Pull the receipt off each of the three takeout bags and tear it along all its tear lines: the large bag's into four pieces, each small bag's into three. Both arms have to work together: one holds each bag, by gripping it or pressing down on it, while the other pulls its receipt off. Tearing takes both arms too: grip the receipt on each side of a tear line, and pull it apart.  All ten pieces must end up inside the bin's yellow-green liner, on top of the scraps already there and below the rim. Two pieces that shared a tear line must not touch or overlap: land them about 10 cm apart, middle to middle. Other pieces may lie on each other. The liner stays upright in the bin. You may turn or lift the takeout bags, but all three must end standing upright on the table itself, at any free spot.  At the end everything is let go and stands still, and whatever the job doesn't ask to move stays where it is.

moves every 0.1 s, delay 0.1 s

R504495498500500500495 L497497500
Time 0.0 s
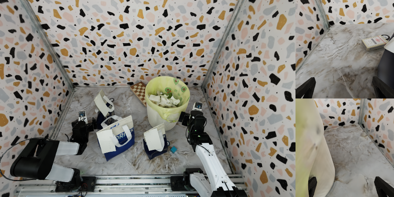C550 R572674368525548584594510466093 L403698370470537588595509529092

R508490496500500500495 L494494501
R511471495500497497485 L491483503499503502492
R513451494501494495488 L488472505499505504492
R506430496502488492479 L492458511498508505487
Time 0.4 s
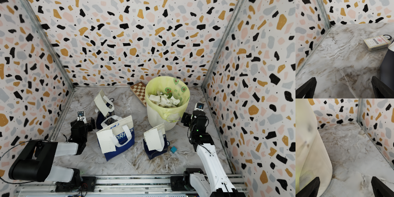C550 R576670366526549583594508465077 L399695369470536588595510529085

R498424495501484489485 L497452515496511506491
R483432494497480486476 L503450518493513503485
R473440494494478485483 L506451517489514500489
R463454499492477484474 L512452516486513495485
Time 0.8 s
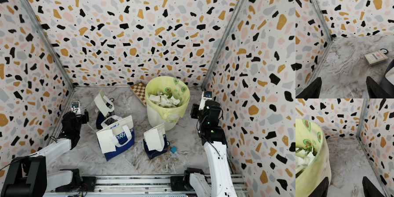C550 R575643366520542588598498479046 L397675377476533591597513521067

R454461502491475485483 L516452515485512491490
R453474506492478487476 L519463510484510490485
R456482508494482489484 L518476506484508489490
R459486508496485491491 L517490504482506488495
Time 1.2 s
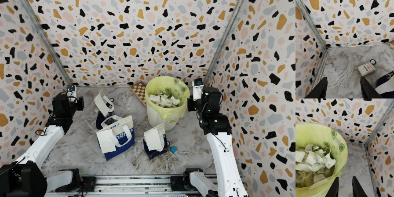C550 R560631369504546589599484504014 L401654384487538591599508510049

R475490505497491494500 L513502501485504490500
R476489507499493495493 L513498501487503491493
R473488510500492496493 L515494501488503491493
R462486514501490496500 L518485506489503490500
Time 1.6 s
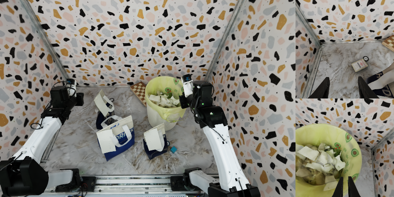C550 R549630372495549587597480516004 L404652385493551586600501507042

R473488511501493498500 L515487504492503492500
R473490511501494498496 L515492501492502492500
R470490511501494499500 L515497501490502493500
R460489514502492500500 L518494504490502493500
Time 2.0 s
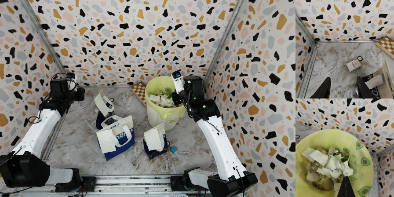C550 R538628376488550586594478525000 L407648388498556583600495506042

R471492511502494500500 L514493503492502494500
R472493511502495501500 L514495500492502494500
R468490512503495502500 L514497500491502494500
R458488515503493503500 L517496503491502494500
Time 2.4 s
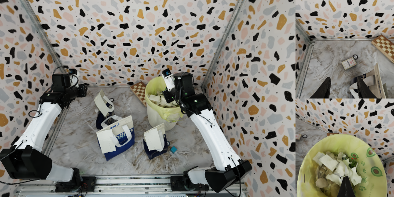C550 R529629378483552584592477533000 L411645390501560580600492505042

R468490513503495504500 L514498501493502495500
R469492513503496505500 L514500499492502496500
R466491513503496506500 L514501499491502496500
R455489515503494507500 L516498502491503496500
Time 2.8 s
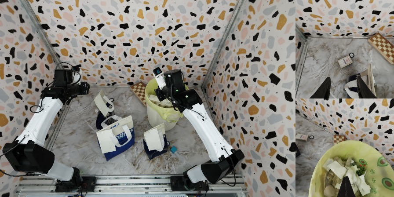C550 R517631382476553581589479540000 L414644392505565575599488503042

R465489513503495506500 L513500500493502497500
R465492512503496507500 L513503498493502497500
R463493512502495508500 L514504498492503498500
R454493513503493509500 L516502501492503498500
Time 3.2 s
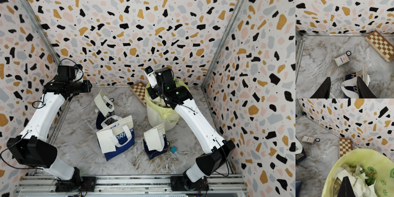C550 R507632385471553579587481545000 L418644393508569572599487502042

R463493512503495508500 L513501500493503498500
R463496510502495508500 L512504498492503498500
R460494511501495509500 L513505498492503498500
R452494512501493511500 L515505499492503499500
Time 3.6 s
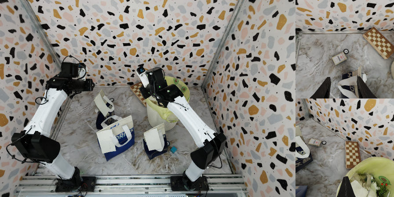C550 R496635388465554577585485550000 L421644395510573568599487500042

R462495510501494509500 L514505498493503499500
R463500509500494509500 L513507497492503499500
R461499510500494510500 L512507497492504500500
R452500511500493512500 L515507498492504500500
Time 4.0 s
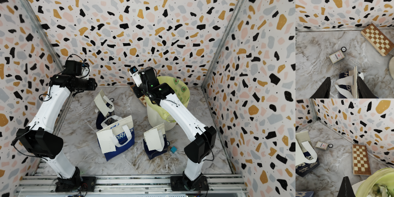C550 R486638391458554573583490555000 L424645396512576564599487498042

R461498508501494510500 L512507497493504500500
R464500508500495510500 L512508496493504500500
R467498508500495510500 L510507495493504501500
R466496509500495511500 L511506496494505501500
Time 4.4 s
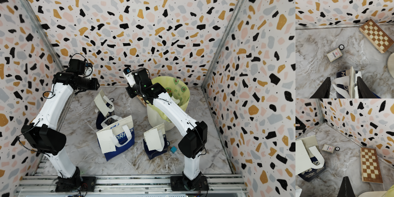C550 R477642393452554570581496559000 L427647396513579560599487496042

R468498507500495510500 L511506496494505501500
R472498505500495509500 L509506496494505501500
R476495504501496508500 L508505496495504501500
R479492504501497508500 L507505496496504501500
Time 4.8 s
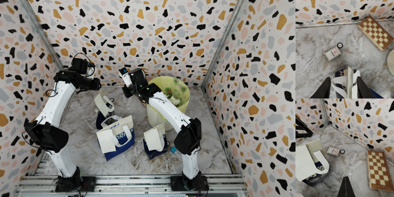C550 R469646394447553566579502562000 L429648397514581556599488493042

R480491504502497507500 L507504495496503501500
R481493504501497507500 L507504496496503500500
R481494504501497506500 L506504497496503500500
R481496503501497506500 L506504497496503501500
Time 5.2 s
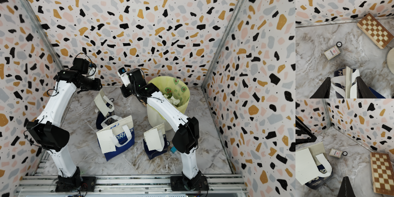C550 R467646395445552565578504563000 L430649396514582555599488492042

R482495503501497506500 L506503496497503501500
R485494502501498505500 L505502496497503501500
R488492502502498505500 L504502496497502500500
R489491501502499505500 L503502496498502500500
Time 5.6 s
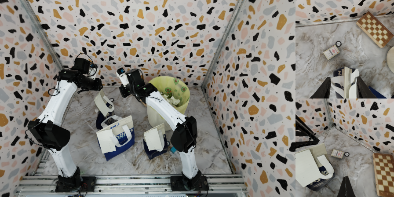C550 R464647396443552564577506564000 L431649396514583554599489491042

R490491501502499504500 L503502497
R491492501502499504500 L503502497
R492493501502499503500 L503501497
R495496501 L502501498
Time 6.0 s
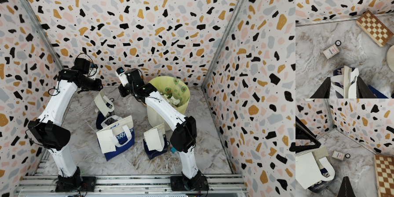C550 R462645396441550564576507564000 L431650395515584552599488490042

R497498501
hold
hold
hold
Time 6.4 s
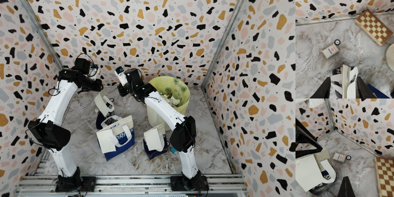C550 R462645396441549564576508564000 L431650395515584552599488490042

hold
L500503502
L501506503500501500500
L502514505499502500500
L503522507
L503527508
L502525509
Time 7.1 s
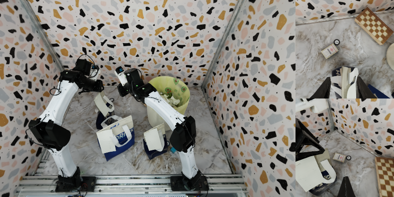C550 R462645396441548564576508564000 L432655396516585550599488488042

L502516508
L502509507
L501504505
L501502504
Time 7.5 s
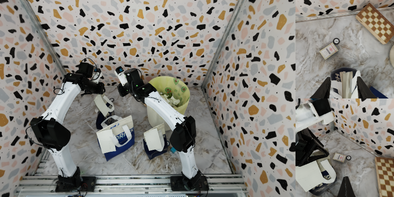C550 R462645396441548564576508564000 L432658398516585550599488488042

L501503502501501499460
L501503501500501499460
L500504500500500499480
L500504500
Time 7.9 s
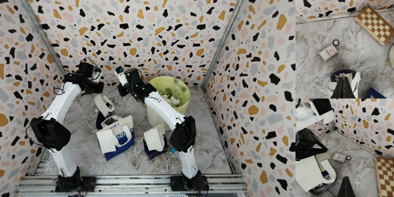C550 R462645396441548564576508564000 L433658398517584551598488487002

L500504500
L499504499
L499503499
L499500499
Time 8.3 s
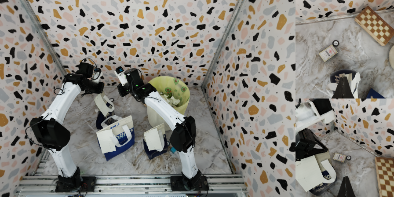C550 R462645396441548564576508564000 L433658398517584552598488487001

L499496498
L501493495499504500500
L503489492499509500500
L505490488499514501500
L507490486500518501500
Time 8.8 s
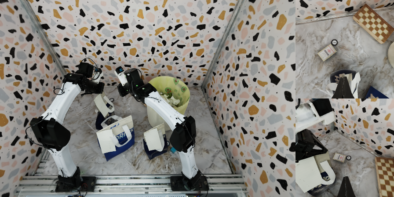C550 R462645396441548564576508564000 L434658397521585549597487481001

L507491484501521501500
L507490483501522500500
L506489482502522500500
L506489480502522500500
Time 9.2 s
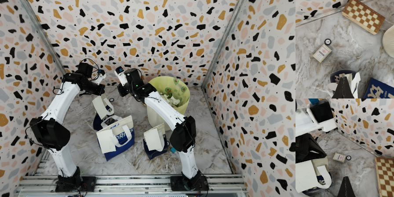C550 R462645396441548564576508564000 L437658394530585544592488462001

L505490480501519500500
L504492481500516500500
L501494483500510500500
L499496485499506500500
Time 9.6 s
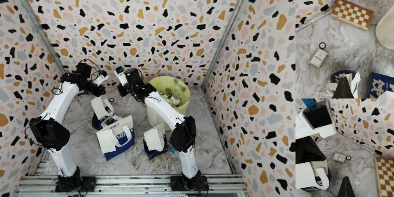C550 R462645396441549564576508564000 L439658393537584540584488447001

L497499486498503500500
L496503488
L496505489
L495508490497500501500
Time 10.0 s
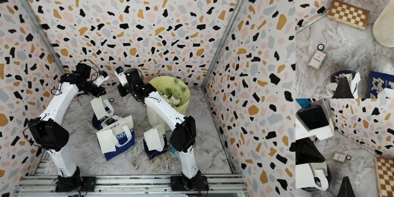C550 R462645396441549564576508564000 L439658391539583541582489445001

L495508491497500501500
L495508491496500502500
L495508491495500502540
L494508491495499502540
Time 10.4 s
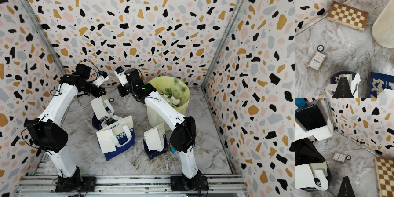C550 R462645396441549564576508564000 L440658391540582542582489444014

L494507492495499502526
L494503495497499502500
L495500497
L496498499
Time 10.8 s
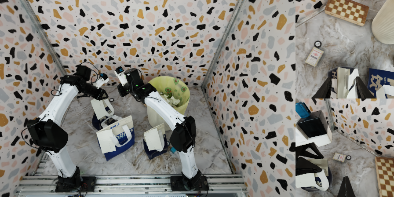C550 R462645396441549564576508564000 L439661389539585537582487445040

L498497501
L498491500
L498485500
L494473496503500499500
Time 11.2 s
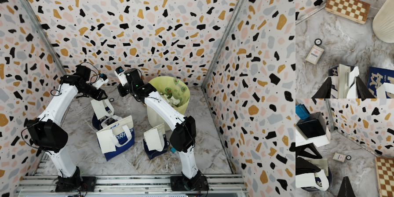C550 R462645396441549564576508564000 L438659388538585537583487445040

R499500500 L491467492
R494500500502498501500 L486468483504499497500
R490500499503497501500 L484470474506498494500
R489500500504497501500 L486476471507498493500
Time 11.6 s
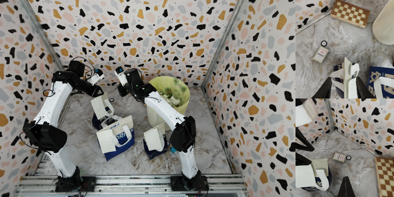C550 R461645396440548564576508565000 L433651386537583541584489447040

R485501500504497501500 L487473466511499491491
R483501500505497501500 L489472467515499490491
R482501501505497501500 L489478468515499490494
R481497500505498502500 L492486468516499490492
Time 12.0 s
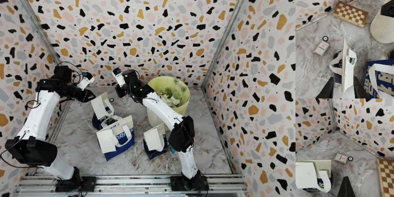C550 R457647395439548563574506567000 L425646373540578549586487451031

R480495500504499503500 L496493468516500489493
R482493500504500503500 L499498472514501490500
R482494500503501504500 L504504477513501490495
R482497500502501504500 L509511481513501489495
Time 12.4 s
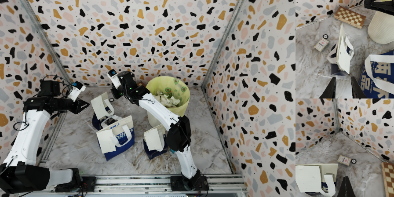C550 R452646393437546562572505569000 L422649362543570557587485453024

R484498501501502504500 L510515483510500490500
R483498500501501504500 L512517487510499489500
R482498500502500504500 L513517492510499489500
R482498500502499504500 L514522492509499489500
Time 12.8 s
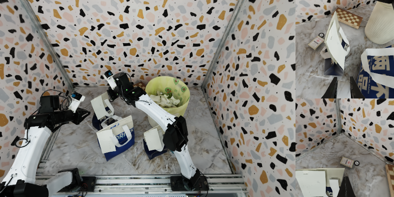C550 R446647392436545562572506570000 L424660354547563561586480454021

R483498500503498504500 L515520494509499489500
R485498500503498504500 L515513496509499490500
R487497500504498504500 L514508498509499491500
R488496501504498503500 L514503500509500492500
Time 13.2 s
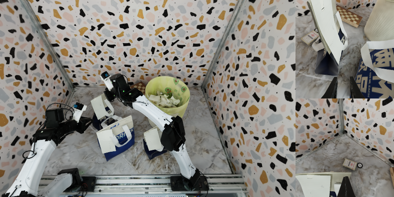C550 R442648391434543561570507571000 L427670350549558565587475457021

R489497501504498503500 L512502500508501493500
R490499501503498502500 L511500500507501494500
R492498501503498502500 L510499500506501495500
R492497501503498502500 L510498500505501495500
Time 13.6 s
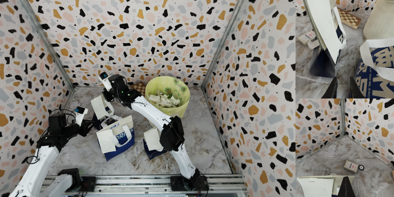C550 R440648391433542561569506572000 L428674349550555567586473457021

R492496501503498503500 L509499499505501496500
R492495501504498503500 L508501499504501496500
R492496500504497503500 L508502498504501496500
R493497500503498502500 L507499500504501497500
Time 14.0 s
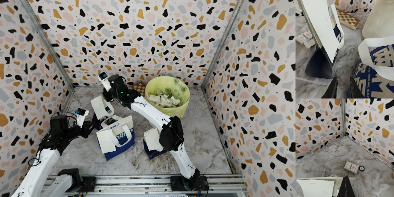C550 R439647391432541561569506572000 L430676348552553568586471457021

R494499500502498501500 L506496501504501497500
R495500500 L505493502504501498500
R495500501 L505494501504501498500
R496500500 L505495500504501498500
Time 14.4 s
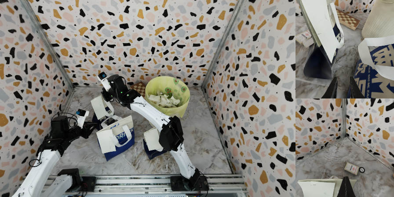C550 R438647391432540561568505573000 L430676348552552568585471457021

R496499500 L505495500504502498500
R497498500 L504496500503501499500
R498498500 L503497501
R499498500 L502498500
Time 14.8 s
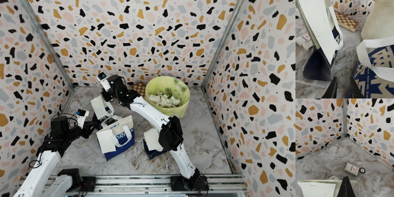C550 R437648391431540561568505574000 L431675349553549569585471456021

hold
hold
hold
hold
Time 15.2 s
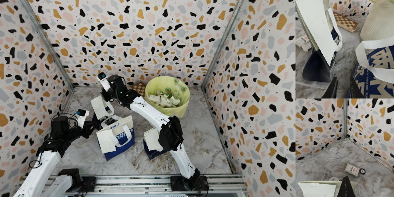C550 R437647391431539561567505574000 L431675349553548569585471455021

R498502503 L498502502
R495504505 L497504506
R490508511 L494506512
R488513514 L491508517501500499500
R490515512 L490506516
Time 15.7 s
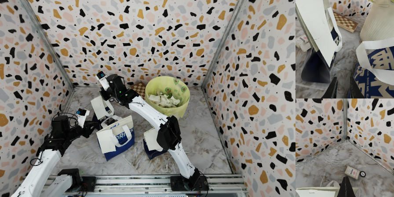C550 R433646394430535561567505574000 L431677351554549568584469456021

R494519509497499497500 L493503514503500500500
R497519506497499496500 L496500512504501501500
R499517506498499497500 L496501511503501501500
R502514505498500497500 L496501508
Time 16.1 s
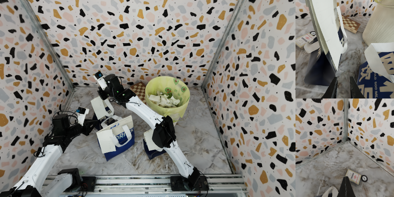C550 R430650396429536561566505575000 L429678354554548569584469456021

R504515503497501497500 L497500507
R505515502498501498500 L499500505
R506517502498501498500 L500501506
R506516502498501498500 L500501505
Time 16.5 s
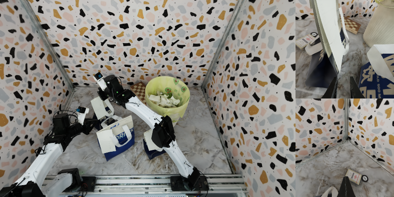C550 R430655397429538559566505575000 L429678356554547570584469455021

R507503501 L500501504
R509501500 L500501504
R510501500 L500502503
R510501499498501498500 L500502503
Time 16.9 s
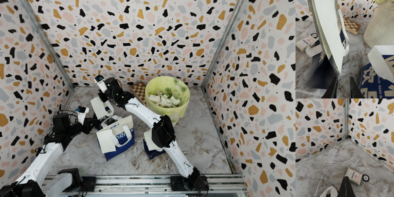C550 R429656397429536560566505575000 L429678356555546570584470455021

R509501498498501497500 L499503502
R509501498498501497500 L499503502
R510501499497501497500 L499503502
R509501498498501497500 L499503502
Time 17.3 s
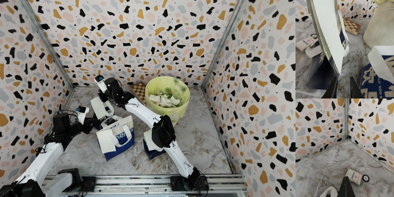C550 R429656397429536560566505575000 L429678357555547570584469455020

R507501497498501498500 L499501502
R505501498
R503501500
R501502501
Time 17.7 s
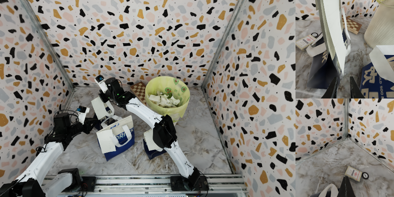C550 R431656396429539559566505575000 L429679357554547570584470456020

hold
hold
R501502501 L501499501502500501500
R500503501 L503499503502500502500
R500504501 L506501506503500502500
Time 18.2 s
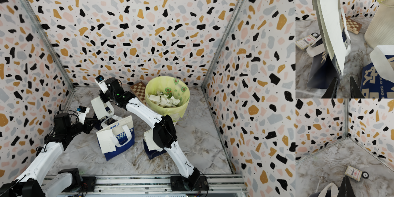C550 R431656396430539559566505575000 L429679357554547570584471455020

R499504501 L507504508
R499504501 L507505509500499499500
R499504501 L506504507498498497500
R499504501 L508500506494496491500
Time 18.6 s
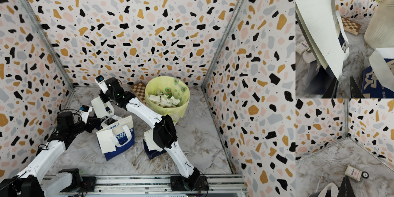C550 R431656396429539559566505575000 L432679359554547570584473453020

R499504501 L510495505491495486500
R500504500 L507487508491494484500
R500504500 L503478512492494483500
R500504500 L499469516494493482500
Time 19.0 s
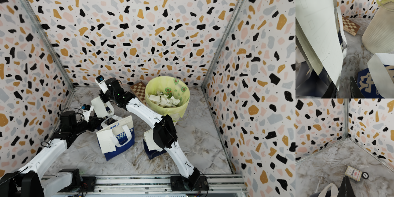C550 R431656396429538560566505575000 L435679361556547568582459460020

R500504500 L497466516494494481500
R500504500 L497467513492494479500
R500503500 L495468512490494477500
R500504500 L495470510488494477495
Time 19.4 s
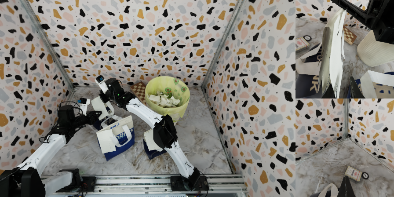C550 R431656396429538560566505575000 L434670366559540570576444468020

R500504500 L495473509488494477495
R500504500 L496480506490496482500
R500504500 L498487503492497486500
R500505500 L499492501494499491500
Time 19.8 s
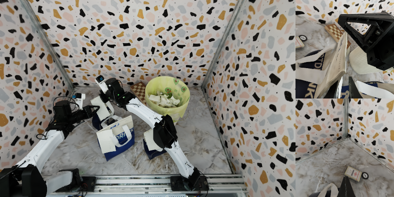C550 R431656396429538560566505575000 L433664369561536570568430477016

R500505500 L499493500496500494500
R500505500 L499494500498500496484
R500505500 L498495500499500497484
R500505500 L498495500
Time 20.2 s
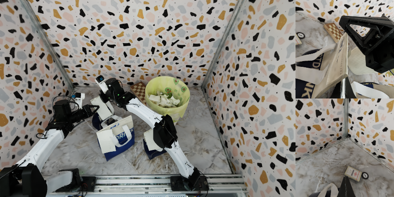C550 R431657396429537560566505575000 L434663369563536569564426480000

R500504500 L498495500
R500504499 L498495500
R500504499 L498495500
R500504500 L500497498
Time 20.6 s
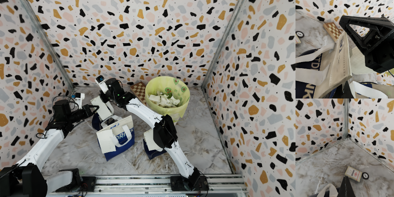C550 R431657396429537560566505575000 L434663369563535569563425480000

R500504500 L501500496
R500504500 L503504492
R500504500 L505508489
R500504500 L505509488
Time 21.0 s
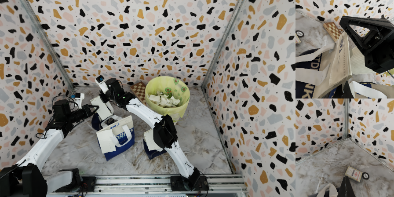C550 R430657396429537559566506575000 L433663368563535569563424481000

R501505501 L505511487
R502505502 L504512489
R502505503 L505514488
R502505502 L506515489
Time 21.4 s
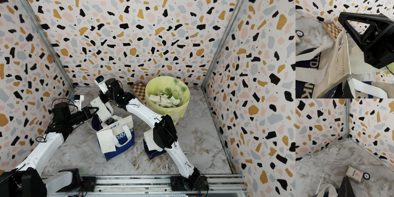C550 R430657395428537559565506576000 L434664366563534570562425480000

R502505502 L504513492
R502505502 L504513493
R501505502 L504513493
R501504501 L504512493
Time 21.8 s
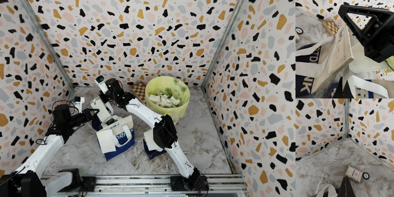C550 R430657396429537560566505575000 L435666364563534569562424480000

R500504500 L504510495
R500504499 L503509497
R500504499 L503509497
R500504499 L503509497
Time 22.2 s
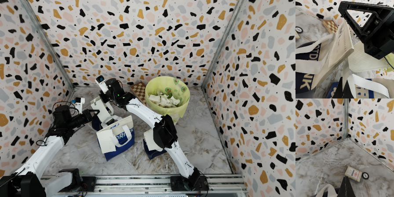C550 R431657396429537560566505575000 L435666363563534570562424480000

R500504499 L503510497
R500504499 L502508497
R499503499 L500504499
R500503499
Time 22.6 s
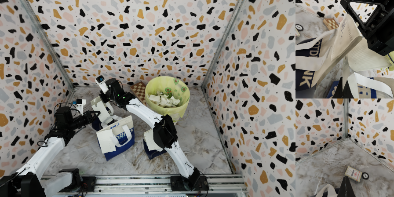C550 R431657396429537560566505575000 L435669363563535569563425481000

R500503499
R500504499
R500503499
R500504499
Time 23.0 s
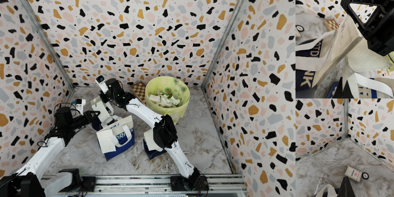C550 R431657396429537560566505575000 L435668363563535570563425481000

R500496499 L501502498
R500490499 L502503496
R507477497496499499514 L504495495500502497500
R513465496495499501506 L506486496500503495500
R513460496497498503500 L506483497500504494500
R524445493495498509500 L511466498500508490500
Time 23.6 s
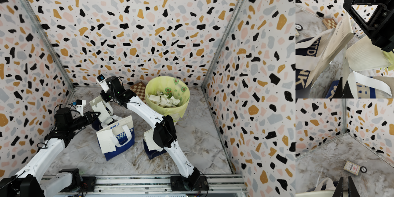C550 R435657396433546558568506573006 L436668361564534569562424480000

R531430489494497514505 L516448498501511486500
R523431488497497515507 L514453499501509488500
R513424488504497516506 L509472499500507491500
R500426487509496517500 L506493498497504495500
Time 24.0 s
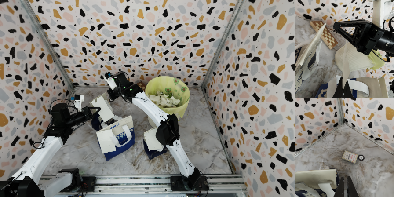C550 R447656397436556553571515569008 L440656361571524566552419474000

R510421484505496519500 L512480499497508492500
R508427486505496518500 L511480500498507493500
R505425489507496518500 L509481501499506494500
R500428492510497517500 L505488500500504496500
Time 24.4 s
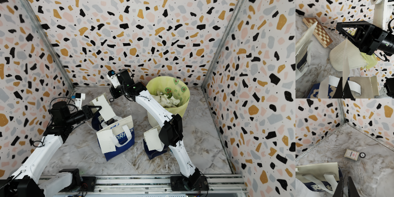C550 R449652394434556550570521569008 L442653361575522562546416473000

R514421490506497519500 L512474500499507492500
R512424490507497518500 L511475501500507493500
R511424490508498517500 L509477501501506494500
R503429491511497516500 L504486501501503497500
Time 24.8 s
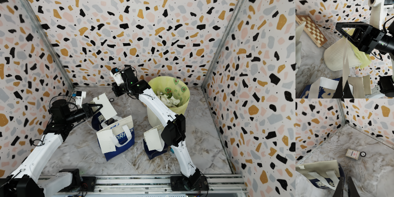C550 R454648395432555549570527566008 L444648361579518559541413472000

R515424489506498519500 L513476501499507493500
R512429488506497518500 L513477501499507494500
R509430488508497517500 L510479501500506495500
R521418489506499520500 L514471501500509492500
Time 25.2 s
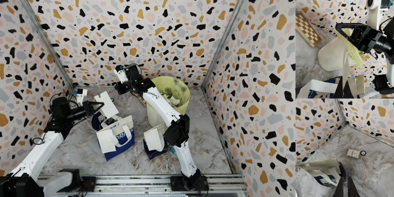C550 R458644394431554548570533564008 L447644361582515555536411471000

R515425488507498518508 L512476501499508493500
R509430487508497517508 L510479501500506494500
R521424487506499520500 L517472500500509492500
R516431487506498518500 L515477500499508493500
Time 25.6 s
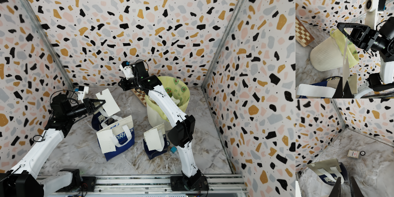C550 R464639394429552547569540560016 L450640361586511550529409470000

R529420485504499522500 L525466500499513490500
R521422487507498520500 L517473500499509492500
R512430485509497518500 L511479500500507494500
R513430483509497518500 L513479499499507494500
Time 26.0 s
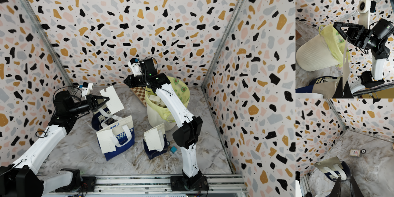C550 R473633394427549548568550553016 L456634361591504542519407469000

R519431481506498520500 L521475500498510493500
R516430484509498519500 L519478500499509494500
R511430488512498517500 L511483501500506496500
R513425486513497518500 L512482500499507495500
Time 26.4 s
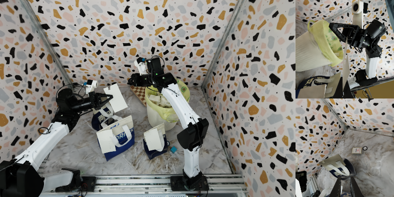C550 R479631392426549546567558547016 L461630360593501536512405470000

R508431486513496517500 L511483501499506495500
R518427483511497519508 L521479499499510494500
R514429485513498517508 L515484500499507495500
R520426482512498519505 L521480498499509494500
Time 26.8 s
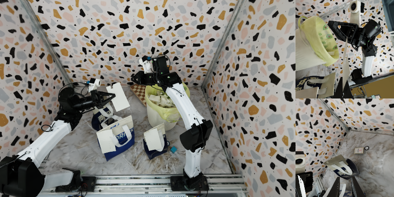C550 R485627392423546545563565541023 L467626360596496528505404471000

R512431483514497517500 L514484500499507495500
R518430480511497519500 L521480499499509494500
R512432483513497516500 L515483500499507495500
R520431480512498518505 L523481497498509494500
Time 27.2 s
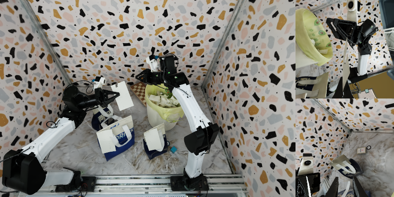C550 R490623390421542545559572537024 L472623359597492522499404473000

R526429475511498519505 L530480495498511493500
R519433475512497517500 L524483497499509494500
R523428475513498518500 L526483497498510493500
R511434478515496515500 L515486500499506495500
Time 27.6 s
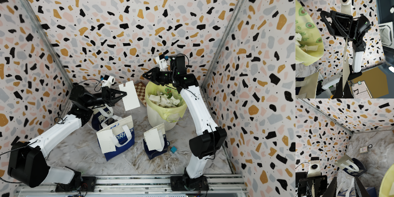C550 R500617389420536548553580528028 L481620356599487510490404476000

R516440472512496516500 L523484498499507493500
R523440468511496517500 L532484494499508492500
R532440463509497518500 L540482492499509491500
R521437467513496515500 L528486498499505493500
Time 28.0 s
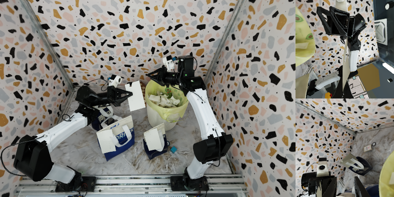C550 R506616385418533547546586520028 L489617353598482502482404478000

R506440472517495511500 L512488504500501495500
R503450466515494510500 L510488506501498495500
R508459458510494511500 L515488507501498494500
R514461452509494511500 L521490507501498494500
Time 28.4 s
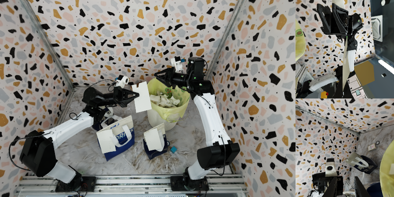C550 R513614379416528546538592513028 L496614351597476497476405478000

R511453458513495510500 L518494507500499495500
R500455462515493507500 L510495508500498497500
R492462467515493505500 L504494510500497498500
R490469469514493504500 L502494509500497498500
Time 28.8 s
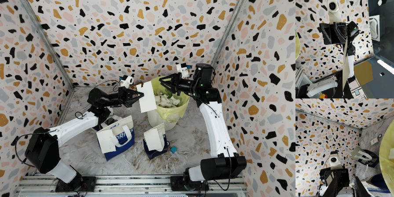C550 R517612372415525546533594509028 L500614350596474496474406478000

R489471471514493503500 L502494508
R490466472515493503500 L503496508
R491463475516494503500 L503497508
R489464478516494503500 L503498507
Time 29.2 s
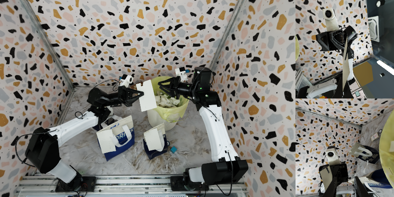C550 R516615368414526544532594506028 L500613351596472497472407477000

R487465481516495503500 L502501505
R486466484516495503500 L501501503
R488465487517496503500
R491461489518497503500
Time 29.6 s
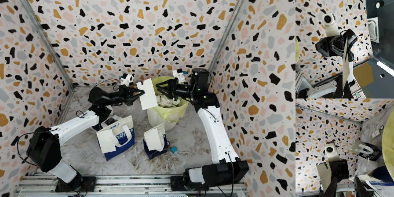C550 R513617367413527541532595505028 L501613352596472498472407477000

R494460489519498503500
R496459489519498503500
R496459489519498503500
R496459489519497503500
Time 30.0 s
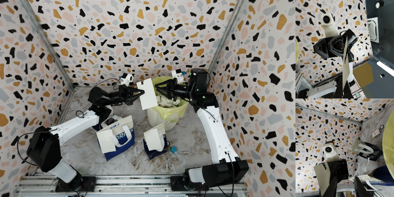C550 R512617367413528541532595504029 L501612353596472498472407477000

R496459489519497503500
R497461489518497503500
R498465491516498503500
R498474495513498502500
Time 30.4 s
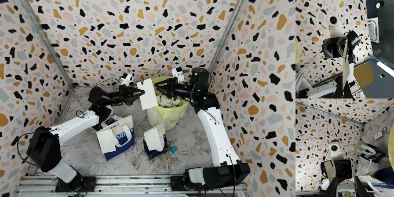C550 R512610364412522543531594514029 L501613353596472498473406478000

R498485499508498502500
R498496502503499501500
R499502503
R500504503
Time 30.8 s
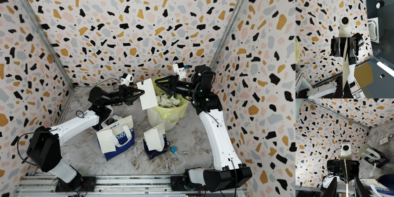C550 R511605363411517543529593523029 L501613353596472498473406478000

R500505503
R500506503
R500506503
R500506503
R500505503
R500504502
R500504501
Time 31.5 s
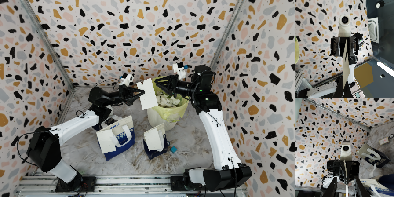C550 R511606364411517543529593522029 L501613353596472498473406478000

R500503500
R500503500
hold
hold
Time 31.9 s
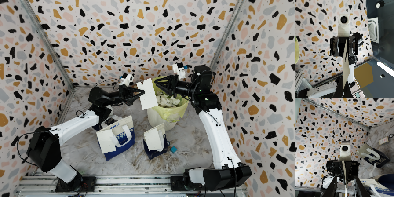C550 R511606364411518543529593521029 L501613353596472498473406478000

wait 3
R498500501
R496500502
R490501505500501500500
R485501508
R482502512
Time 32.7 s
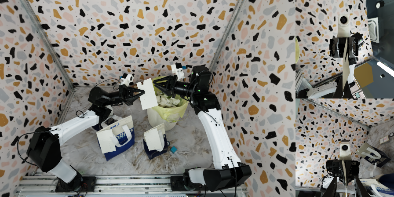C550 R508607363411519541529594520029 L501613353596472498473406478000

R483501514502503501500
R488498513502503501496
R493496511503503501500
R498494509503503501500
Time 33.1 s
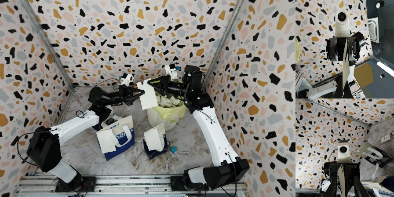C550 R503609366411520541529594518025 L501613353596472498473406478000

R500493507504502501500
R500493505504502501500
R500493504504501501500
R500493503503501501475
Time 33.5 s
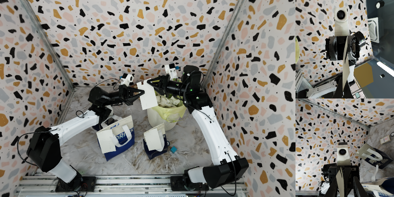C550 R503609367412519543529594518025 L501613353596472498473406478000

R500494503503501501475
R500495503503501501492
R500496502
R500496502
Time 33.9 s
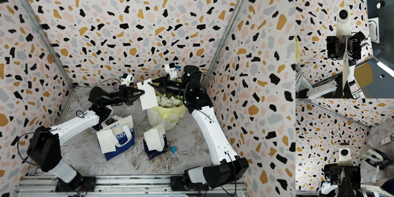C550 R502608367411518543529594520000 L501613353596473498473406478000

R500497502
R500497502 L500499499501500500526
R500497502 L500500499501500500526
L500500499500500500518
R500503499
R500504498
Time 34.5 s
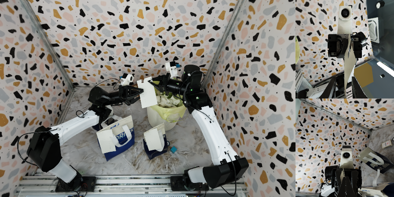C550 R503606368412516545528593522000 L501613353596472498473406478025

R500504498
R500505498 L501500498499497499500
R500504498 L502500496498494498500
R500504498 L504501494496488496507
R500504498 L504501491494482494507
R500503499 L503499491493477493508
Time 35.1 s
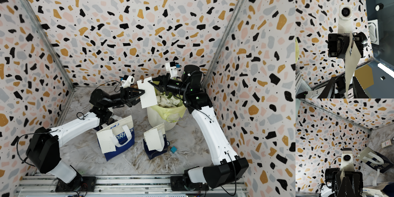C550 R503607368412517545528594521000 L503614351596471503472407478030

R500502499 L501498495492473492505
L499499500491471492507
L499503503490470493505
L498505505490469493506
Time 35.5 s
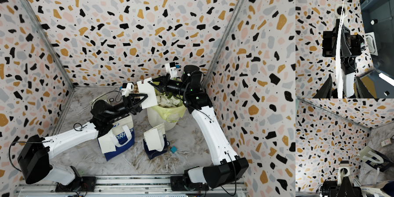C550 R503607368412517544529594520000 L507612344589463526469408477040

L498506505490469493500
L497505506490469493500
L496503506490468493500
L496503506490468493500
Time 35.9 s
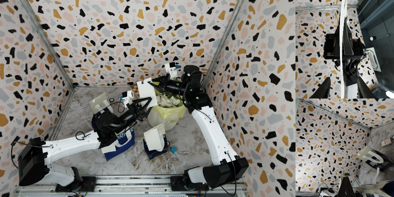C550 R503608368412517544529594520000 L511613341577461550468408477043

L498504507490469493500
L500503508491470493500
L498500507492472493500
L494498506494476494500
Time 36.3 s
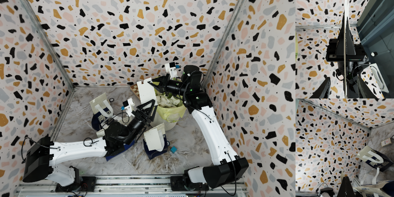C550 R503608368412517544529594520000 L515614339560462571469408477043

L493499505494479494500
L495500504494481495500
L499501502494482495500
L500503501495486498500
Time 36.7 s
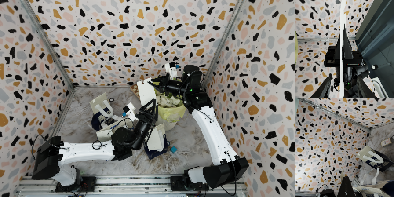C550 R503608368412517544529594520000 L515612339545462581467409475043

L499504501496488499500
L498504501497489499500
L500503501498493500500
L502505501498496501500
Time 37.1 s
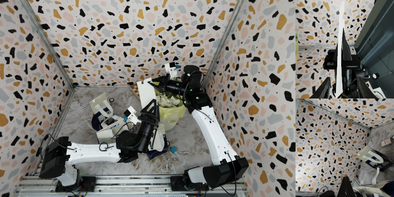C550 R503608368412517544529594520000 L515612339533463587467409474043

L501505502499498502500
L502504501
L504504501
L504504501
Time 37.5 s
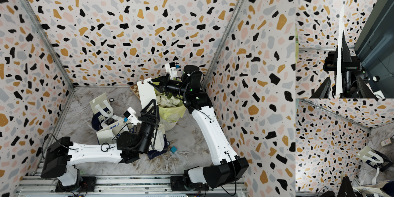C550 R503608368412517544529594520000 L514612339531463588467409474043

L505504501
L504504501
L503503500
L502502500
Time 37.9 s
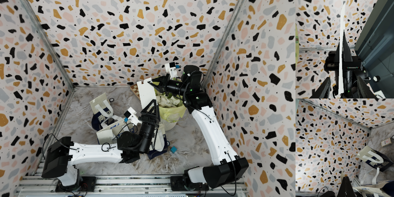C550 R503608368412517544529594520000 L515613339531464588468409474043

hold
hold
hold
hold
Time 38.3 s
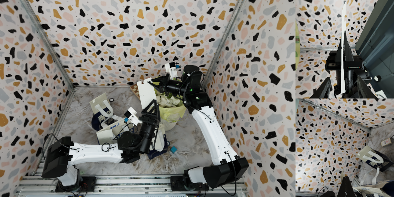C550 R503608368412517544529594520000 L515613339532464588468409474043

L501500500500500500491
L502500501499501501491
L502500501499501501484
L502500501499501501489
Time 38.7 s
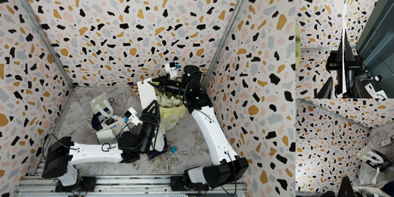C550 R503608368412517544529594520000 L516614339532465588470408475030

L500498501499501499470
L499497500500501498475
L498497500500501498492
R499498499
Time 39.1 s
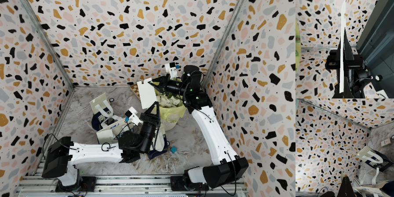C550 R503608368412518544529594520000 L516613339533465588469408475000

hold
R499498499
R501496503
R502495508
R505491517
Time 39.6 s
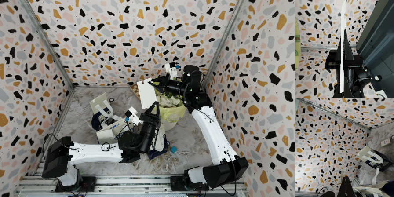C550 R502608368412518543529594520000 L516613339532465588469408475000

R507486524
R513486532502501498500
R519489536504502496500 L499500499501501500500
R517502527505499493500 L498496500504505502500
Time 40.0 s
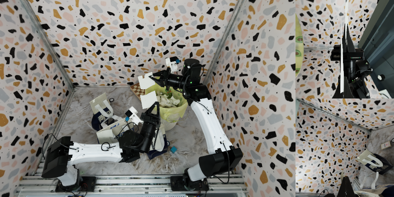C550 R505604378412517545529593523000 L516615340534467588473407476000

R515513520505498491500 L498492501508508505500
R511517511506498491500 L498490501511512510500
R509514507508498491500 L498488503514513513500
R507511504510499491500 L500491503515514516500
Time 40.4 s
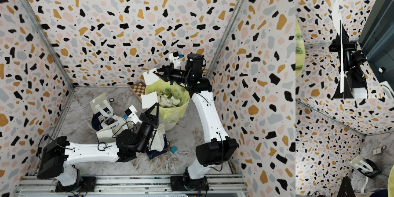C550 R509607384413521546536589528000 L516615340543465583477406473000

R507511504510499491500 L504494500516515518500
R507513506511500491500 L507498498515516520500
R508516507510501490500 L507500497515516521500
R508519508511502489500 L506501496515515522500
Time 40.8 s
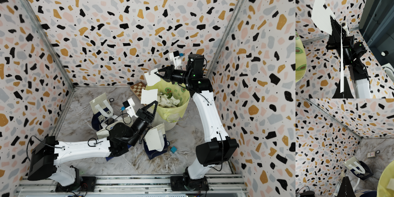C550 R511609385414522547542582539000 L515615341560465572489407464000

R509518508513502488500 L505503496515515522500
R509518508514502487500 L504505496515515523500
R510515507515502487500 L503507496515514523500
R510514506517502486500 L501509496515514523500
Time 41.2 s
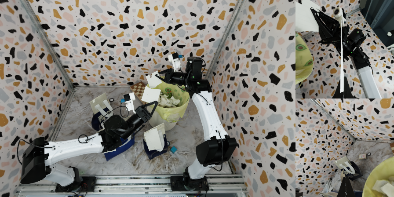C550 R513615387417525550551570549000 L515617341578474556505412453000

R510514506518502486500 L500508496515514523500
R510513505519502485500 L497507497515514523500
R511509503521501484500 L495504497515513522500
R511507502523501483500 L493498497516514520500
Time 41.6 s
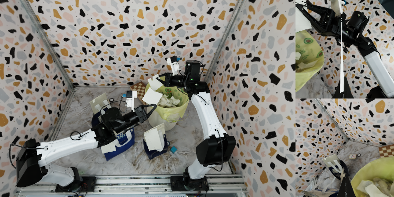C550 R514623390421530554560555558000 L514624342590492543519419444000

R511508502523501482500 L491494496517514519500
R511511502523500481500 L489495498518514519500
R510512503523500481500 L488496499518515519500
R510514504523499480500 L486498500518515519500
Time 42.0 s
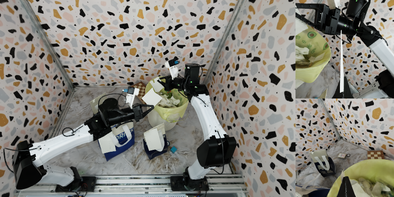C550 R517629391425532558566532568000 L510626343595507530527431433000

R510514504523498479500 L485499501518515518500
R509514504522497478500 L485503502518516518500
R508515504522497478500 L486508504517517519500
R508519504521496477500 L487513509517517519500
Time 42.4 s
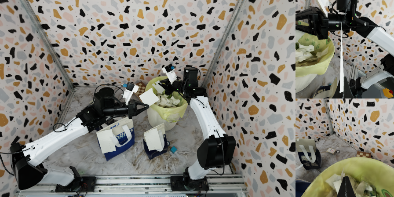C550 R519635393429534561567508573000 L505626343596519520527444422000

R507521504520495477500 L486518511516517518500
R507522505519493477500 L485523513516518518500
R505524507518492477500 L484524514516519517500
R503529509516491478500 L485528518517521516500
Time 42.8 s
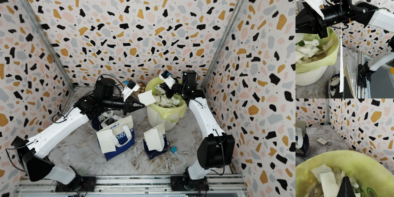C550 R521642395433538564560477576000 L499631348592537507522461411000

R501535511512490478500 L485533519517522515500
R500531509507493484500 L489526513513517510500
R499528507504493487500 L490526510510516508500
R498522504502494490500 L492521509509514506500
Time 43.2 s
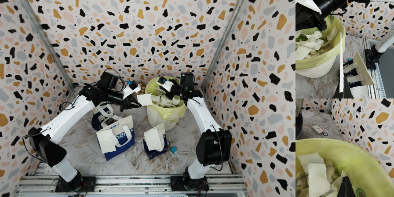C550 R522650398435542563548458577000 L495640353586550496512472405000

R497521504501494492500 L494517513510513504500
R497521503499495493500 L494518514508511504500
R497517502499496494500 L495516512507510503500
R497513501499496496500 L497512511506508502500
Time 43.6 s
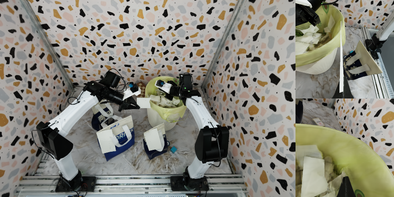C550 R521655399435545561541453578000 L494645356583555491504478403000

R497510500498497497500 L497509510505507500500
R497510500497497497500 L498508510505506500500
R497509500497498498500 L498508511504505500500
R497508500497498498500 L499508511504504500500
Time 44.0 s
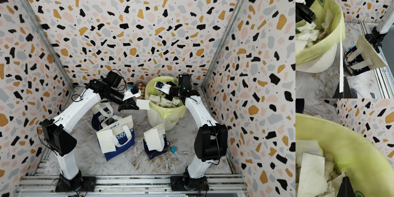C550 R521658400435546560537450578000 L492648357580558487497482402000

R497507499497498498500 L499508511504504500500
R497506499497498499500 L499505511503503499500
R497505499496499499500 L500503511503502499500
R497504498496499500500 L500501510
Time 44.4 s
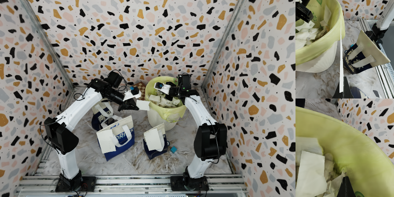C550 R521659401435547560535449579000 L492650358579559486495483402000

R497503498496499500500 L501500509
R497504498496499500500 L501501510
R497504498497499500500 L501501510
R498503498 L501501508
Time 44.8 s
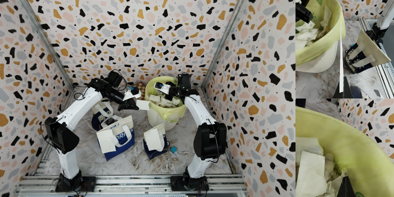C550 R521659401435548558535450580000 L492650359579559486494484401000

R499502498 L501500505
L501498502
L501498501
hold
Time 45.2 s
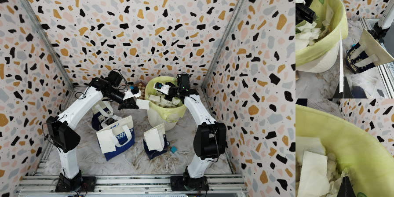C550 R521660400435549558534452580000 L492650360580559486494485401000

hold
hold
hold
R500499500500500500514
R500499501500500500514
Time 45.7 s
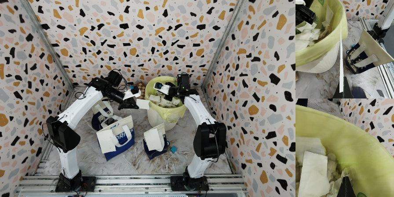C550 R520660400434549557534452581003 L492650360580558486494485401000

R500499501500500500511
hold
hold
hold
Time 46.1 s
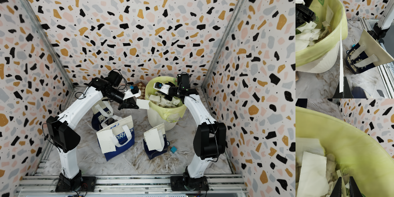C550 R520659400434549557534451580014 L492650360580558486494485401000

R503497496
R507493493
R504479488495499503500
R501465483492498506500
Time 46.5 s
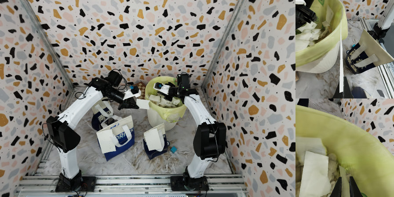C550 R520660399434550556534453582014 L492650360580558486494485401000

R494448478488496510506
R490448472482495513506
R488454462475494515508
R489463454470493515505
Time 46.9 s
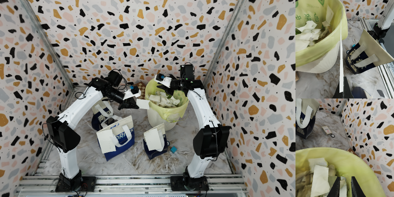C550 R517637394425545549533461586021 L492650360580558486494485401000

R490471444468492515508
R491475438468492514505
R489488438469491512500
R487497442472491510500
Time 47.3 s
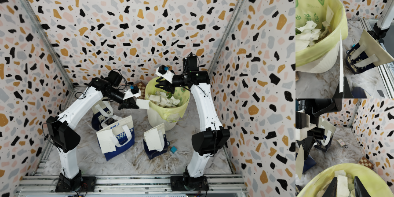C550 R513627379416544532529486595029 L492650360580558486494485401000

R488502450476492507500
R485505458481493505500
R485506464486494503500
R486507470490495502500
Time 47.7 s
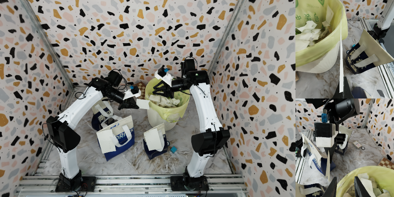C550 R508629368412545516521506597029 L492650360580558486494485401000

R489505476492496502500
R492502481494498502500
R494500484496498502500
R496498486497499502500
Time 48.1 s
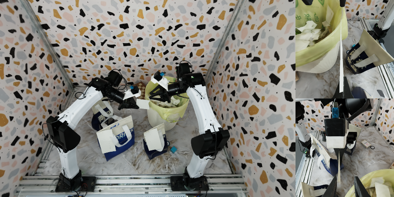C550 R505632363412546510518514597029 L492650360580558486494485401000

R495496489
R494497491
R493498491
R493498492
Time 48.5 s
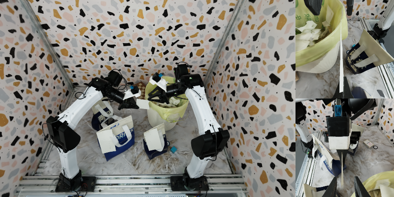C550 R503633362411545508517516597029 L492650360580558486494485401000

R496497493
R498495495
R500495495
R501496494
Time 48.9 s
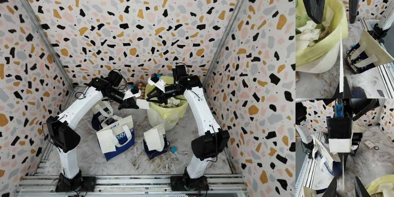C550 R502634362411545508517516597029 L492650360580558486494485401000

R501496493
R501496493
R501496494
R500497497
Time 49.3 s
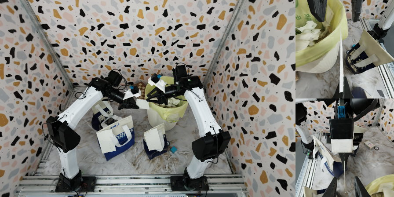C550 R502633361411544509517515597029 L492650360580558486494485401000

hold
R500502500
R500502501
hold
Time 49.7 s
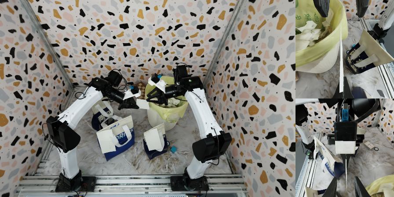C550 R502632360411544509517515597029 L492650360580558486494485401000

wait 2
R498503501
R496504501500499499500
R490508501
R485509502
R482512504
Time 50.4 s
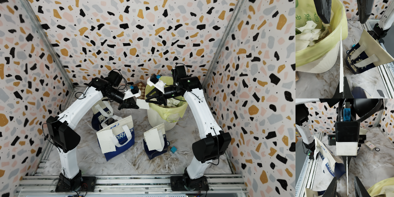C550 R499634360410544507515516598029 L492650360580558486494485401000

R483510505
R488506506502502499495
R493502506503502499495
R498498505503502499500
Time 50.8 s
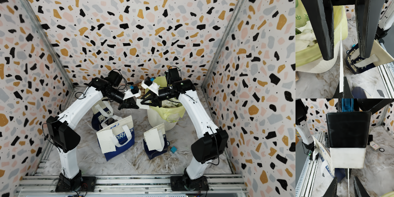C550 R494637360411544505514517597025 L492650360580558486494485401000

R500499504503502499500
R501499503502502499500
R501499502
R501499501502501499476
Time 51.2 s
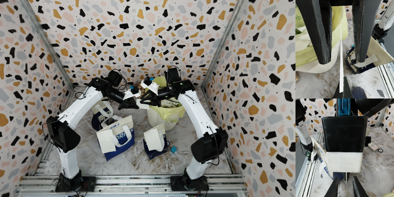C550 R494637361411544506515516598025 L492650360580558486494485401000

R501499501502501499476
R501499500501501500492
hold
hold
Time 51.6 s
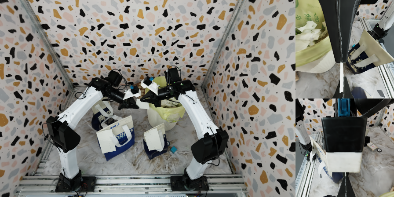C550 R494637361411545508516515598000 L492650360580558486494485401000

hold
R502495500
R504491500
R509481501
R512472501
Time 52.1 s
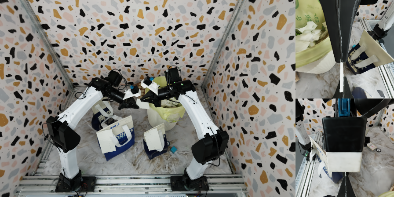C550 R494636361411545509517514598000 L493649360581556485493485401000

R517472505498501500500 L498504500
R523478509495504500500 L497507499498499503500
R528499515487510499500 L497503499
R531508521484514500500 L497503498
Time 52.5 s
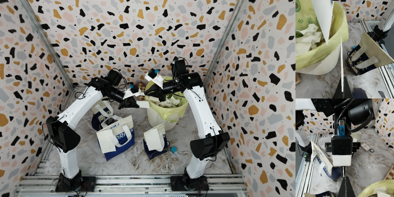C550 R501626364412546515523512597000 L492649360581558487494486401000

R523510515486511500500 L499501498
R524514517484513500500 L495493496500501497500
R526517519482516499500 L492485494501501494500
R531524522479519498500 L487477492502502492500
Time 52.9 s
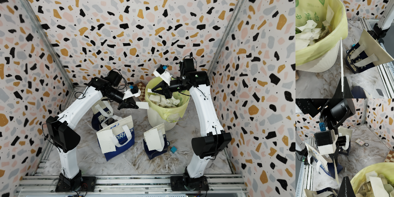C550 R509626369415547523536522591001 L491651360580559486495484401000

R534531524478521496500 L485468487502504489500
R528539520476520494500 L487463485503506489500
R523545518475519493500 L489464486504507489500
R517551515474517492500 L494472490505507491500
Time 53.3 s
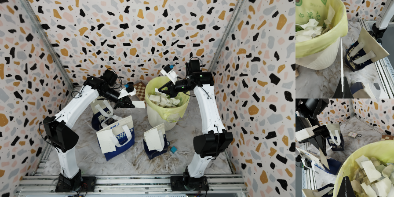C550 R519634374422556530555535576001 L486647360582556485494483402000

R513556514473516491500 L498481494504507493500
R509546513479512493500 L501488495502506495500
R507549511479511493500 L504495500502505496500
R506549509479511492500 L506501503502504496500
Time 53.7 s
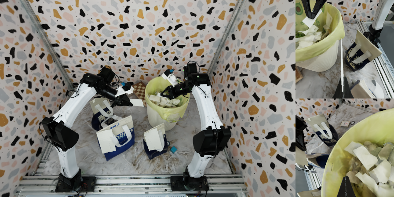C550 R522646377431567527567545560001 L485644360582555484490487401000

R504545508482509493500 L506501503503503496500
R502543508483508493500 L507500505504502496500
R502540507485507494500 L507500505504502496500
R502536507487507495500 L508502505504502496500
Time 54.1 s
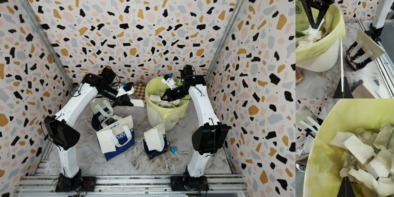C550 R523655377437574523573548548001 L485646361582555484489488401000

R501533506488506495500 L508503504504502497500
R501529506489505496500 L508503504504502497500
R500524506492503497500 L507501503503501497500
R500523505493503497500 L506501503503501497500
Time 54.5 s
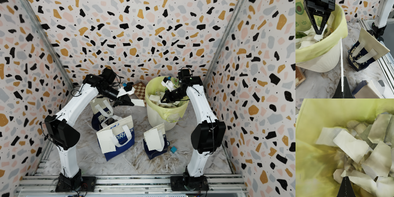C550 R524662378441579520578549538001 L486647363583555486489491401000

R500522504493502497500 L505501502503501497500
R500522504492502497500 L505498502503501497500
R500523504492502497500 L506497501503501497500
R500523504492503497500 L506496501504501497500
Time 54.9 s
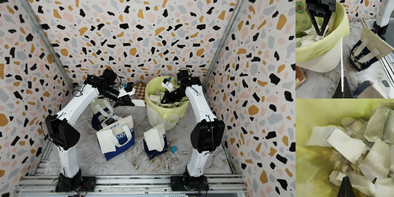C550 R524665378443580518580549535001 L487649364583554486489492401000

R499520503493502498500 L505497500503501498500
R499517502494501499500 L504496499502501498500
R499515503495500499500 L504494498502501498500
R499515503496500499500 L504494498502501498500
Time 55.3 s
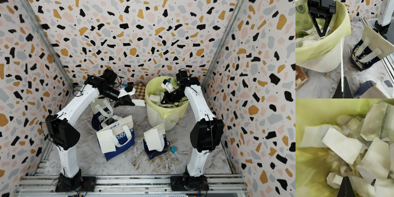C550 R524666378445581517581549532001 L487650365583555487489493401000

R499515503496500499500 L504494498502501497500
R499514502496500499500 L504494497
R499512502496499499500 L503495496
R500508501 L502493496
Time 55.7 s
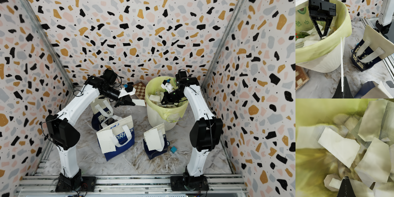C550 R524668379445582516582549531001 L487650365583554488489494401000

R500503500 L501492496
L500492496
L500493497
L500495497
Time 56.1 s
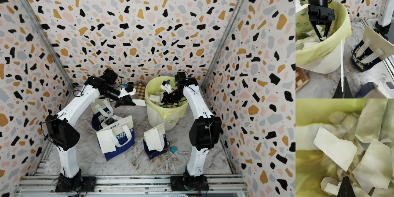C550 R524670379445582514581549530001 L488649364584554488488495401000

hold
hold
hold
hold
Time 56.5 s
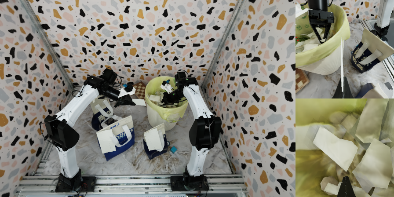C550 R524670379445583514582549531001 L488648364584553488488496401000

hold
L500502501
hold
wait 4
R500499500500500501514
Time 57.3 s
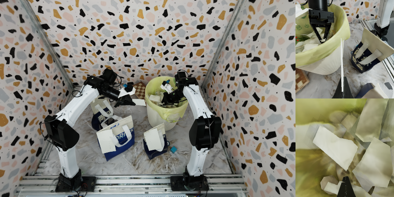C550 R524670379446583514582549531001 L488648364584553487488495401000

R500499500500500501514
R500499500500501501511
hold
hold
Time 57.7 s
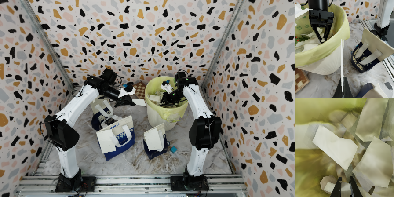C550 R524670379446583513582549531014 L488648364584553487488495401000

hold
R503493500501500501500
R506488499
R506477499506495501500
R505468499510491502500
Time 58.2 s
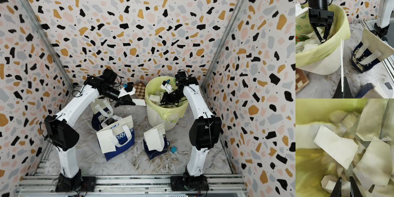C550 R525667379446583515582548532014 L488648364584553487488495401000

R500463498514486503505
R495463496515483504505
R493464492516480505506
R492465490517480505500
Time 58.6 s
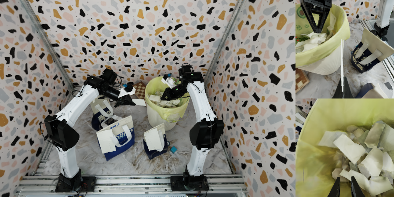C550 R525654380441578521575543551020 L488648364584553487488495401000

R492464485518479505506
R491462482519479505500
R488461476519479505506
R485460472519479505500
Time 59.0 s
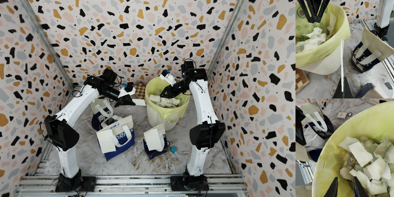C550 R522644377434572523562534571027 L488648364584553487488495401000

R479464467519478504500
R474464464521477504500
R467469463521475504500
R468475467519477503500
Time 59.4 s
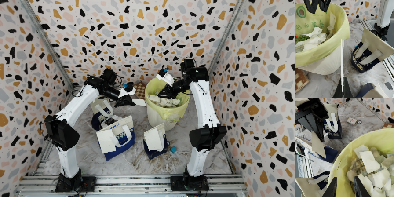C550 R516637370428567521545521587029 L488648364584553487488495401000

R475484476514482503500
R479492483511486502500
R481495487509489502500
R482494488509491502500
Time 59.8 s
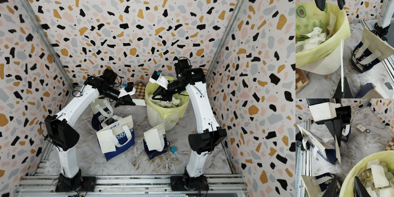C550 R509635364425565515530513594029 L488648364584553487488495401000

R484492489509492503500
R488491491509494503500
R490492494507495503500
R490493495506496503500
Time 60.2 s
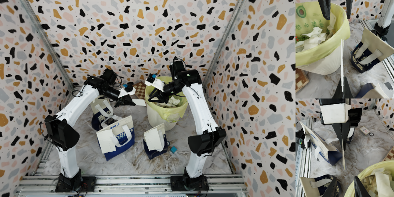C550 R505636363424564514524509597029 L488648364584553487488495401000

R490495496505497502500
R490497496504498502500
R492495495504499502500
R495493496504499502500
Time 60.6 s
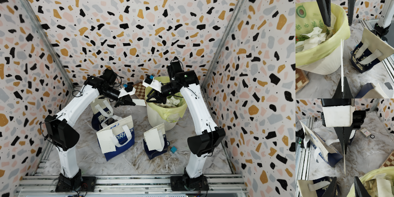C550 R502638363423563512522507597029 L488648364584553487488495401000

R498491496504500502500
R499491496503500502500
R499491495503500502500
R500491495503500501500
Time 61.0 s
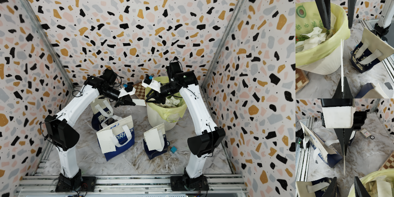C550 R501637363423563513522506597029 L488648364584553487488495401000

R500492495
R499495497
R499498499
hold
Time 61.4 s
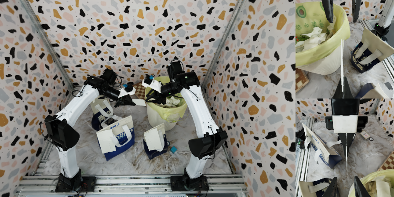C550 R501635361422561514521504598029 L488648364584553487488495401000

hold
R500502501
R500502501
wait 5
R498503501
R496504502
R492508503499500500500
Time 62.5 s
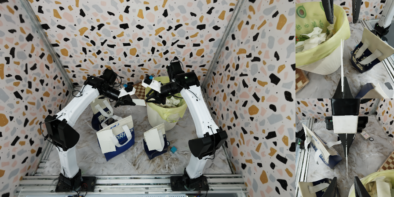C550 R501636361422562514521505598029 L488648364584553487488495401000

R488510503
R485512504
R485511504
R489504504502501500495
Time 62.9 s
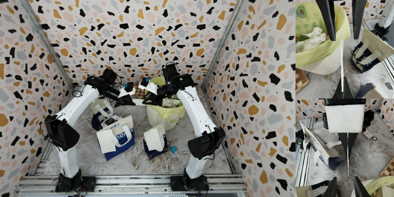C550 R497640361423562511520507598029 L488648364584553487488495401000

R494499504503502500495
R498495504503502501500
R500495502
R500495501
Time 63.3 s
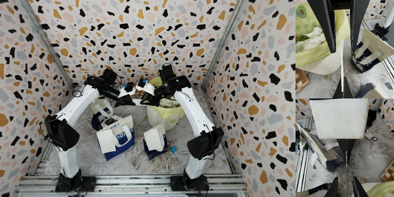C550 R494642363423562512521507598025 L488648364584553487488495401000

R501495500
R501495499502500500476
R501495499502500500476
R501496499501500500492
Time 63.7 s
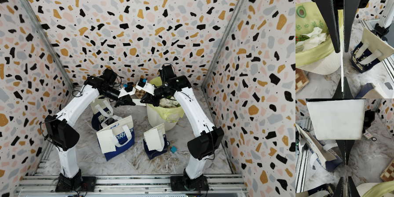C550 R494642363423562513522506597000 L488648364584553487489494401000

R501497500
R501497500
R501497500
R501497499 L500500500501501500528
R501497499 L500501500501501500528
R500498499 L500501500500500501519
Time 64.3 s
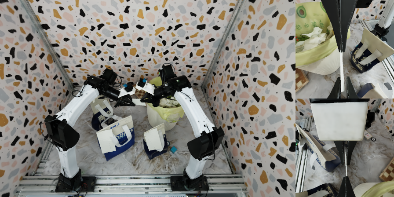C550 R494641363423562514522505598000 L488648364584553487488496401027

hold
hold
hold
R505497499
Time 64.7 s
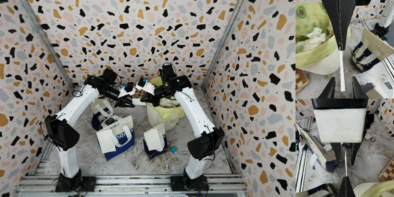C550 R494641363423562514522505598000 L488648364584553487488495401028

R510493498
R519483499502502499500
R526477501503504498500
R522482501502503498500
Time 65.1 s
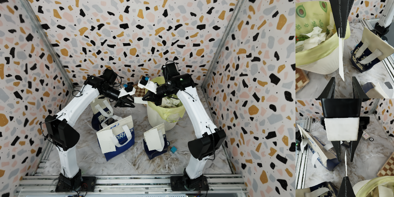C550 R499635363423562518525502597000 L488648364584553487488495401028

R524484503504506495500 L500499500
R526489507504510492500 L500498501
R524493509503510492500
R529495513504514489500 L498496501500497500506
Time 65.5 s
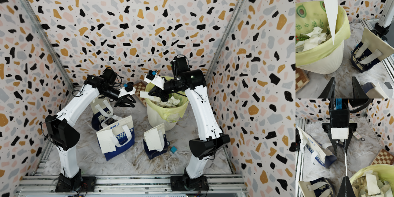C550 R507625364426561529532493595000 L488648364584553487488495401028

R532500515503517486500 L496493502499494501506
R536508519502520483500 L494490501500490503505
R537515522501522481500 L492486498501487505500
R536529526498522479500 L489482491502484507500
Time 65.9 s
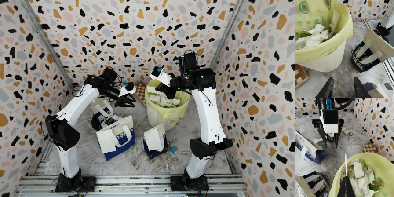C550 R516622366439566544544482588000 L487649365582557491496491401034

R536534527498522478500 L489478486504482508500
R534540528497521477500 L488481483504480509505
R534543529496521476500 L486485483503478509505
R531541530498520477500 L483490484502476508500
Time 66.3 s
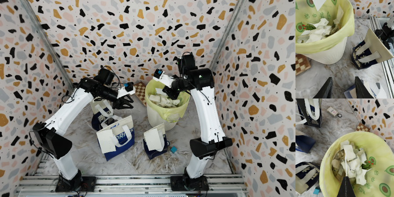C550 R527632372464579550556476579000 L484643358576564505512493401039

R528541530499518477500 L480493485502475508500
R520533526499514482500 L483494492503480505500
R520532526499513482500 L482495492503481504500
R520535528499513481500 L480498491503480503500
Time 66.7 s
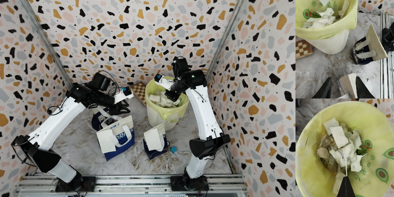C550 R534641376486585551561467572000 L479642352569570518531494405039

R516535525497511483500 L483500492503484503500
R517540525496512482500 L481498489503484502500
R518537525497512482500 L481498490504485501500
R517534521497510483500 L481502489502486501500
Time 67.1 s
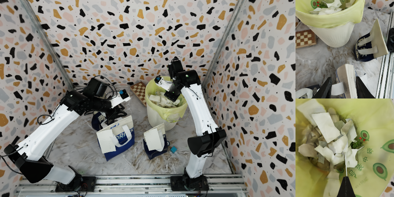C550 R539648380501587549562461568000 L475644348563574526544495410039

R516531521497510484500 L483501490503488501500
R514529519498509485500 L485500493503489500500
R513526517498508486500 L486502493502491500500
R511524515498507487500 L488502495502492500500
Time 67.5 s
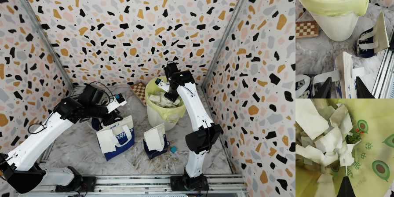C550 R544655383517587545562455564000 L469646342557576531554495416039

R509522514498506489500 L490500496503494500500
R507520513498505490500 L492500496503495500500
R507519512498504491500 L492500496503496499500
R507518511498504491500 L491501496503496499500
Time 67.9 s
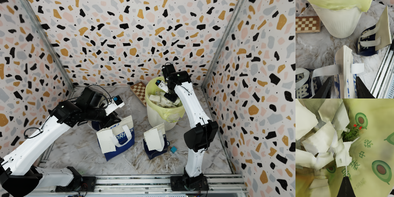C550 R547658385525587543562451562000 L467647341555577533557495418039

R507517511498504491500 L491501495502496499500
R506516510498504492500 L493499497503496499500
R504514509499503493500 L495498499503497499500
R503511508499502494500 L496498500503498499500
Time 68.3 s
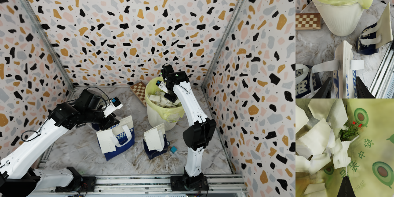C550 R548660386529586542562450561000 L466648339554577534559494420039

R502510507499501495500 L497498500503499499500
R501510507499501495500 L497498500503499499500
R501510506499501496500 L497498500503499499500
R501509506499501496500 L498497501503499499500
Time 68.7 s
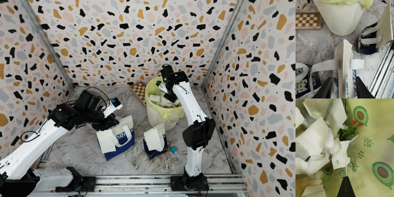C550 R549661387532586541561449561000 L465648339553577535560495420039

R501505504 L499496502503499499500
R501502503 L500497502
hold
hold
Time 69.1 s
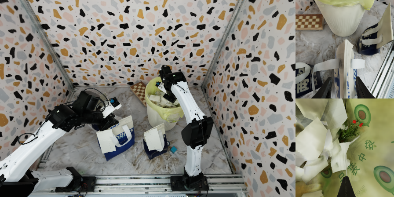C550 R549663388534585540560447560000 L465647339553576537561496421039

hold
hold
hold
R499500500500500501514
R499500500500500501514
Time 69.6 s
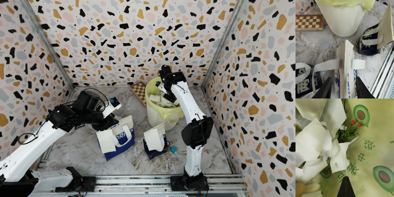C550 R549662388534585541560447560003 L465647339553576537561496421039

R499500500500500501511
hold
hold
hold
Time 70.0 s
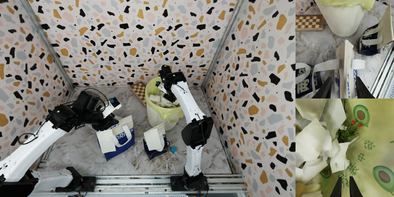C550 R549662388534585541560447560014 L465647339554576537561496421039

R497494497
R495489494
R487478488501497506500
R482472481500494511500
R476469475500491516500
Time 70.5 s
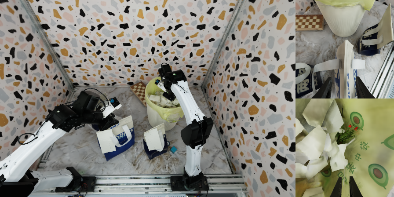C550 R546658388531585544561447559014 L465647339554576537561496421039

R473466470501489520500
R470464466502487523500
R468459463504486524500
R465458462505485525500
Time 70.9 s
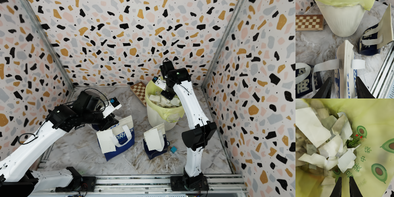C550 R538650383511587547565458563014 L465647339554576537561496421039

R462462462505484525500
R461468463504484525500
R461472466503484524500
R469479476503487519500
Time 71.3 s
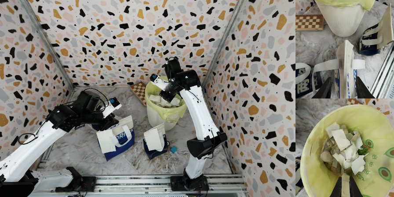C550 R527640373485585551565470570014 L465647339554576537561496421039

R468480477503487520505
R466481474503487521505
R472482477503489518500
R469479474504488520500
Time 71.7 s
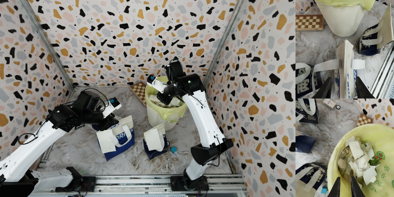C550 R517636365463580548560481578018 L465647339554576537561496421039

R466479472504487522500
R472484477503489518500
R470484475502488520500
R467485475502487522500
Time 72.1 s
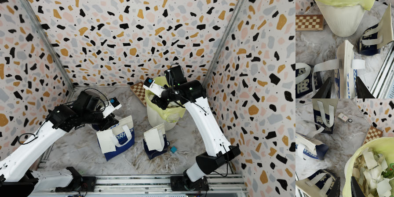C550 R509634359447572544555490583018 L465647339554576537561496421039

R463492468500484524500
R461492466500482526500
R462493467499482527500
R463494468499481528500
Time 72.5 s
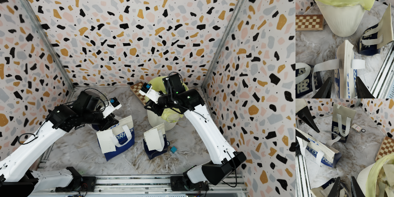C550 R499637350431564533545502589018 L465647339553576537561496421039

R465497469498480527500
R468497470498480526500
R476491478500485521500
R481490479501485520500
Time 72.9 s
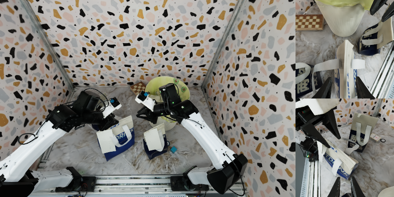C550 R488643341414549515527519594018 L465647339553576537561496421039

R485489480502485519500
R487493479501485518500
R490491482502488514500
R492490484502488513500
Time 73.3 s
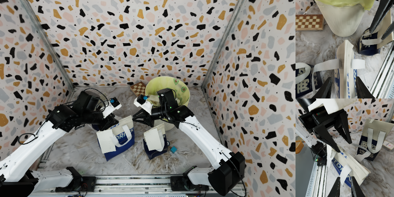C550 R484645338407538505515525596018 L465647339553576537561496421039

R494490485502488512500
R495495485501488512500
R496499486500489511500
R497500488500490510500
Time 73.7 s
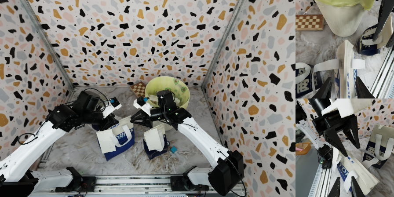C550 R482644335404529497504526596018 L465647339553576537561496421039

R497499489500489510500
R497499490501489510500
R498500492501491507500
R500499494501494505500
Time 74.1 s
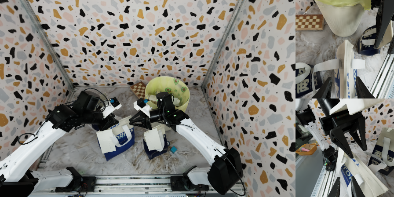C550 R480645333403522489495527596018 L465647339553576537561496421039

R502497495501496504500
R502497495501497503500
R503499495501497502500
R503500496
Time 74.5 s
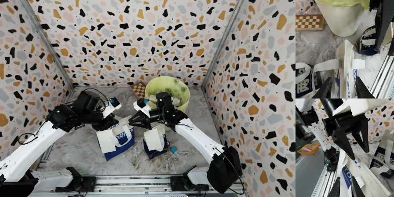C550 R480644332403520487493527596018 L465647339553576537561496421039

R502500496
R501500497
R501500498
R501498499
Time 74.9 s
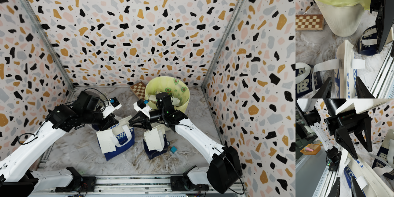C550 R480645331403520485490527596018 L465647339553576537561496421039

hold
hold
hold
hold
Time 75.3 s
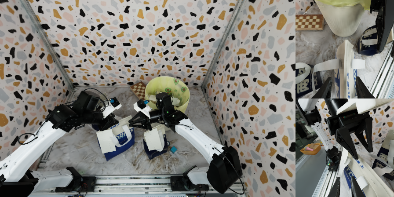C550 R480645331403520484490526596018 L465647339553576537561496421039

hold
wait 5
L502504502
L504508504500501500500
L507516506
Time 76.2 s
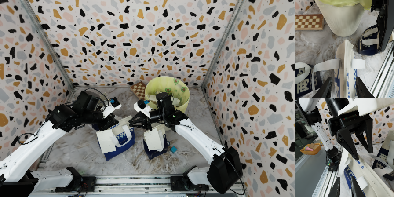C550 R481644331403519485490526596018 L465649339553576537561496421039

L511520509501502500500
L511517509
L510511509503501498500
L508504509503501498500
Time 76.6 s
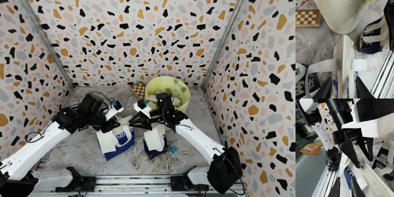C550 R481644331403519485490526596018 L466655340553577535560496420039

L506501507
L505498506502501499461
L504499505502501499461
L504499505501500499483
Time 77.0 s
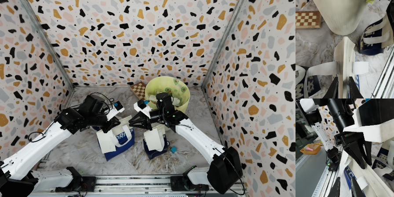C550 R481644331403519485490526596018 L467655340553577536560496420009

L504499505501500499492
L504499504501500499493
L503499504501500499494
L503499504501501499494
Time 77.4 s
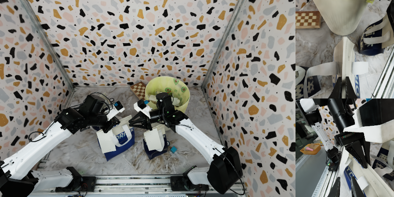C550 R481644331403519485490526596018 L467656341553577536560496420007

L502495503
L502491503
L500488508501496500494
L497485511501493500494
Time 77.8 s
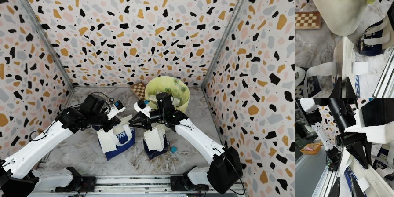C550 R481644331403519485490526596018 L468655342553577536560496420007

L491486518501487499494
L487488522501482499494
L485492525500479500494
L484492529500477500494
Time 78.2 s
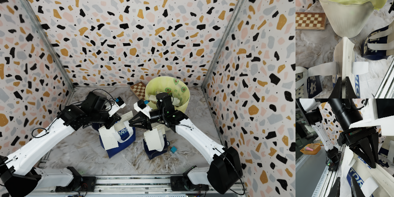C550 R481644331403519485490526596018 L468654346549577541568496427007

L485492525501480499494
L487492519502484499494
L489494512502489499494
L492496508502492499494
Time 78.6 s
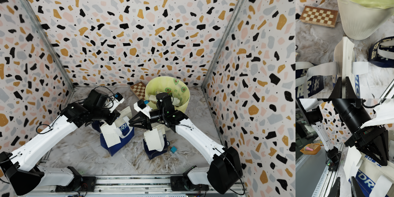C550 R481644331403519485490526596018 L466654352543577547577496437007

L493500506502494499494
L493504504501495500494
L493506502500496501494
L492504501501497500494
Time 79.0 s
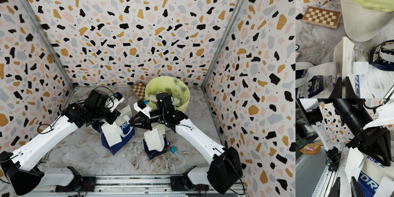C550 R481644331403519485490526596018 L466655353542577548578496438007

L493501502501497500494
L493501501501497500494
L493501502501497501534
L493501502501497501534
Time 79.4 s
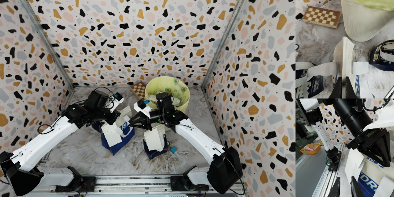C550 R481644331403519485490526596018 L466655353543576549578496438015

L492501501500497501524
L492502500499497501500
L492502499499497501500
L493501498
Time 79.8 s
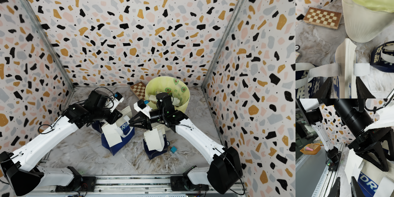C550 R481644331403519485490526596018 L465656354542576550579496439039

L494494495
L494486494
R499500500 L494475494499501499500
R498500499501500501500 L495463495499502497500
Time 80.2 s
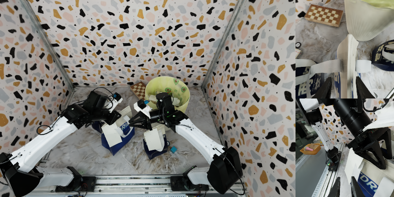C550 R481644331403519485490526596018 L464654352541577550580496441039

R495500496502501501500 L500461504496506492491
R491500494504501501500 L508470510492511488491
R487501491504500501500 L513485516487516486484
R485503491504500500500 L518494515486520484488
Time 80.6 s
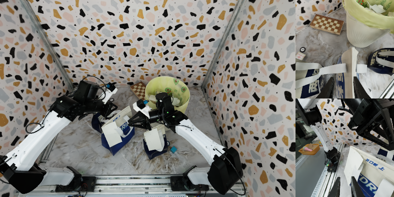C550 R479643330403519486490523597018 L462642358549573548579486440026

R484506494502500498500 L519495511486523481483
R484508497501499497500 L520492508488524479489
R482509500499498496500 L521492505488524477486
R480511504498497494500 L522494504488524477491
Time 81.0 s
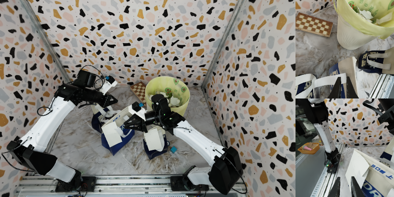C550 R474643328403521484489521597018 L464642366567568530565465433001

R482515505497496495500 L522498500488522479500
R487518505496496495500 L522499497489519483500
R491518504496497497500 L520498493491516485500
R492515502496496498500 L517496493493513487500
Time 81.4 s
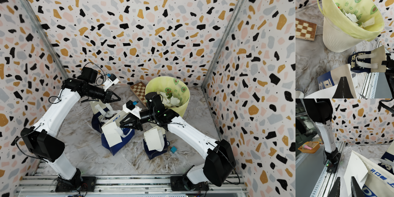C550 R470646330405525482488525596018 L468644368580559512549448430000

R493510500498496499500 L513495494495510490500
R494508500498496500500 L512497496495509492500
R495508499498495501500 L512498497495508493500
R495509499497495501500 L513501498495508493500
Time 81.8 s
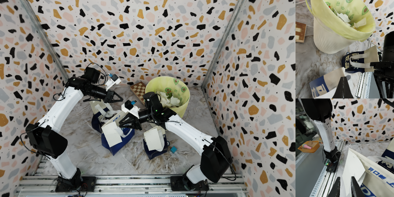C550 R469648331405525481488527596018 L471644368584555505541443429000

R495508499498495501500 L511501497495507494500
R496505499499496501500 L509499496497507495500
R497502499500497502500 L508497496498506495500
R497501498500497502500 L507496496499505496500
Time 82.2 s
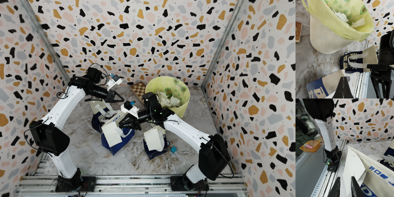C550 R468650331406526479487529595018 L472645368585553501539440430000

R497502498500497502500 L507497496498505496500
R498502498500497502500 L507497496498504496500
R498503499 L505498497498503497500
R498503499 L503499498499502498500
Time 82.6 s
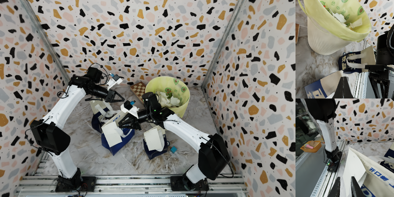C550 R468650331406524477485528595018 L473645368586551499536439429000

R499503499 L502500499
R500502499
R500502499
R500503499
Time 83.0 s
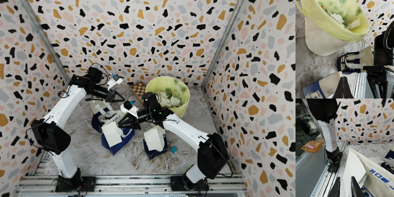C550 R467650331406523477483528595018 L473645367587550498534438429000

R500503499
R500503499
R500503499
R501503500
R501502500
hold
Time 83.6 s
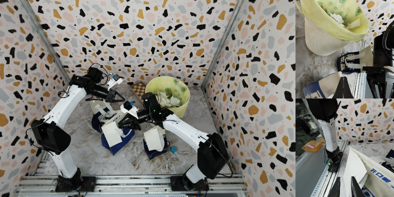C550 R467650331406524476483528594018 L473645367587550498534438429000

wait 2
R502500503 L501501500
R504500505 L502502500
R503503510 L509506500
R502505513 L515510501499500501500
R499507517 L520515502
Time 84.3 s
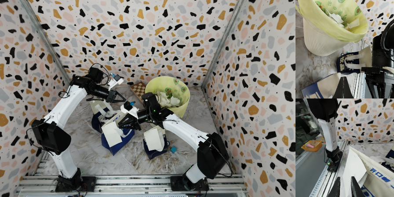C550 R468652332406524476483528595018 L476645367587549496533438429000

R498504517 L520516504
R497498514 L516515506
R497495510 L511515508
R497494508500500501500 L508514508
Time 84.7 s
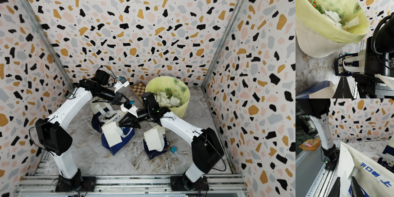C550 R466655336406525476484529594018 L482648366587550495532437429000

R497495508 L506515507500498501500
R498494507 L504510506
R498493505 L501510506
R497492503 L499513505
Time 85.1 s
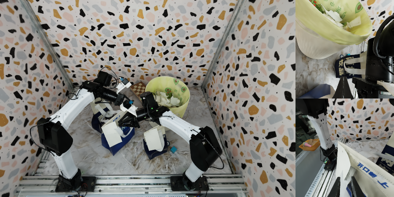C550 R466656337406525476484530594018 L484650366587549495532437429000

R496491503 L498516505
R497491503 L498514504
R497492504 L498511504
R497492503 L497510505
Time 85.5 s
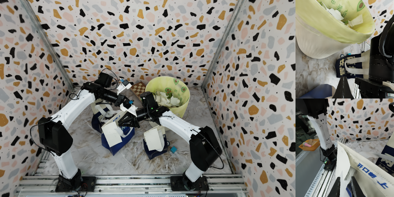C550 R466656337406525476484529594018 L484653367587549495532437429000

R497493503 L497510504
R497493503 L496509503
R497493503 L496509502499498502500
R497493503 L496509502499498502500
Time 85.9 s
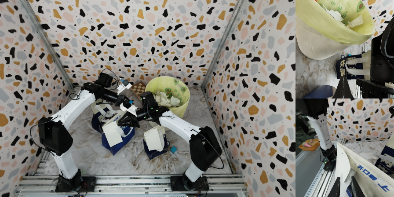C550 R466656337406525476484529594018 L484653367587549495531437429000

R497493503 L496509502499498502500
R497494503 L496509502499498502500
R498496502 L496509501499498503500
R499498501 L496508500498498503500
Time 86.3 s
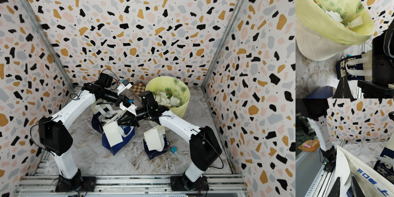C550 R465654337406524476484529594018 L484653367588548495530438428000

L496507500498498503500
L497507500498498503500
L497507500498498503500
L497507500498498503500
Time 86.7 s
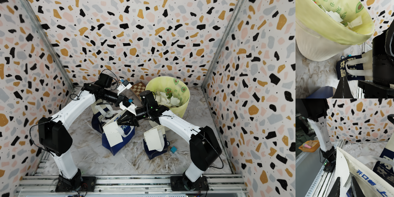C550 R465654337406524476484529594018 L484653367588547495530438427000

L497506500498498503500
L497506500498498503500
L498506501498499503500
L498506501498499503500
R499501500500499500500 L498506501498498503500
R498502499 L498506501498498503500
R495503497500498500500 L498506501498499503500
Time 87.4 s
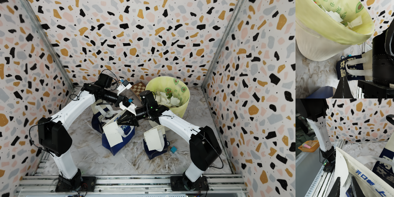C550 R465654338406524477484529594018 L484653367588547495530438427000

R491503493 L498506501498499503500
R489502492 L498506501498499503500
R489501493 L498506501498499503500
R493501497 L498507501498499503500
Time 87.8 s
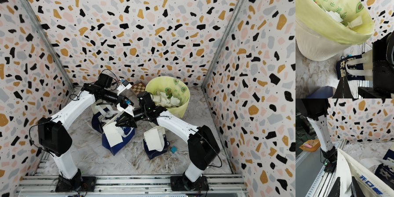C550 R461655335406524474481529594018 L484653367588547496530438427000

R496502500 L498507501498499503500
R499503501 L498507501498499503500
R500504501 L498508501498499503500
R500504500499500500482 L498508501498499503500
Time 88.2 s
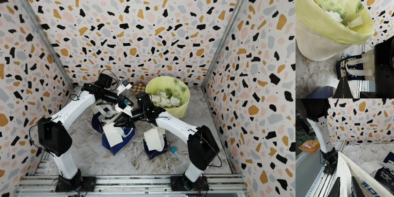C550 R460654335406524475482528594018 L484653367588547496530438427000

R500504500499500500482 L498508501498499503500
R501504499499500500494 L498508501498499503500
R502504500 L498508501498499503500
R502504500 L498508501498499503500
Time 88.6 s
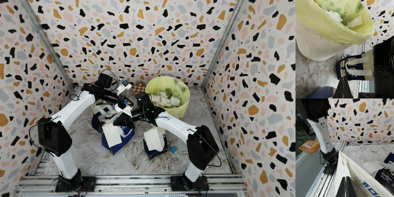C550 R460654335406523474481528594002 L484653367588548495530438428000

R502503501 L498508501498499503500
R503504501 L498508501498499503500
R504505499 L498508501498499503500
R506509496 L498509501498499503500
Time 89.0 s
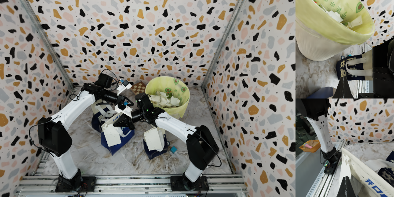C550 R460656334406524474481529594001 L484654367588548496530438427000

R507510495 L498509501498499503500
R507507496 L498508501498499503500
R506501497 L498509501498499503500
R506497498503500502500 L498509501498499503500
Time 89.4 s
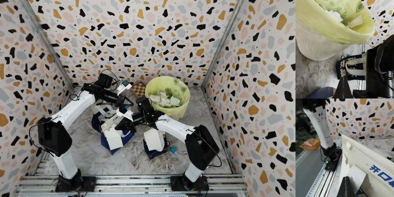C550 R461663332407525473482532593001 L484654367588548495530438428000

R506496497503500503500 L498509501498499503500
R506496497503500503500 L498509501498499503500
R505494497503500503500 L498509501498499503500
R505493498504499503500 L498509501498499503500
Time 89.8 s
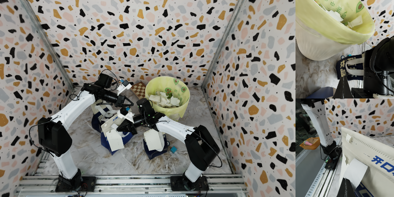C550 R462666332407526474483533593001 L484654367588548495530438428000

R505492497504499504500 L498510501498499503500
R505492497504499504500 L498509501498499503500
R504491497504499503500 L498509501498499503500
R503488498504499504500 L498510501498499503500
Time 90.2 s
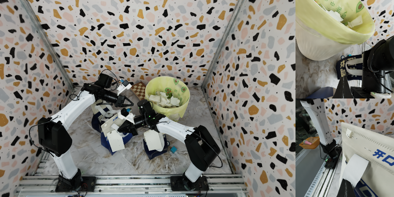C550 R463667331407526474483533593001 L484654367588548495530438428000

R503487499504499504500 L498509501498499503500
R503487499504499504500 L498509501498499503500
R503487498503499503500 L498509501498499503500
R502489498503499503500 L498509501498499503500
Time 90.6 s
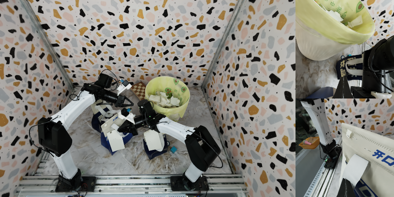C550 R463665332407525475483531593001 L484654367588548495530438428000

R501493498 L498509501498499503500
R501497499 L498509501498499503500
L498509501498499503500
L498509501498499503500
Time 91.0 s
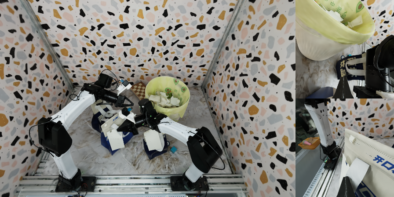C550 R464664331406524475482529594001 L484654367588548495530438428000

L498509501498499503500
L498509501498499503500
L498509501498499503500
L498509501498499503500
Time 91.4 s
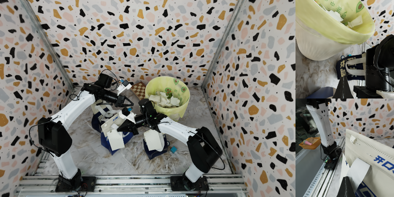C550 R464663331406524474481529594001 L484654367588548495530438428000

L498509501498499503500
R500502500 L498503501498499503500
R501503499 L498497501498499503500
R503496497500501501500 L496486501499500500514
R505490495500503502500 L496476502501502497506
R507474493501505504500 L495473502505506492506
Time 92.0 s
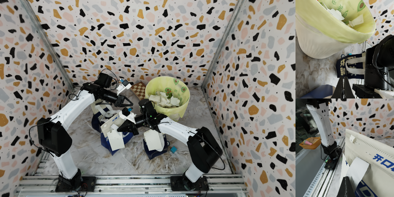C550 R465663330406523474481529594001 L483652366586551495533437430008

R507461493502507506500 L494472502508508488500
R506457494503508506500 L495470499510511484500
R510460496503510507500 L494464493513513482507
R513464498502511508500 L493459489517514481507
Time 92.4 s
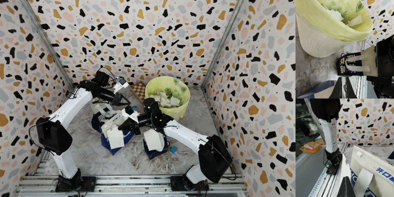C550 R468649327403516480484522596001 L479650367588548494528438427009

R513471499501511507500 L493459488517513482500
R520472503502514510500 L490454478521513484509
R527474507504517512500 L487450468524513486509
R522482509503514509500 L490451470522511488505
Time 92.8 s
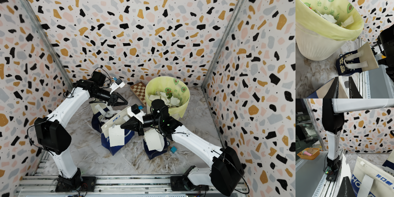C550 R475640325401508489491518598001 L475647364590543491518445419021

R524485513504515509500 L490455463522511491508
R527490517505516510500 L490463458520511495508
R528497517503516508500 L491470462518510496500
R529494516503516508500 L493476457517510500500
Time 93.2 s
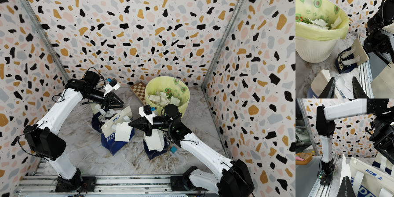C550 R484638328400499503502512599001 L472639354589544491511459410028

R529490515503515508500 L497482456516510502500
R529493515501515507500 L499486457514510503500
R519495513500511505500 L501486469512508500500
R510496510499507504500 L507488477509507498500
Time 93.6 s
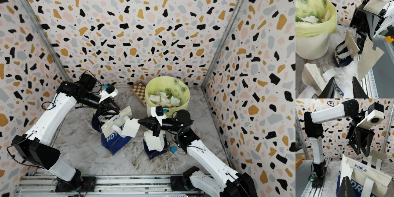C550 R493635331401493514514508599001 L470638343585552490507469405028

R505498509498505503500 L511491482508506497500
R505501509497505502500 L515492483507507496500
R504501508497505502500 L515488486508506495500
R504500506498505502500 L513485489508504494500
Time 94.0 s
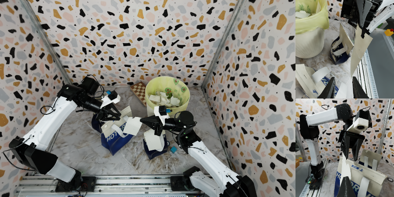C550 R494634332402491516515509598001 L472641338582555486504471405028

R503500506498504502500 L512483491507504493500
R503500507498504501500 L512483493506503493500
R502501507498504501500 L512483496506503492500
R501501506498504501500 L513485496505502492500
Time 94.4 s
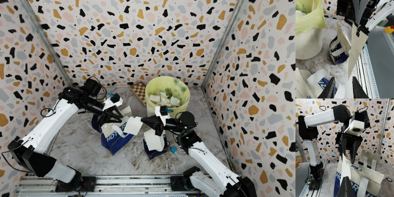C550 R495634332402490517516509598001 L474642336581556486503472404028

R500501506498503501500 L512484496505502492500
R500501506498503501500 L510481497505502492500
R500502506498503501500 L508479498506502491500
R500502505498503500500 L507479498505502491500
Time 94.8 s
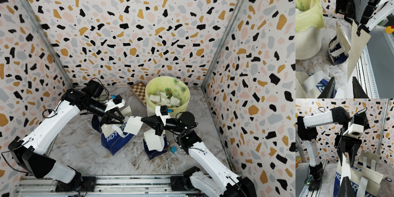C550 R495634332402490518517509598001 L475644336581557486503471404028

R500502504 L506479497505503492500
R500501503 L506479496505503492500
R500501502 L506480496505503492500
L505481496504503493500
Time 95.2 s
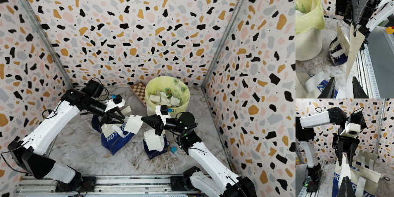C550 R495634333403490520519510598001 L476642336582555487502474404028

L503485498503502494500
L502492499501501497500
hold
hold
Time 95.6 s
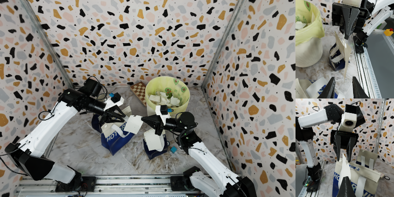C550 R495635334403490521519511597001 L477638335585551487499477403028

L500502501
R500498499 L500502501
R500498499 L500502501
R500498499 L500502501
R500498499 L500502501
R500498499 L500502501
R500498499 L500502501
R500498499
R500498499
R500498499
R500498499
R500498499
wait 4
L501503501500501500500
L503505501500502499500
L508508500500503498500
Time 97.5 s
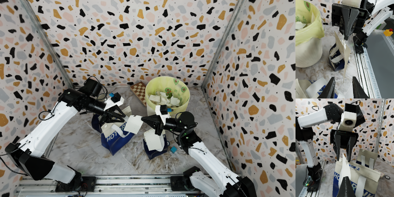C550 R495635334403491521519511597001 L477639335585551486499476403028

L513510499500504498500
L517512498500503498500
L518512498
L513510500499500498496
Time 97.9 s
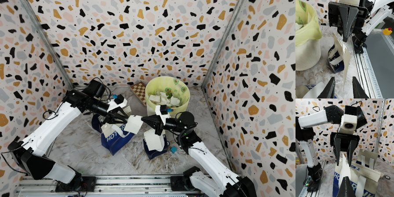C550 R495635334403491520519511597001 L482641334585550483495476403028

L508506502
L503503503
L501502502
L500502500
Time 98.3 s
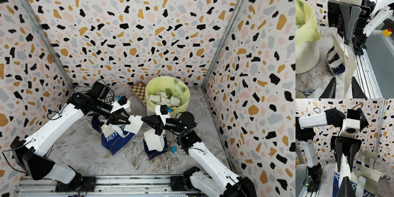C550 R495634333403491520519511598001 L484642335585549483495476403025

L500503499
L500503499501500500475
L499502499501500500475
L499499499502500500491
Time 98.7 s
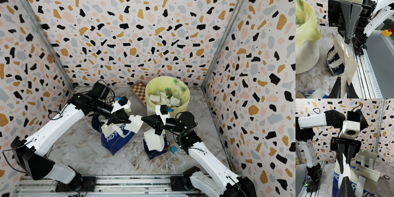C550 R495635334403491522521511597000 L485643334585549483495475403000

L498499500
L498499500
L498499500
R504498499
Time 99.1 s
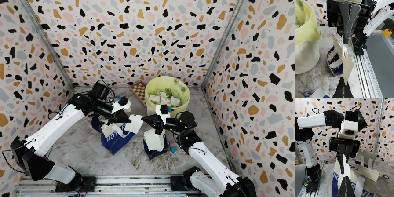C550 R495634334403490522521511597000 L485643334585549483495476403000

R508497499
R517493498
R524491498
R529486502497501500500 L498501501
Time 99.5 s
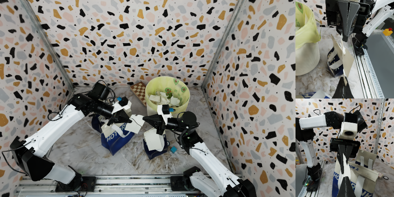C550 R500632334403489522521508597000 L485643334585550483494477403000

R528485504493501499500 L499499501
R524482513488504499500 L500498502501500499500
R522481520483507499500 L500496504502500497500
R517485522482508499500 L501495504503500497500
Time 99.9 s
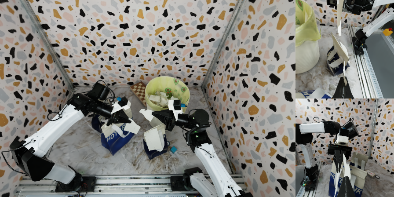C550 R509623337404489527526509596000 L484643334585550484495477403000

R516490529480510499500 L502490509506499493500
R515495537477512498500 L504485512509498489500
R514499537478512498500 L504484514509497488500
R514503543477514497500 L507478515508497486500
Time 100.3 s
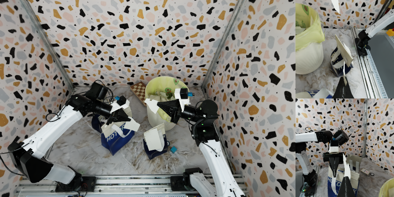C550 R513613344407493536535518592000 L484642337588546490497484401000

R515509547477515496500 L510474516506496484500
R514509542480514496500 L509475514504497485500
R515514544480515494500 L510473512500497484500
R515521546478515492500 L512470511497497483500
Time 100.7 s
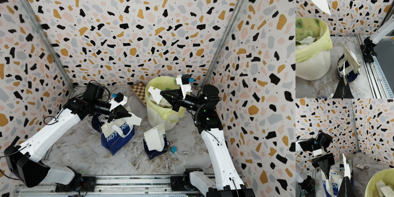C550 R517611356412503547545531584000 L485637341593536496501488401000

R513522540481513492500 L511474508496498485500
R513531539480512490500 L511472507494498484500
R513538539478512488500 L512469505493499483500
R511533531482510490500 L510474503494500486500
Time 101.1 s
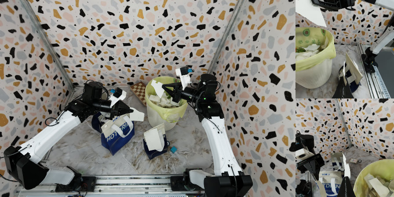C550 R520614368418517555557538573000 L488633344597524499504481402000

R511541530480509488500 L512472501494502486500
R510548527478509486500 L512470499493503485500
R508538522483507489500 L510477498494503488500
R508546519481506488500 L511478497494505487500
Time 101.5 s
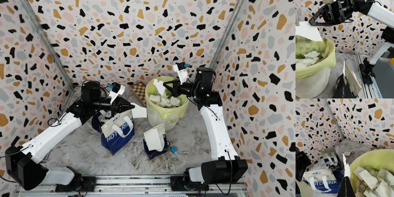C550 R523621378425533558567542562000 L490627346599513500503473404000

R506552515478505486500 L513477496494506487500
R504541513483504489500 L511482497496506489500
R503548510480503488500 L512484497497507489500
R504554506478503487500 L512486498498507489500
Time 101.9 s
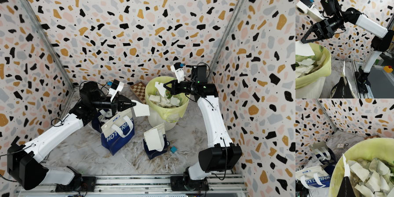C550 R524630382431547555572544553000 L491622345600503496498470405000

R502544505482502489500 L511491499498506491500
R502550503480502488500 L510490498501507491500
R502551499480502488500 L509490497503507490500
R502544499482502489500 L508492497503507491500
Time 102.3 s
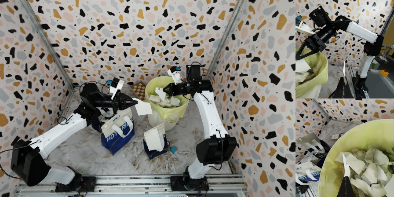C550 R525643383438563547578544544000 L494618345599494491490470405000

R502543497483502490500 L508495497504506492500
R503539496484502491500 L506495497506506493500
R502535495485501492500 L506496497507505493500
R501532495486501493500 L506499497506505494500
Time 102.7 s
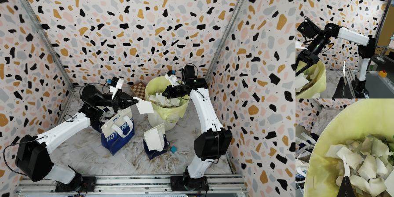C550 R526652383444573539582543537000 L494617344598488486483476404000

R501529495488501494500 L506500498504504495500
R501524495490501495500 L505502498503503497500
R501522496490501495500 L505503498502503497500
R500523496490501496500 L506504499502503498500
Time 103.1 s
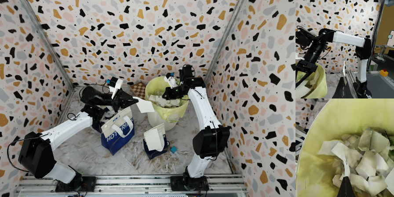C550 R526655382447577536584542534000 L494615344597485483481481404000

R500525496490501496500 L506505500502503498500
R500525495489501496500 L507506501501503498500
R500524495489501496500 L506505501501503498500
R500523495490501497500 L506505501
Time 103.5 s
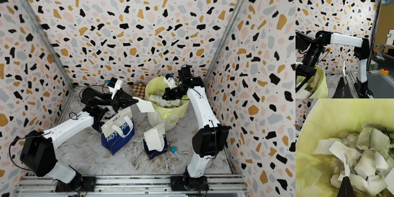C550 R526658382449580533585541532000 L495615344597483481479485403000

R500518496492501497500 L506504500
R500514496493501498500 L505504501
R500514495493501498500 L506505501
R500514496494501498500 L505505502
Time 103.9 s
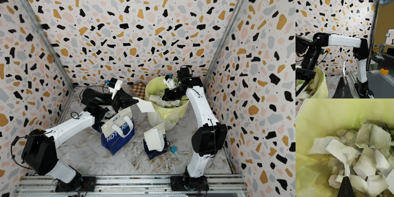C550 R526660382450581531586541531000 L495616344596482480477486404000

R500512497495501499500 L504503501
R500510498496500499500
R500508498497500499500
R500506498
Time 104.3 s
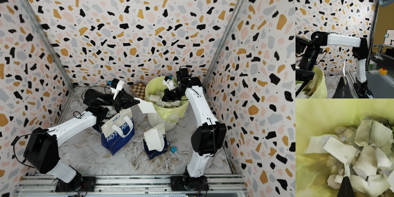C550 R526662381451583529587541529000 L496617344596483479476485404000

R500503498
R500501498
hold
hold
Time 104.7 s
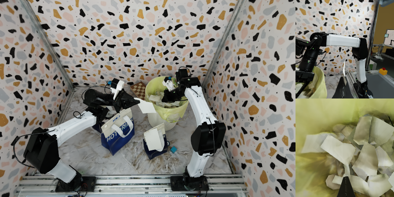C550 R526663381452583528587541529000 L496617344596482479476485404000

hold
R500499500500500500514
R500499500500500500514
R500499500500500500511
hold
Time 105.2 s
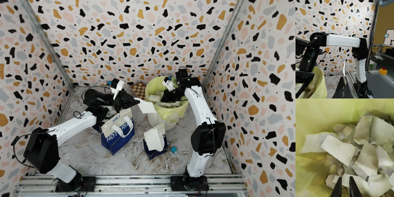C550 R526663381452583527587541529013 L496617344596482479476485404000

hold
hold
R503494499
R505489497
R505475493505496502500
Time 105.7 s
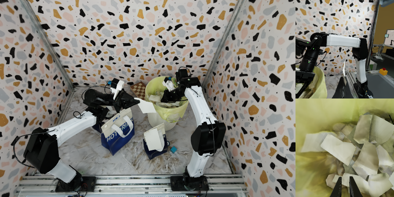C550 R526663380452584526587541528014 L496617344596482479477485404000

R504461491510493503500
R499452484515487505505
R496444477519484507505
R495440467521481508505
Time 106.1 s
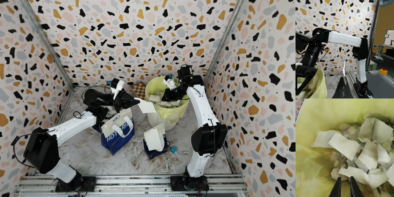C550 R526655377449581528584540538018 L496617344596482479477485404000

R495440462522479508500
R497444457522478509505
R498450454521478509500
R498457452520479509505
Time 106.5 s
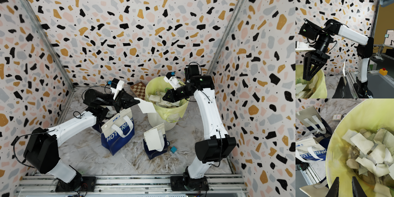C550 R526640367438571533572535559024 L496617344596482479477485404000

R497463451519479509500
R496473458515482508500
R495477459514483508500
R494479457514483509500
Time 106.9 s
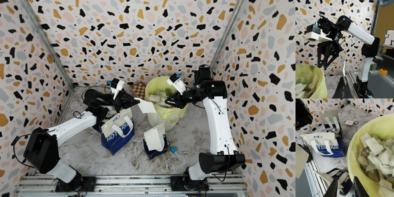C550 R526631354429562533560528575026 L496617344596482479477485404000

R495482463512485508500
R492482462514484509500
R489484464514484510500
R489487468512486509500
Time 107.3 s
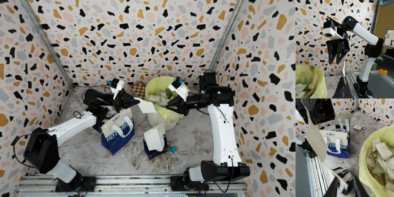C550 R525628345423556530549523584026 L496617344596482479477485404000

R485489476511487508500
R483491484510489507500
R482495490508490506500
R484494494508492506500
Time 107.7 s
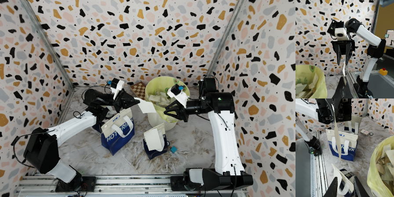C550 R521628338417550524538519591026 L496617344596482479477485404000

R487492496508494505500
R489492497507496505500
R489492498505497505500
R489494499504497504500
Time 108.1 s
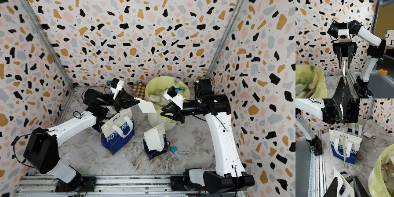C550 R517628337415548522533516593026 L496617344596482479477485404000

R489495500503498504500
R493494500503499504500
R496494500503500503500
R498492500504500503500
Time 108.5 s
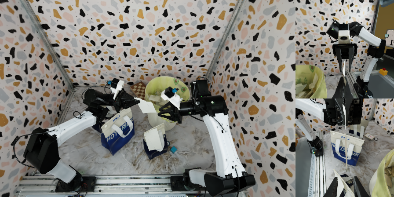C550 R515629337414547521532516593026 L496617344596482479477485404000

R498493499504499502500
R499494498503499502500
R499494498503499502500
R499494498503499502500
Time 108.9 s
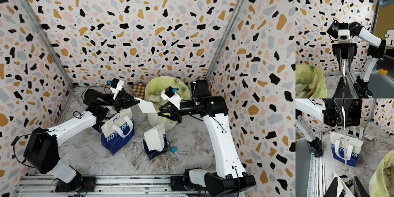C550 R515628338414546522532515593026 L496617344596482479477485404000

R499495498
R499497498
hold
hold
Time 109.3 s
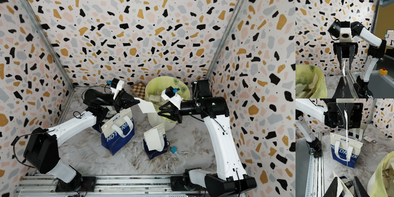C550 R515627337414545523532513594026 L496617344596482479477485404000

hold
hold
hold
R497502502498500500500
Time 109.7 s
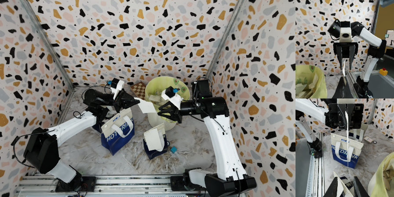C550 R514627337413544522531514594026 L496617344596482479477485404000

R494503503497499501500
R487506504496499501500
R482509506496499501500
R483509507
R487507509
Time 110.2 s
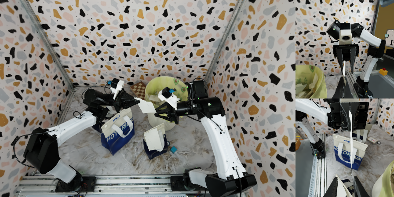C550 R509629336411543517527519595026 L496617344596482479477485404000

R494503509501503499500
R498502508502503499500
R501500506502503498500
R501501505502503498500
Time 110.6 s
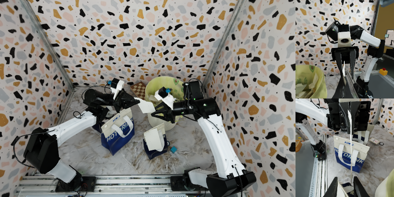C550 R507629338411542517527519594026 L496617344596482479477485404000

R501501504501503498474
R501501504501503498474
R501501503501502498490
R500501499
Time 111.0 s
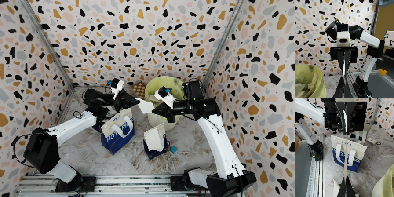C550 R508630339412543519529517594000 L496617344596483479476484404000

hold
hold
R505500498
R509500497
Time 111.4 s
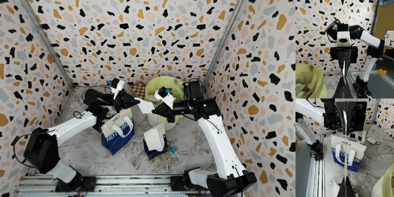C550 R508630339412544520530517594000 L496617344596483479476484404000

R519498495
R528497492
R532497501500502499500
R529499508501503498500 L497500501
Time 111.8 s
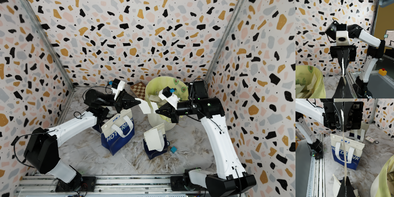C550 R514629339413544522532516593000 L497617343596482479476485404000

R518501521502503497500 L498500501502498500500
R513502532503505497500 L499499500504497500500
R508501533504506496500 L500499499505497500500
R509502536505508494500 L501497498509494499500
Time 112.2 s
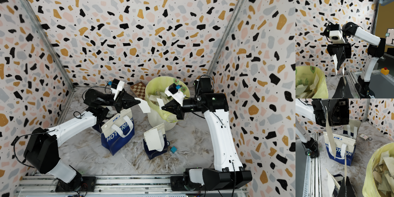C550 R519630346416547527538515591000 L497617344596483480478489403000

R509500539506509493500 L502494497515490497500
R509500540505509492500 L503492495519487497500
R509502541504509491500 L504493495521486497500
R508505539504509490500 L507498494521485498500
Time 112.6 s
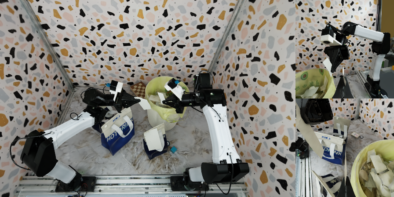C550 R522631356422551535546510588000 L497614344598482487488507401000

R507507537504508490500 L509503496521484499500
R506508536504507489500 L511507497520483499500
R506509538504507488500 L511508497520483500500
R506511539504507487500 L512508497520483500500
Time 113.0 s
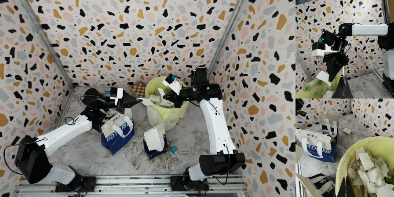C550 R523633366429558541552504585000 L500613343598481497503530405000

R507513538503507486500 L511507497520482500500
R507515537504506485500 L511506497520481500500
R508517537504506484500 L511506497520481500500
R507520535504505483500 L511505497521481499500
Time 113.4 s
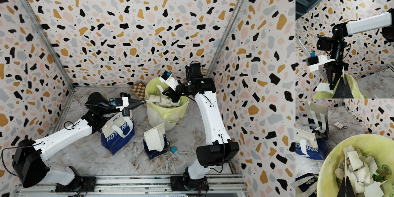C550 R524638375440566545557496582000 L504613341597479509518550415000

R508521536505504482500 L510504497521481499500
R508522535506503481500 L509503497521480498500
R508523535506502481500 L507499497521480497500
R508524535507501481500 L506496496522480496500
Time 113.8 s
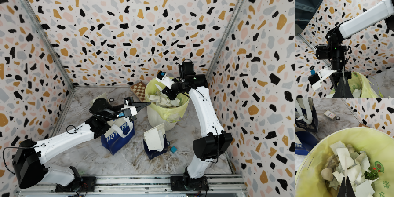C550 R525646383453574547558486580000 L508614340595475520532566432000

R508524535508500481500 L505495496522480496500
R509525534509499482500 L505495496522481496500
R509526533509498482500 L505498497522481496500
R509529532509498483500 L505501499521481496500
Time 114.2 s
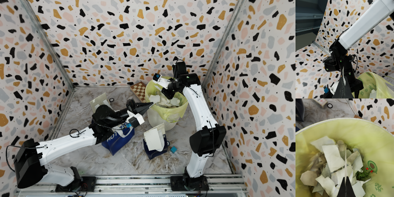C550 R527652391464578551555473579000 L510611338589465529545577455000

R509534531508497483500 L506505500521481497500
R509535528508497484500 L506506501520481498500
R509531527508497486500 L504504500519483498500
R507522523508497489500 L502503499515487498500
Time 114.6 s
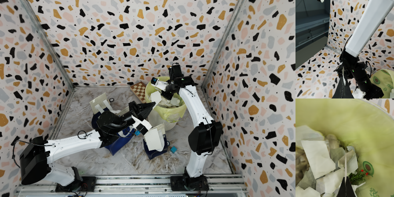C550 R529662396474580554549462579000 L512611338583457536552583481000

R506517521508497491500 L501504499513489499500
R506516518507497493500 L501505498511491500500
R505516515506497494500 L502507497510492500500
R505513513506498494500 L503509497508494501500
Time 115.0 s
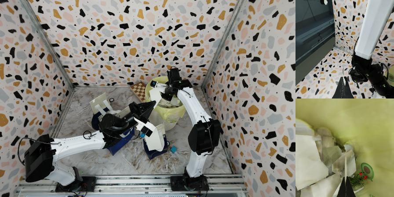C550 R530667399478579557545457578000 L512609339578451538554584497000

R505509513506498495500 L504511497506495501500
R505507512506498495500 L504511497505495501500
R505506511506498495500 L504511497505496501500
R506506510506498496500 L504511497505497501500
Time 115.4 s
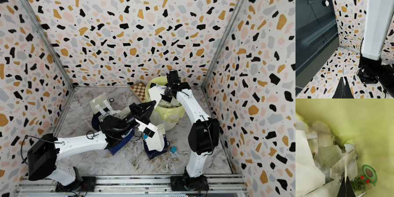C550 R531671401479578559543453577000 L512609339575447539554583509000

R505503508505498496500 L504511497503498502500
R505501505504499497500 L503511497
R506501503502499497500 L503510496
R506501502501499497500 L503511496
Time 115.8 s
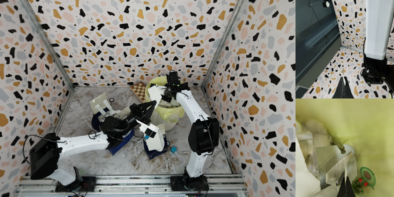C550 R531672403479576561542450576000 L512609339574446539554583514000

R506501501501499497500 L504511496498502501500
R505501501 L503509497
R505501501 L502505498
R504501501 L501503499
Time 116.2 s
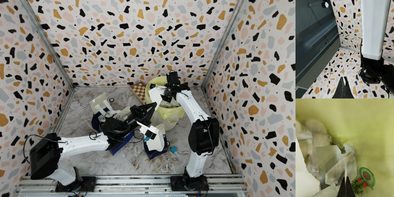C550 R531672403480576562540449576000 L513612338575447539553584513000

R503501500 L501501500
R502501500
hold
hold
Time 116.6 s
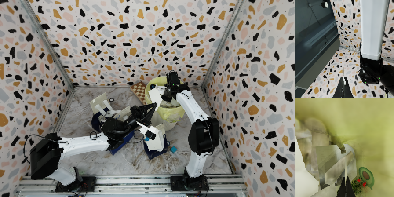C550 R531672403480576562539448576000 L513612338575447539553584512000

hold
hold
R501501499499501500514
R501501499499501500514
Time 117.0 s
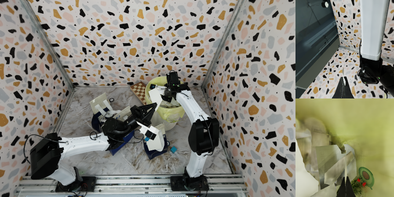C550 R531672403480576562539448576003 L513612338575447539553584512000

R501501499499501500511
hold
R498499501
R498498501
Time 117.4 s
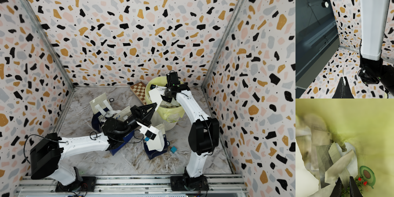C550 R532672403481577561539448576014 L513612338575447539553584512000

R500493497
R501488494500500502500
R501477489498502507500
R500465485497505511500
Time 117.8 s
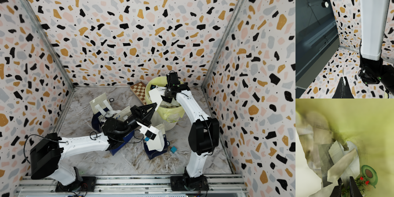C550 R532673401482578559540451577014 L513612338575447539553584512000

R498454483495507517500
R495451481493509522500
R495455479490509524505
R495461476488510525505
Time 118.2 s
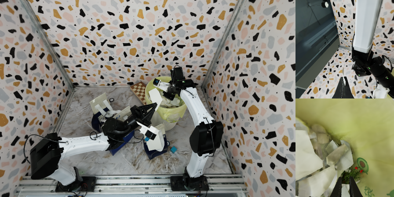C550 R533661399476577559553460575015 L513612338575447539553584511000

R494463473486510525500
R494464472485510526500
R494463472485510526500
R494465472485510526500
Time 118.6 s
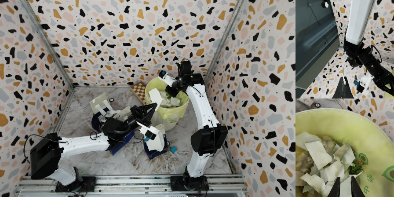C550 R534648392465576554570483569018 L513612338575447539553584511000

R494467471484509526505
R494468471484509526505
R494468471484509526505
R494469471484509526500
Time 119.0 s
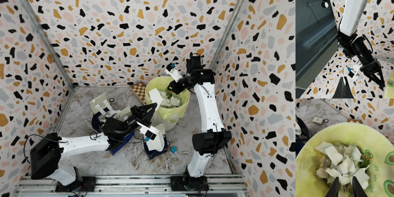C550 R534636385454573551579508560024 L513612338576447539553584511000

R493469471484509527500
R492467470484509527500
R491465469485508527505
R490462466486508527505
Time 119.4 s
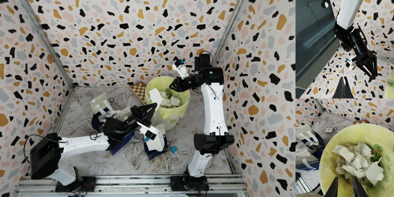C550 R534627378444568548581534547027 L513612338575447539553584511000

R488462464486507527500
R487462462487507527500
R484461459487506527500
R482463458486505527500
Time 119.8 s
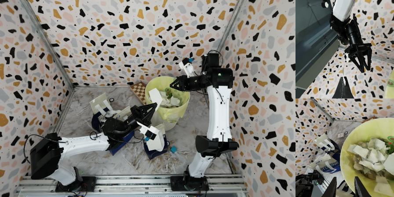C550 R533618370435560546576555534029 L513612338575447539553584511000

R479471458485504526500
R480479463484503524500
R482484471487501520500
R482484480492500516500
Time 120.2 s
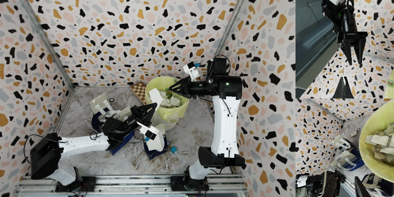C550 R528610355425551543562577516029 L513612338575447539553584511000

R481489486494499513500
R481492489496498511500
R484491492498498509500
R486490494500498508500
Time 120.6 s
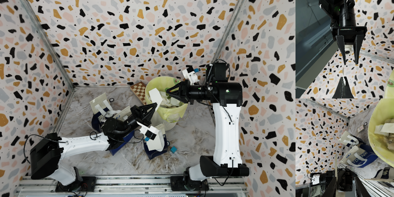C550 R524610351422548540555583508029 L513612338575447539553584511000

R489490497502498506500
R489493499502497504500
R488493501503497503500
R487496503504497503500
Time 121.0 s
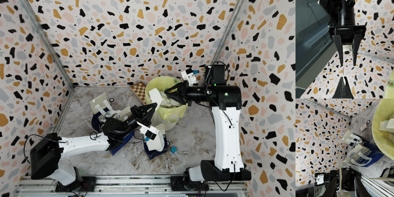C550 R521609349420545538551586506029 L513612338575447539553584511000

R488497504504498502500
R492496504504499502500
R495493504505499501500
R497494503505499501500
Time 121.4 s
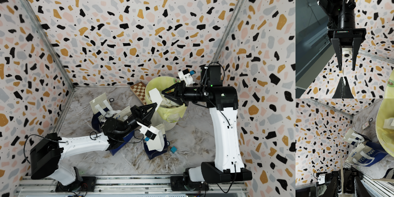C550 R519610350419544537550587505029 L513612338575447539553584511000

R497494502505499500500
R497495502505498500500
R497495502505498500500
R498495501505498500500
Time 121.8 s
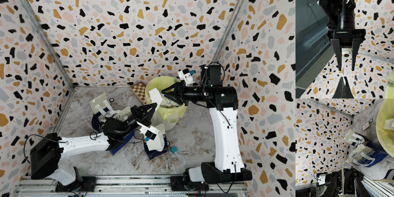C550 R519609350418544538549587506029 L513612338575447539553584511000

R498496501504499500500
R499497500503499500500
R499498499
hold
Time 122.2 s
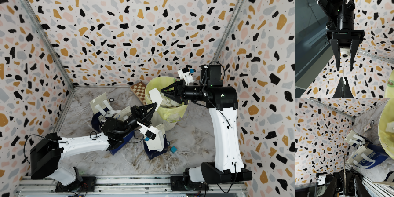C550 R518608350418543539549587509029 L513612338575447539553584511000

hold
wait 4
R498502501499500499500
R495503502498500498500
R490506506497500497500
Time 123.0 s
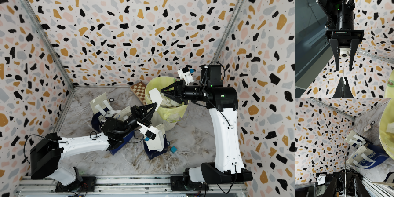C550 R518608350418542538549586510029 L513612338575447539553584511000

R487508510497501497500
R486510514497502497495
R487510517498503498495
R491510516498504499500
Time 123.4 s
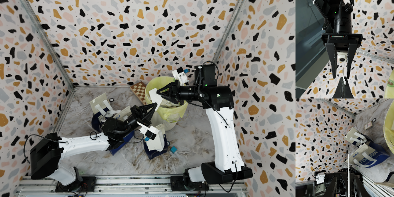C550 R512609349418545535551585512025 L513612338575447539553584512000

R495510516497505499500
R497507514498504500500
R498503511499504500500
R499503509499503500500
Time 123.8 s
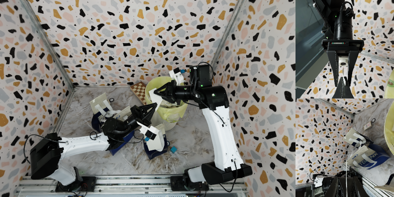C550 R511612352418545536552585510025 L513612338575447539553584512000

R500502507499503500500
R501502506
R501502506498502500475
R501502505498502499475
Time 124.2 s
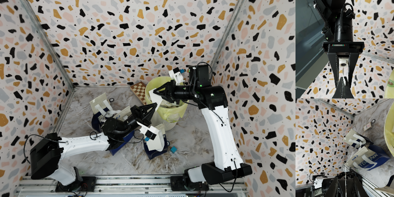C550 R510612353419545537552585510009 L513612338575447539553584512000

R501502504499502499491
R501501504
R501501504
R501501504
R500500503 L500501499499500500526
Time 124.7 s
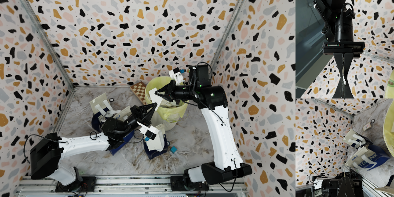C550 R510612353419546537552585509000 L513612338575447539553584512000

R500500502 L500501499499500500526
L500501499500500500518
R500498498
R499498497
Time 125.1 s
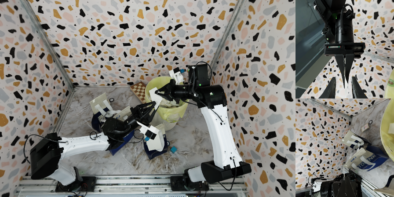C550 R511613354420547538553584507000 L513612338575447539553584512025

R499498497
R499498497 L500500499497497499500
R499498497 L500501499495494499500
R499498497 L500501498491487498508
R499498498 L498501500488481497508
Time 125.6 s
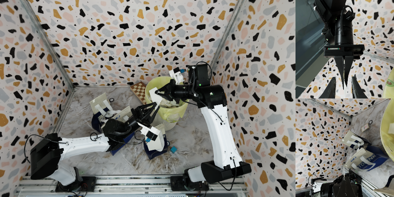C550 R511613354420547538553584507000 L515613336574448543553584510029

R499498498 L496499502486476496509
R499498498 L492497506485472495505
R500498498 L490494509485470495500
R500499498 L490498511484470496500
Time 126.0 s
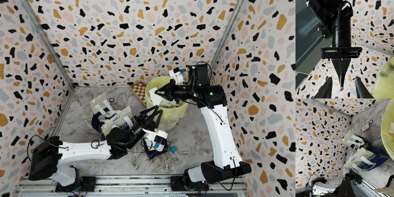C550 R511613354420547538553585507000 L516612332561452563555583510037

L492504511484470497500
L492507510483470498500
L492507508486475499500
L490504507489479499500
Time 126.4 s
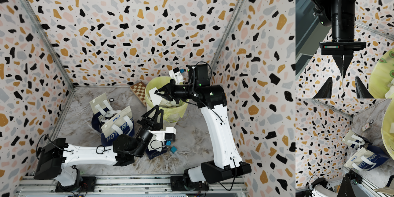C550 R511612354420546538553585508000 L517612332541461582555582511037

L489502507493485499500
L491501506496491499500
L494500504498495499500
L496498502
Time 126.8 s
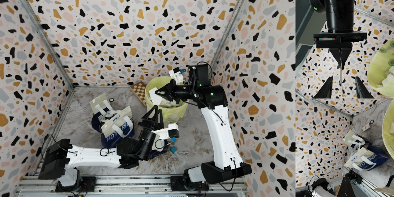C550 R511612353420546538553585508000 L514614333531466589554583513037

L498498501
L499497501
L500497500
L500498500
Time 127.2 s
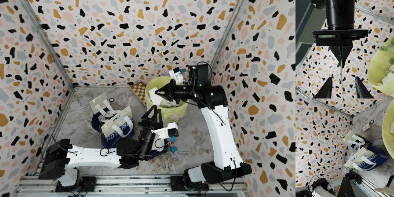C550 R511612353420546538553585508000 L514613334530466589555583513037

hold
hold
hold
hold
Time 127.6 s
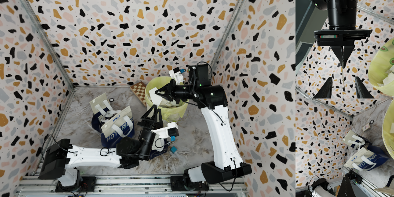C550 R511612354420546538552585508000 L514613334530466589555583513037

L501500501500501501494
L501500501501501501494
L502500501501502501489
L502500500501502501492
L502500500501502501472
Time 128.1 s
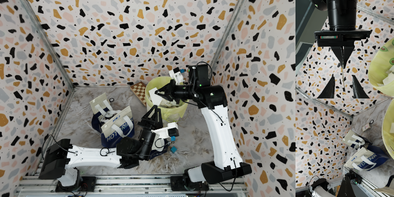C550 R511612354420546538553585508000 L514613334530466589555583513025

L502500499501502501476
L502500499501502501491
hold
hold
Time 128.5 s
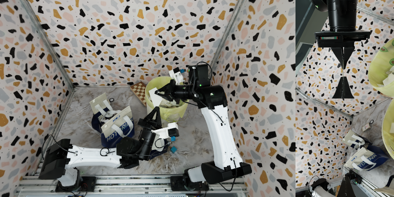C550 R511612354420546538553585508000 L514613333531465589555582513000

hold
R500499505
R499498510
R498497520
R497495529
R500501537499500500500 L500502499
R504506543500501499500 L501504496
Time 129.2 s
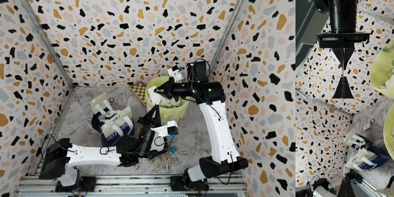C550 R509612358419546536552585508000 L514612335532464588554583514000

R512517539499500498500 L492503505501501498500
R515523533498499497500 L483501514502501494500
R518528529497499497500 L478499518504502492500
R516531526495498496500 L471494524503503489500
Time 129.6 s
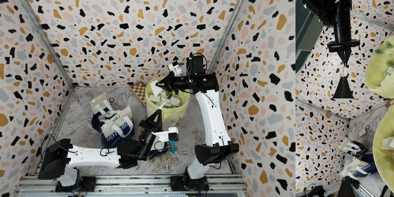C550 R514618372421549537555583506000 L516618335540465585550586512000

R515534524494498496500 L468490525501504486500
R515537524494497495500 L467489524500506485500
R511527515495498496500 L475487517500504487500
R508529512495497495500 L479493515498503489500
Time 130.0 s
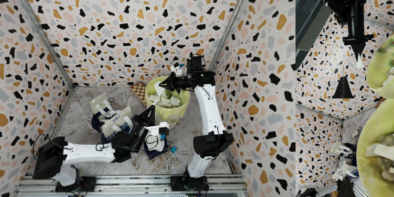C550 R519629381423554534559581503000 L508619342542462582556582510000

R507532509495497494500 L481499515497503490500
R508541512494497493500 L478504519495502491500
R507536510493498494500 L479500518496500491500
R508544509492499492500 L481499515496499491500
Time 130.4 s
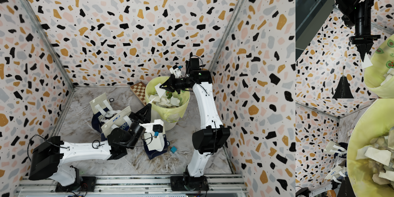C550 R520636383425558531562578504000 L505622345545463582559581504000

R508548506492498491500 L482501513496499491500
R508555505491497489500 L480505515495498492500
R506544506493498491500 L480501514496497492500
R506543504493498491500 L481500513497496492500
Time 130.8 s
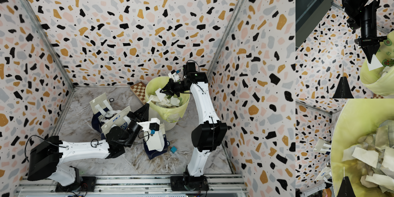C550 R521647385428564526567574502000 L504625347546466582561579499000

R506540501494497492500 L482499511498496492500
R505539500494497492500 L482500511498496492500
R504537501495497493500 L482497511499495492500
R503533501495497493500 L482494510499495492500
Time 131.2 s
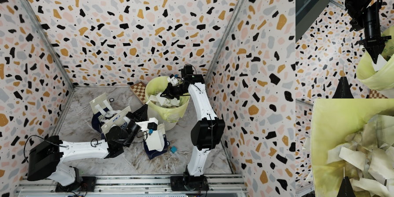C550 R523656385432569522571570501000 L502629349546469583561579496000

R502527500496498494500 L483492509500495492500
R501524499496498495500 L483492509500495492500
R501523498495498496500 L483491509501495492500
R501521498495498496500 L484490508501495492500
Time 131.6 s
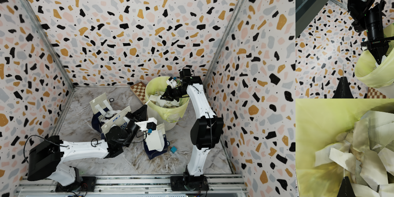C550 R523663385434573520574567502000 L502631350546470583562579494000

R500520498495498496500 L484490508501494492500
R500522498495498496500 L484491508501494492500
R500522497494499496500 L484492508500494492500
R500519498494499497500 L485492508500494493500
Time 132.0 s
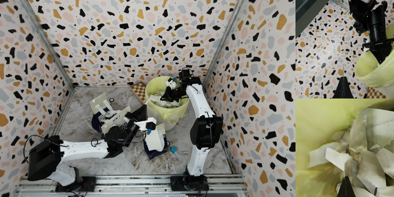C550 R523665384435574519576565503000 L501631350546469583563578494000

R500515498495500497500 L485492509500494493500
R500513498495500498500 L485491509501494494500
R500512498495500498500 L485491509501494494500
R500511498495500498500 L486491508501494494500
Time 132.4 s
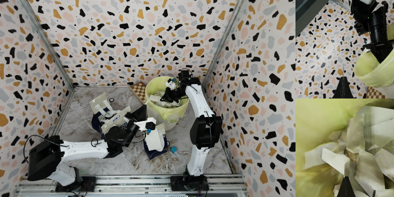C550 R523666385436575518576565503000 L501631351545469583563577494000

R500511497495500499500 L488492506501495494500
R501507497496500499500 L491494504500496496500
R501503496 L495497503500497498500
R501501497 L498500502
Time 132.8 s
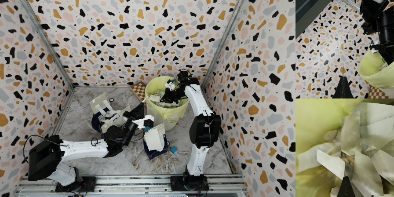C550 R523669384437576516577564501000 L498629352540466585567574498000

hold
hold
hold
hold
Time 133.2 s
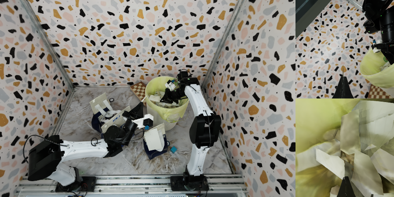C550 R523669384437576515577564501000 L497629352539466585568573498000

hold
hold
hold
hold
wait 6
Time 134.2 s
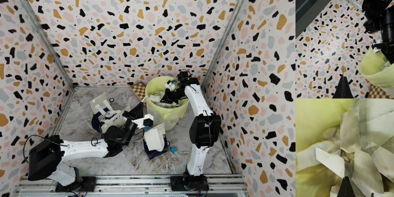C550 R523669384437576515577564500000 L497629352539466585567574498000

hold
hold
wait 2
R500500501501500500514
R500500501501500500514
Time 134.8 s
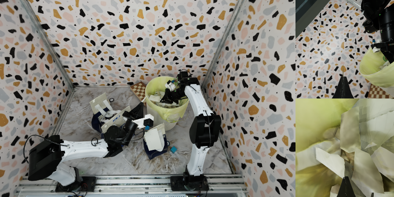C550 R523669383437576515577564500003 L497629352540466585567574498000

R500500501501500500511
R499498501
R499498501
R499498501
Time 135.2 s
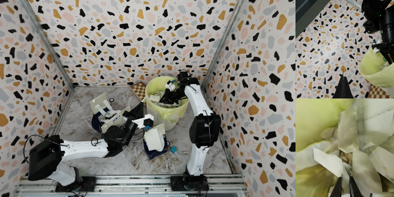C550 R524669384438577515578563500014 L497629352540466585567574498000

R502493500
R505488499
R501471495502501501500
R497454493503502502500
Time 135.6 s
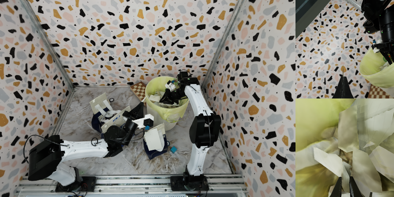C550 R524668383438577515578563500014 L497629352540466585567574498000

R488440487504503504505
R483434480504505505505
R479432469503505507507
R478426461503505509500
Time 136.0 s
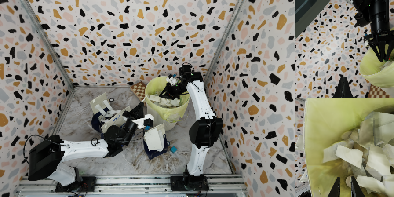C550 R521652382436574521576565501020 L497629352540466585567574498000

R483424455503506511507
R485425451502506513505
R483436444499505513506
R481443441497503514500
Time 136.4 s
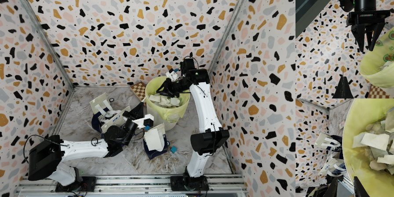C550 R516632370432568528570571500028 L497629352540466585567574498000

R478463451495501511500
R478480465494500508500
R480495479494500505500
R482500488495500503500
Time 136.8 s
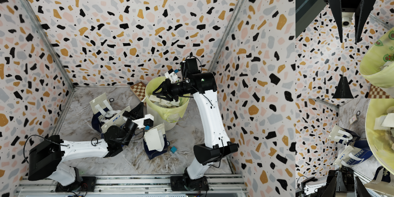C550 R510624358427564525565576498030 L497629352540466585567574498000

R486496492498501503500
R490491493502501503500
R492492496503501503500
R493492497504501502500
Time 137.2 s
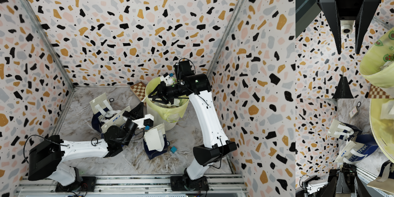C550 R506627356426565520564576492030 L497629352540466585567574498000

R492492499505501502500
R492493499505501502500
R495492499505501502500
R497490499505502502500
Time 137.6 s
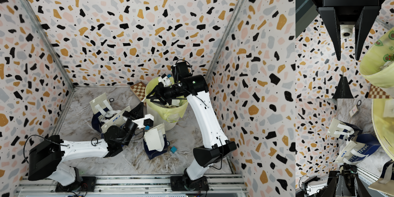C550 R503629356426565519565576492030 L497629352540466585567574498000

R499487498506502502500
R499488497505501502500
R499488497505501502500
R499488497505501502500
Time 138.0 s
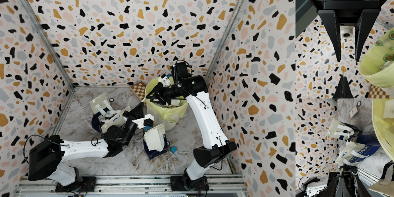C550 R503628357426564520564576492030 L497629352540466585567574498000

R500490497504500501500
R500493498503500501500
R500498500
hold
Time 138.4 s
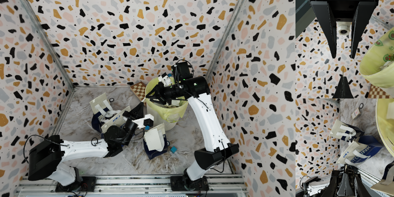C550 R503626356425563523563577494030 L497629352540466585567574498000

hold
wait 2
R497502501
R495504501499499499500
R489509503
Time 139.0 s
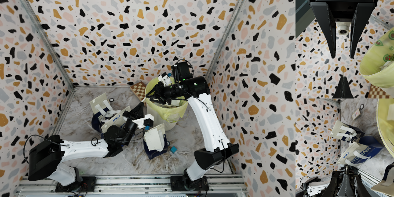C550 R503625356425562523563577495030 L497629352540466585567574498000

R485513506
R485515508499500500494
R488513509499500500494
R493506508
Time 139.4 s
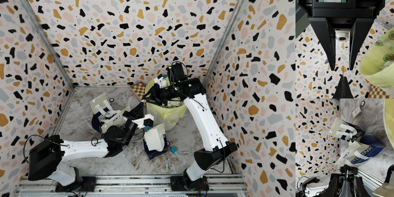C550 R499629356425563521564577495026 L497629352540466585567574498000

R496502506
R498503505
R499503504
R499504504499501500476
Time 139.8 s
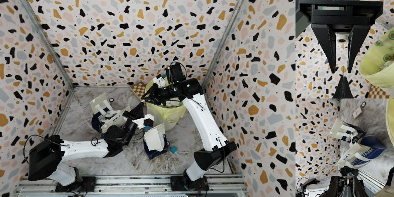C550 R498629357425563522563577496025 L497629352540466585567574498000

R499504504499501499476
R499504503499501499492
R498502502
R498502502
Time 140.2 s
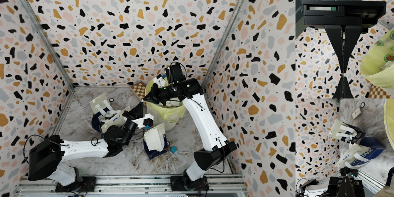C550 R498629357426563522564577496000 L497629352539466585567574499000

R498502502
R498502502 L500501500500501500528
R498502502 L500500500500501500528
R499501502 L500501500500501500519
hold
R502499499
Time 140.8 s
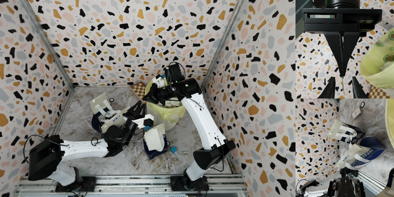C550 R497630358426563522564577495000 L498629352540466585567574498027

R502499499
R507495498
R512491496
R524486499502501500500
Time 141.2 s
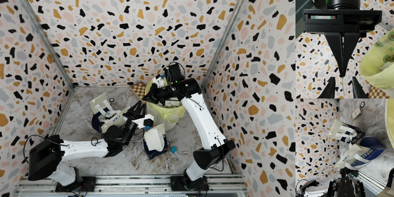C550 R497629358426563522564577495000 L498629352540466585567574498027

R535483502504503500500
R528489500502502500500
R526496505504503497500 L496500497498503499500
R527499510507503494500 L494499494497507499500
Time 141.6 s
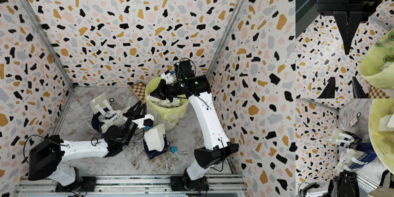C550 R507626362428563530564577494000 L498629352541466585567574497027

R526499512508504494500 L493498493497508499500
R528502516510504490500 L490495487496513496500
R525506518510503487500 L490497481494518494500
R526509520510503483500 L491506475491522493500
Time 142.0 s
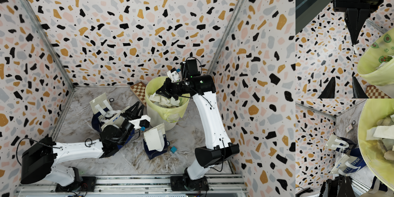C550 R514626366433564537568573497000 L495629350547468582568572489027

R526513521510502481500 L494510471490523491500
R527518520508502479500 L498515469488524490500
R527519519508501477500 L501520468487524490500
R527519519507500476500 L502521467485523489500
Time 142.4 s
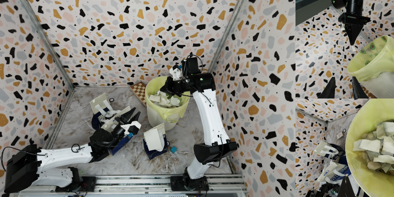C550 R521630374447571546581559503000 L492634341563472573569563465027

R527520518506500474500 L502520466485522488500
R528521517505500473500 L502519465484522487500
R528523516503499472500 L503519464484522487500
R528523515502498472500 L502516465484521486500
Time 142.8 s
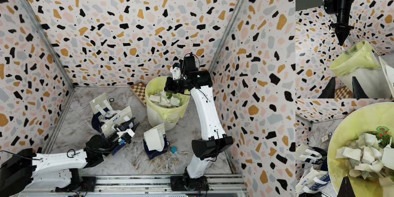C550 R528635380462577551591541506000 L492642334573478565566551444027

R526524513501497471500 L501514465484520485500
R524525511499497471500 L500513466483519485500
R522525509498496470500 L499512467483519485500
R522524509497496470500 L499511469482518486500
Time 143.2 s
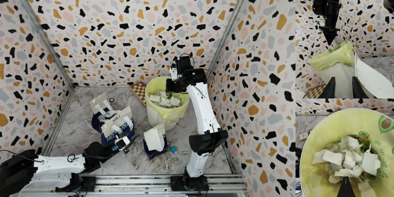C550 R535643386484584551599513509000 L493653323583482553556531423027

R522525507496496470500 L499511470481517486500
R522525506495497470500 L501512471480517488500
R521525505494497470500 L502515473480517490500
R519525504493497470500 L504518477479516492500
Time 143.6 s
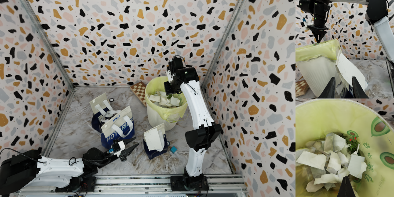C550 R540651390505587548598487513000 L493660315589484543545509411027

R518525504492498470500 L505520478478516494500
R517525502492498472500 L506520481477515496500
R516525500492499473500 L507520483477515498500
R515524497492500474500 L509522486477514500500
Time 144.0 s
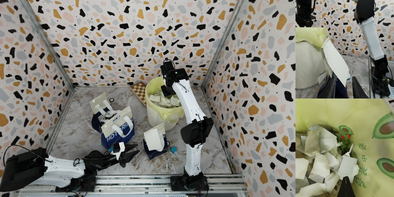C550 R543659392525586544592464517000 L495668310594491534532486406027

R513525496492501476500 L509523489479512502500
R511523495492502481500 L507519492483509503500
R511520494493502484500 L505516497486507503500
R511516493494503487500 L505513499488505503500
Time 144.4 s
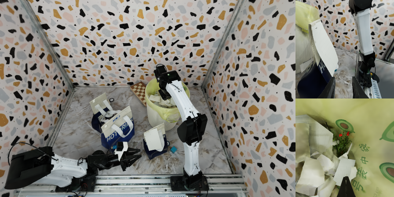C550 R544665393539583540585450519000 L497675307597500525523469408027

R509515492495503488500 L506513500490504504500
R507514493495503489500 L506509500491504503500
R506514494495503490500 L507505501493503502500
R507511494496503492500 L506501502495502501500
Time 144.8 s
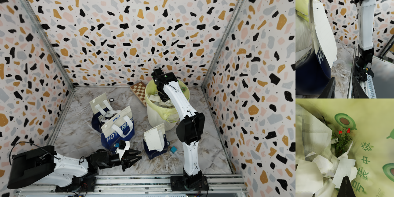C550 R545667393545580539581445519000 L497680307598507521522460411027

R507511493496503492500 L506501501496502501500
R507510492496503492500 L506502502496502501500
R506510493496502492500 L506502503496502501500
R506509494496502493500 L506499503
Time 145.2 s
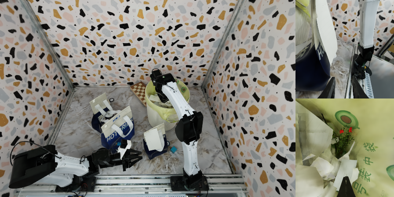C550 R545669392548579538580442519000 L498682307598511519522455413027

R506509494496502494500 L505496502
R506507494496502495500 L504494501
R506506494496501495500 L504494501
R506506494496501495500 L504494502
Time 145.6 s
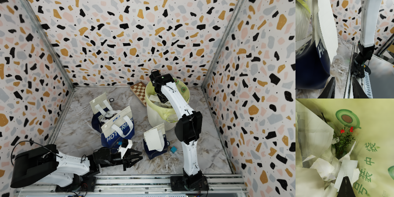C550 R545670392549579537579442519000 L498683307598512518521454414027

R506506494496501495500 L504494502
R505505494496501496500 L503494502
R504504495497501497500 L502496501
R503503495497501499500 L500498501
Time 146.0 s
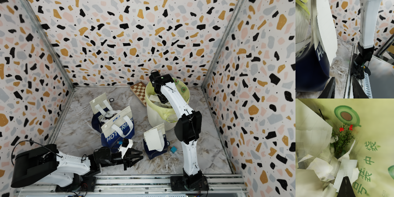C550 R547670392552577536577439519000 L499682308598511518521454414027

R502503496
R500503497
R500503499
R499503499
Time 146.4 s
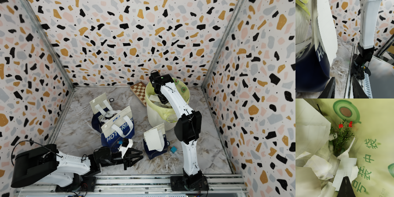C550 R547670391553577535576438519000 L499682308598511518521454414027

R499503499
R499502500
R499502500
R499502500
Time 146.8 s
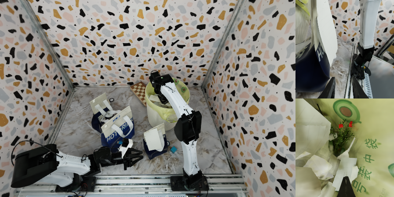C550 R547670391554577535576438519000 L499681308598511518521454413027

R499502500
R499502500
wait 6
R499501500500499500514
R499501500500499500514
R500500500500500500511
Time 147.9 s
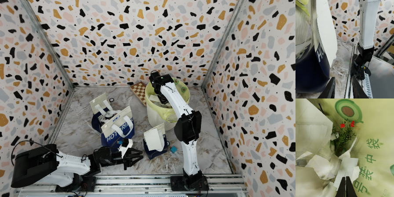C550 R547672390552579533577440520008 L499681308598511518521454413027

R503494502503500498500
R503489503504500498500
R503488503505500498500
R501484501505500498500
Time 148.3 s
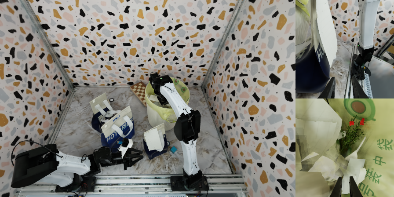C550 R546674390552580531578441522014 L499681308598511518521454413027

R498479499505500499500
R498466497507500504500
R498454495509499509500
R501449491511498513500
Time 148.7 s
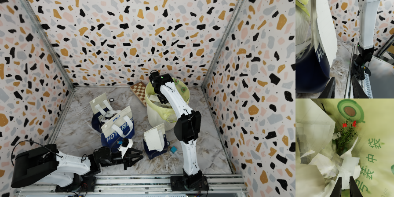C550 R546668391551579535578441519014 L499681308598511518521454413027

R503445488513497517500
R504450488512497515500
R501452487513496515496
R495456488514494516500
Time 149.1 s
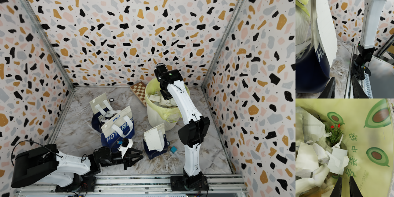C550 R547655387541580543585449515013 L499681308598511518521454413027

R493462490513493514500
R490461485514493515500 L500500500500500500496
R487460482516492515500
R486464482515493514500
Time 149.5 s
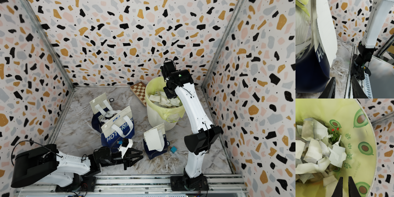C550 R546644382528580554590459514010 L499681308598511518521454413024

R482465477516492515500
R477468474516491515500
R474473473515491515500
R472477471516491516490 L500500500500500500495
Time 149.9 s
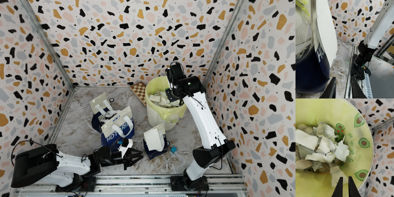C550 R543637372516576564593467517010 L499681308598511518521454413024

R472482470516492517490 L500500500500500500495
R471487469515492517500
R471490470516492518500
R471495472516491519500
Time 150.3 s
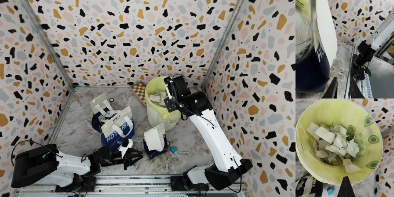C550 R536636359502570572594475522000 L499681308598511518521454413020

R473499473515492519500
R473501475516491521500
R473501478516491522500
R476501481515492521500
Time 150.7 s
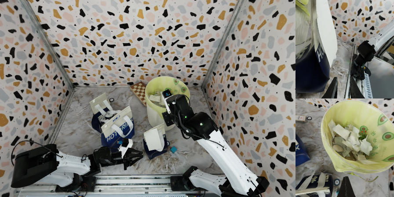C550 R530642349488564576594483529000 L499681308598511518521454413020

R477497487514493520500
R478494492513494519500
R481493494512495517500
R484491496511495515500
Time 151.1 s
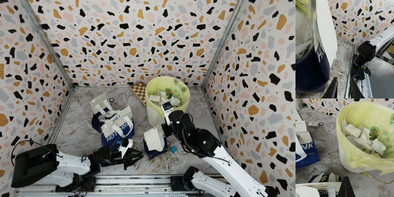C550 R526648343475555580593492535000 L499681308598511518521454413020

R486488497510496514500
R488487498509497513500
R487488497508496512500
R489490497507496511500
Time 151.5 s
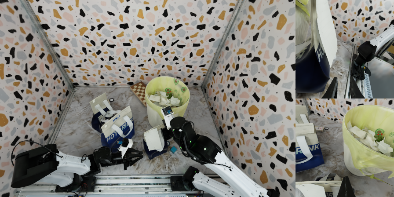C550 R523650341468548581592497538000 L499681308598511518521454413020

R490491497507496511500
R490490497507496510500
R489488498506497509500
R490485499506497509500
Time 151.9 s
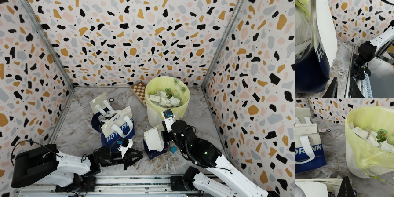C550 R522651339464545582592499540000 L499681308598511518521454413020

R492486501505498508500
R494487501504499507500
R494487501504499507500
R494487501504499506500
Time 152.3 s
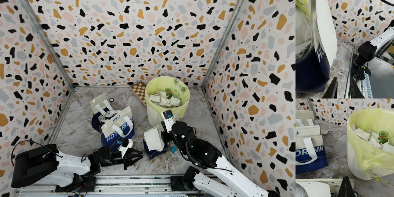C550 R522650339463543582591501540000 L499681308598511518521454413020

R495488500504499506500
R496492500503499504500
R498496500
hold
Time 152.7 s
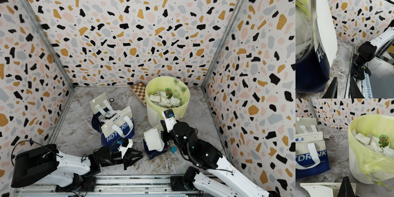C550 R520647339461538584591504541000 L499681308598511518521454413020

hold
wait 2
R499503503 L502501503
R497505506499500499500 L503502505
R494509512498500498500 L506504512499501499500
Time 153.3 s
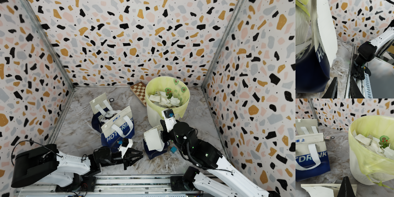C550 R520647339460538584591504542000 L499682308598511518521454414020

R491513517498499498500 L509503515
R492512516 L509498513500501497500
R493511512 L510493508500502496500
R493507509501498499500 L509491506501502496500
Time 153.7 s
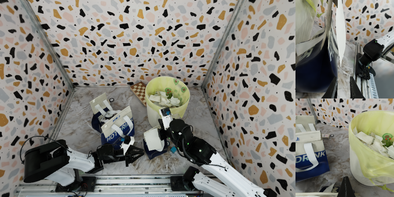C550 R518652344461541582591504541000 L500685313598512518522453414020

R495506509 L509494507500502496500
R497507507 L508495505
R499508504 L508496502
R501508502 L507494501
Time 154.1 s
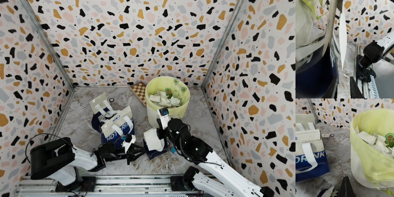C550 R516654345460541582591504542000 L502685315598511517520453414020

R501505501 L507494501
R501505501 L506496500
R502507500 L506496500
R503507500 L505497500
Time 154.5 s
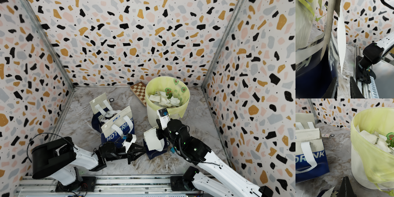C550 R516655346460539583591505542000 L503684315598510517520454414020

R503508501498500497500 L505497499
R502508501498500497500 L505498499
R502507500498500497500 L504498499
R502506500499500497500 L503498500
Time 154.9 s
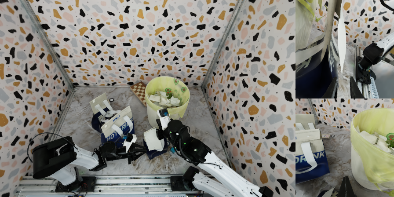C550 R516655345460539583591505542000 L504684315598510517520453414020

R503506500499500497500 L502498500
R502506500499500497500
R502506500498500497500
R502506500498500497500
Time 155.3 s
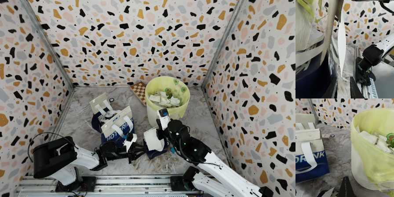C550 R516655345460539583591504542000 L504683316598509517519453414020

R502505499
R502505499
R502505499
R502505499
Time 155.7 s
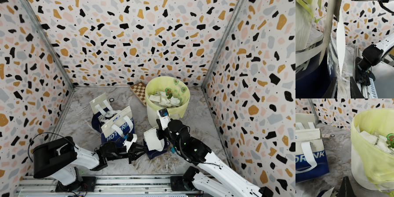C550 R516655346459539583590504543000 L504683315598509517519453414020

R502504499
R501504499
R501504499
R501504499
R501504499
R501504499
R501504499
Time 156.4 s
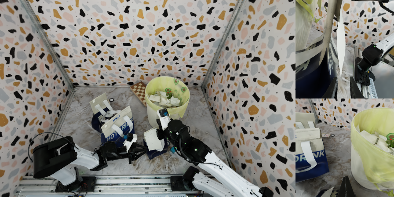C550 R516655345460540582590504543000 L504683315598509517519453414020

R501504499 L502501500500499501500
R501504499 L505501500
R501504500 L509502501
R501503500 L511503502
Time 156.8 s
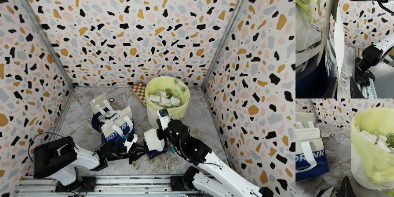C550 R516655345460540582590504543000 L505683315598509517519453414020

R501503500 L510500500496500501500
R501503500 L509496497492501499500
R500503500 L506488497487502496500
R500503500 L503482499484502494500
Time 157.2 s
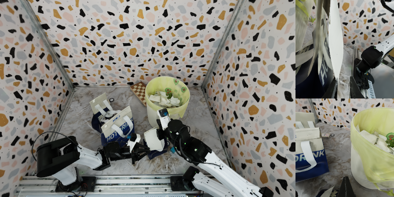C550 R516655345460540582590503543000 L509683314598509516518450415020

R500503500 L499474503483502492500
R500503500 L496467507483501489500
R500503500 L494465508482501488500
R500503500 L493468511479501489500
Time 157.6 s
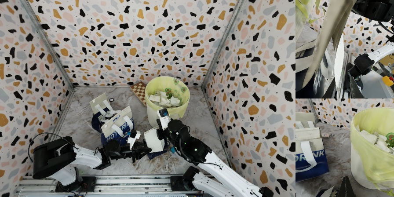C550 R516655345460540582590503542000 L509676315599503514512434426020

R500503500 L493470510477502489500
R500503500 L493471510475503489500
R500503500 L493474509475503490495
R500503500 L493476509475503490495
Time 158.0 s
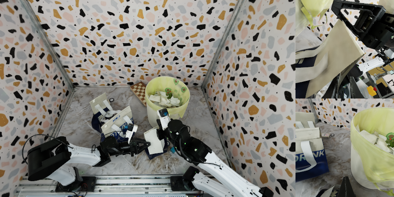C550 R516655345460540582591503542000 L508669318599496514505418444018

R500504500 L494479507481502492500
R500505499 L495483505486502494500
R500505499 L496486504492501495500
R500505499 L496488503496501496500
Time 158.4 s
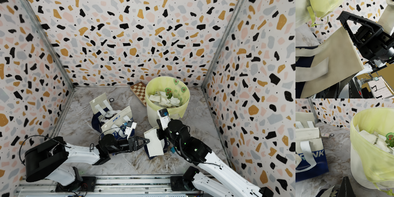C550 R517655345460540583591503542000 L508666319599493514499409459016

R500505500 L496489503499500497485
R500505500 L496489503501500497485
R500505500 L496490502
R499505499 L497496504
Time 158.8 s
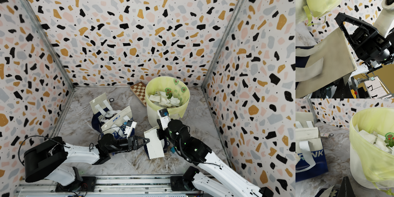C550 R517656346461540583591503542000 L507664319599491512497409460000

R499505499 L497496504
R499504499 L498496503
R499505499 L498498501
R499505499 L499501498
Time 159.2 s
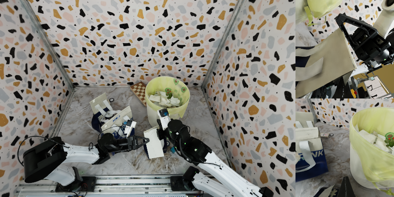C550 R517656346461540583591503542000 L507664319599492512497408460000

R499505499 L500506494
R499505499 L500509491
R499505499 L500510490
R499506500 L501513490
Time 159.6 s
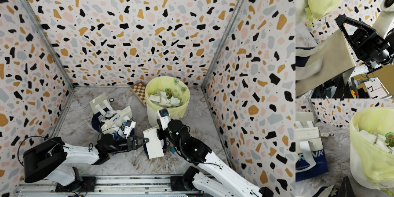C550 R517656345460540583591503542000 L507664319599490513497409460000

R500506500 L501515489
R500506500 L501516488
R499506500 L501517487
R499506500 L502516489
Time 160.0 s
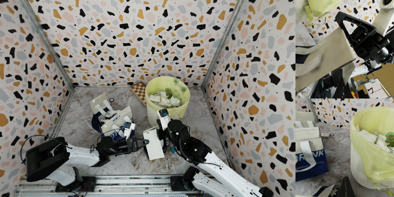C550 R517656345460540582591503542000 L507665317598489515496409459000

R500506500 L502517489500501503500
R500506500 L502518489500501503500
R499506500 L502518489500502503500
R499506500 L502518490500502504500
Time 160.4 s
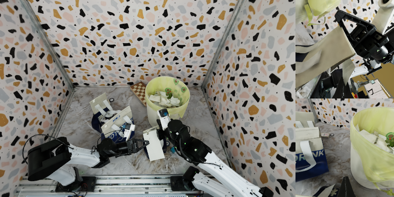C550 R517656345460540582591503542000 L507666316598487516495409459000

R499506500 L501516491500502504500
R500506500 L501515491500502504500
R500506500 L501516490500503504500
R499506500 L501515490500503504500
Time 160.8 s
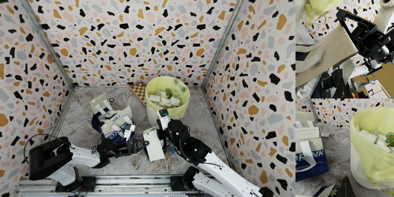C550 R517656345460540582591503542000 L507666316598488516495409459000

R499506500 L501513492500502503500
R499506500 L501509495
R500506500 L501504498
R500506500
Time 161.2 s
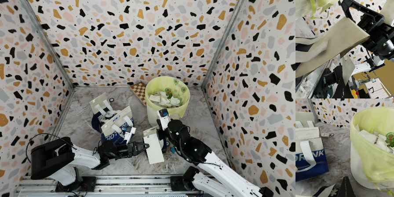C550 R517656345460540582591503542000 L507670314599491514497409460000

R499506500
R499506500
R499506500
R500506500
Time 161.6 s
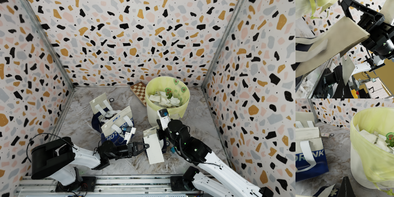C550 R517656345460540582591503542000 L507670314598490514497409459000

R500506500
R499499500 L500502499
R499492500 L501503497
R502479501499502504514 L501498497503499499500
R504466503499504507506 L501492497507498499500
R509457507499507515500 L501477501514495497500
R511446511501510523500 L501464504519492495500
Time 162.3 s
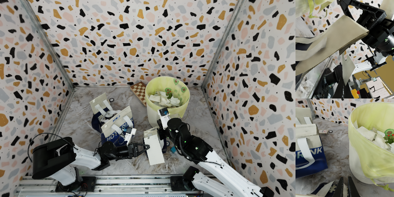C550 R519656345464548580592503539003 L508670313598490514498411455000

R511438513503511529505 L501451508523490494500
R508433512504510532505 L502445510525488494500
R506432510504509532506 L502447512526486497500
R505433510504507532500 L502453513525485499500
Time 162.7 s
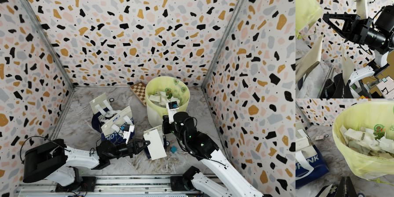C550 R525649348468547582595520525005 L508657315596480519496422437000

R503436508503506530500 L501457514524484502500
R502439507503504529500 L501459516523483504500
R500440505502502527505 L500460516523483506500
R500442505502501525505 L499460517522482507500
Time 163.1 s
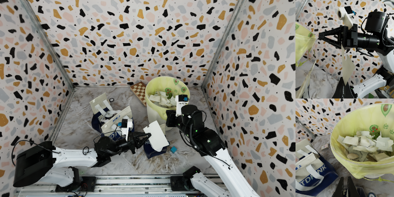C550 R529639350467547582590543512010 L509642320592473528508442419000

R498444504501500524505 L499463517521482509500
R496447502501498523500 L498466519520481510500
R495449501500497521500 L498468520519481512500
R494450500500496520500 L497470520519480513500
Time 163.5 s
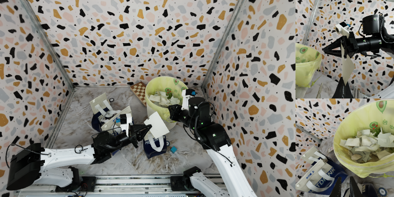C550 R531633351463550578583556504015 L509632324589472536523459412000

R492452500501495519505 L496472521518480515500
R492454499501494518505 L494473521517480516500
R491456499500494517506 L493475521516480517500
R491456499501493517500 L493477521515481517500
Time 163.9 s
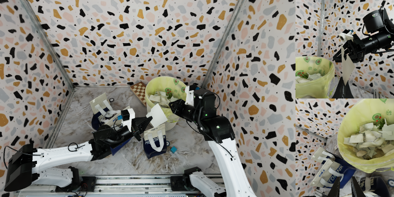C550 R531629351455555570574568494021 L509623330584476548545482412000

R491456498501493516500 L493479521514481518500
R491458497502493516500 L492481521514481519500
R490458498502492515500 L492483521513481521500
R490460498502492515500 L493487521512481522500
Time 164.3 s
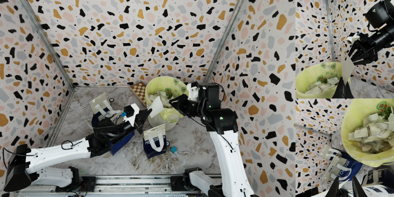C550 R530625350446557562565575488023 L508616335578480559560504420000

R491460499503492514506 L494491521511482523500
R491461498503492513506 L495495522510482524500
R491461498504492513500 L496499521509482525500
R491462499505493513500 L495499520509482525500
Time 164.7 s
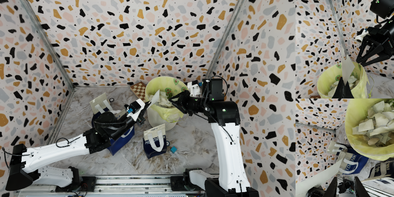C550 R529621350437557553557580482028 L507612341571487569570526433000

R492464499505493512500 L494498519508483525500
R492464500505493512500 L493498518508483525500
R492463501506493511500 L493498516507484525500
R492465501507493511500 L494499514507484525500
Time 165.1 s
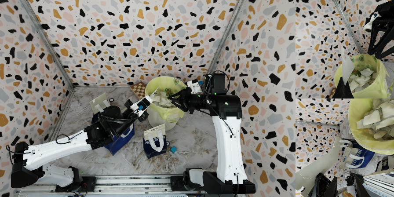C550 R528619349431555547551583477028 L506610346562494578572545447000

R493466500507493510500 L494500513507485526500
R494467501507493510500 L494500512506485526500
R494467501508494509500 L493500511506485526500
R494468501508494509500 L493500510506485526500
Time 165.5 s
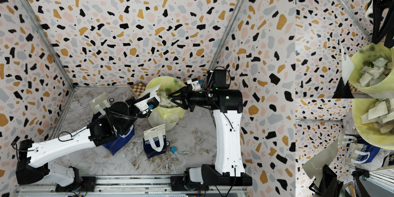C550 R527615349425552541544586472028 L506610350550502587563567462000

R493469501509494509500 L493501509506485526500
R494468502509494509500 L493501508505485527500
R492469503509493509500 L493501507505486525500
R491468504508492509500 L492500505504487523500
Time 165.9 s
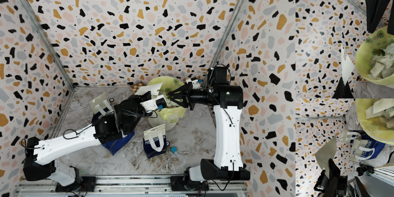C550 R526612349420548536539587470028 L506610353537507593549584474000

R486471505509491508500 L492500503503490517500
R483474506510491506500 L492498502502493511500
R482477505511492505500 L493497501501496506500
R482476504512493504500 L494495500500497503500
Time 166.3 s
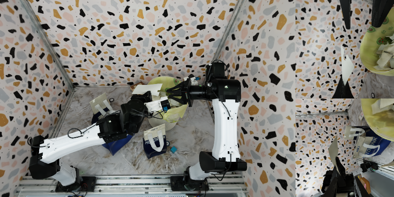C550 R523611351416546529537587468028 L505611353530509595537591480000

R485476505512494504500 L495494500
R487476506514496504500 L496494500
R488478507514496503500 L497496499
R487480507514497503500
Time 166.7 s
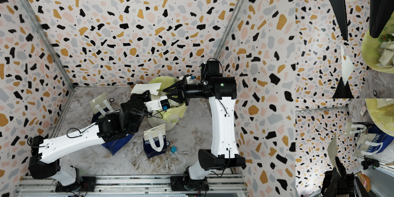C550 R519611351415546525537587467028 L504609354528509596536591481000

R488480508515498503500
R491481509515498503500
R495479508516499502500
R497475506517499502500
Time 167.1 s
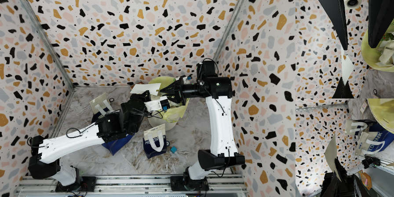C550 R517612351414545523537587466028 L504610353527510596535591481000

R497476505517499502500
R497476505517499502500
R497476505517499502500
R498477504516499502500
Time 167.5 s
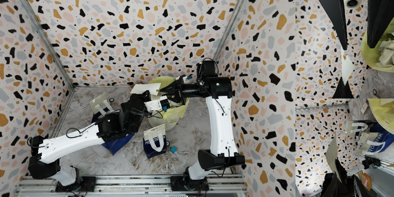C550 R517611352414545524536588468028 L504610353528510596536591480000

R498479503514499502500
R499484502511500501500
R499490502508500501500
R499495503504500501500
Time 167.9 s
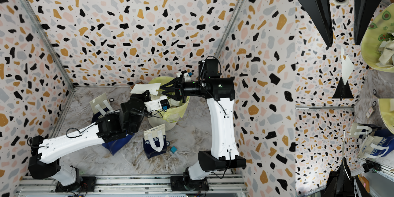C550 R516606352413541529536591478028 L504610353528510596536591480000

R499499504
R499503503
R500504502
R500505502
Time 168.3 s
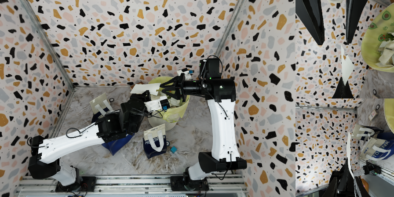C550 R516604352413539530535592481028 L504610353528510596536591480000

R500504501
R500504501
R500503501
R500502501
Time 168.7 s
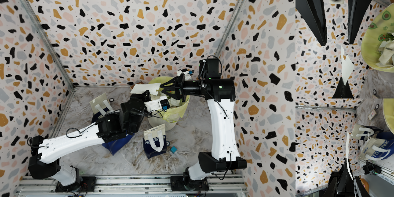C550 R516605353413540530535591480028 L504610353528510596536591480000

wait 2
R499503502497500500500
R497505504495501501500
R492508506494501501500
R487511507493501502500
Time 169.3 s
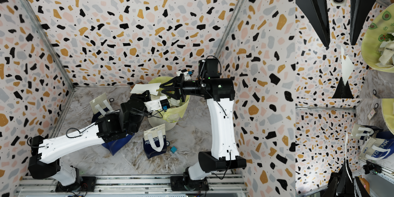C550 R515607353413540528534591476028 L504610353528509596537591480000

R487508507496501501500
R489503507
R495496505504503500500
R499495503504503499500
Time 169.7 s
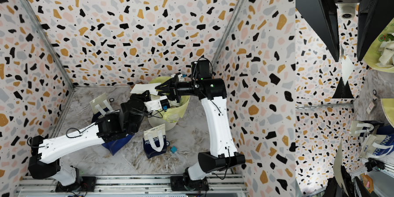C550 R511611355412541524533590470028 L504610353528509596537591480000

R502495501504503499500
R502493499504503499500
R502493499505502499472
R502493498505502499472
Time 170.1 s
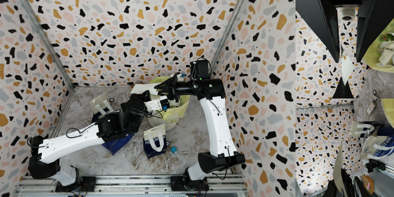C550 R511610356412541525533590470011 L504610353528510596536591480000

R502494498504502499489
R501498498 L498498502
L498499502
L498499502
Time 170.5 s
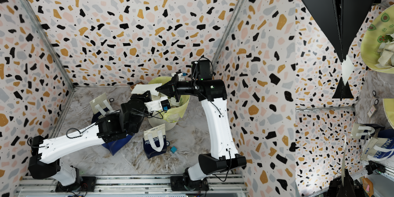C550 R511609356413540528533590473000 L505609353529509595537591480000

L498500501500499501526
L498500501500499501526
L499501500500499501518
L500502500
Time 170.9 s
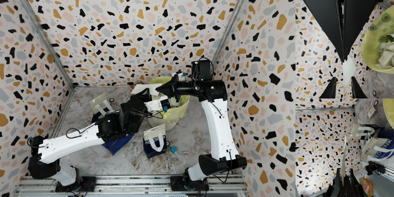C550 R511609355413541529533590473000 L504609353528509596537591481025

L500502500
L501502501
L500503502501504500500
L499504503502507500500
L496506506505514498507
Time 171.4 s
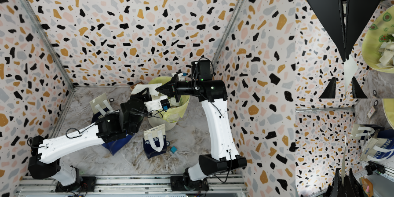C550 R511609355413541529533590473000 L505610353529509595536591480025

L492504507507520496507
L491498507510524494508
L495490504511528491500
L500489501512530491506
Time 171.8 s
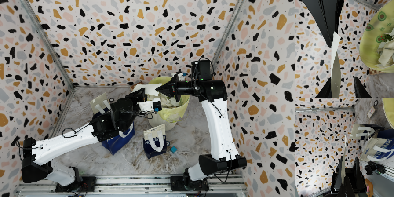C550 R511609355413541529533590473000 L499614359544505590534591479036

L502492499512532491500
L503495497512533492507
L502496495513533493505
L502495493513533493505
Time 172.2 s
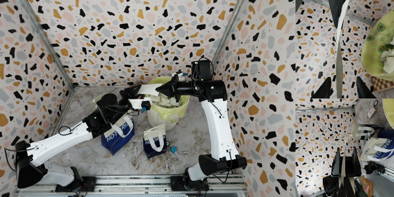C550 R511609355413541528533590473000 L497615363562496579535591477042

L502494491514533493500
L503494492513534493500
L504499494512534493500
L506508496510534495500
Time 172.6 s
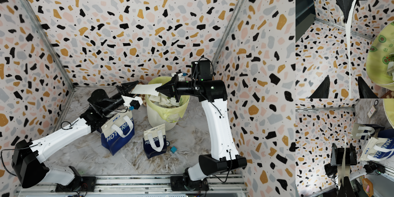C550 R511609355413540528533590473000 L494613367579482559536591479045

L505512496509533496500
L503511495509533496500
L500506494509530496500
L499499491508525496500
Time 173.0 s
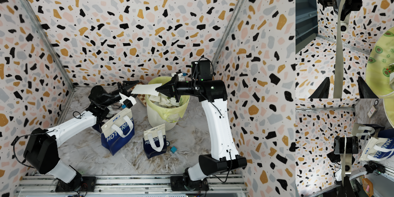C550 R511609355413540528533590473000 L495617371591475534534591476045

L498495489508522496500
L498495490507520496500
L497500496506519497500
L497506499503515499500
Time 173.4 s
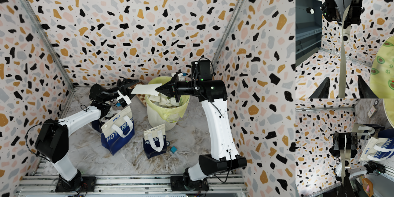C550 R511609355413540528533590473000 L495615371594467511534591478045

L496508499501513500500
L497507498501512500500
L497505498500509501500
L498507500498506501500
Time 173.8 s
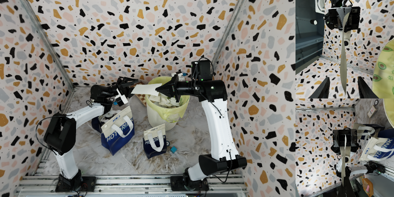C550 R511609355413540528533590473000 L494615371594465498534592479045

L499508501496504502500
L500508503496502502500
L501510506495501503500
L501511507494501503500
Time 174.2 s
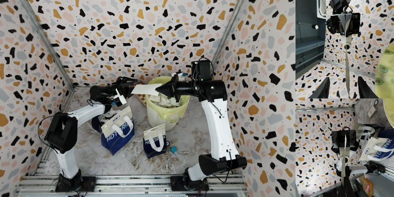C550 R511609355413540528533590473000 L494614369593465495534592480045

L501511507494501503500
L501509506495500502500
L501506504497500501500
L500502501
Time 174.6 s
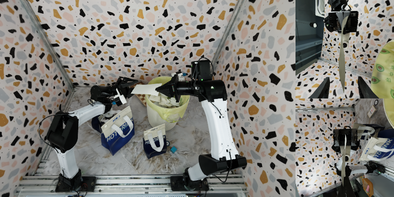C550 R511609355413540528533590473000 L494617371594466496532592476045

hold
hold
L501501500500500500489
L502501498500500500489
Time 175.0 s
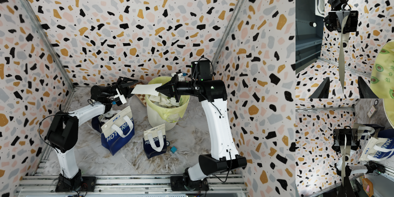C550 R511609355413540528533590473000 L494617371594466496532592476041

L503501498499500500483
L504501497499500500489
L503501497500500500470
L502500497500500499475
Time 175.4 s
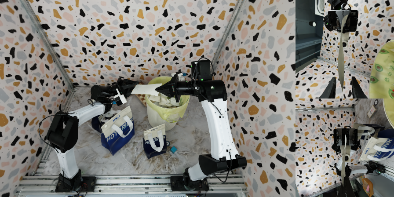C550 R511609355413540528533590473000 L494617371594467497531591474009

L501499497501499499491
L502500497
L501500497
L501499498
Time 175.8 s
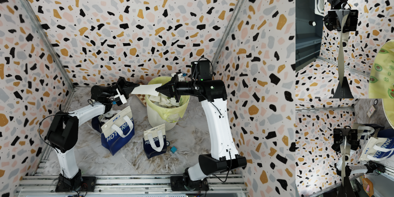C550 R511610355413541528533590472000 L494618372594467497531591474000

R504497497 L501497497
R508495495 L501497497
R514491489 L501497497
R520487484 L499496498
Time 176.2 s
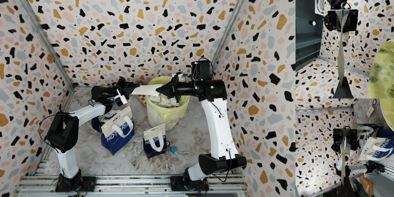C550 R512610355413542527534590471000 L495619371594467497532591474000

R526489481504500499500 L497495499
R531494480506501498500 L494496500
R529512486508502493500 L496494498501502504500
R524523488511502489500 L501492495499504508500
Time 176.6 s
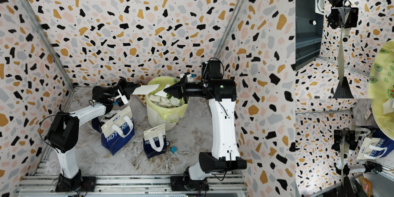C550 R523609353415542532534590472000 L495619372594467498532591474000

R518528499513502486500 L505491492497506513500
R515527512515503483500 L507490491495507516500
R513523529518504482500 L509495488493508517500
R512522539518505481500 L511504487491508518500
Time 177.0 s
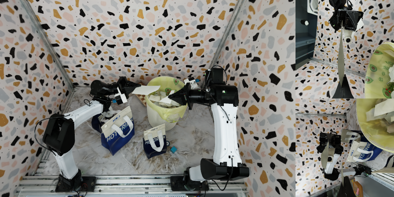C550 R527620354421550537545587478000 L496615369597479494519594471000

R510515534516504484500 L511510490491507515500
R507512537515504485500 L512514489491507514500
R506515542514504485500 L514515485491508513500
R505518543512504486500 L514512482492508511500
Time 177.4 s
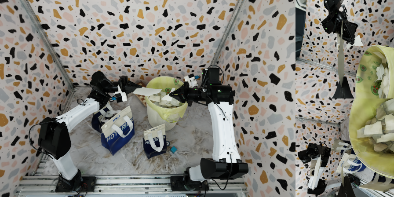C550 R529625364430555545556582487000 L498619368599492491504592461000

R505520546511504486500 L515510478493508510500
R504519547512505485500 L514509477493507510500
R503518548512505485500 L515510477494507510500
R502520548511505486500 L515511476494506510500
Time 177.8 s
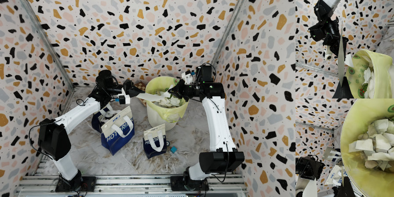C550 R530633376438560551565575490000 L502624363599502486492588454000

R503521548511506486500 L515513476495505511500
R503523548510506486500 L515515477495504511500
R502515535509505490500 L511508483497503508500
R503516534508505490500 L511510484497502509500
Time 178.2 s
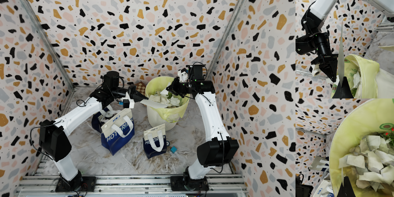C550 R530641388447564556573568491000 L506630357598511482481584450000

R503520533507505490500 L511512484498502510500
R502526538507505489500 L514515480498502512500
R503533536505505488500 L515519480498503513500
R504531532504505489500 L513521483498502513500
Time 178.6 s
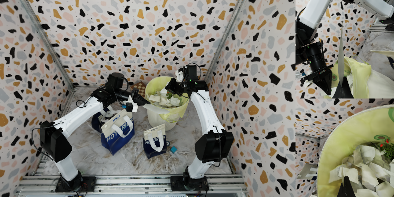C550 R530650397454567559578562491000 L509633352596521481472581449000

R505524526504504490500 L511521487499502512500
R505517522505503492500 L510522491498501511500
R504514519505503493500 L509520493498501510500
R502510514504502495500 L509516495498501508500
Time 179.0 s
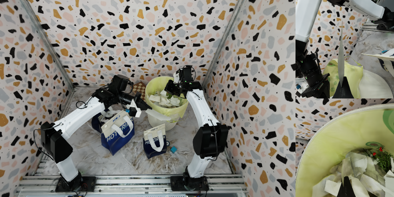C550 R532658402460569560582557489000 L510637348593531481463578449000

R502509513503502495500 L508512496498502506500
R501508511503502496500 L508511496498502505500
R501509510502502496500 L509510496498502504500
R501510510502501496500 L509510495499502504500
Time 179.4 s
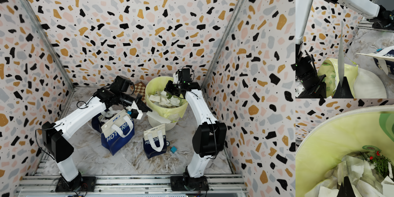C550 R532660404462570561583555488000 L510639347591536481459576449000

R501510510502501496500 L510509495499503504500
R501511510502501496500 L509508496499503504500
R501508508502501496500 L509507497499502503500
R501505507502501497500 L508507497498502502500
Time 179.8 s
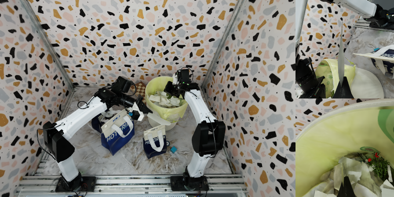C550 R533663405464571560584553488000 L511640346590540481456575450000

R500502506502501497500 L508505498498502501500
R500502506502501497500 L508504498498502500500
R500502506502501498500 L508504498498502500500
R500502506502501498500 L508504498498503500500
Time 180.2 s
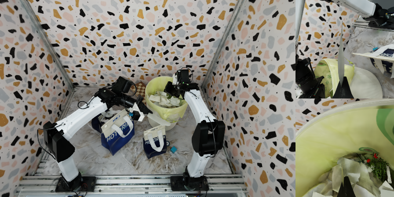C550 R533663405465571561584552488000 L511641346589541481456574450000

R499501505 L507503499498502500500
R500501503 L505501499
L501499498
L500496498
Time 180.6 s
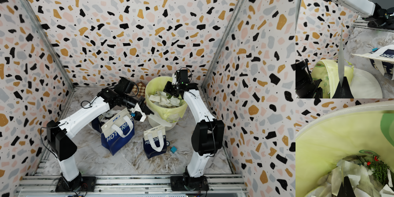C550 R533664406466571562585551488000 L513643346589541479454573449000

L500496498
L500496498
L500498499
hold
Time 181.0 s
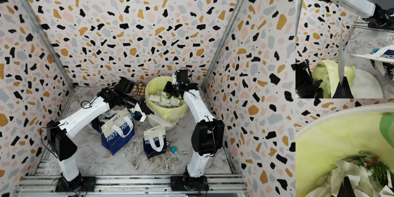C550 R533664407466571562585551488000 L513642346589541479454573449000

hold
hold
hold
R500499500500500500514
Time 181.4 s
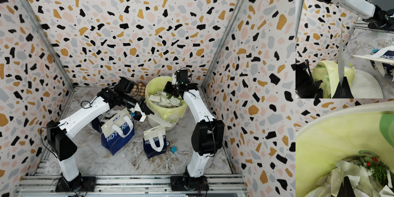C550 R533664407466571562585551488000 L513642346589540479455573449000

R500499500500500500514
R500499500500500500511
hold
hold
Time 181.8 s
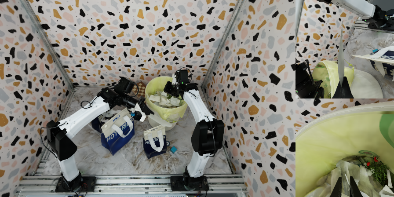C550 R533664407466571562585551488014 L513642346589540479455573449000

hold
R502495496
R504491492
R503481481503497495500
R502470470505495492500
R498459460510493487500
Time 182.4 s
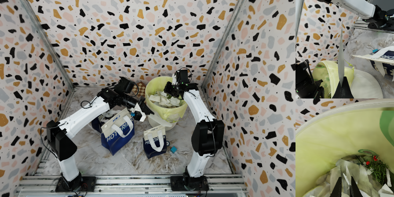C550 R533663404467572562587549490014 L513642346589540479455573449000

R492453454513491483500
R489457452513489480500
R490464453512489479500
R494471453511490478506
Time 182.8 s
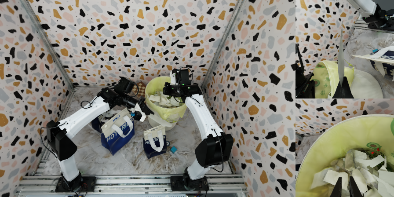C550 R529649393469567568593537505014 L513642346589540479455573449000

R495474451511491478506
R495473450512491478505
R496472449513491478500
R498474452513492480500
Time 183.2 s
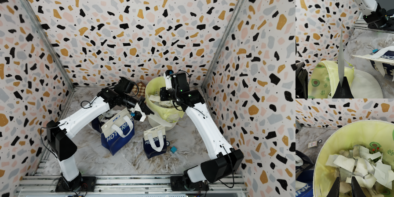C550 R523638377473562574596514523021 L513642346589540479455573449000

R500478455512493481500
R504484465510495484500
R504486465510495485500
R504485464510495485500
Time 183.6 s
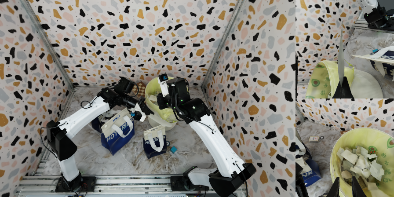C550 R520631365474556579594496534021 L513642346589540479455573449000

R503486466509496487500
R505483464511495487506
R506483463513495487506
R507486468511496488500
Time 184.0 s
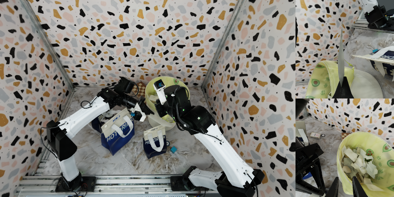C550 R517626354472550582589480542026 L513642346589540479455573449000

R508486467512496488500
R508487466514495487500
R507491472511496489500
R510492472513496489500
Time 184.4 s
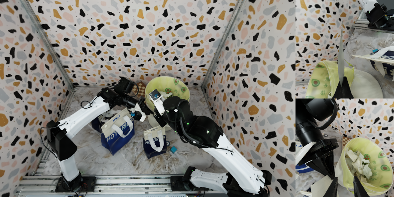C550 R515622343468543584582468548026 L513642346589540479455573449000

R509493472515496488500
R503501468517493486500
R503504471518494486500
R504513480518497485500
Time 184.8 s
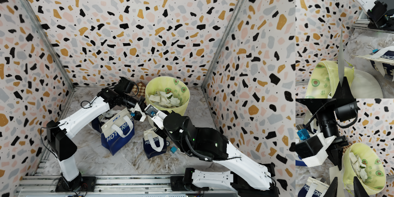C550 R513622331461535585567448553026 L513642346589540479455573449000

R502515488517499487500
R503512494514501490500
R503508501512502494500
R503504505510503497500
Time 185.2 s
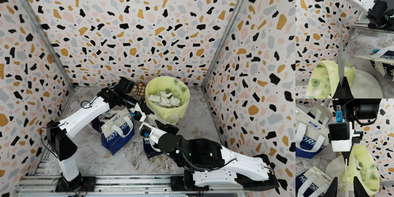C550 R511630326461531587554431549026 L513642346589540479455573449000

R503505506508502499500
R502502505506502500500
R502500504505502501500
R502497504504502502500
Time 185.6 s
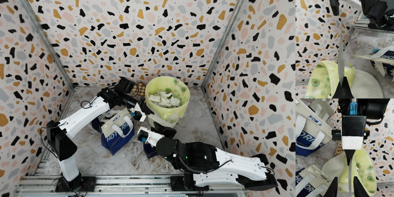C550 R510634327462528588550426545026 L513642346589540479455573449000

R503497506503502502500
R503497508503502503500
R502497509502502503500
R500497507501501503500
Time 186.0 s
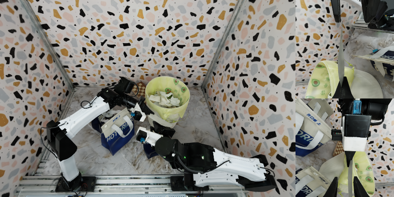C550 R510635329463526589549424542026 L513642346589540479455573449000

R499496504501500504500
R500496502500500504500
R501497500500500504500
R501497501500500503500
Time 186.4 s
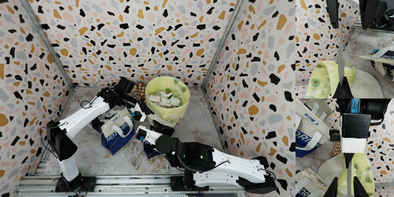C550 R510634330463525589550424542026 L513642346589540479455573449000

R502497500500500503500
R502497501500500503500
R502498500
R502498500
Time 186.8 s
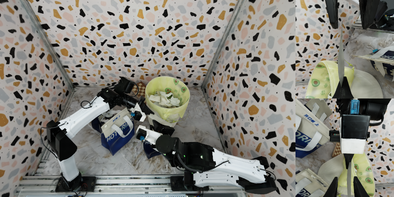C550 R509634330462525589550425542026 L513642346589540479455573449000

hold
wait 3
R499500503499502500500
R498500505
R496500511499503500500
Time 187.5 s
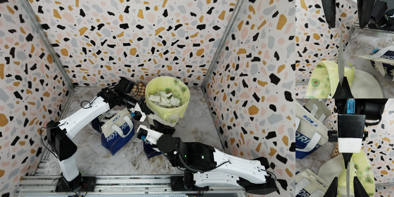C550 R510634330463524590552425542026 L513642346589540479455573449000

R494500516499503501500
R490501519
R488502519
R489501513
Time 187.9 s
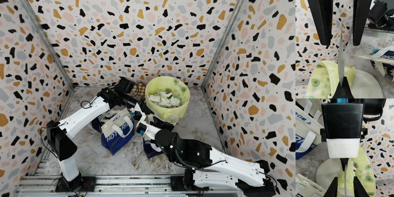C550 R510635336467525591555426540026 L513642346589540479455573449000

R490501508
R492500503
R495499501
R496500501
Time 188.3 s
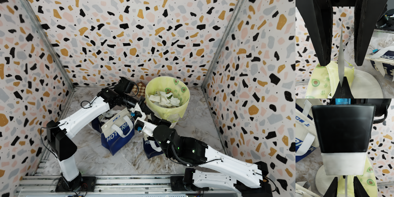C550 R507635338466525590554427541026 L513642346589540479455573449000

R497501501
R498501501500500498474
R498502501500500498474
R499501501500500499490
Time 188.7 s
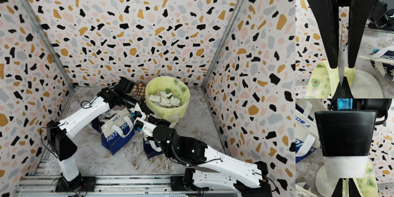C550 R507635338465525590553426541005 L513642346589540479455573449000

hold
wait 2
R499497496
R498495492
R496489484
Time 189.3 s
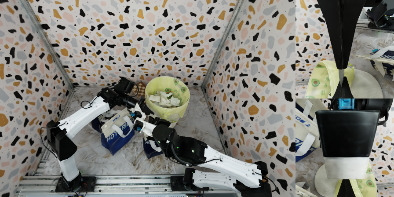C550 R507635338466525590552425541000 L513642346589540478454573449000

R495483476
R501474480500503504500
R507469487499506506500 L500501505
R525470507499513503500 L498500501498500501500
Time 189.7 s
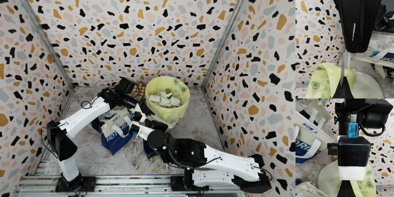C550 R503631332463525590552426542000 L514641345589540477454574450000

R534470518499516502500 L497498498495501501500
R537472524499516501500 L496498496493502501500
R529482517500512499500 L496501496493503502500
R527485517498510497500 L495502493488503503500
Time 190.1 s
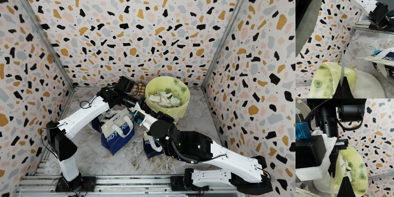C550 R512620339477524594563430533000 L513639345589540478455574450000

R527487520496510495500 L494501490483503503500
R531482525495511495500 L492499486480503504500
R531487527492511494500 L492499485477501505500
R529494527490509491500 L493500484476498507500
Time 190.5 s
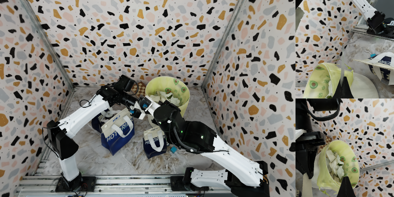C550 R521614348491528596566430527000 L512638343588539473453566442000

R524501523489507491500 L494502486478497507500
R520512524487506490500 L494504486478495508500
R519517525485506490500 L494505485479494509500
R517517523486506491500 L493505484481494509500
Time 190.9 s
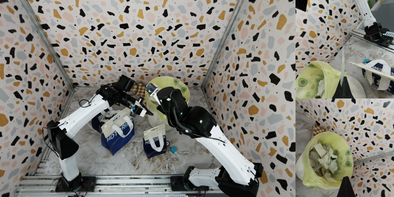C550 R529615359504538592565429526000 L511640342587540471453550428000

R515522523485506492500 L493503485483493509500
R515526521485506493500 L492503487484492510500
R515527523485506493500 L493505487485491510500
R515531523485507494500 L494507488486492511500
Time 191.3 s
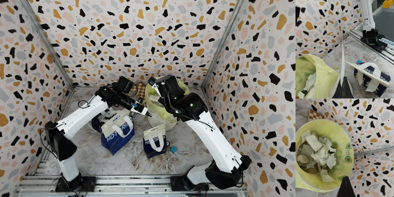C550 R533621367514549586564429530000 L510641341586543473456538419000

R514532521485507494500 L494509488486492511500
R514534520485507495500 L494508490487493510500
R510523512489505496500 L494506490490495508500
R510524511490506497500 L494506489490495508500
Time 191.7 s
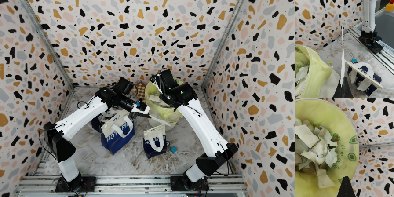C550 R538634377526561575562430535000 L509643341584548475461523411000

R510526511490507497500 L494507489490496508500
R512532515489508496500 L493508489489496509500
R511528511490507496500 L494506489491497507500
R510529509490507496500 L494506490491497507500
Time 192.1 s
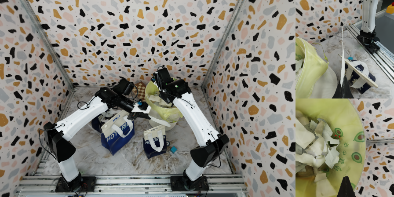C550 R541643383533566567563432537000 L508646340582552476464513407000

R511530508490507496500 L495506491491497507500
R513535510489509496500 L494507491490498508500
R511528507491507496500 L496505491492499507500
R510529505491507495500 L496506492492499507500
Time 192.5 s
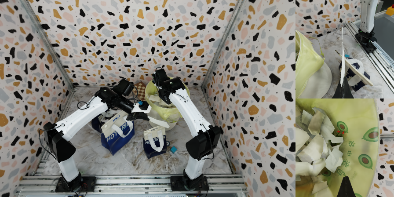C550 R544654387539571558563433539000 L506646339580555476467506406000

R509525502493506495500 L497509494491499508500
R510526502493506495500 L497512494491500508500
R512526502492506494500 L498512494491500507500
R511524501493506494500 L497511494492500507500
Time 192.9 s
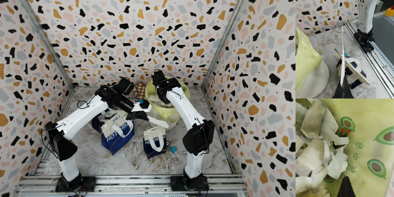C550 R545661389543574552564435540000 L506647340578557474469500405000

R509518499494505494500 L497509494493500505500
R508513497495504494500 L498507495494501504500
R509511497496504494500 L498508495495501504500
R510511496496503494500 L498508495495501504500
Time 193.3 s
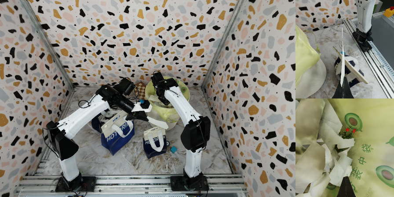C550 R545666390545575549565435540000 L505648339576559473470496405000

R510512496495503494500 L498507495495501504500
R509512497495503494500 L498507495495501504500
R508512498495503494500 L499506496495501503500
R508511497496503494500 L499507496495501503500
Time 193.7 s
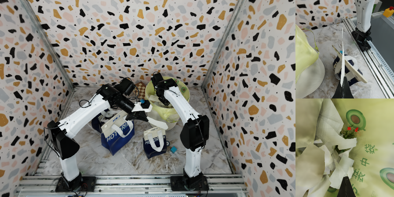C550 R546669391547575547565435540000 L505648339575560472470494405000

R508506496497503495500 L499506496496501503500
R508502495497502495500 L499506495496501502500
R508502495497502495500 L499504496497501502500
R507502495497501495500 L499503497
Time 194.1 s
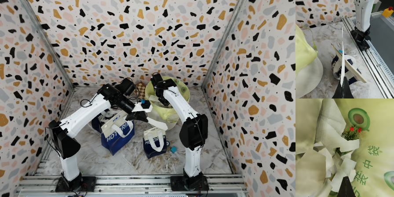C550 R547670391548575545565435540000 L505649339574560471470491405000

R507502495497501495500 L500502498
R506502495497501496500
R505502495497501497500
R503502497498501498500 L501498499
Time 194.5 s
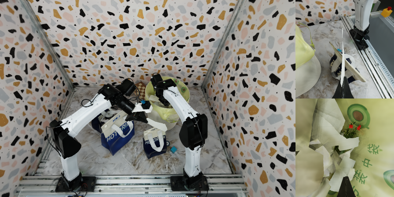C550 R548671390551574544563433540000 L504650338573561470471488405000

R501500498 L501498499
L501498499
L501498499
R499498501
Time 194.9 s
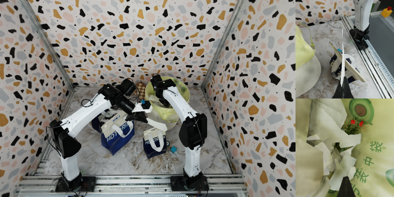C550 R549671390552574542562433541000 L504650338573561470470488405000

R499498501
R499498501
R499498501
R499499501
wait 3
R499499501500499501514
R499499501500499501514
R499499501500499501511
hold
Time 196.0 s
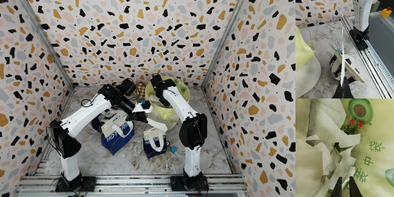C550 R549671390552574543562433540014 L505650338573561469470488405000

hold
hold
R496494498
R493489496
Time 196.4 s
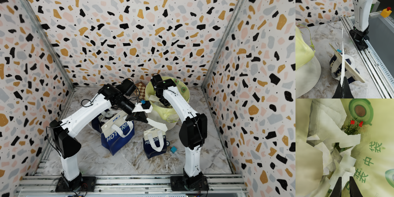C550 R549670390551574543563433541014 L505650338573561469470488405000

R493474495501497506500
R494464494499495510500
R496457491499492516505
R499454488498489519505
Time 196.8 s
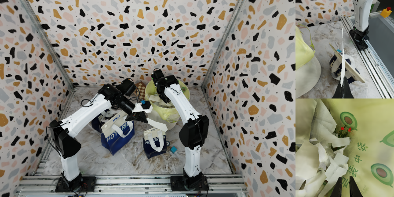C550 R546658392542576549568438539016 L505650338573561469470488405000

R502460480496486520505
R500460472497484521500
R494460463498482522505
R491458458500481523500
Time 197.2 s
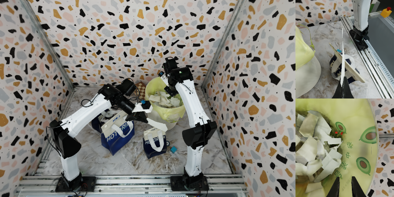C550 R548646388520583553574452547022 L505650338573561469470488405000

R488461452501480523505
R485466449501479523500
R482475447499479522500
R479483448498479521500
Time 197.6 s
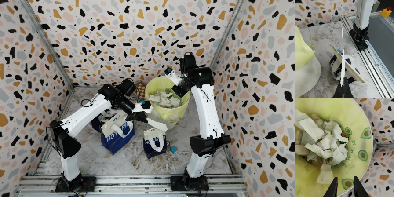C550 R547634377497582558576464555026 L505650338573561469470488405000

R480493458496482517500
R478498458495483516500
R478500456496483517500
R480500457496484515500
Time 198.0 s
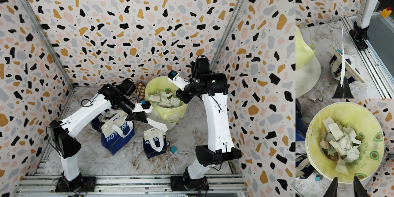C550 R542631363473580553570479568026 L505650338573561469470488405000

R479500455497484516500
R477501454497483516500
R478506456496484516500
R478508456496483516500
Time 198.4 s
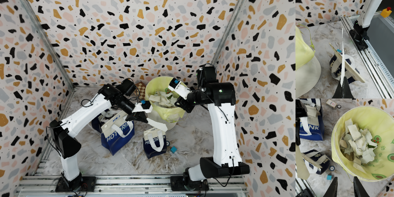C550 R538631350457577547563489577026 L505650338573561469470488405000

R477510456496483516500
R477512456495483515500
R482507469497487512500
R483507474497489511500
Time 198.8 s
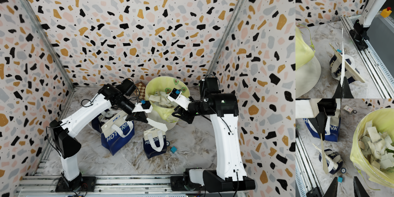C550 R533635339443573538553498585026 L505650338573561469470488405000

R484510478497490510500
R484512478496491509500
R485509481498492508500
R486505485499493508500
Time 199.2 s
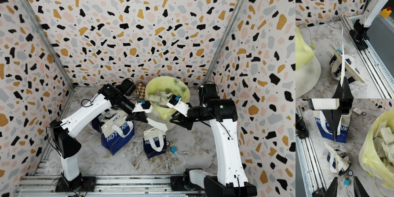C550 R530638334437571532548504587026 L505650338573561469470488405000

R487504487499493507500
R487504490499494506500
R486505493499495505500
R486506494499496505500
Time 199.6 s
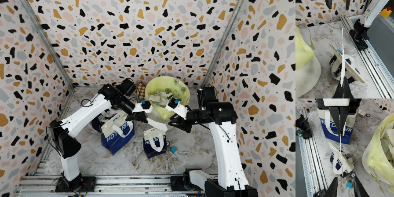C550 R528640332434569529545505589026 L505650338573561469470488405000

R487505495499497505500
R489504496499498504500
R491501496499499504500
R493501496499499504500
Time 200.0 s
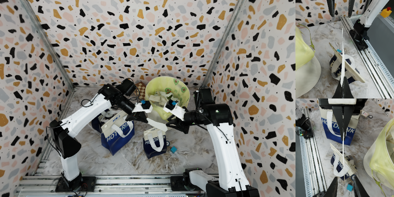C550 R526641332432568528543505590026 L505650338573561469470488405000

R495501495498499503500
R495502494498499503500
R495501494498499503500
R496501495498499503500
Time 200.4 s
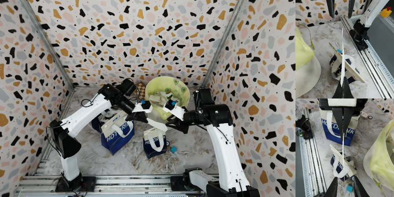C550 R525642331432568528543506590026 L505650338573561469470488405000

R497499496
R498499498
hold
hold
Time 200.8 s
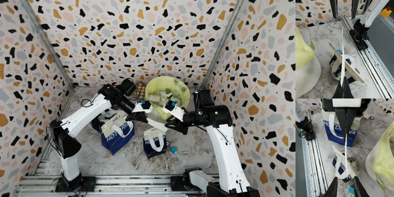C550 R524641330430566527542508590026 L505650338573561469470488405000

hold
hold
R498503500
R496505500
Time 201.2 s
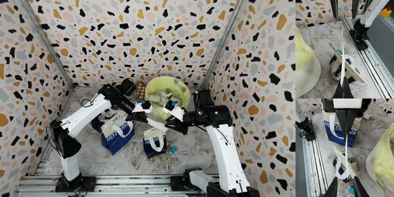C550 R524641330430566527542508590026 L505650338573561469470488405000

R491509502
R487511505501500499500
R486514508
R487514512503503497500
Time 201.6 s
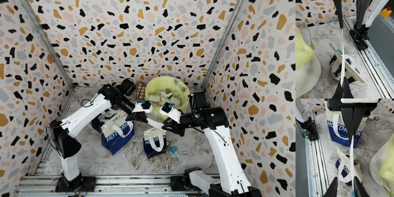C550 R519645329428566523538510592026 L504650338573561469470488405000

R492512513503504497500
R495511512501504497500 L502498500
R500510511500505496500 L502497500
R502510509499504496500 L502497500
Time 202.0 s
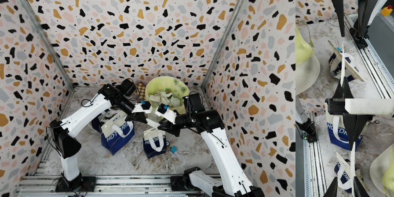C550 R516646330427564525538508592026 L504651338572562470471487405000

R504510508499504495500 L502497500
R505510507499503495500 L502497500
R505510507499503495474 L502497499
R504510506499503496474 L501498500
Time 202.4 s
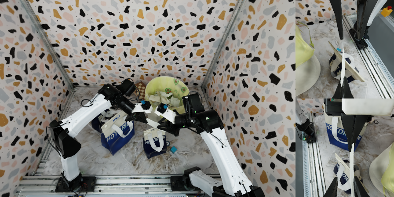C550 R516647332429565527541506591011 L505650337573560468469488406000

R502507502498502497489 L499502502
R501506499 L499502503
R501505499 L499502502
R501505499 L499502502
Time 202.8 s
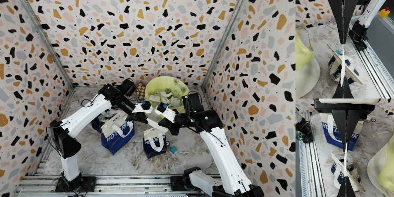C550 R517647333430565528542506590000 L505650337573560468468488406000

R501505499 L499502502500499501528
R501504498 L499501501500499501528
R501502498 L498502500500499501519
R501494501 L497503498
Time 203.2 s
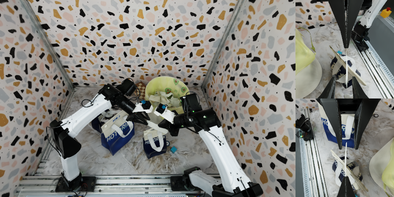C550 R517650332432568525542509590000 L506649338574559469469491405027

R501494501503500502500 L496504497498499503500
R501494501503500502500 L496503497498499503500
R505490499 L496502497
R509486497 L497501498
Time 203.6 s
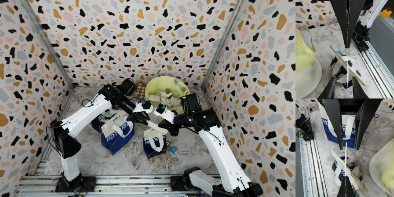C550 R517650332432568526542508590000 L506650338574560469469489405027

R515475501501503502500 L497501498500500501505
R518465504501505503500 L498501500501500501505
R515460514499508505500 L498500501501500501513
R510464520496511506500 L499500501502500500511
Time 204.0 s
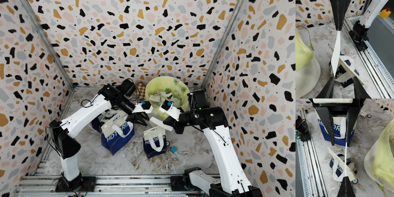C550 R523643334434568532548506587000 L505650337574560469470488405034

R506471521495511506500 L499498502502500500506
R505471524496513507500 L497495503503500499515
R506469527497515508500 L494492505504500499515
R507466530498516509500 L492489506505500498509
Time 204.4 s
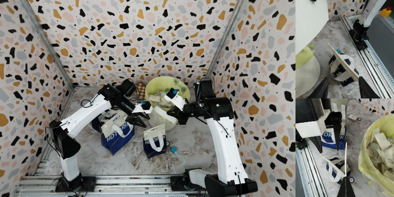C550 R526634341436567538558509581000 L504650337573561469470488405052

R506468535497516509500 L489486508506500498521
R504471539497516510500 L488484508506500498521
R503474541497515510500 L488484507506500498511
R501485545495514509500 L489487505503500499515
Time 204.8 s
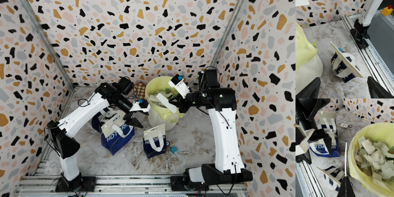C550 R528624353438563546569517570000 L501647339574562472470492405077

R499492549494513509500 L489490504501500500515
R497499548493512508500 L491492503500500501509
R496510545491510506500 L493495503
R495517540489509505500 L495499503498501501500
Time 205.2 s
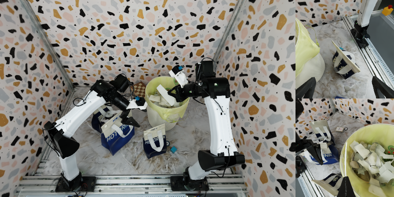C550 R528625366440565546575528560000 L498643339574562473471493405091

R495521536489508504500 L496502504497501501500
R494526531488507503500 L497502506497501501500
R493530528487506502500 L499505507496501501500
R493528524488505501500 L501507506496501501500
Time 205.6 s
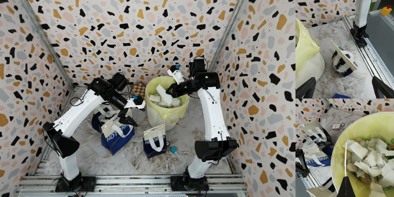C550 R527635374442571539579538549000 L496641339573563473471493405091

R494533521487504500500 L501507506496501500500
R495536517485505500500 L501505506496501499500
R496533513486504500500 L501505507496501499500
R496533509486504499500 L502504507497501498500
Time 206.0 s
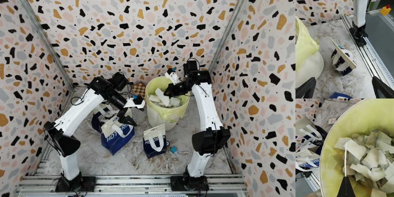C550 R526645378443576532580543541000 L495642339572563472471491405091

R497532506486503499500 L503504506497502498500
R497529504487503499500 L503504505497502498500
R497526503489503499500 L503503505496502498500
R497522503490503499500 L503504505496501498500
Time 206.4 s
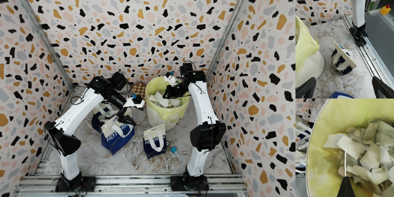C550 R526654379446581523582546532000 L495642340572563472470491405091

R497517502492502499500 L504504505496501498500
R497515503493502500500 L504504505497501498500
R498514503494501500500 L504504505497501498500
R497513503494501500500 L503504505497501499500
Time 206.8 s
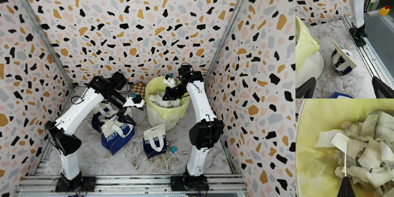C550 R526658379447583519583547528000 L495642340573562471470490405091

R497515503494501500500 L502502503
R497515503494502500500
R497511503496501500500 L500498499
R497509503496501500500 L499498499
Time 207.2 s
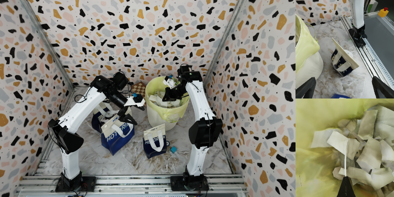C550 R526660379448584516584548526000 L496643341573561469469488406091

R497508503
R497507503
R497505503
R497504503
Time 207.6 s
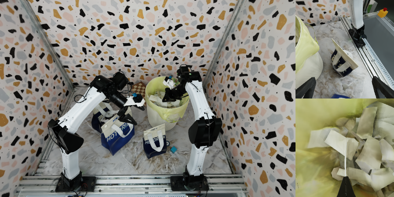C550 R526661379448584515584548525000 L496643341573561469469488406091

R497503503
R498501502
R499498502
R499496501
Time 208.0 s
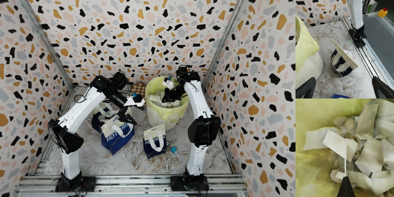C550 R526663379448584513584548524000 L496643341573561469469488406091

R499497501
hold
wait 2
R500500500501500501514
R500500500501500501514
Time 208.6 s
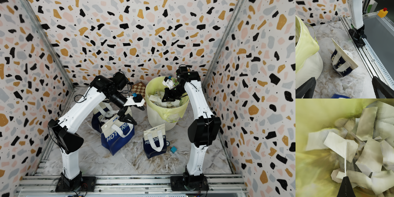C550 R526662379448584514584548524003 L496643341573561469469488406091

R499500500501500501511
hold
hold
R500498499
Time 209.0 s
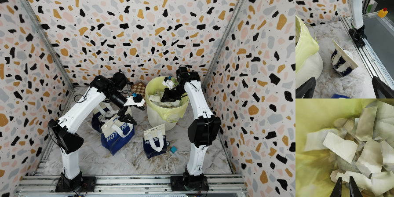C550 R526663380448584513584548524014 L496643341573561469469488406091

R503491498
R506485497
R505467496505501501500
R502453493508501501500
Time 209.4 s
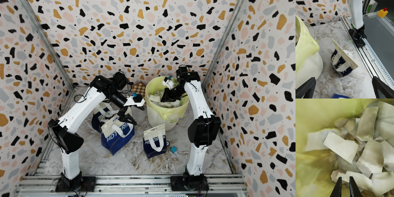C550 R525660380447584515584549525014 L496643341573561469469488406091

R499443489510503503516
R496439483511504504516
R499450481508505504539
R500459481507504504531
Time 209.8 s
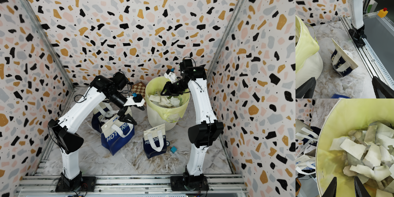C550 R525643379445579528583548528043 L496643341573561469469488406091

R501476485503502503517
R501489492
R501496496
R501497498
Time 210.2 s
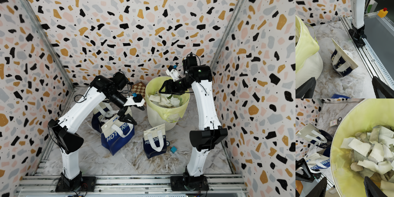C550 R525638376444577531582549529060 L496643341573561469469488406091

R502497498
R502497498
R501497498
R501498499
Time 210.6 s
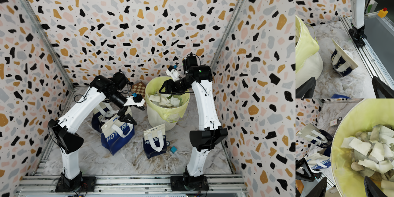C550 R525637375444577531582549529060 L496643341573561469469488406091

hold
hold
hold
hold
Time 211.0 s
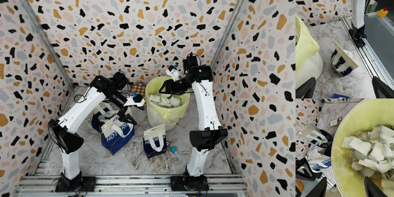C550 R525637375444577531582549528060 L496643341573561469469488406091

hold
hold
hold
hold
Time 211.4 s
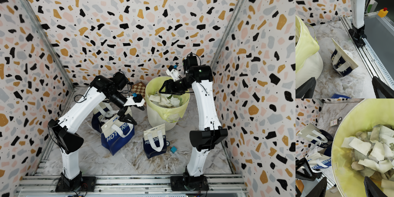C550 R525637375444577531582549528060 L496643341573561469469488406091

hold
hold
hold
hold
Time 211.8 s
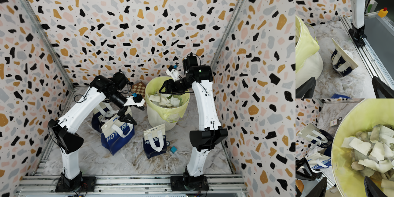C550 R525637375444577531582549528060 L496643341573561469469488406091

hold
hold
hold
hold
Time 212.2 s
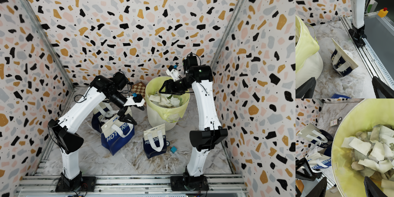C550 R525637375444577531582549528060 L496643341573561469469488406091

done
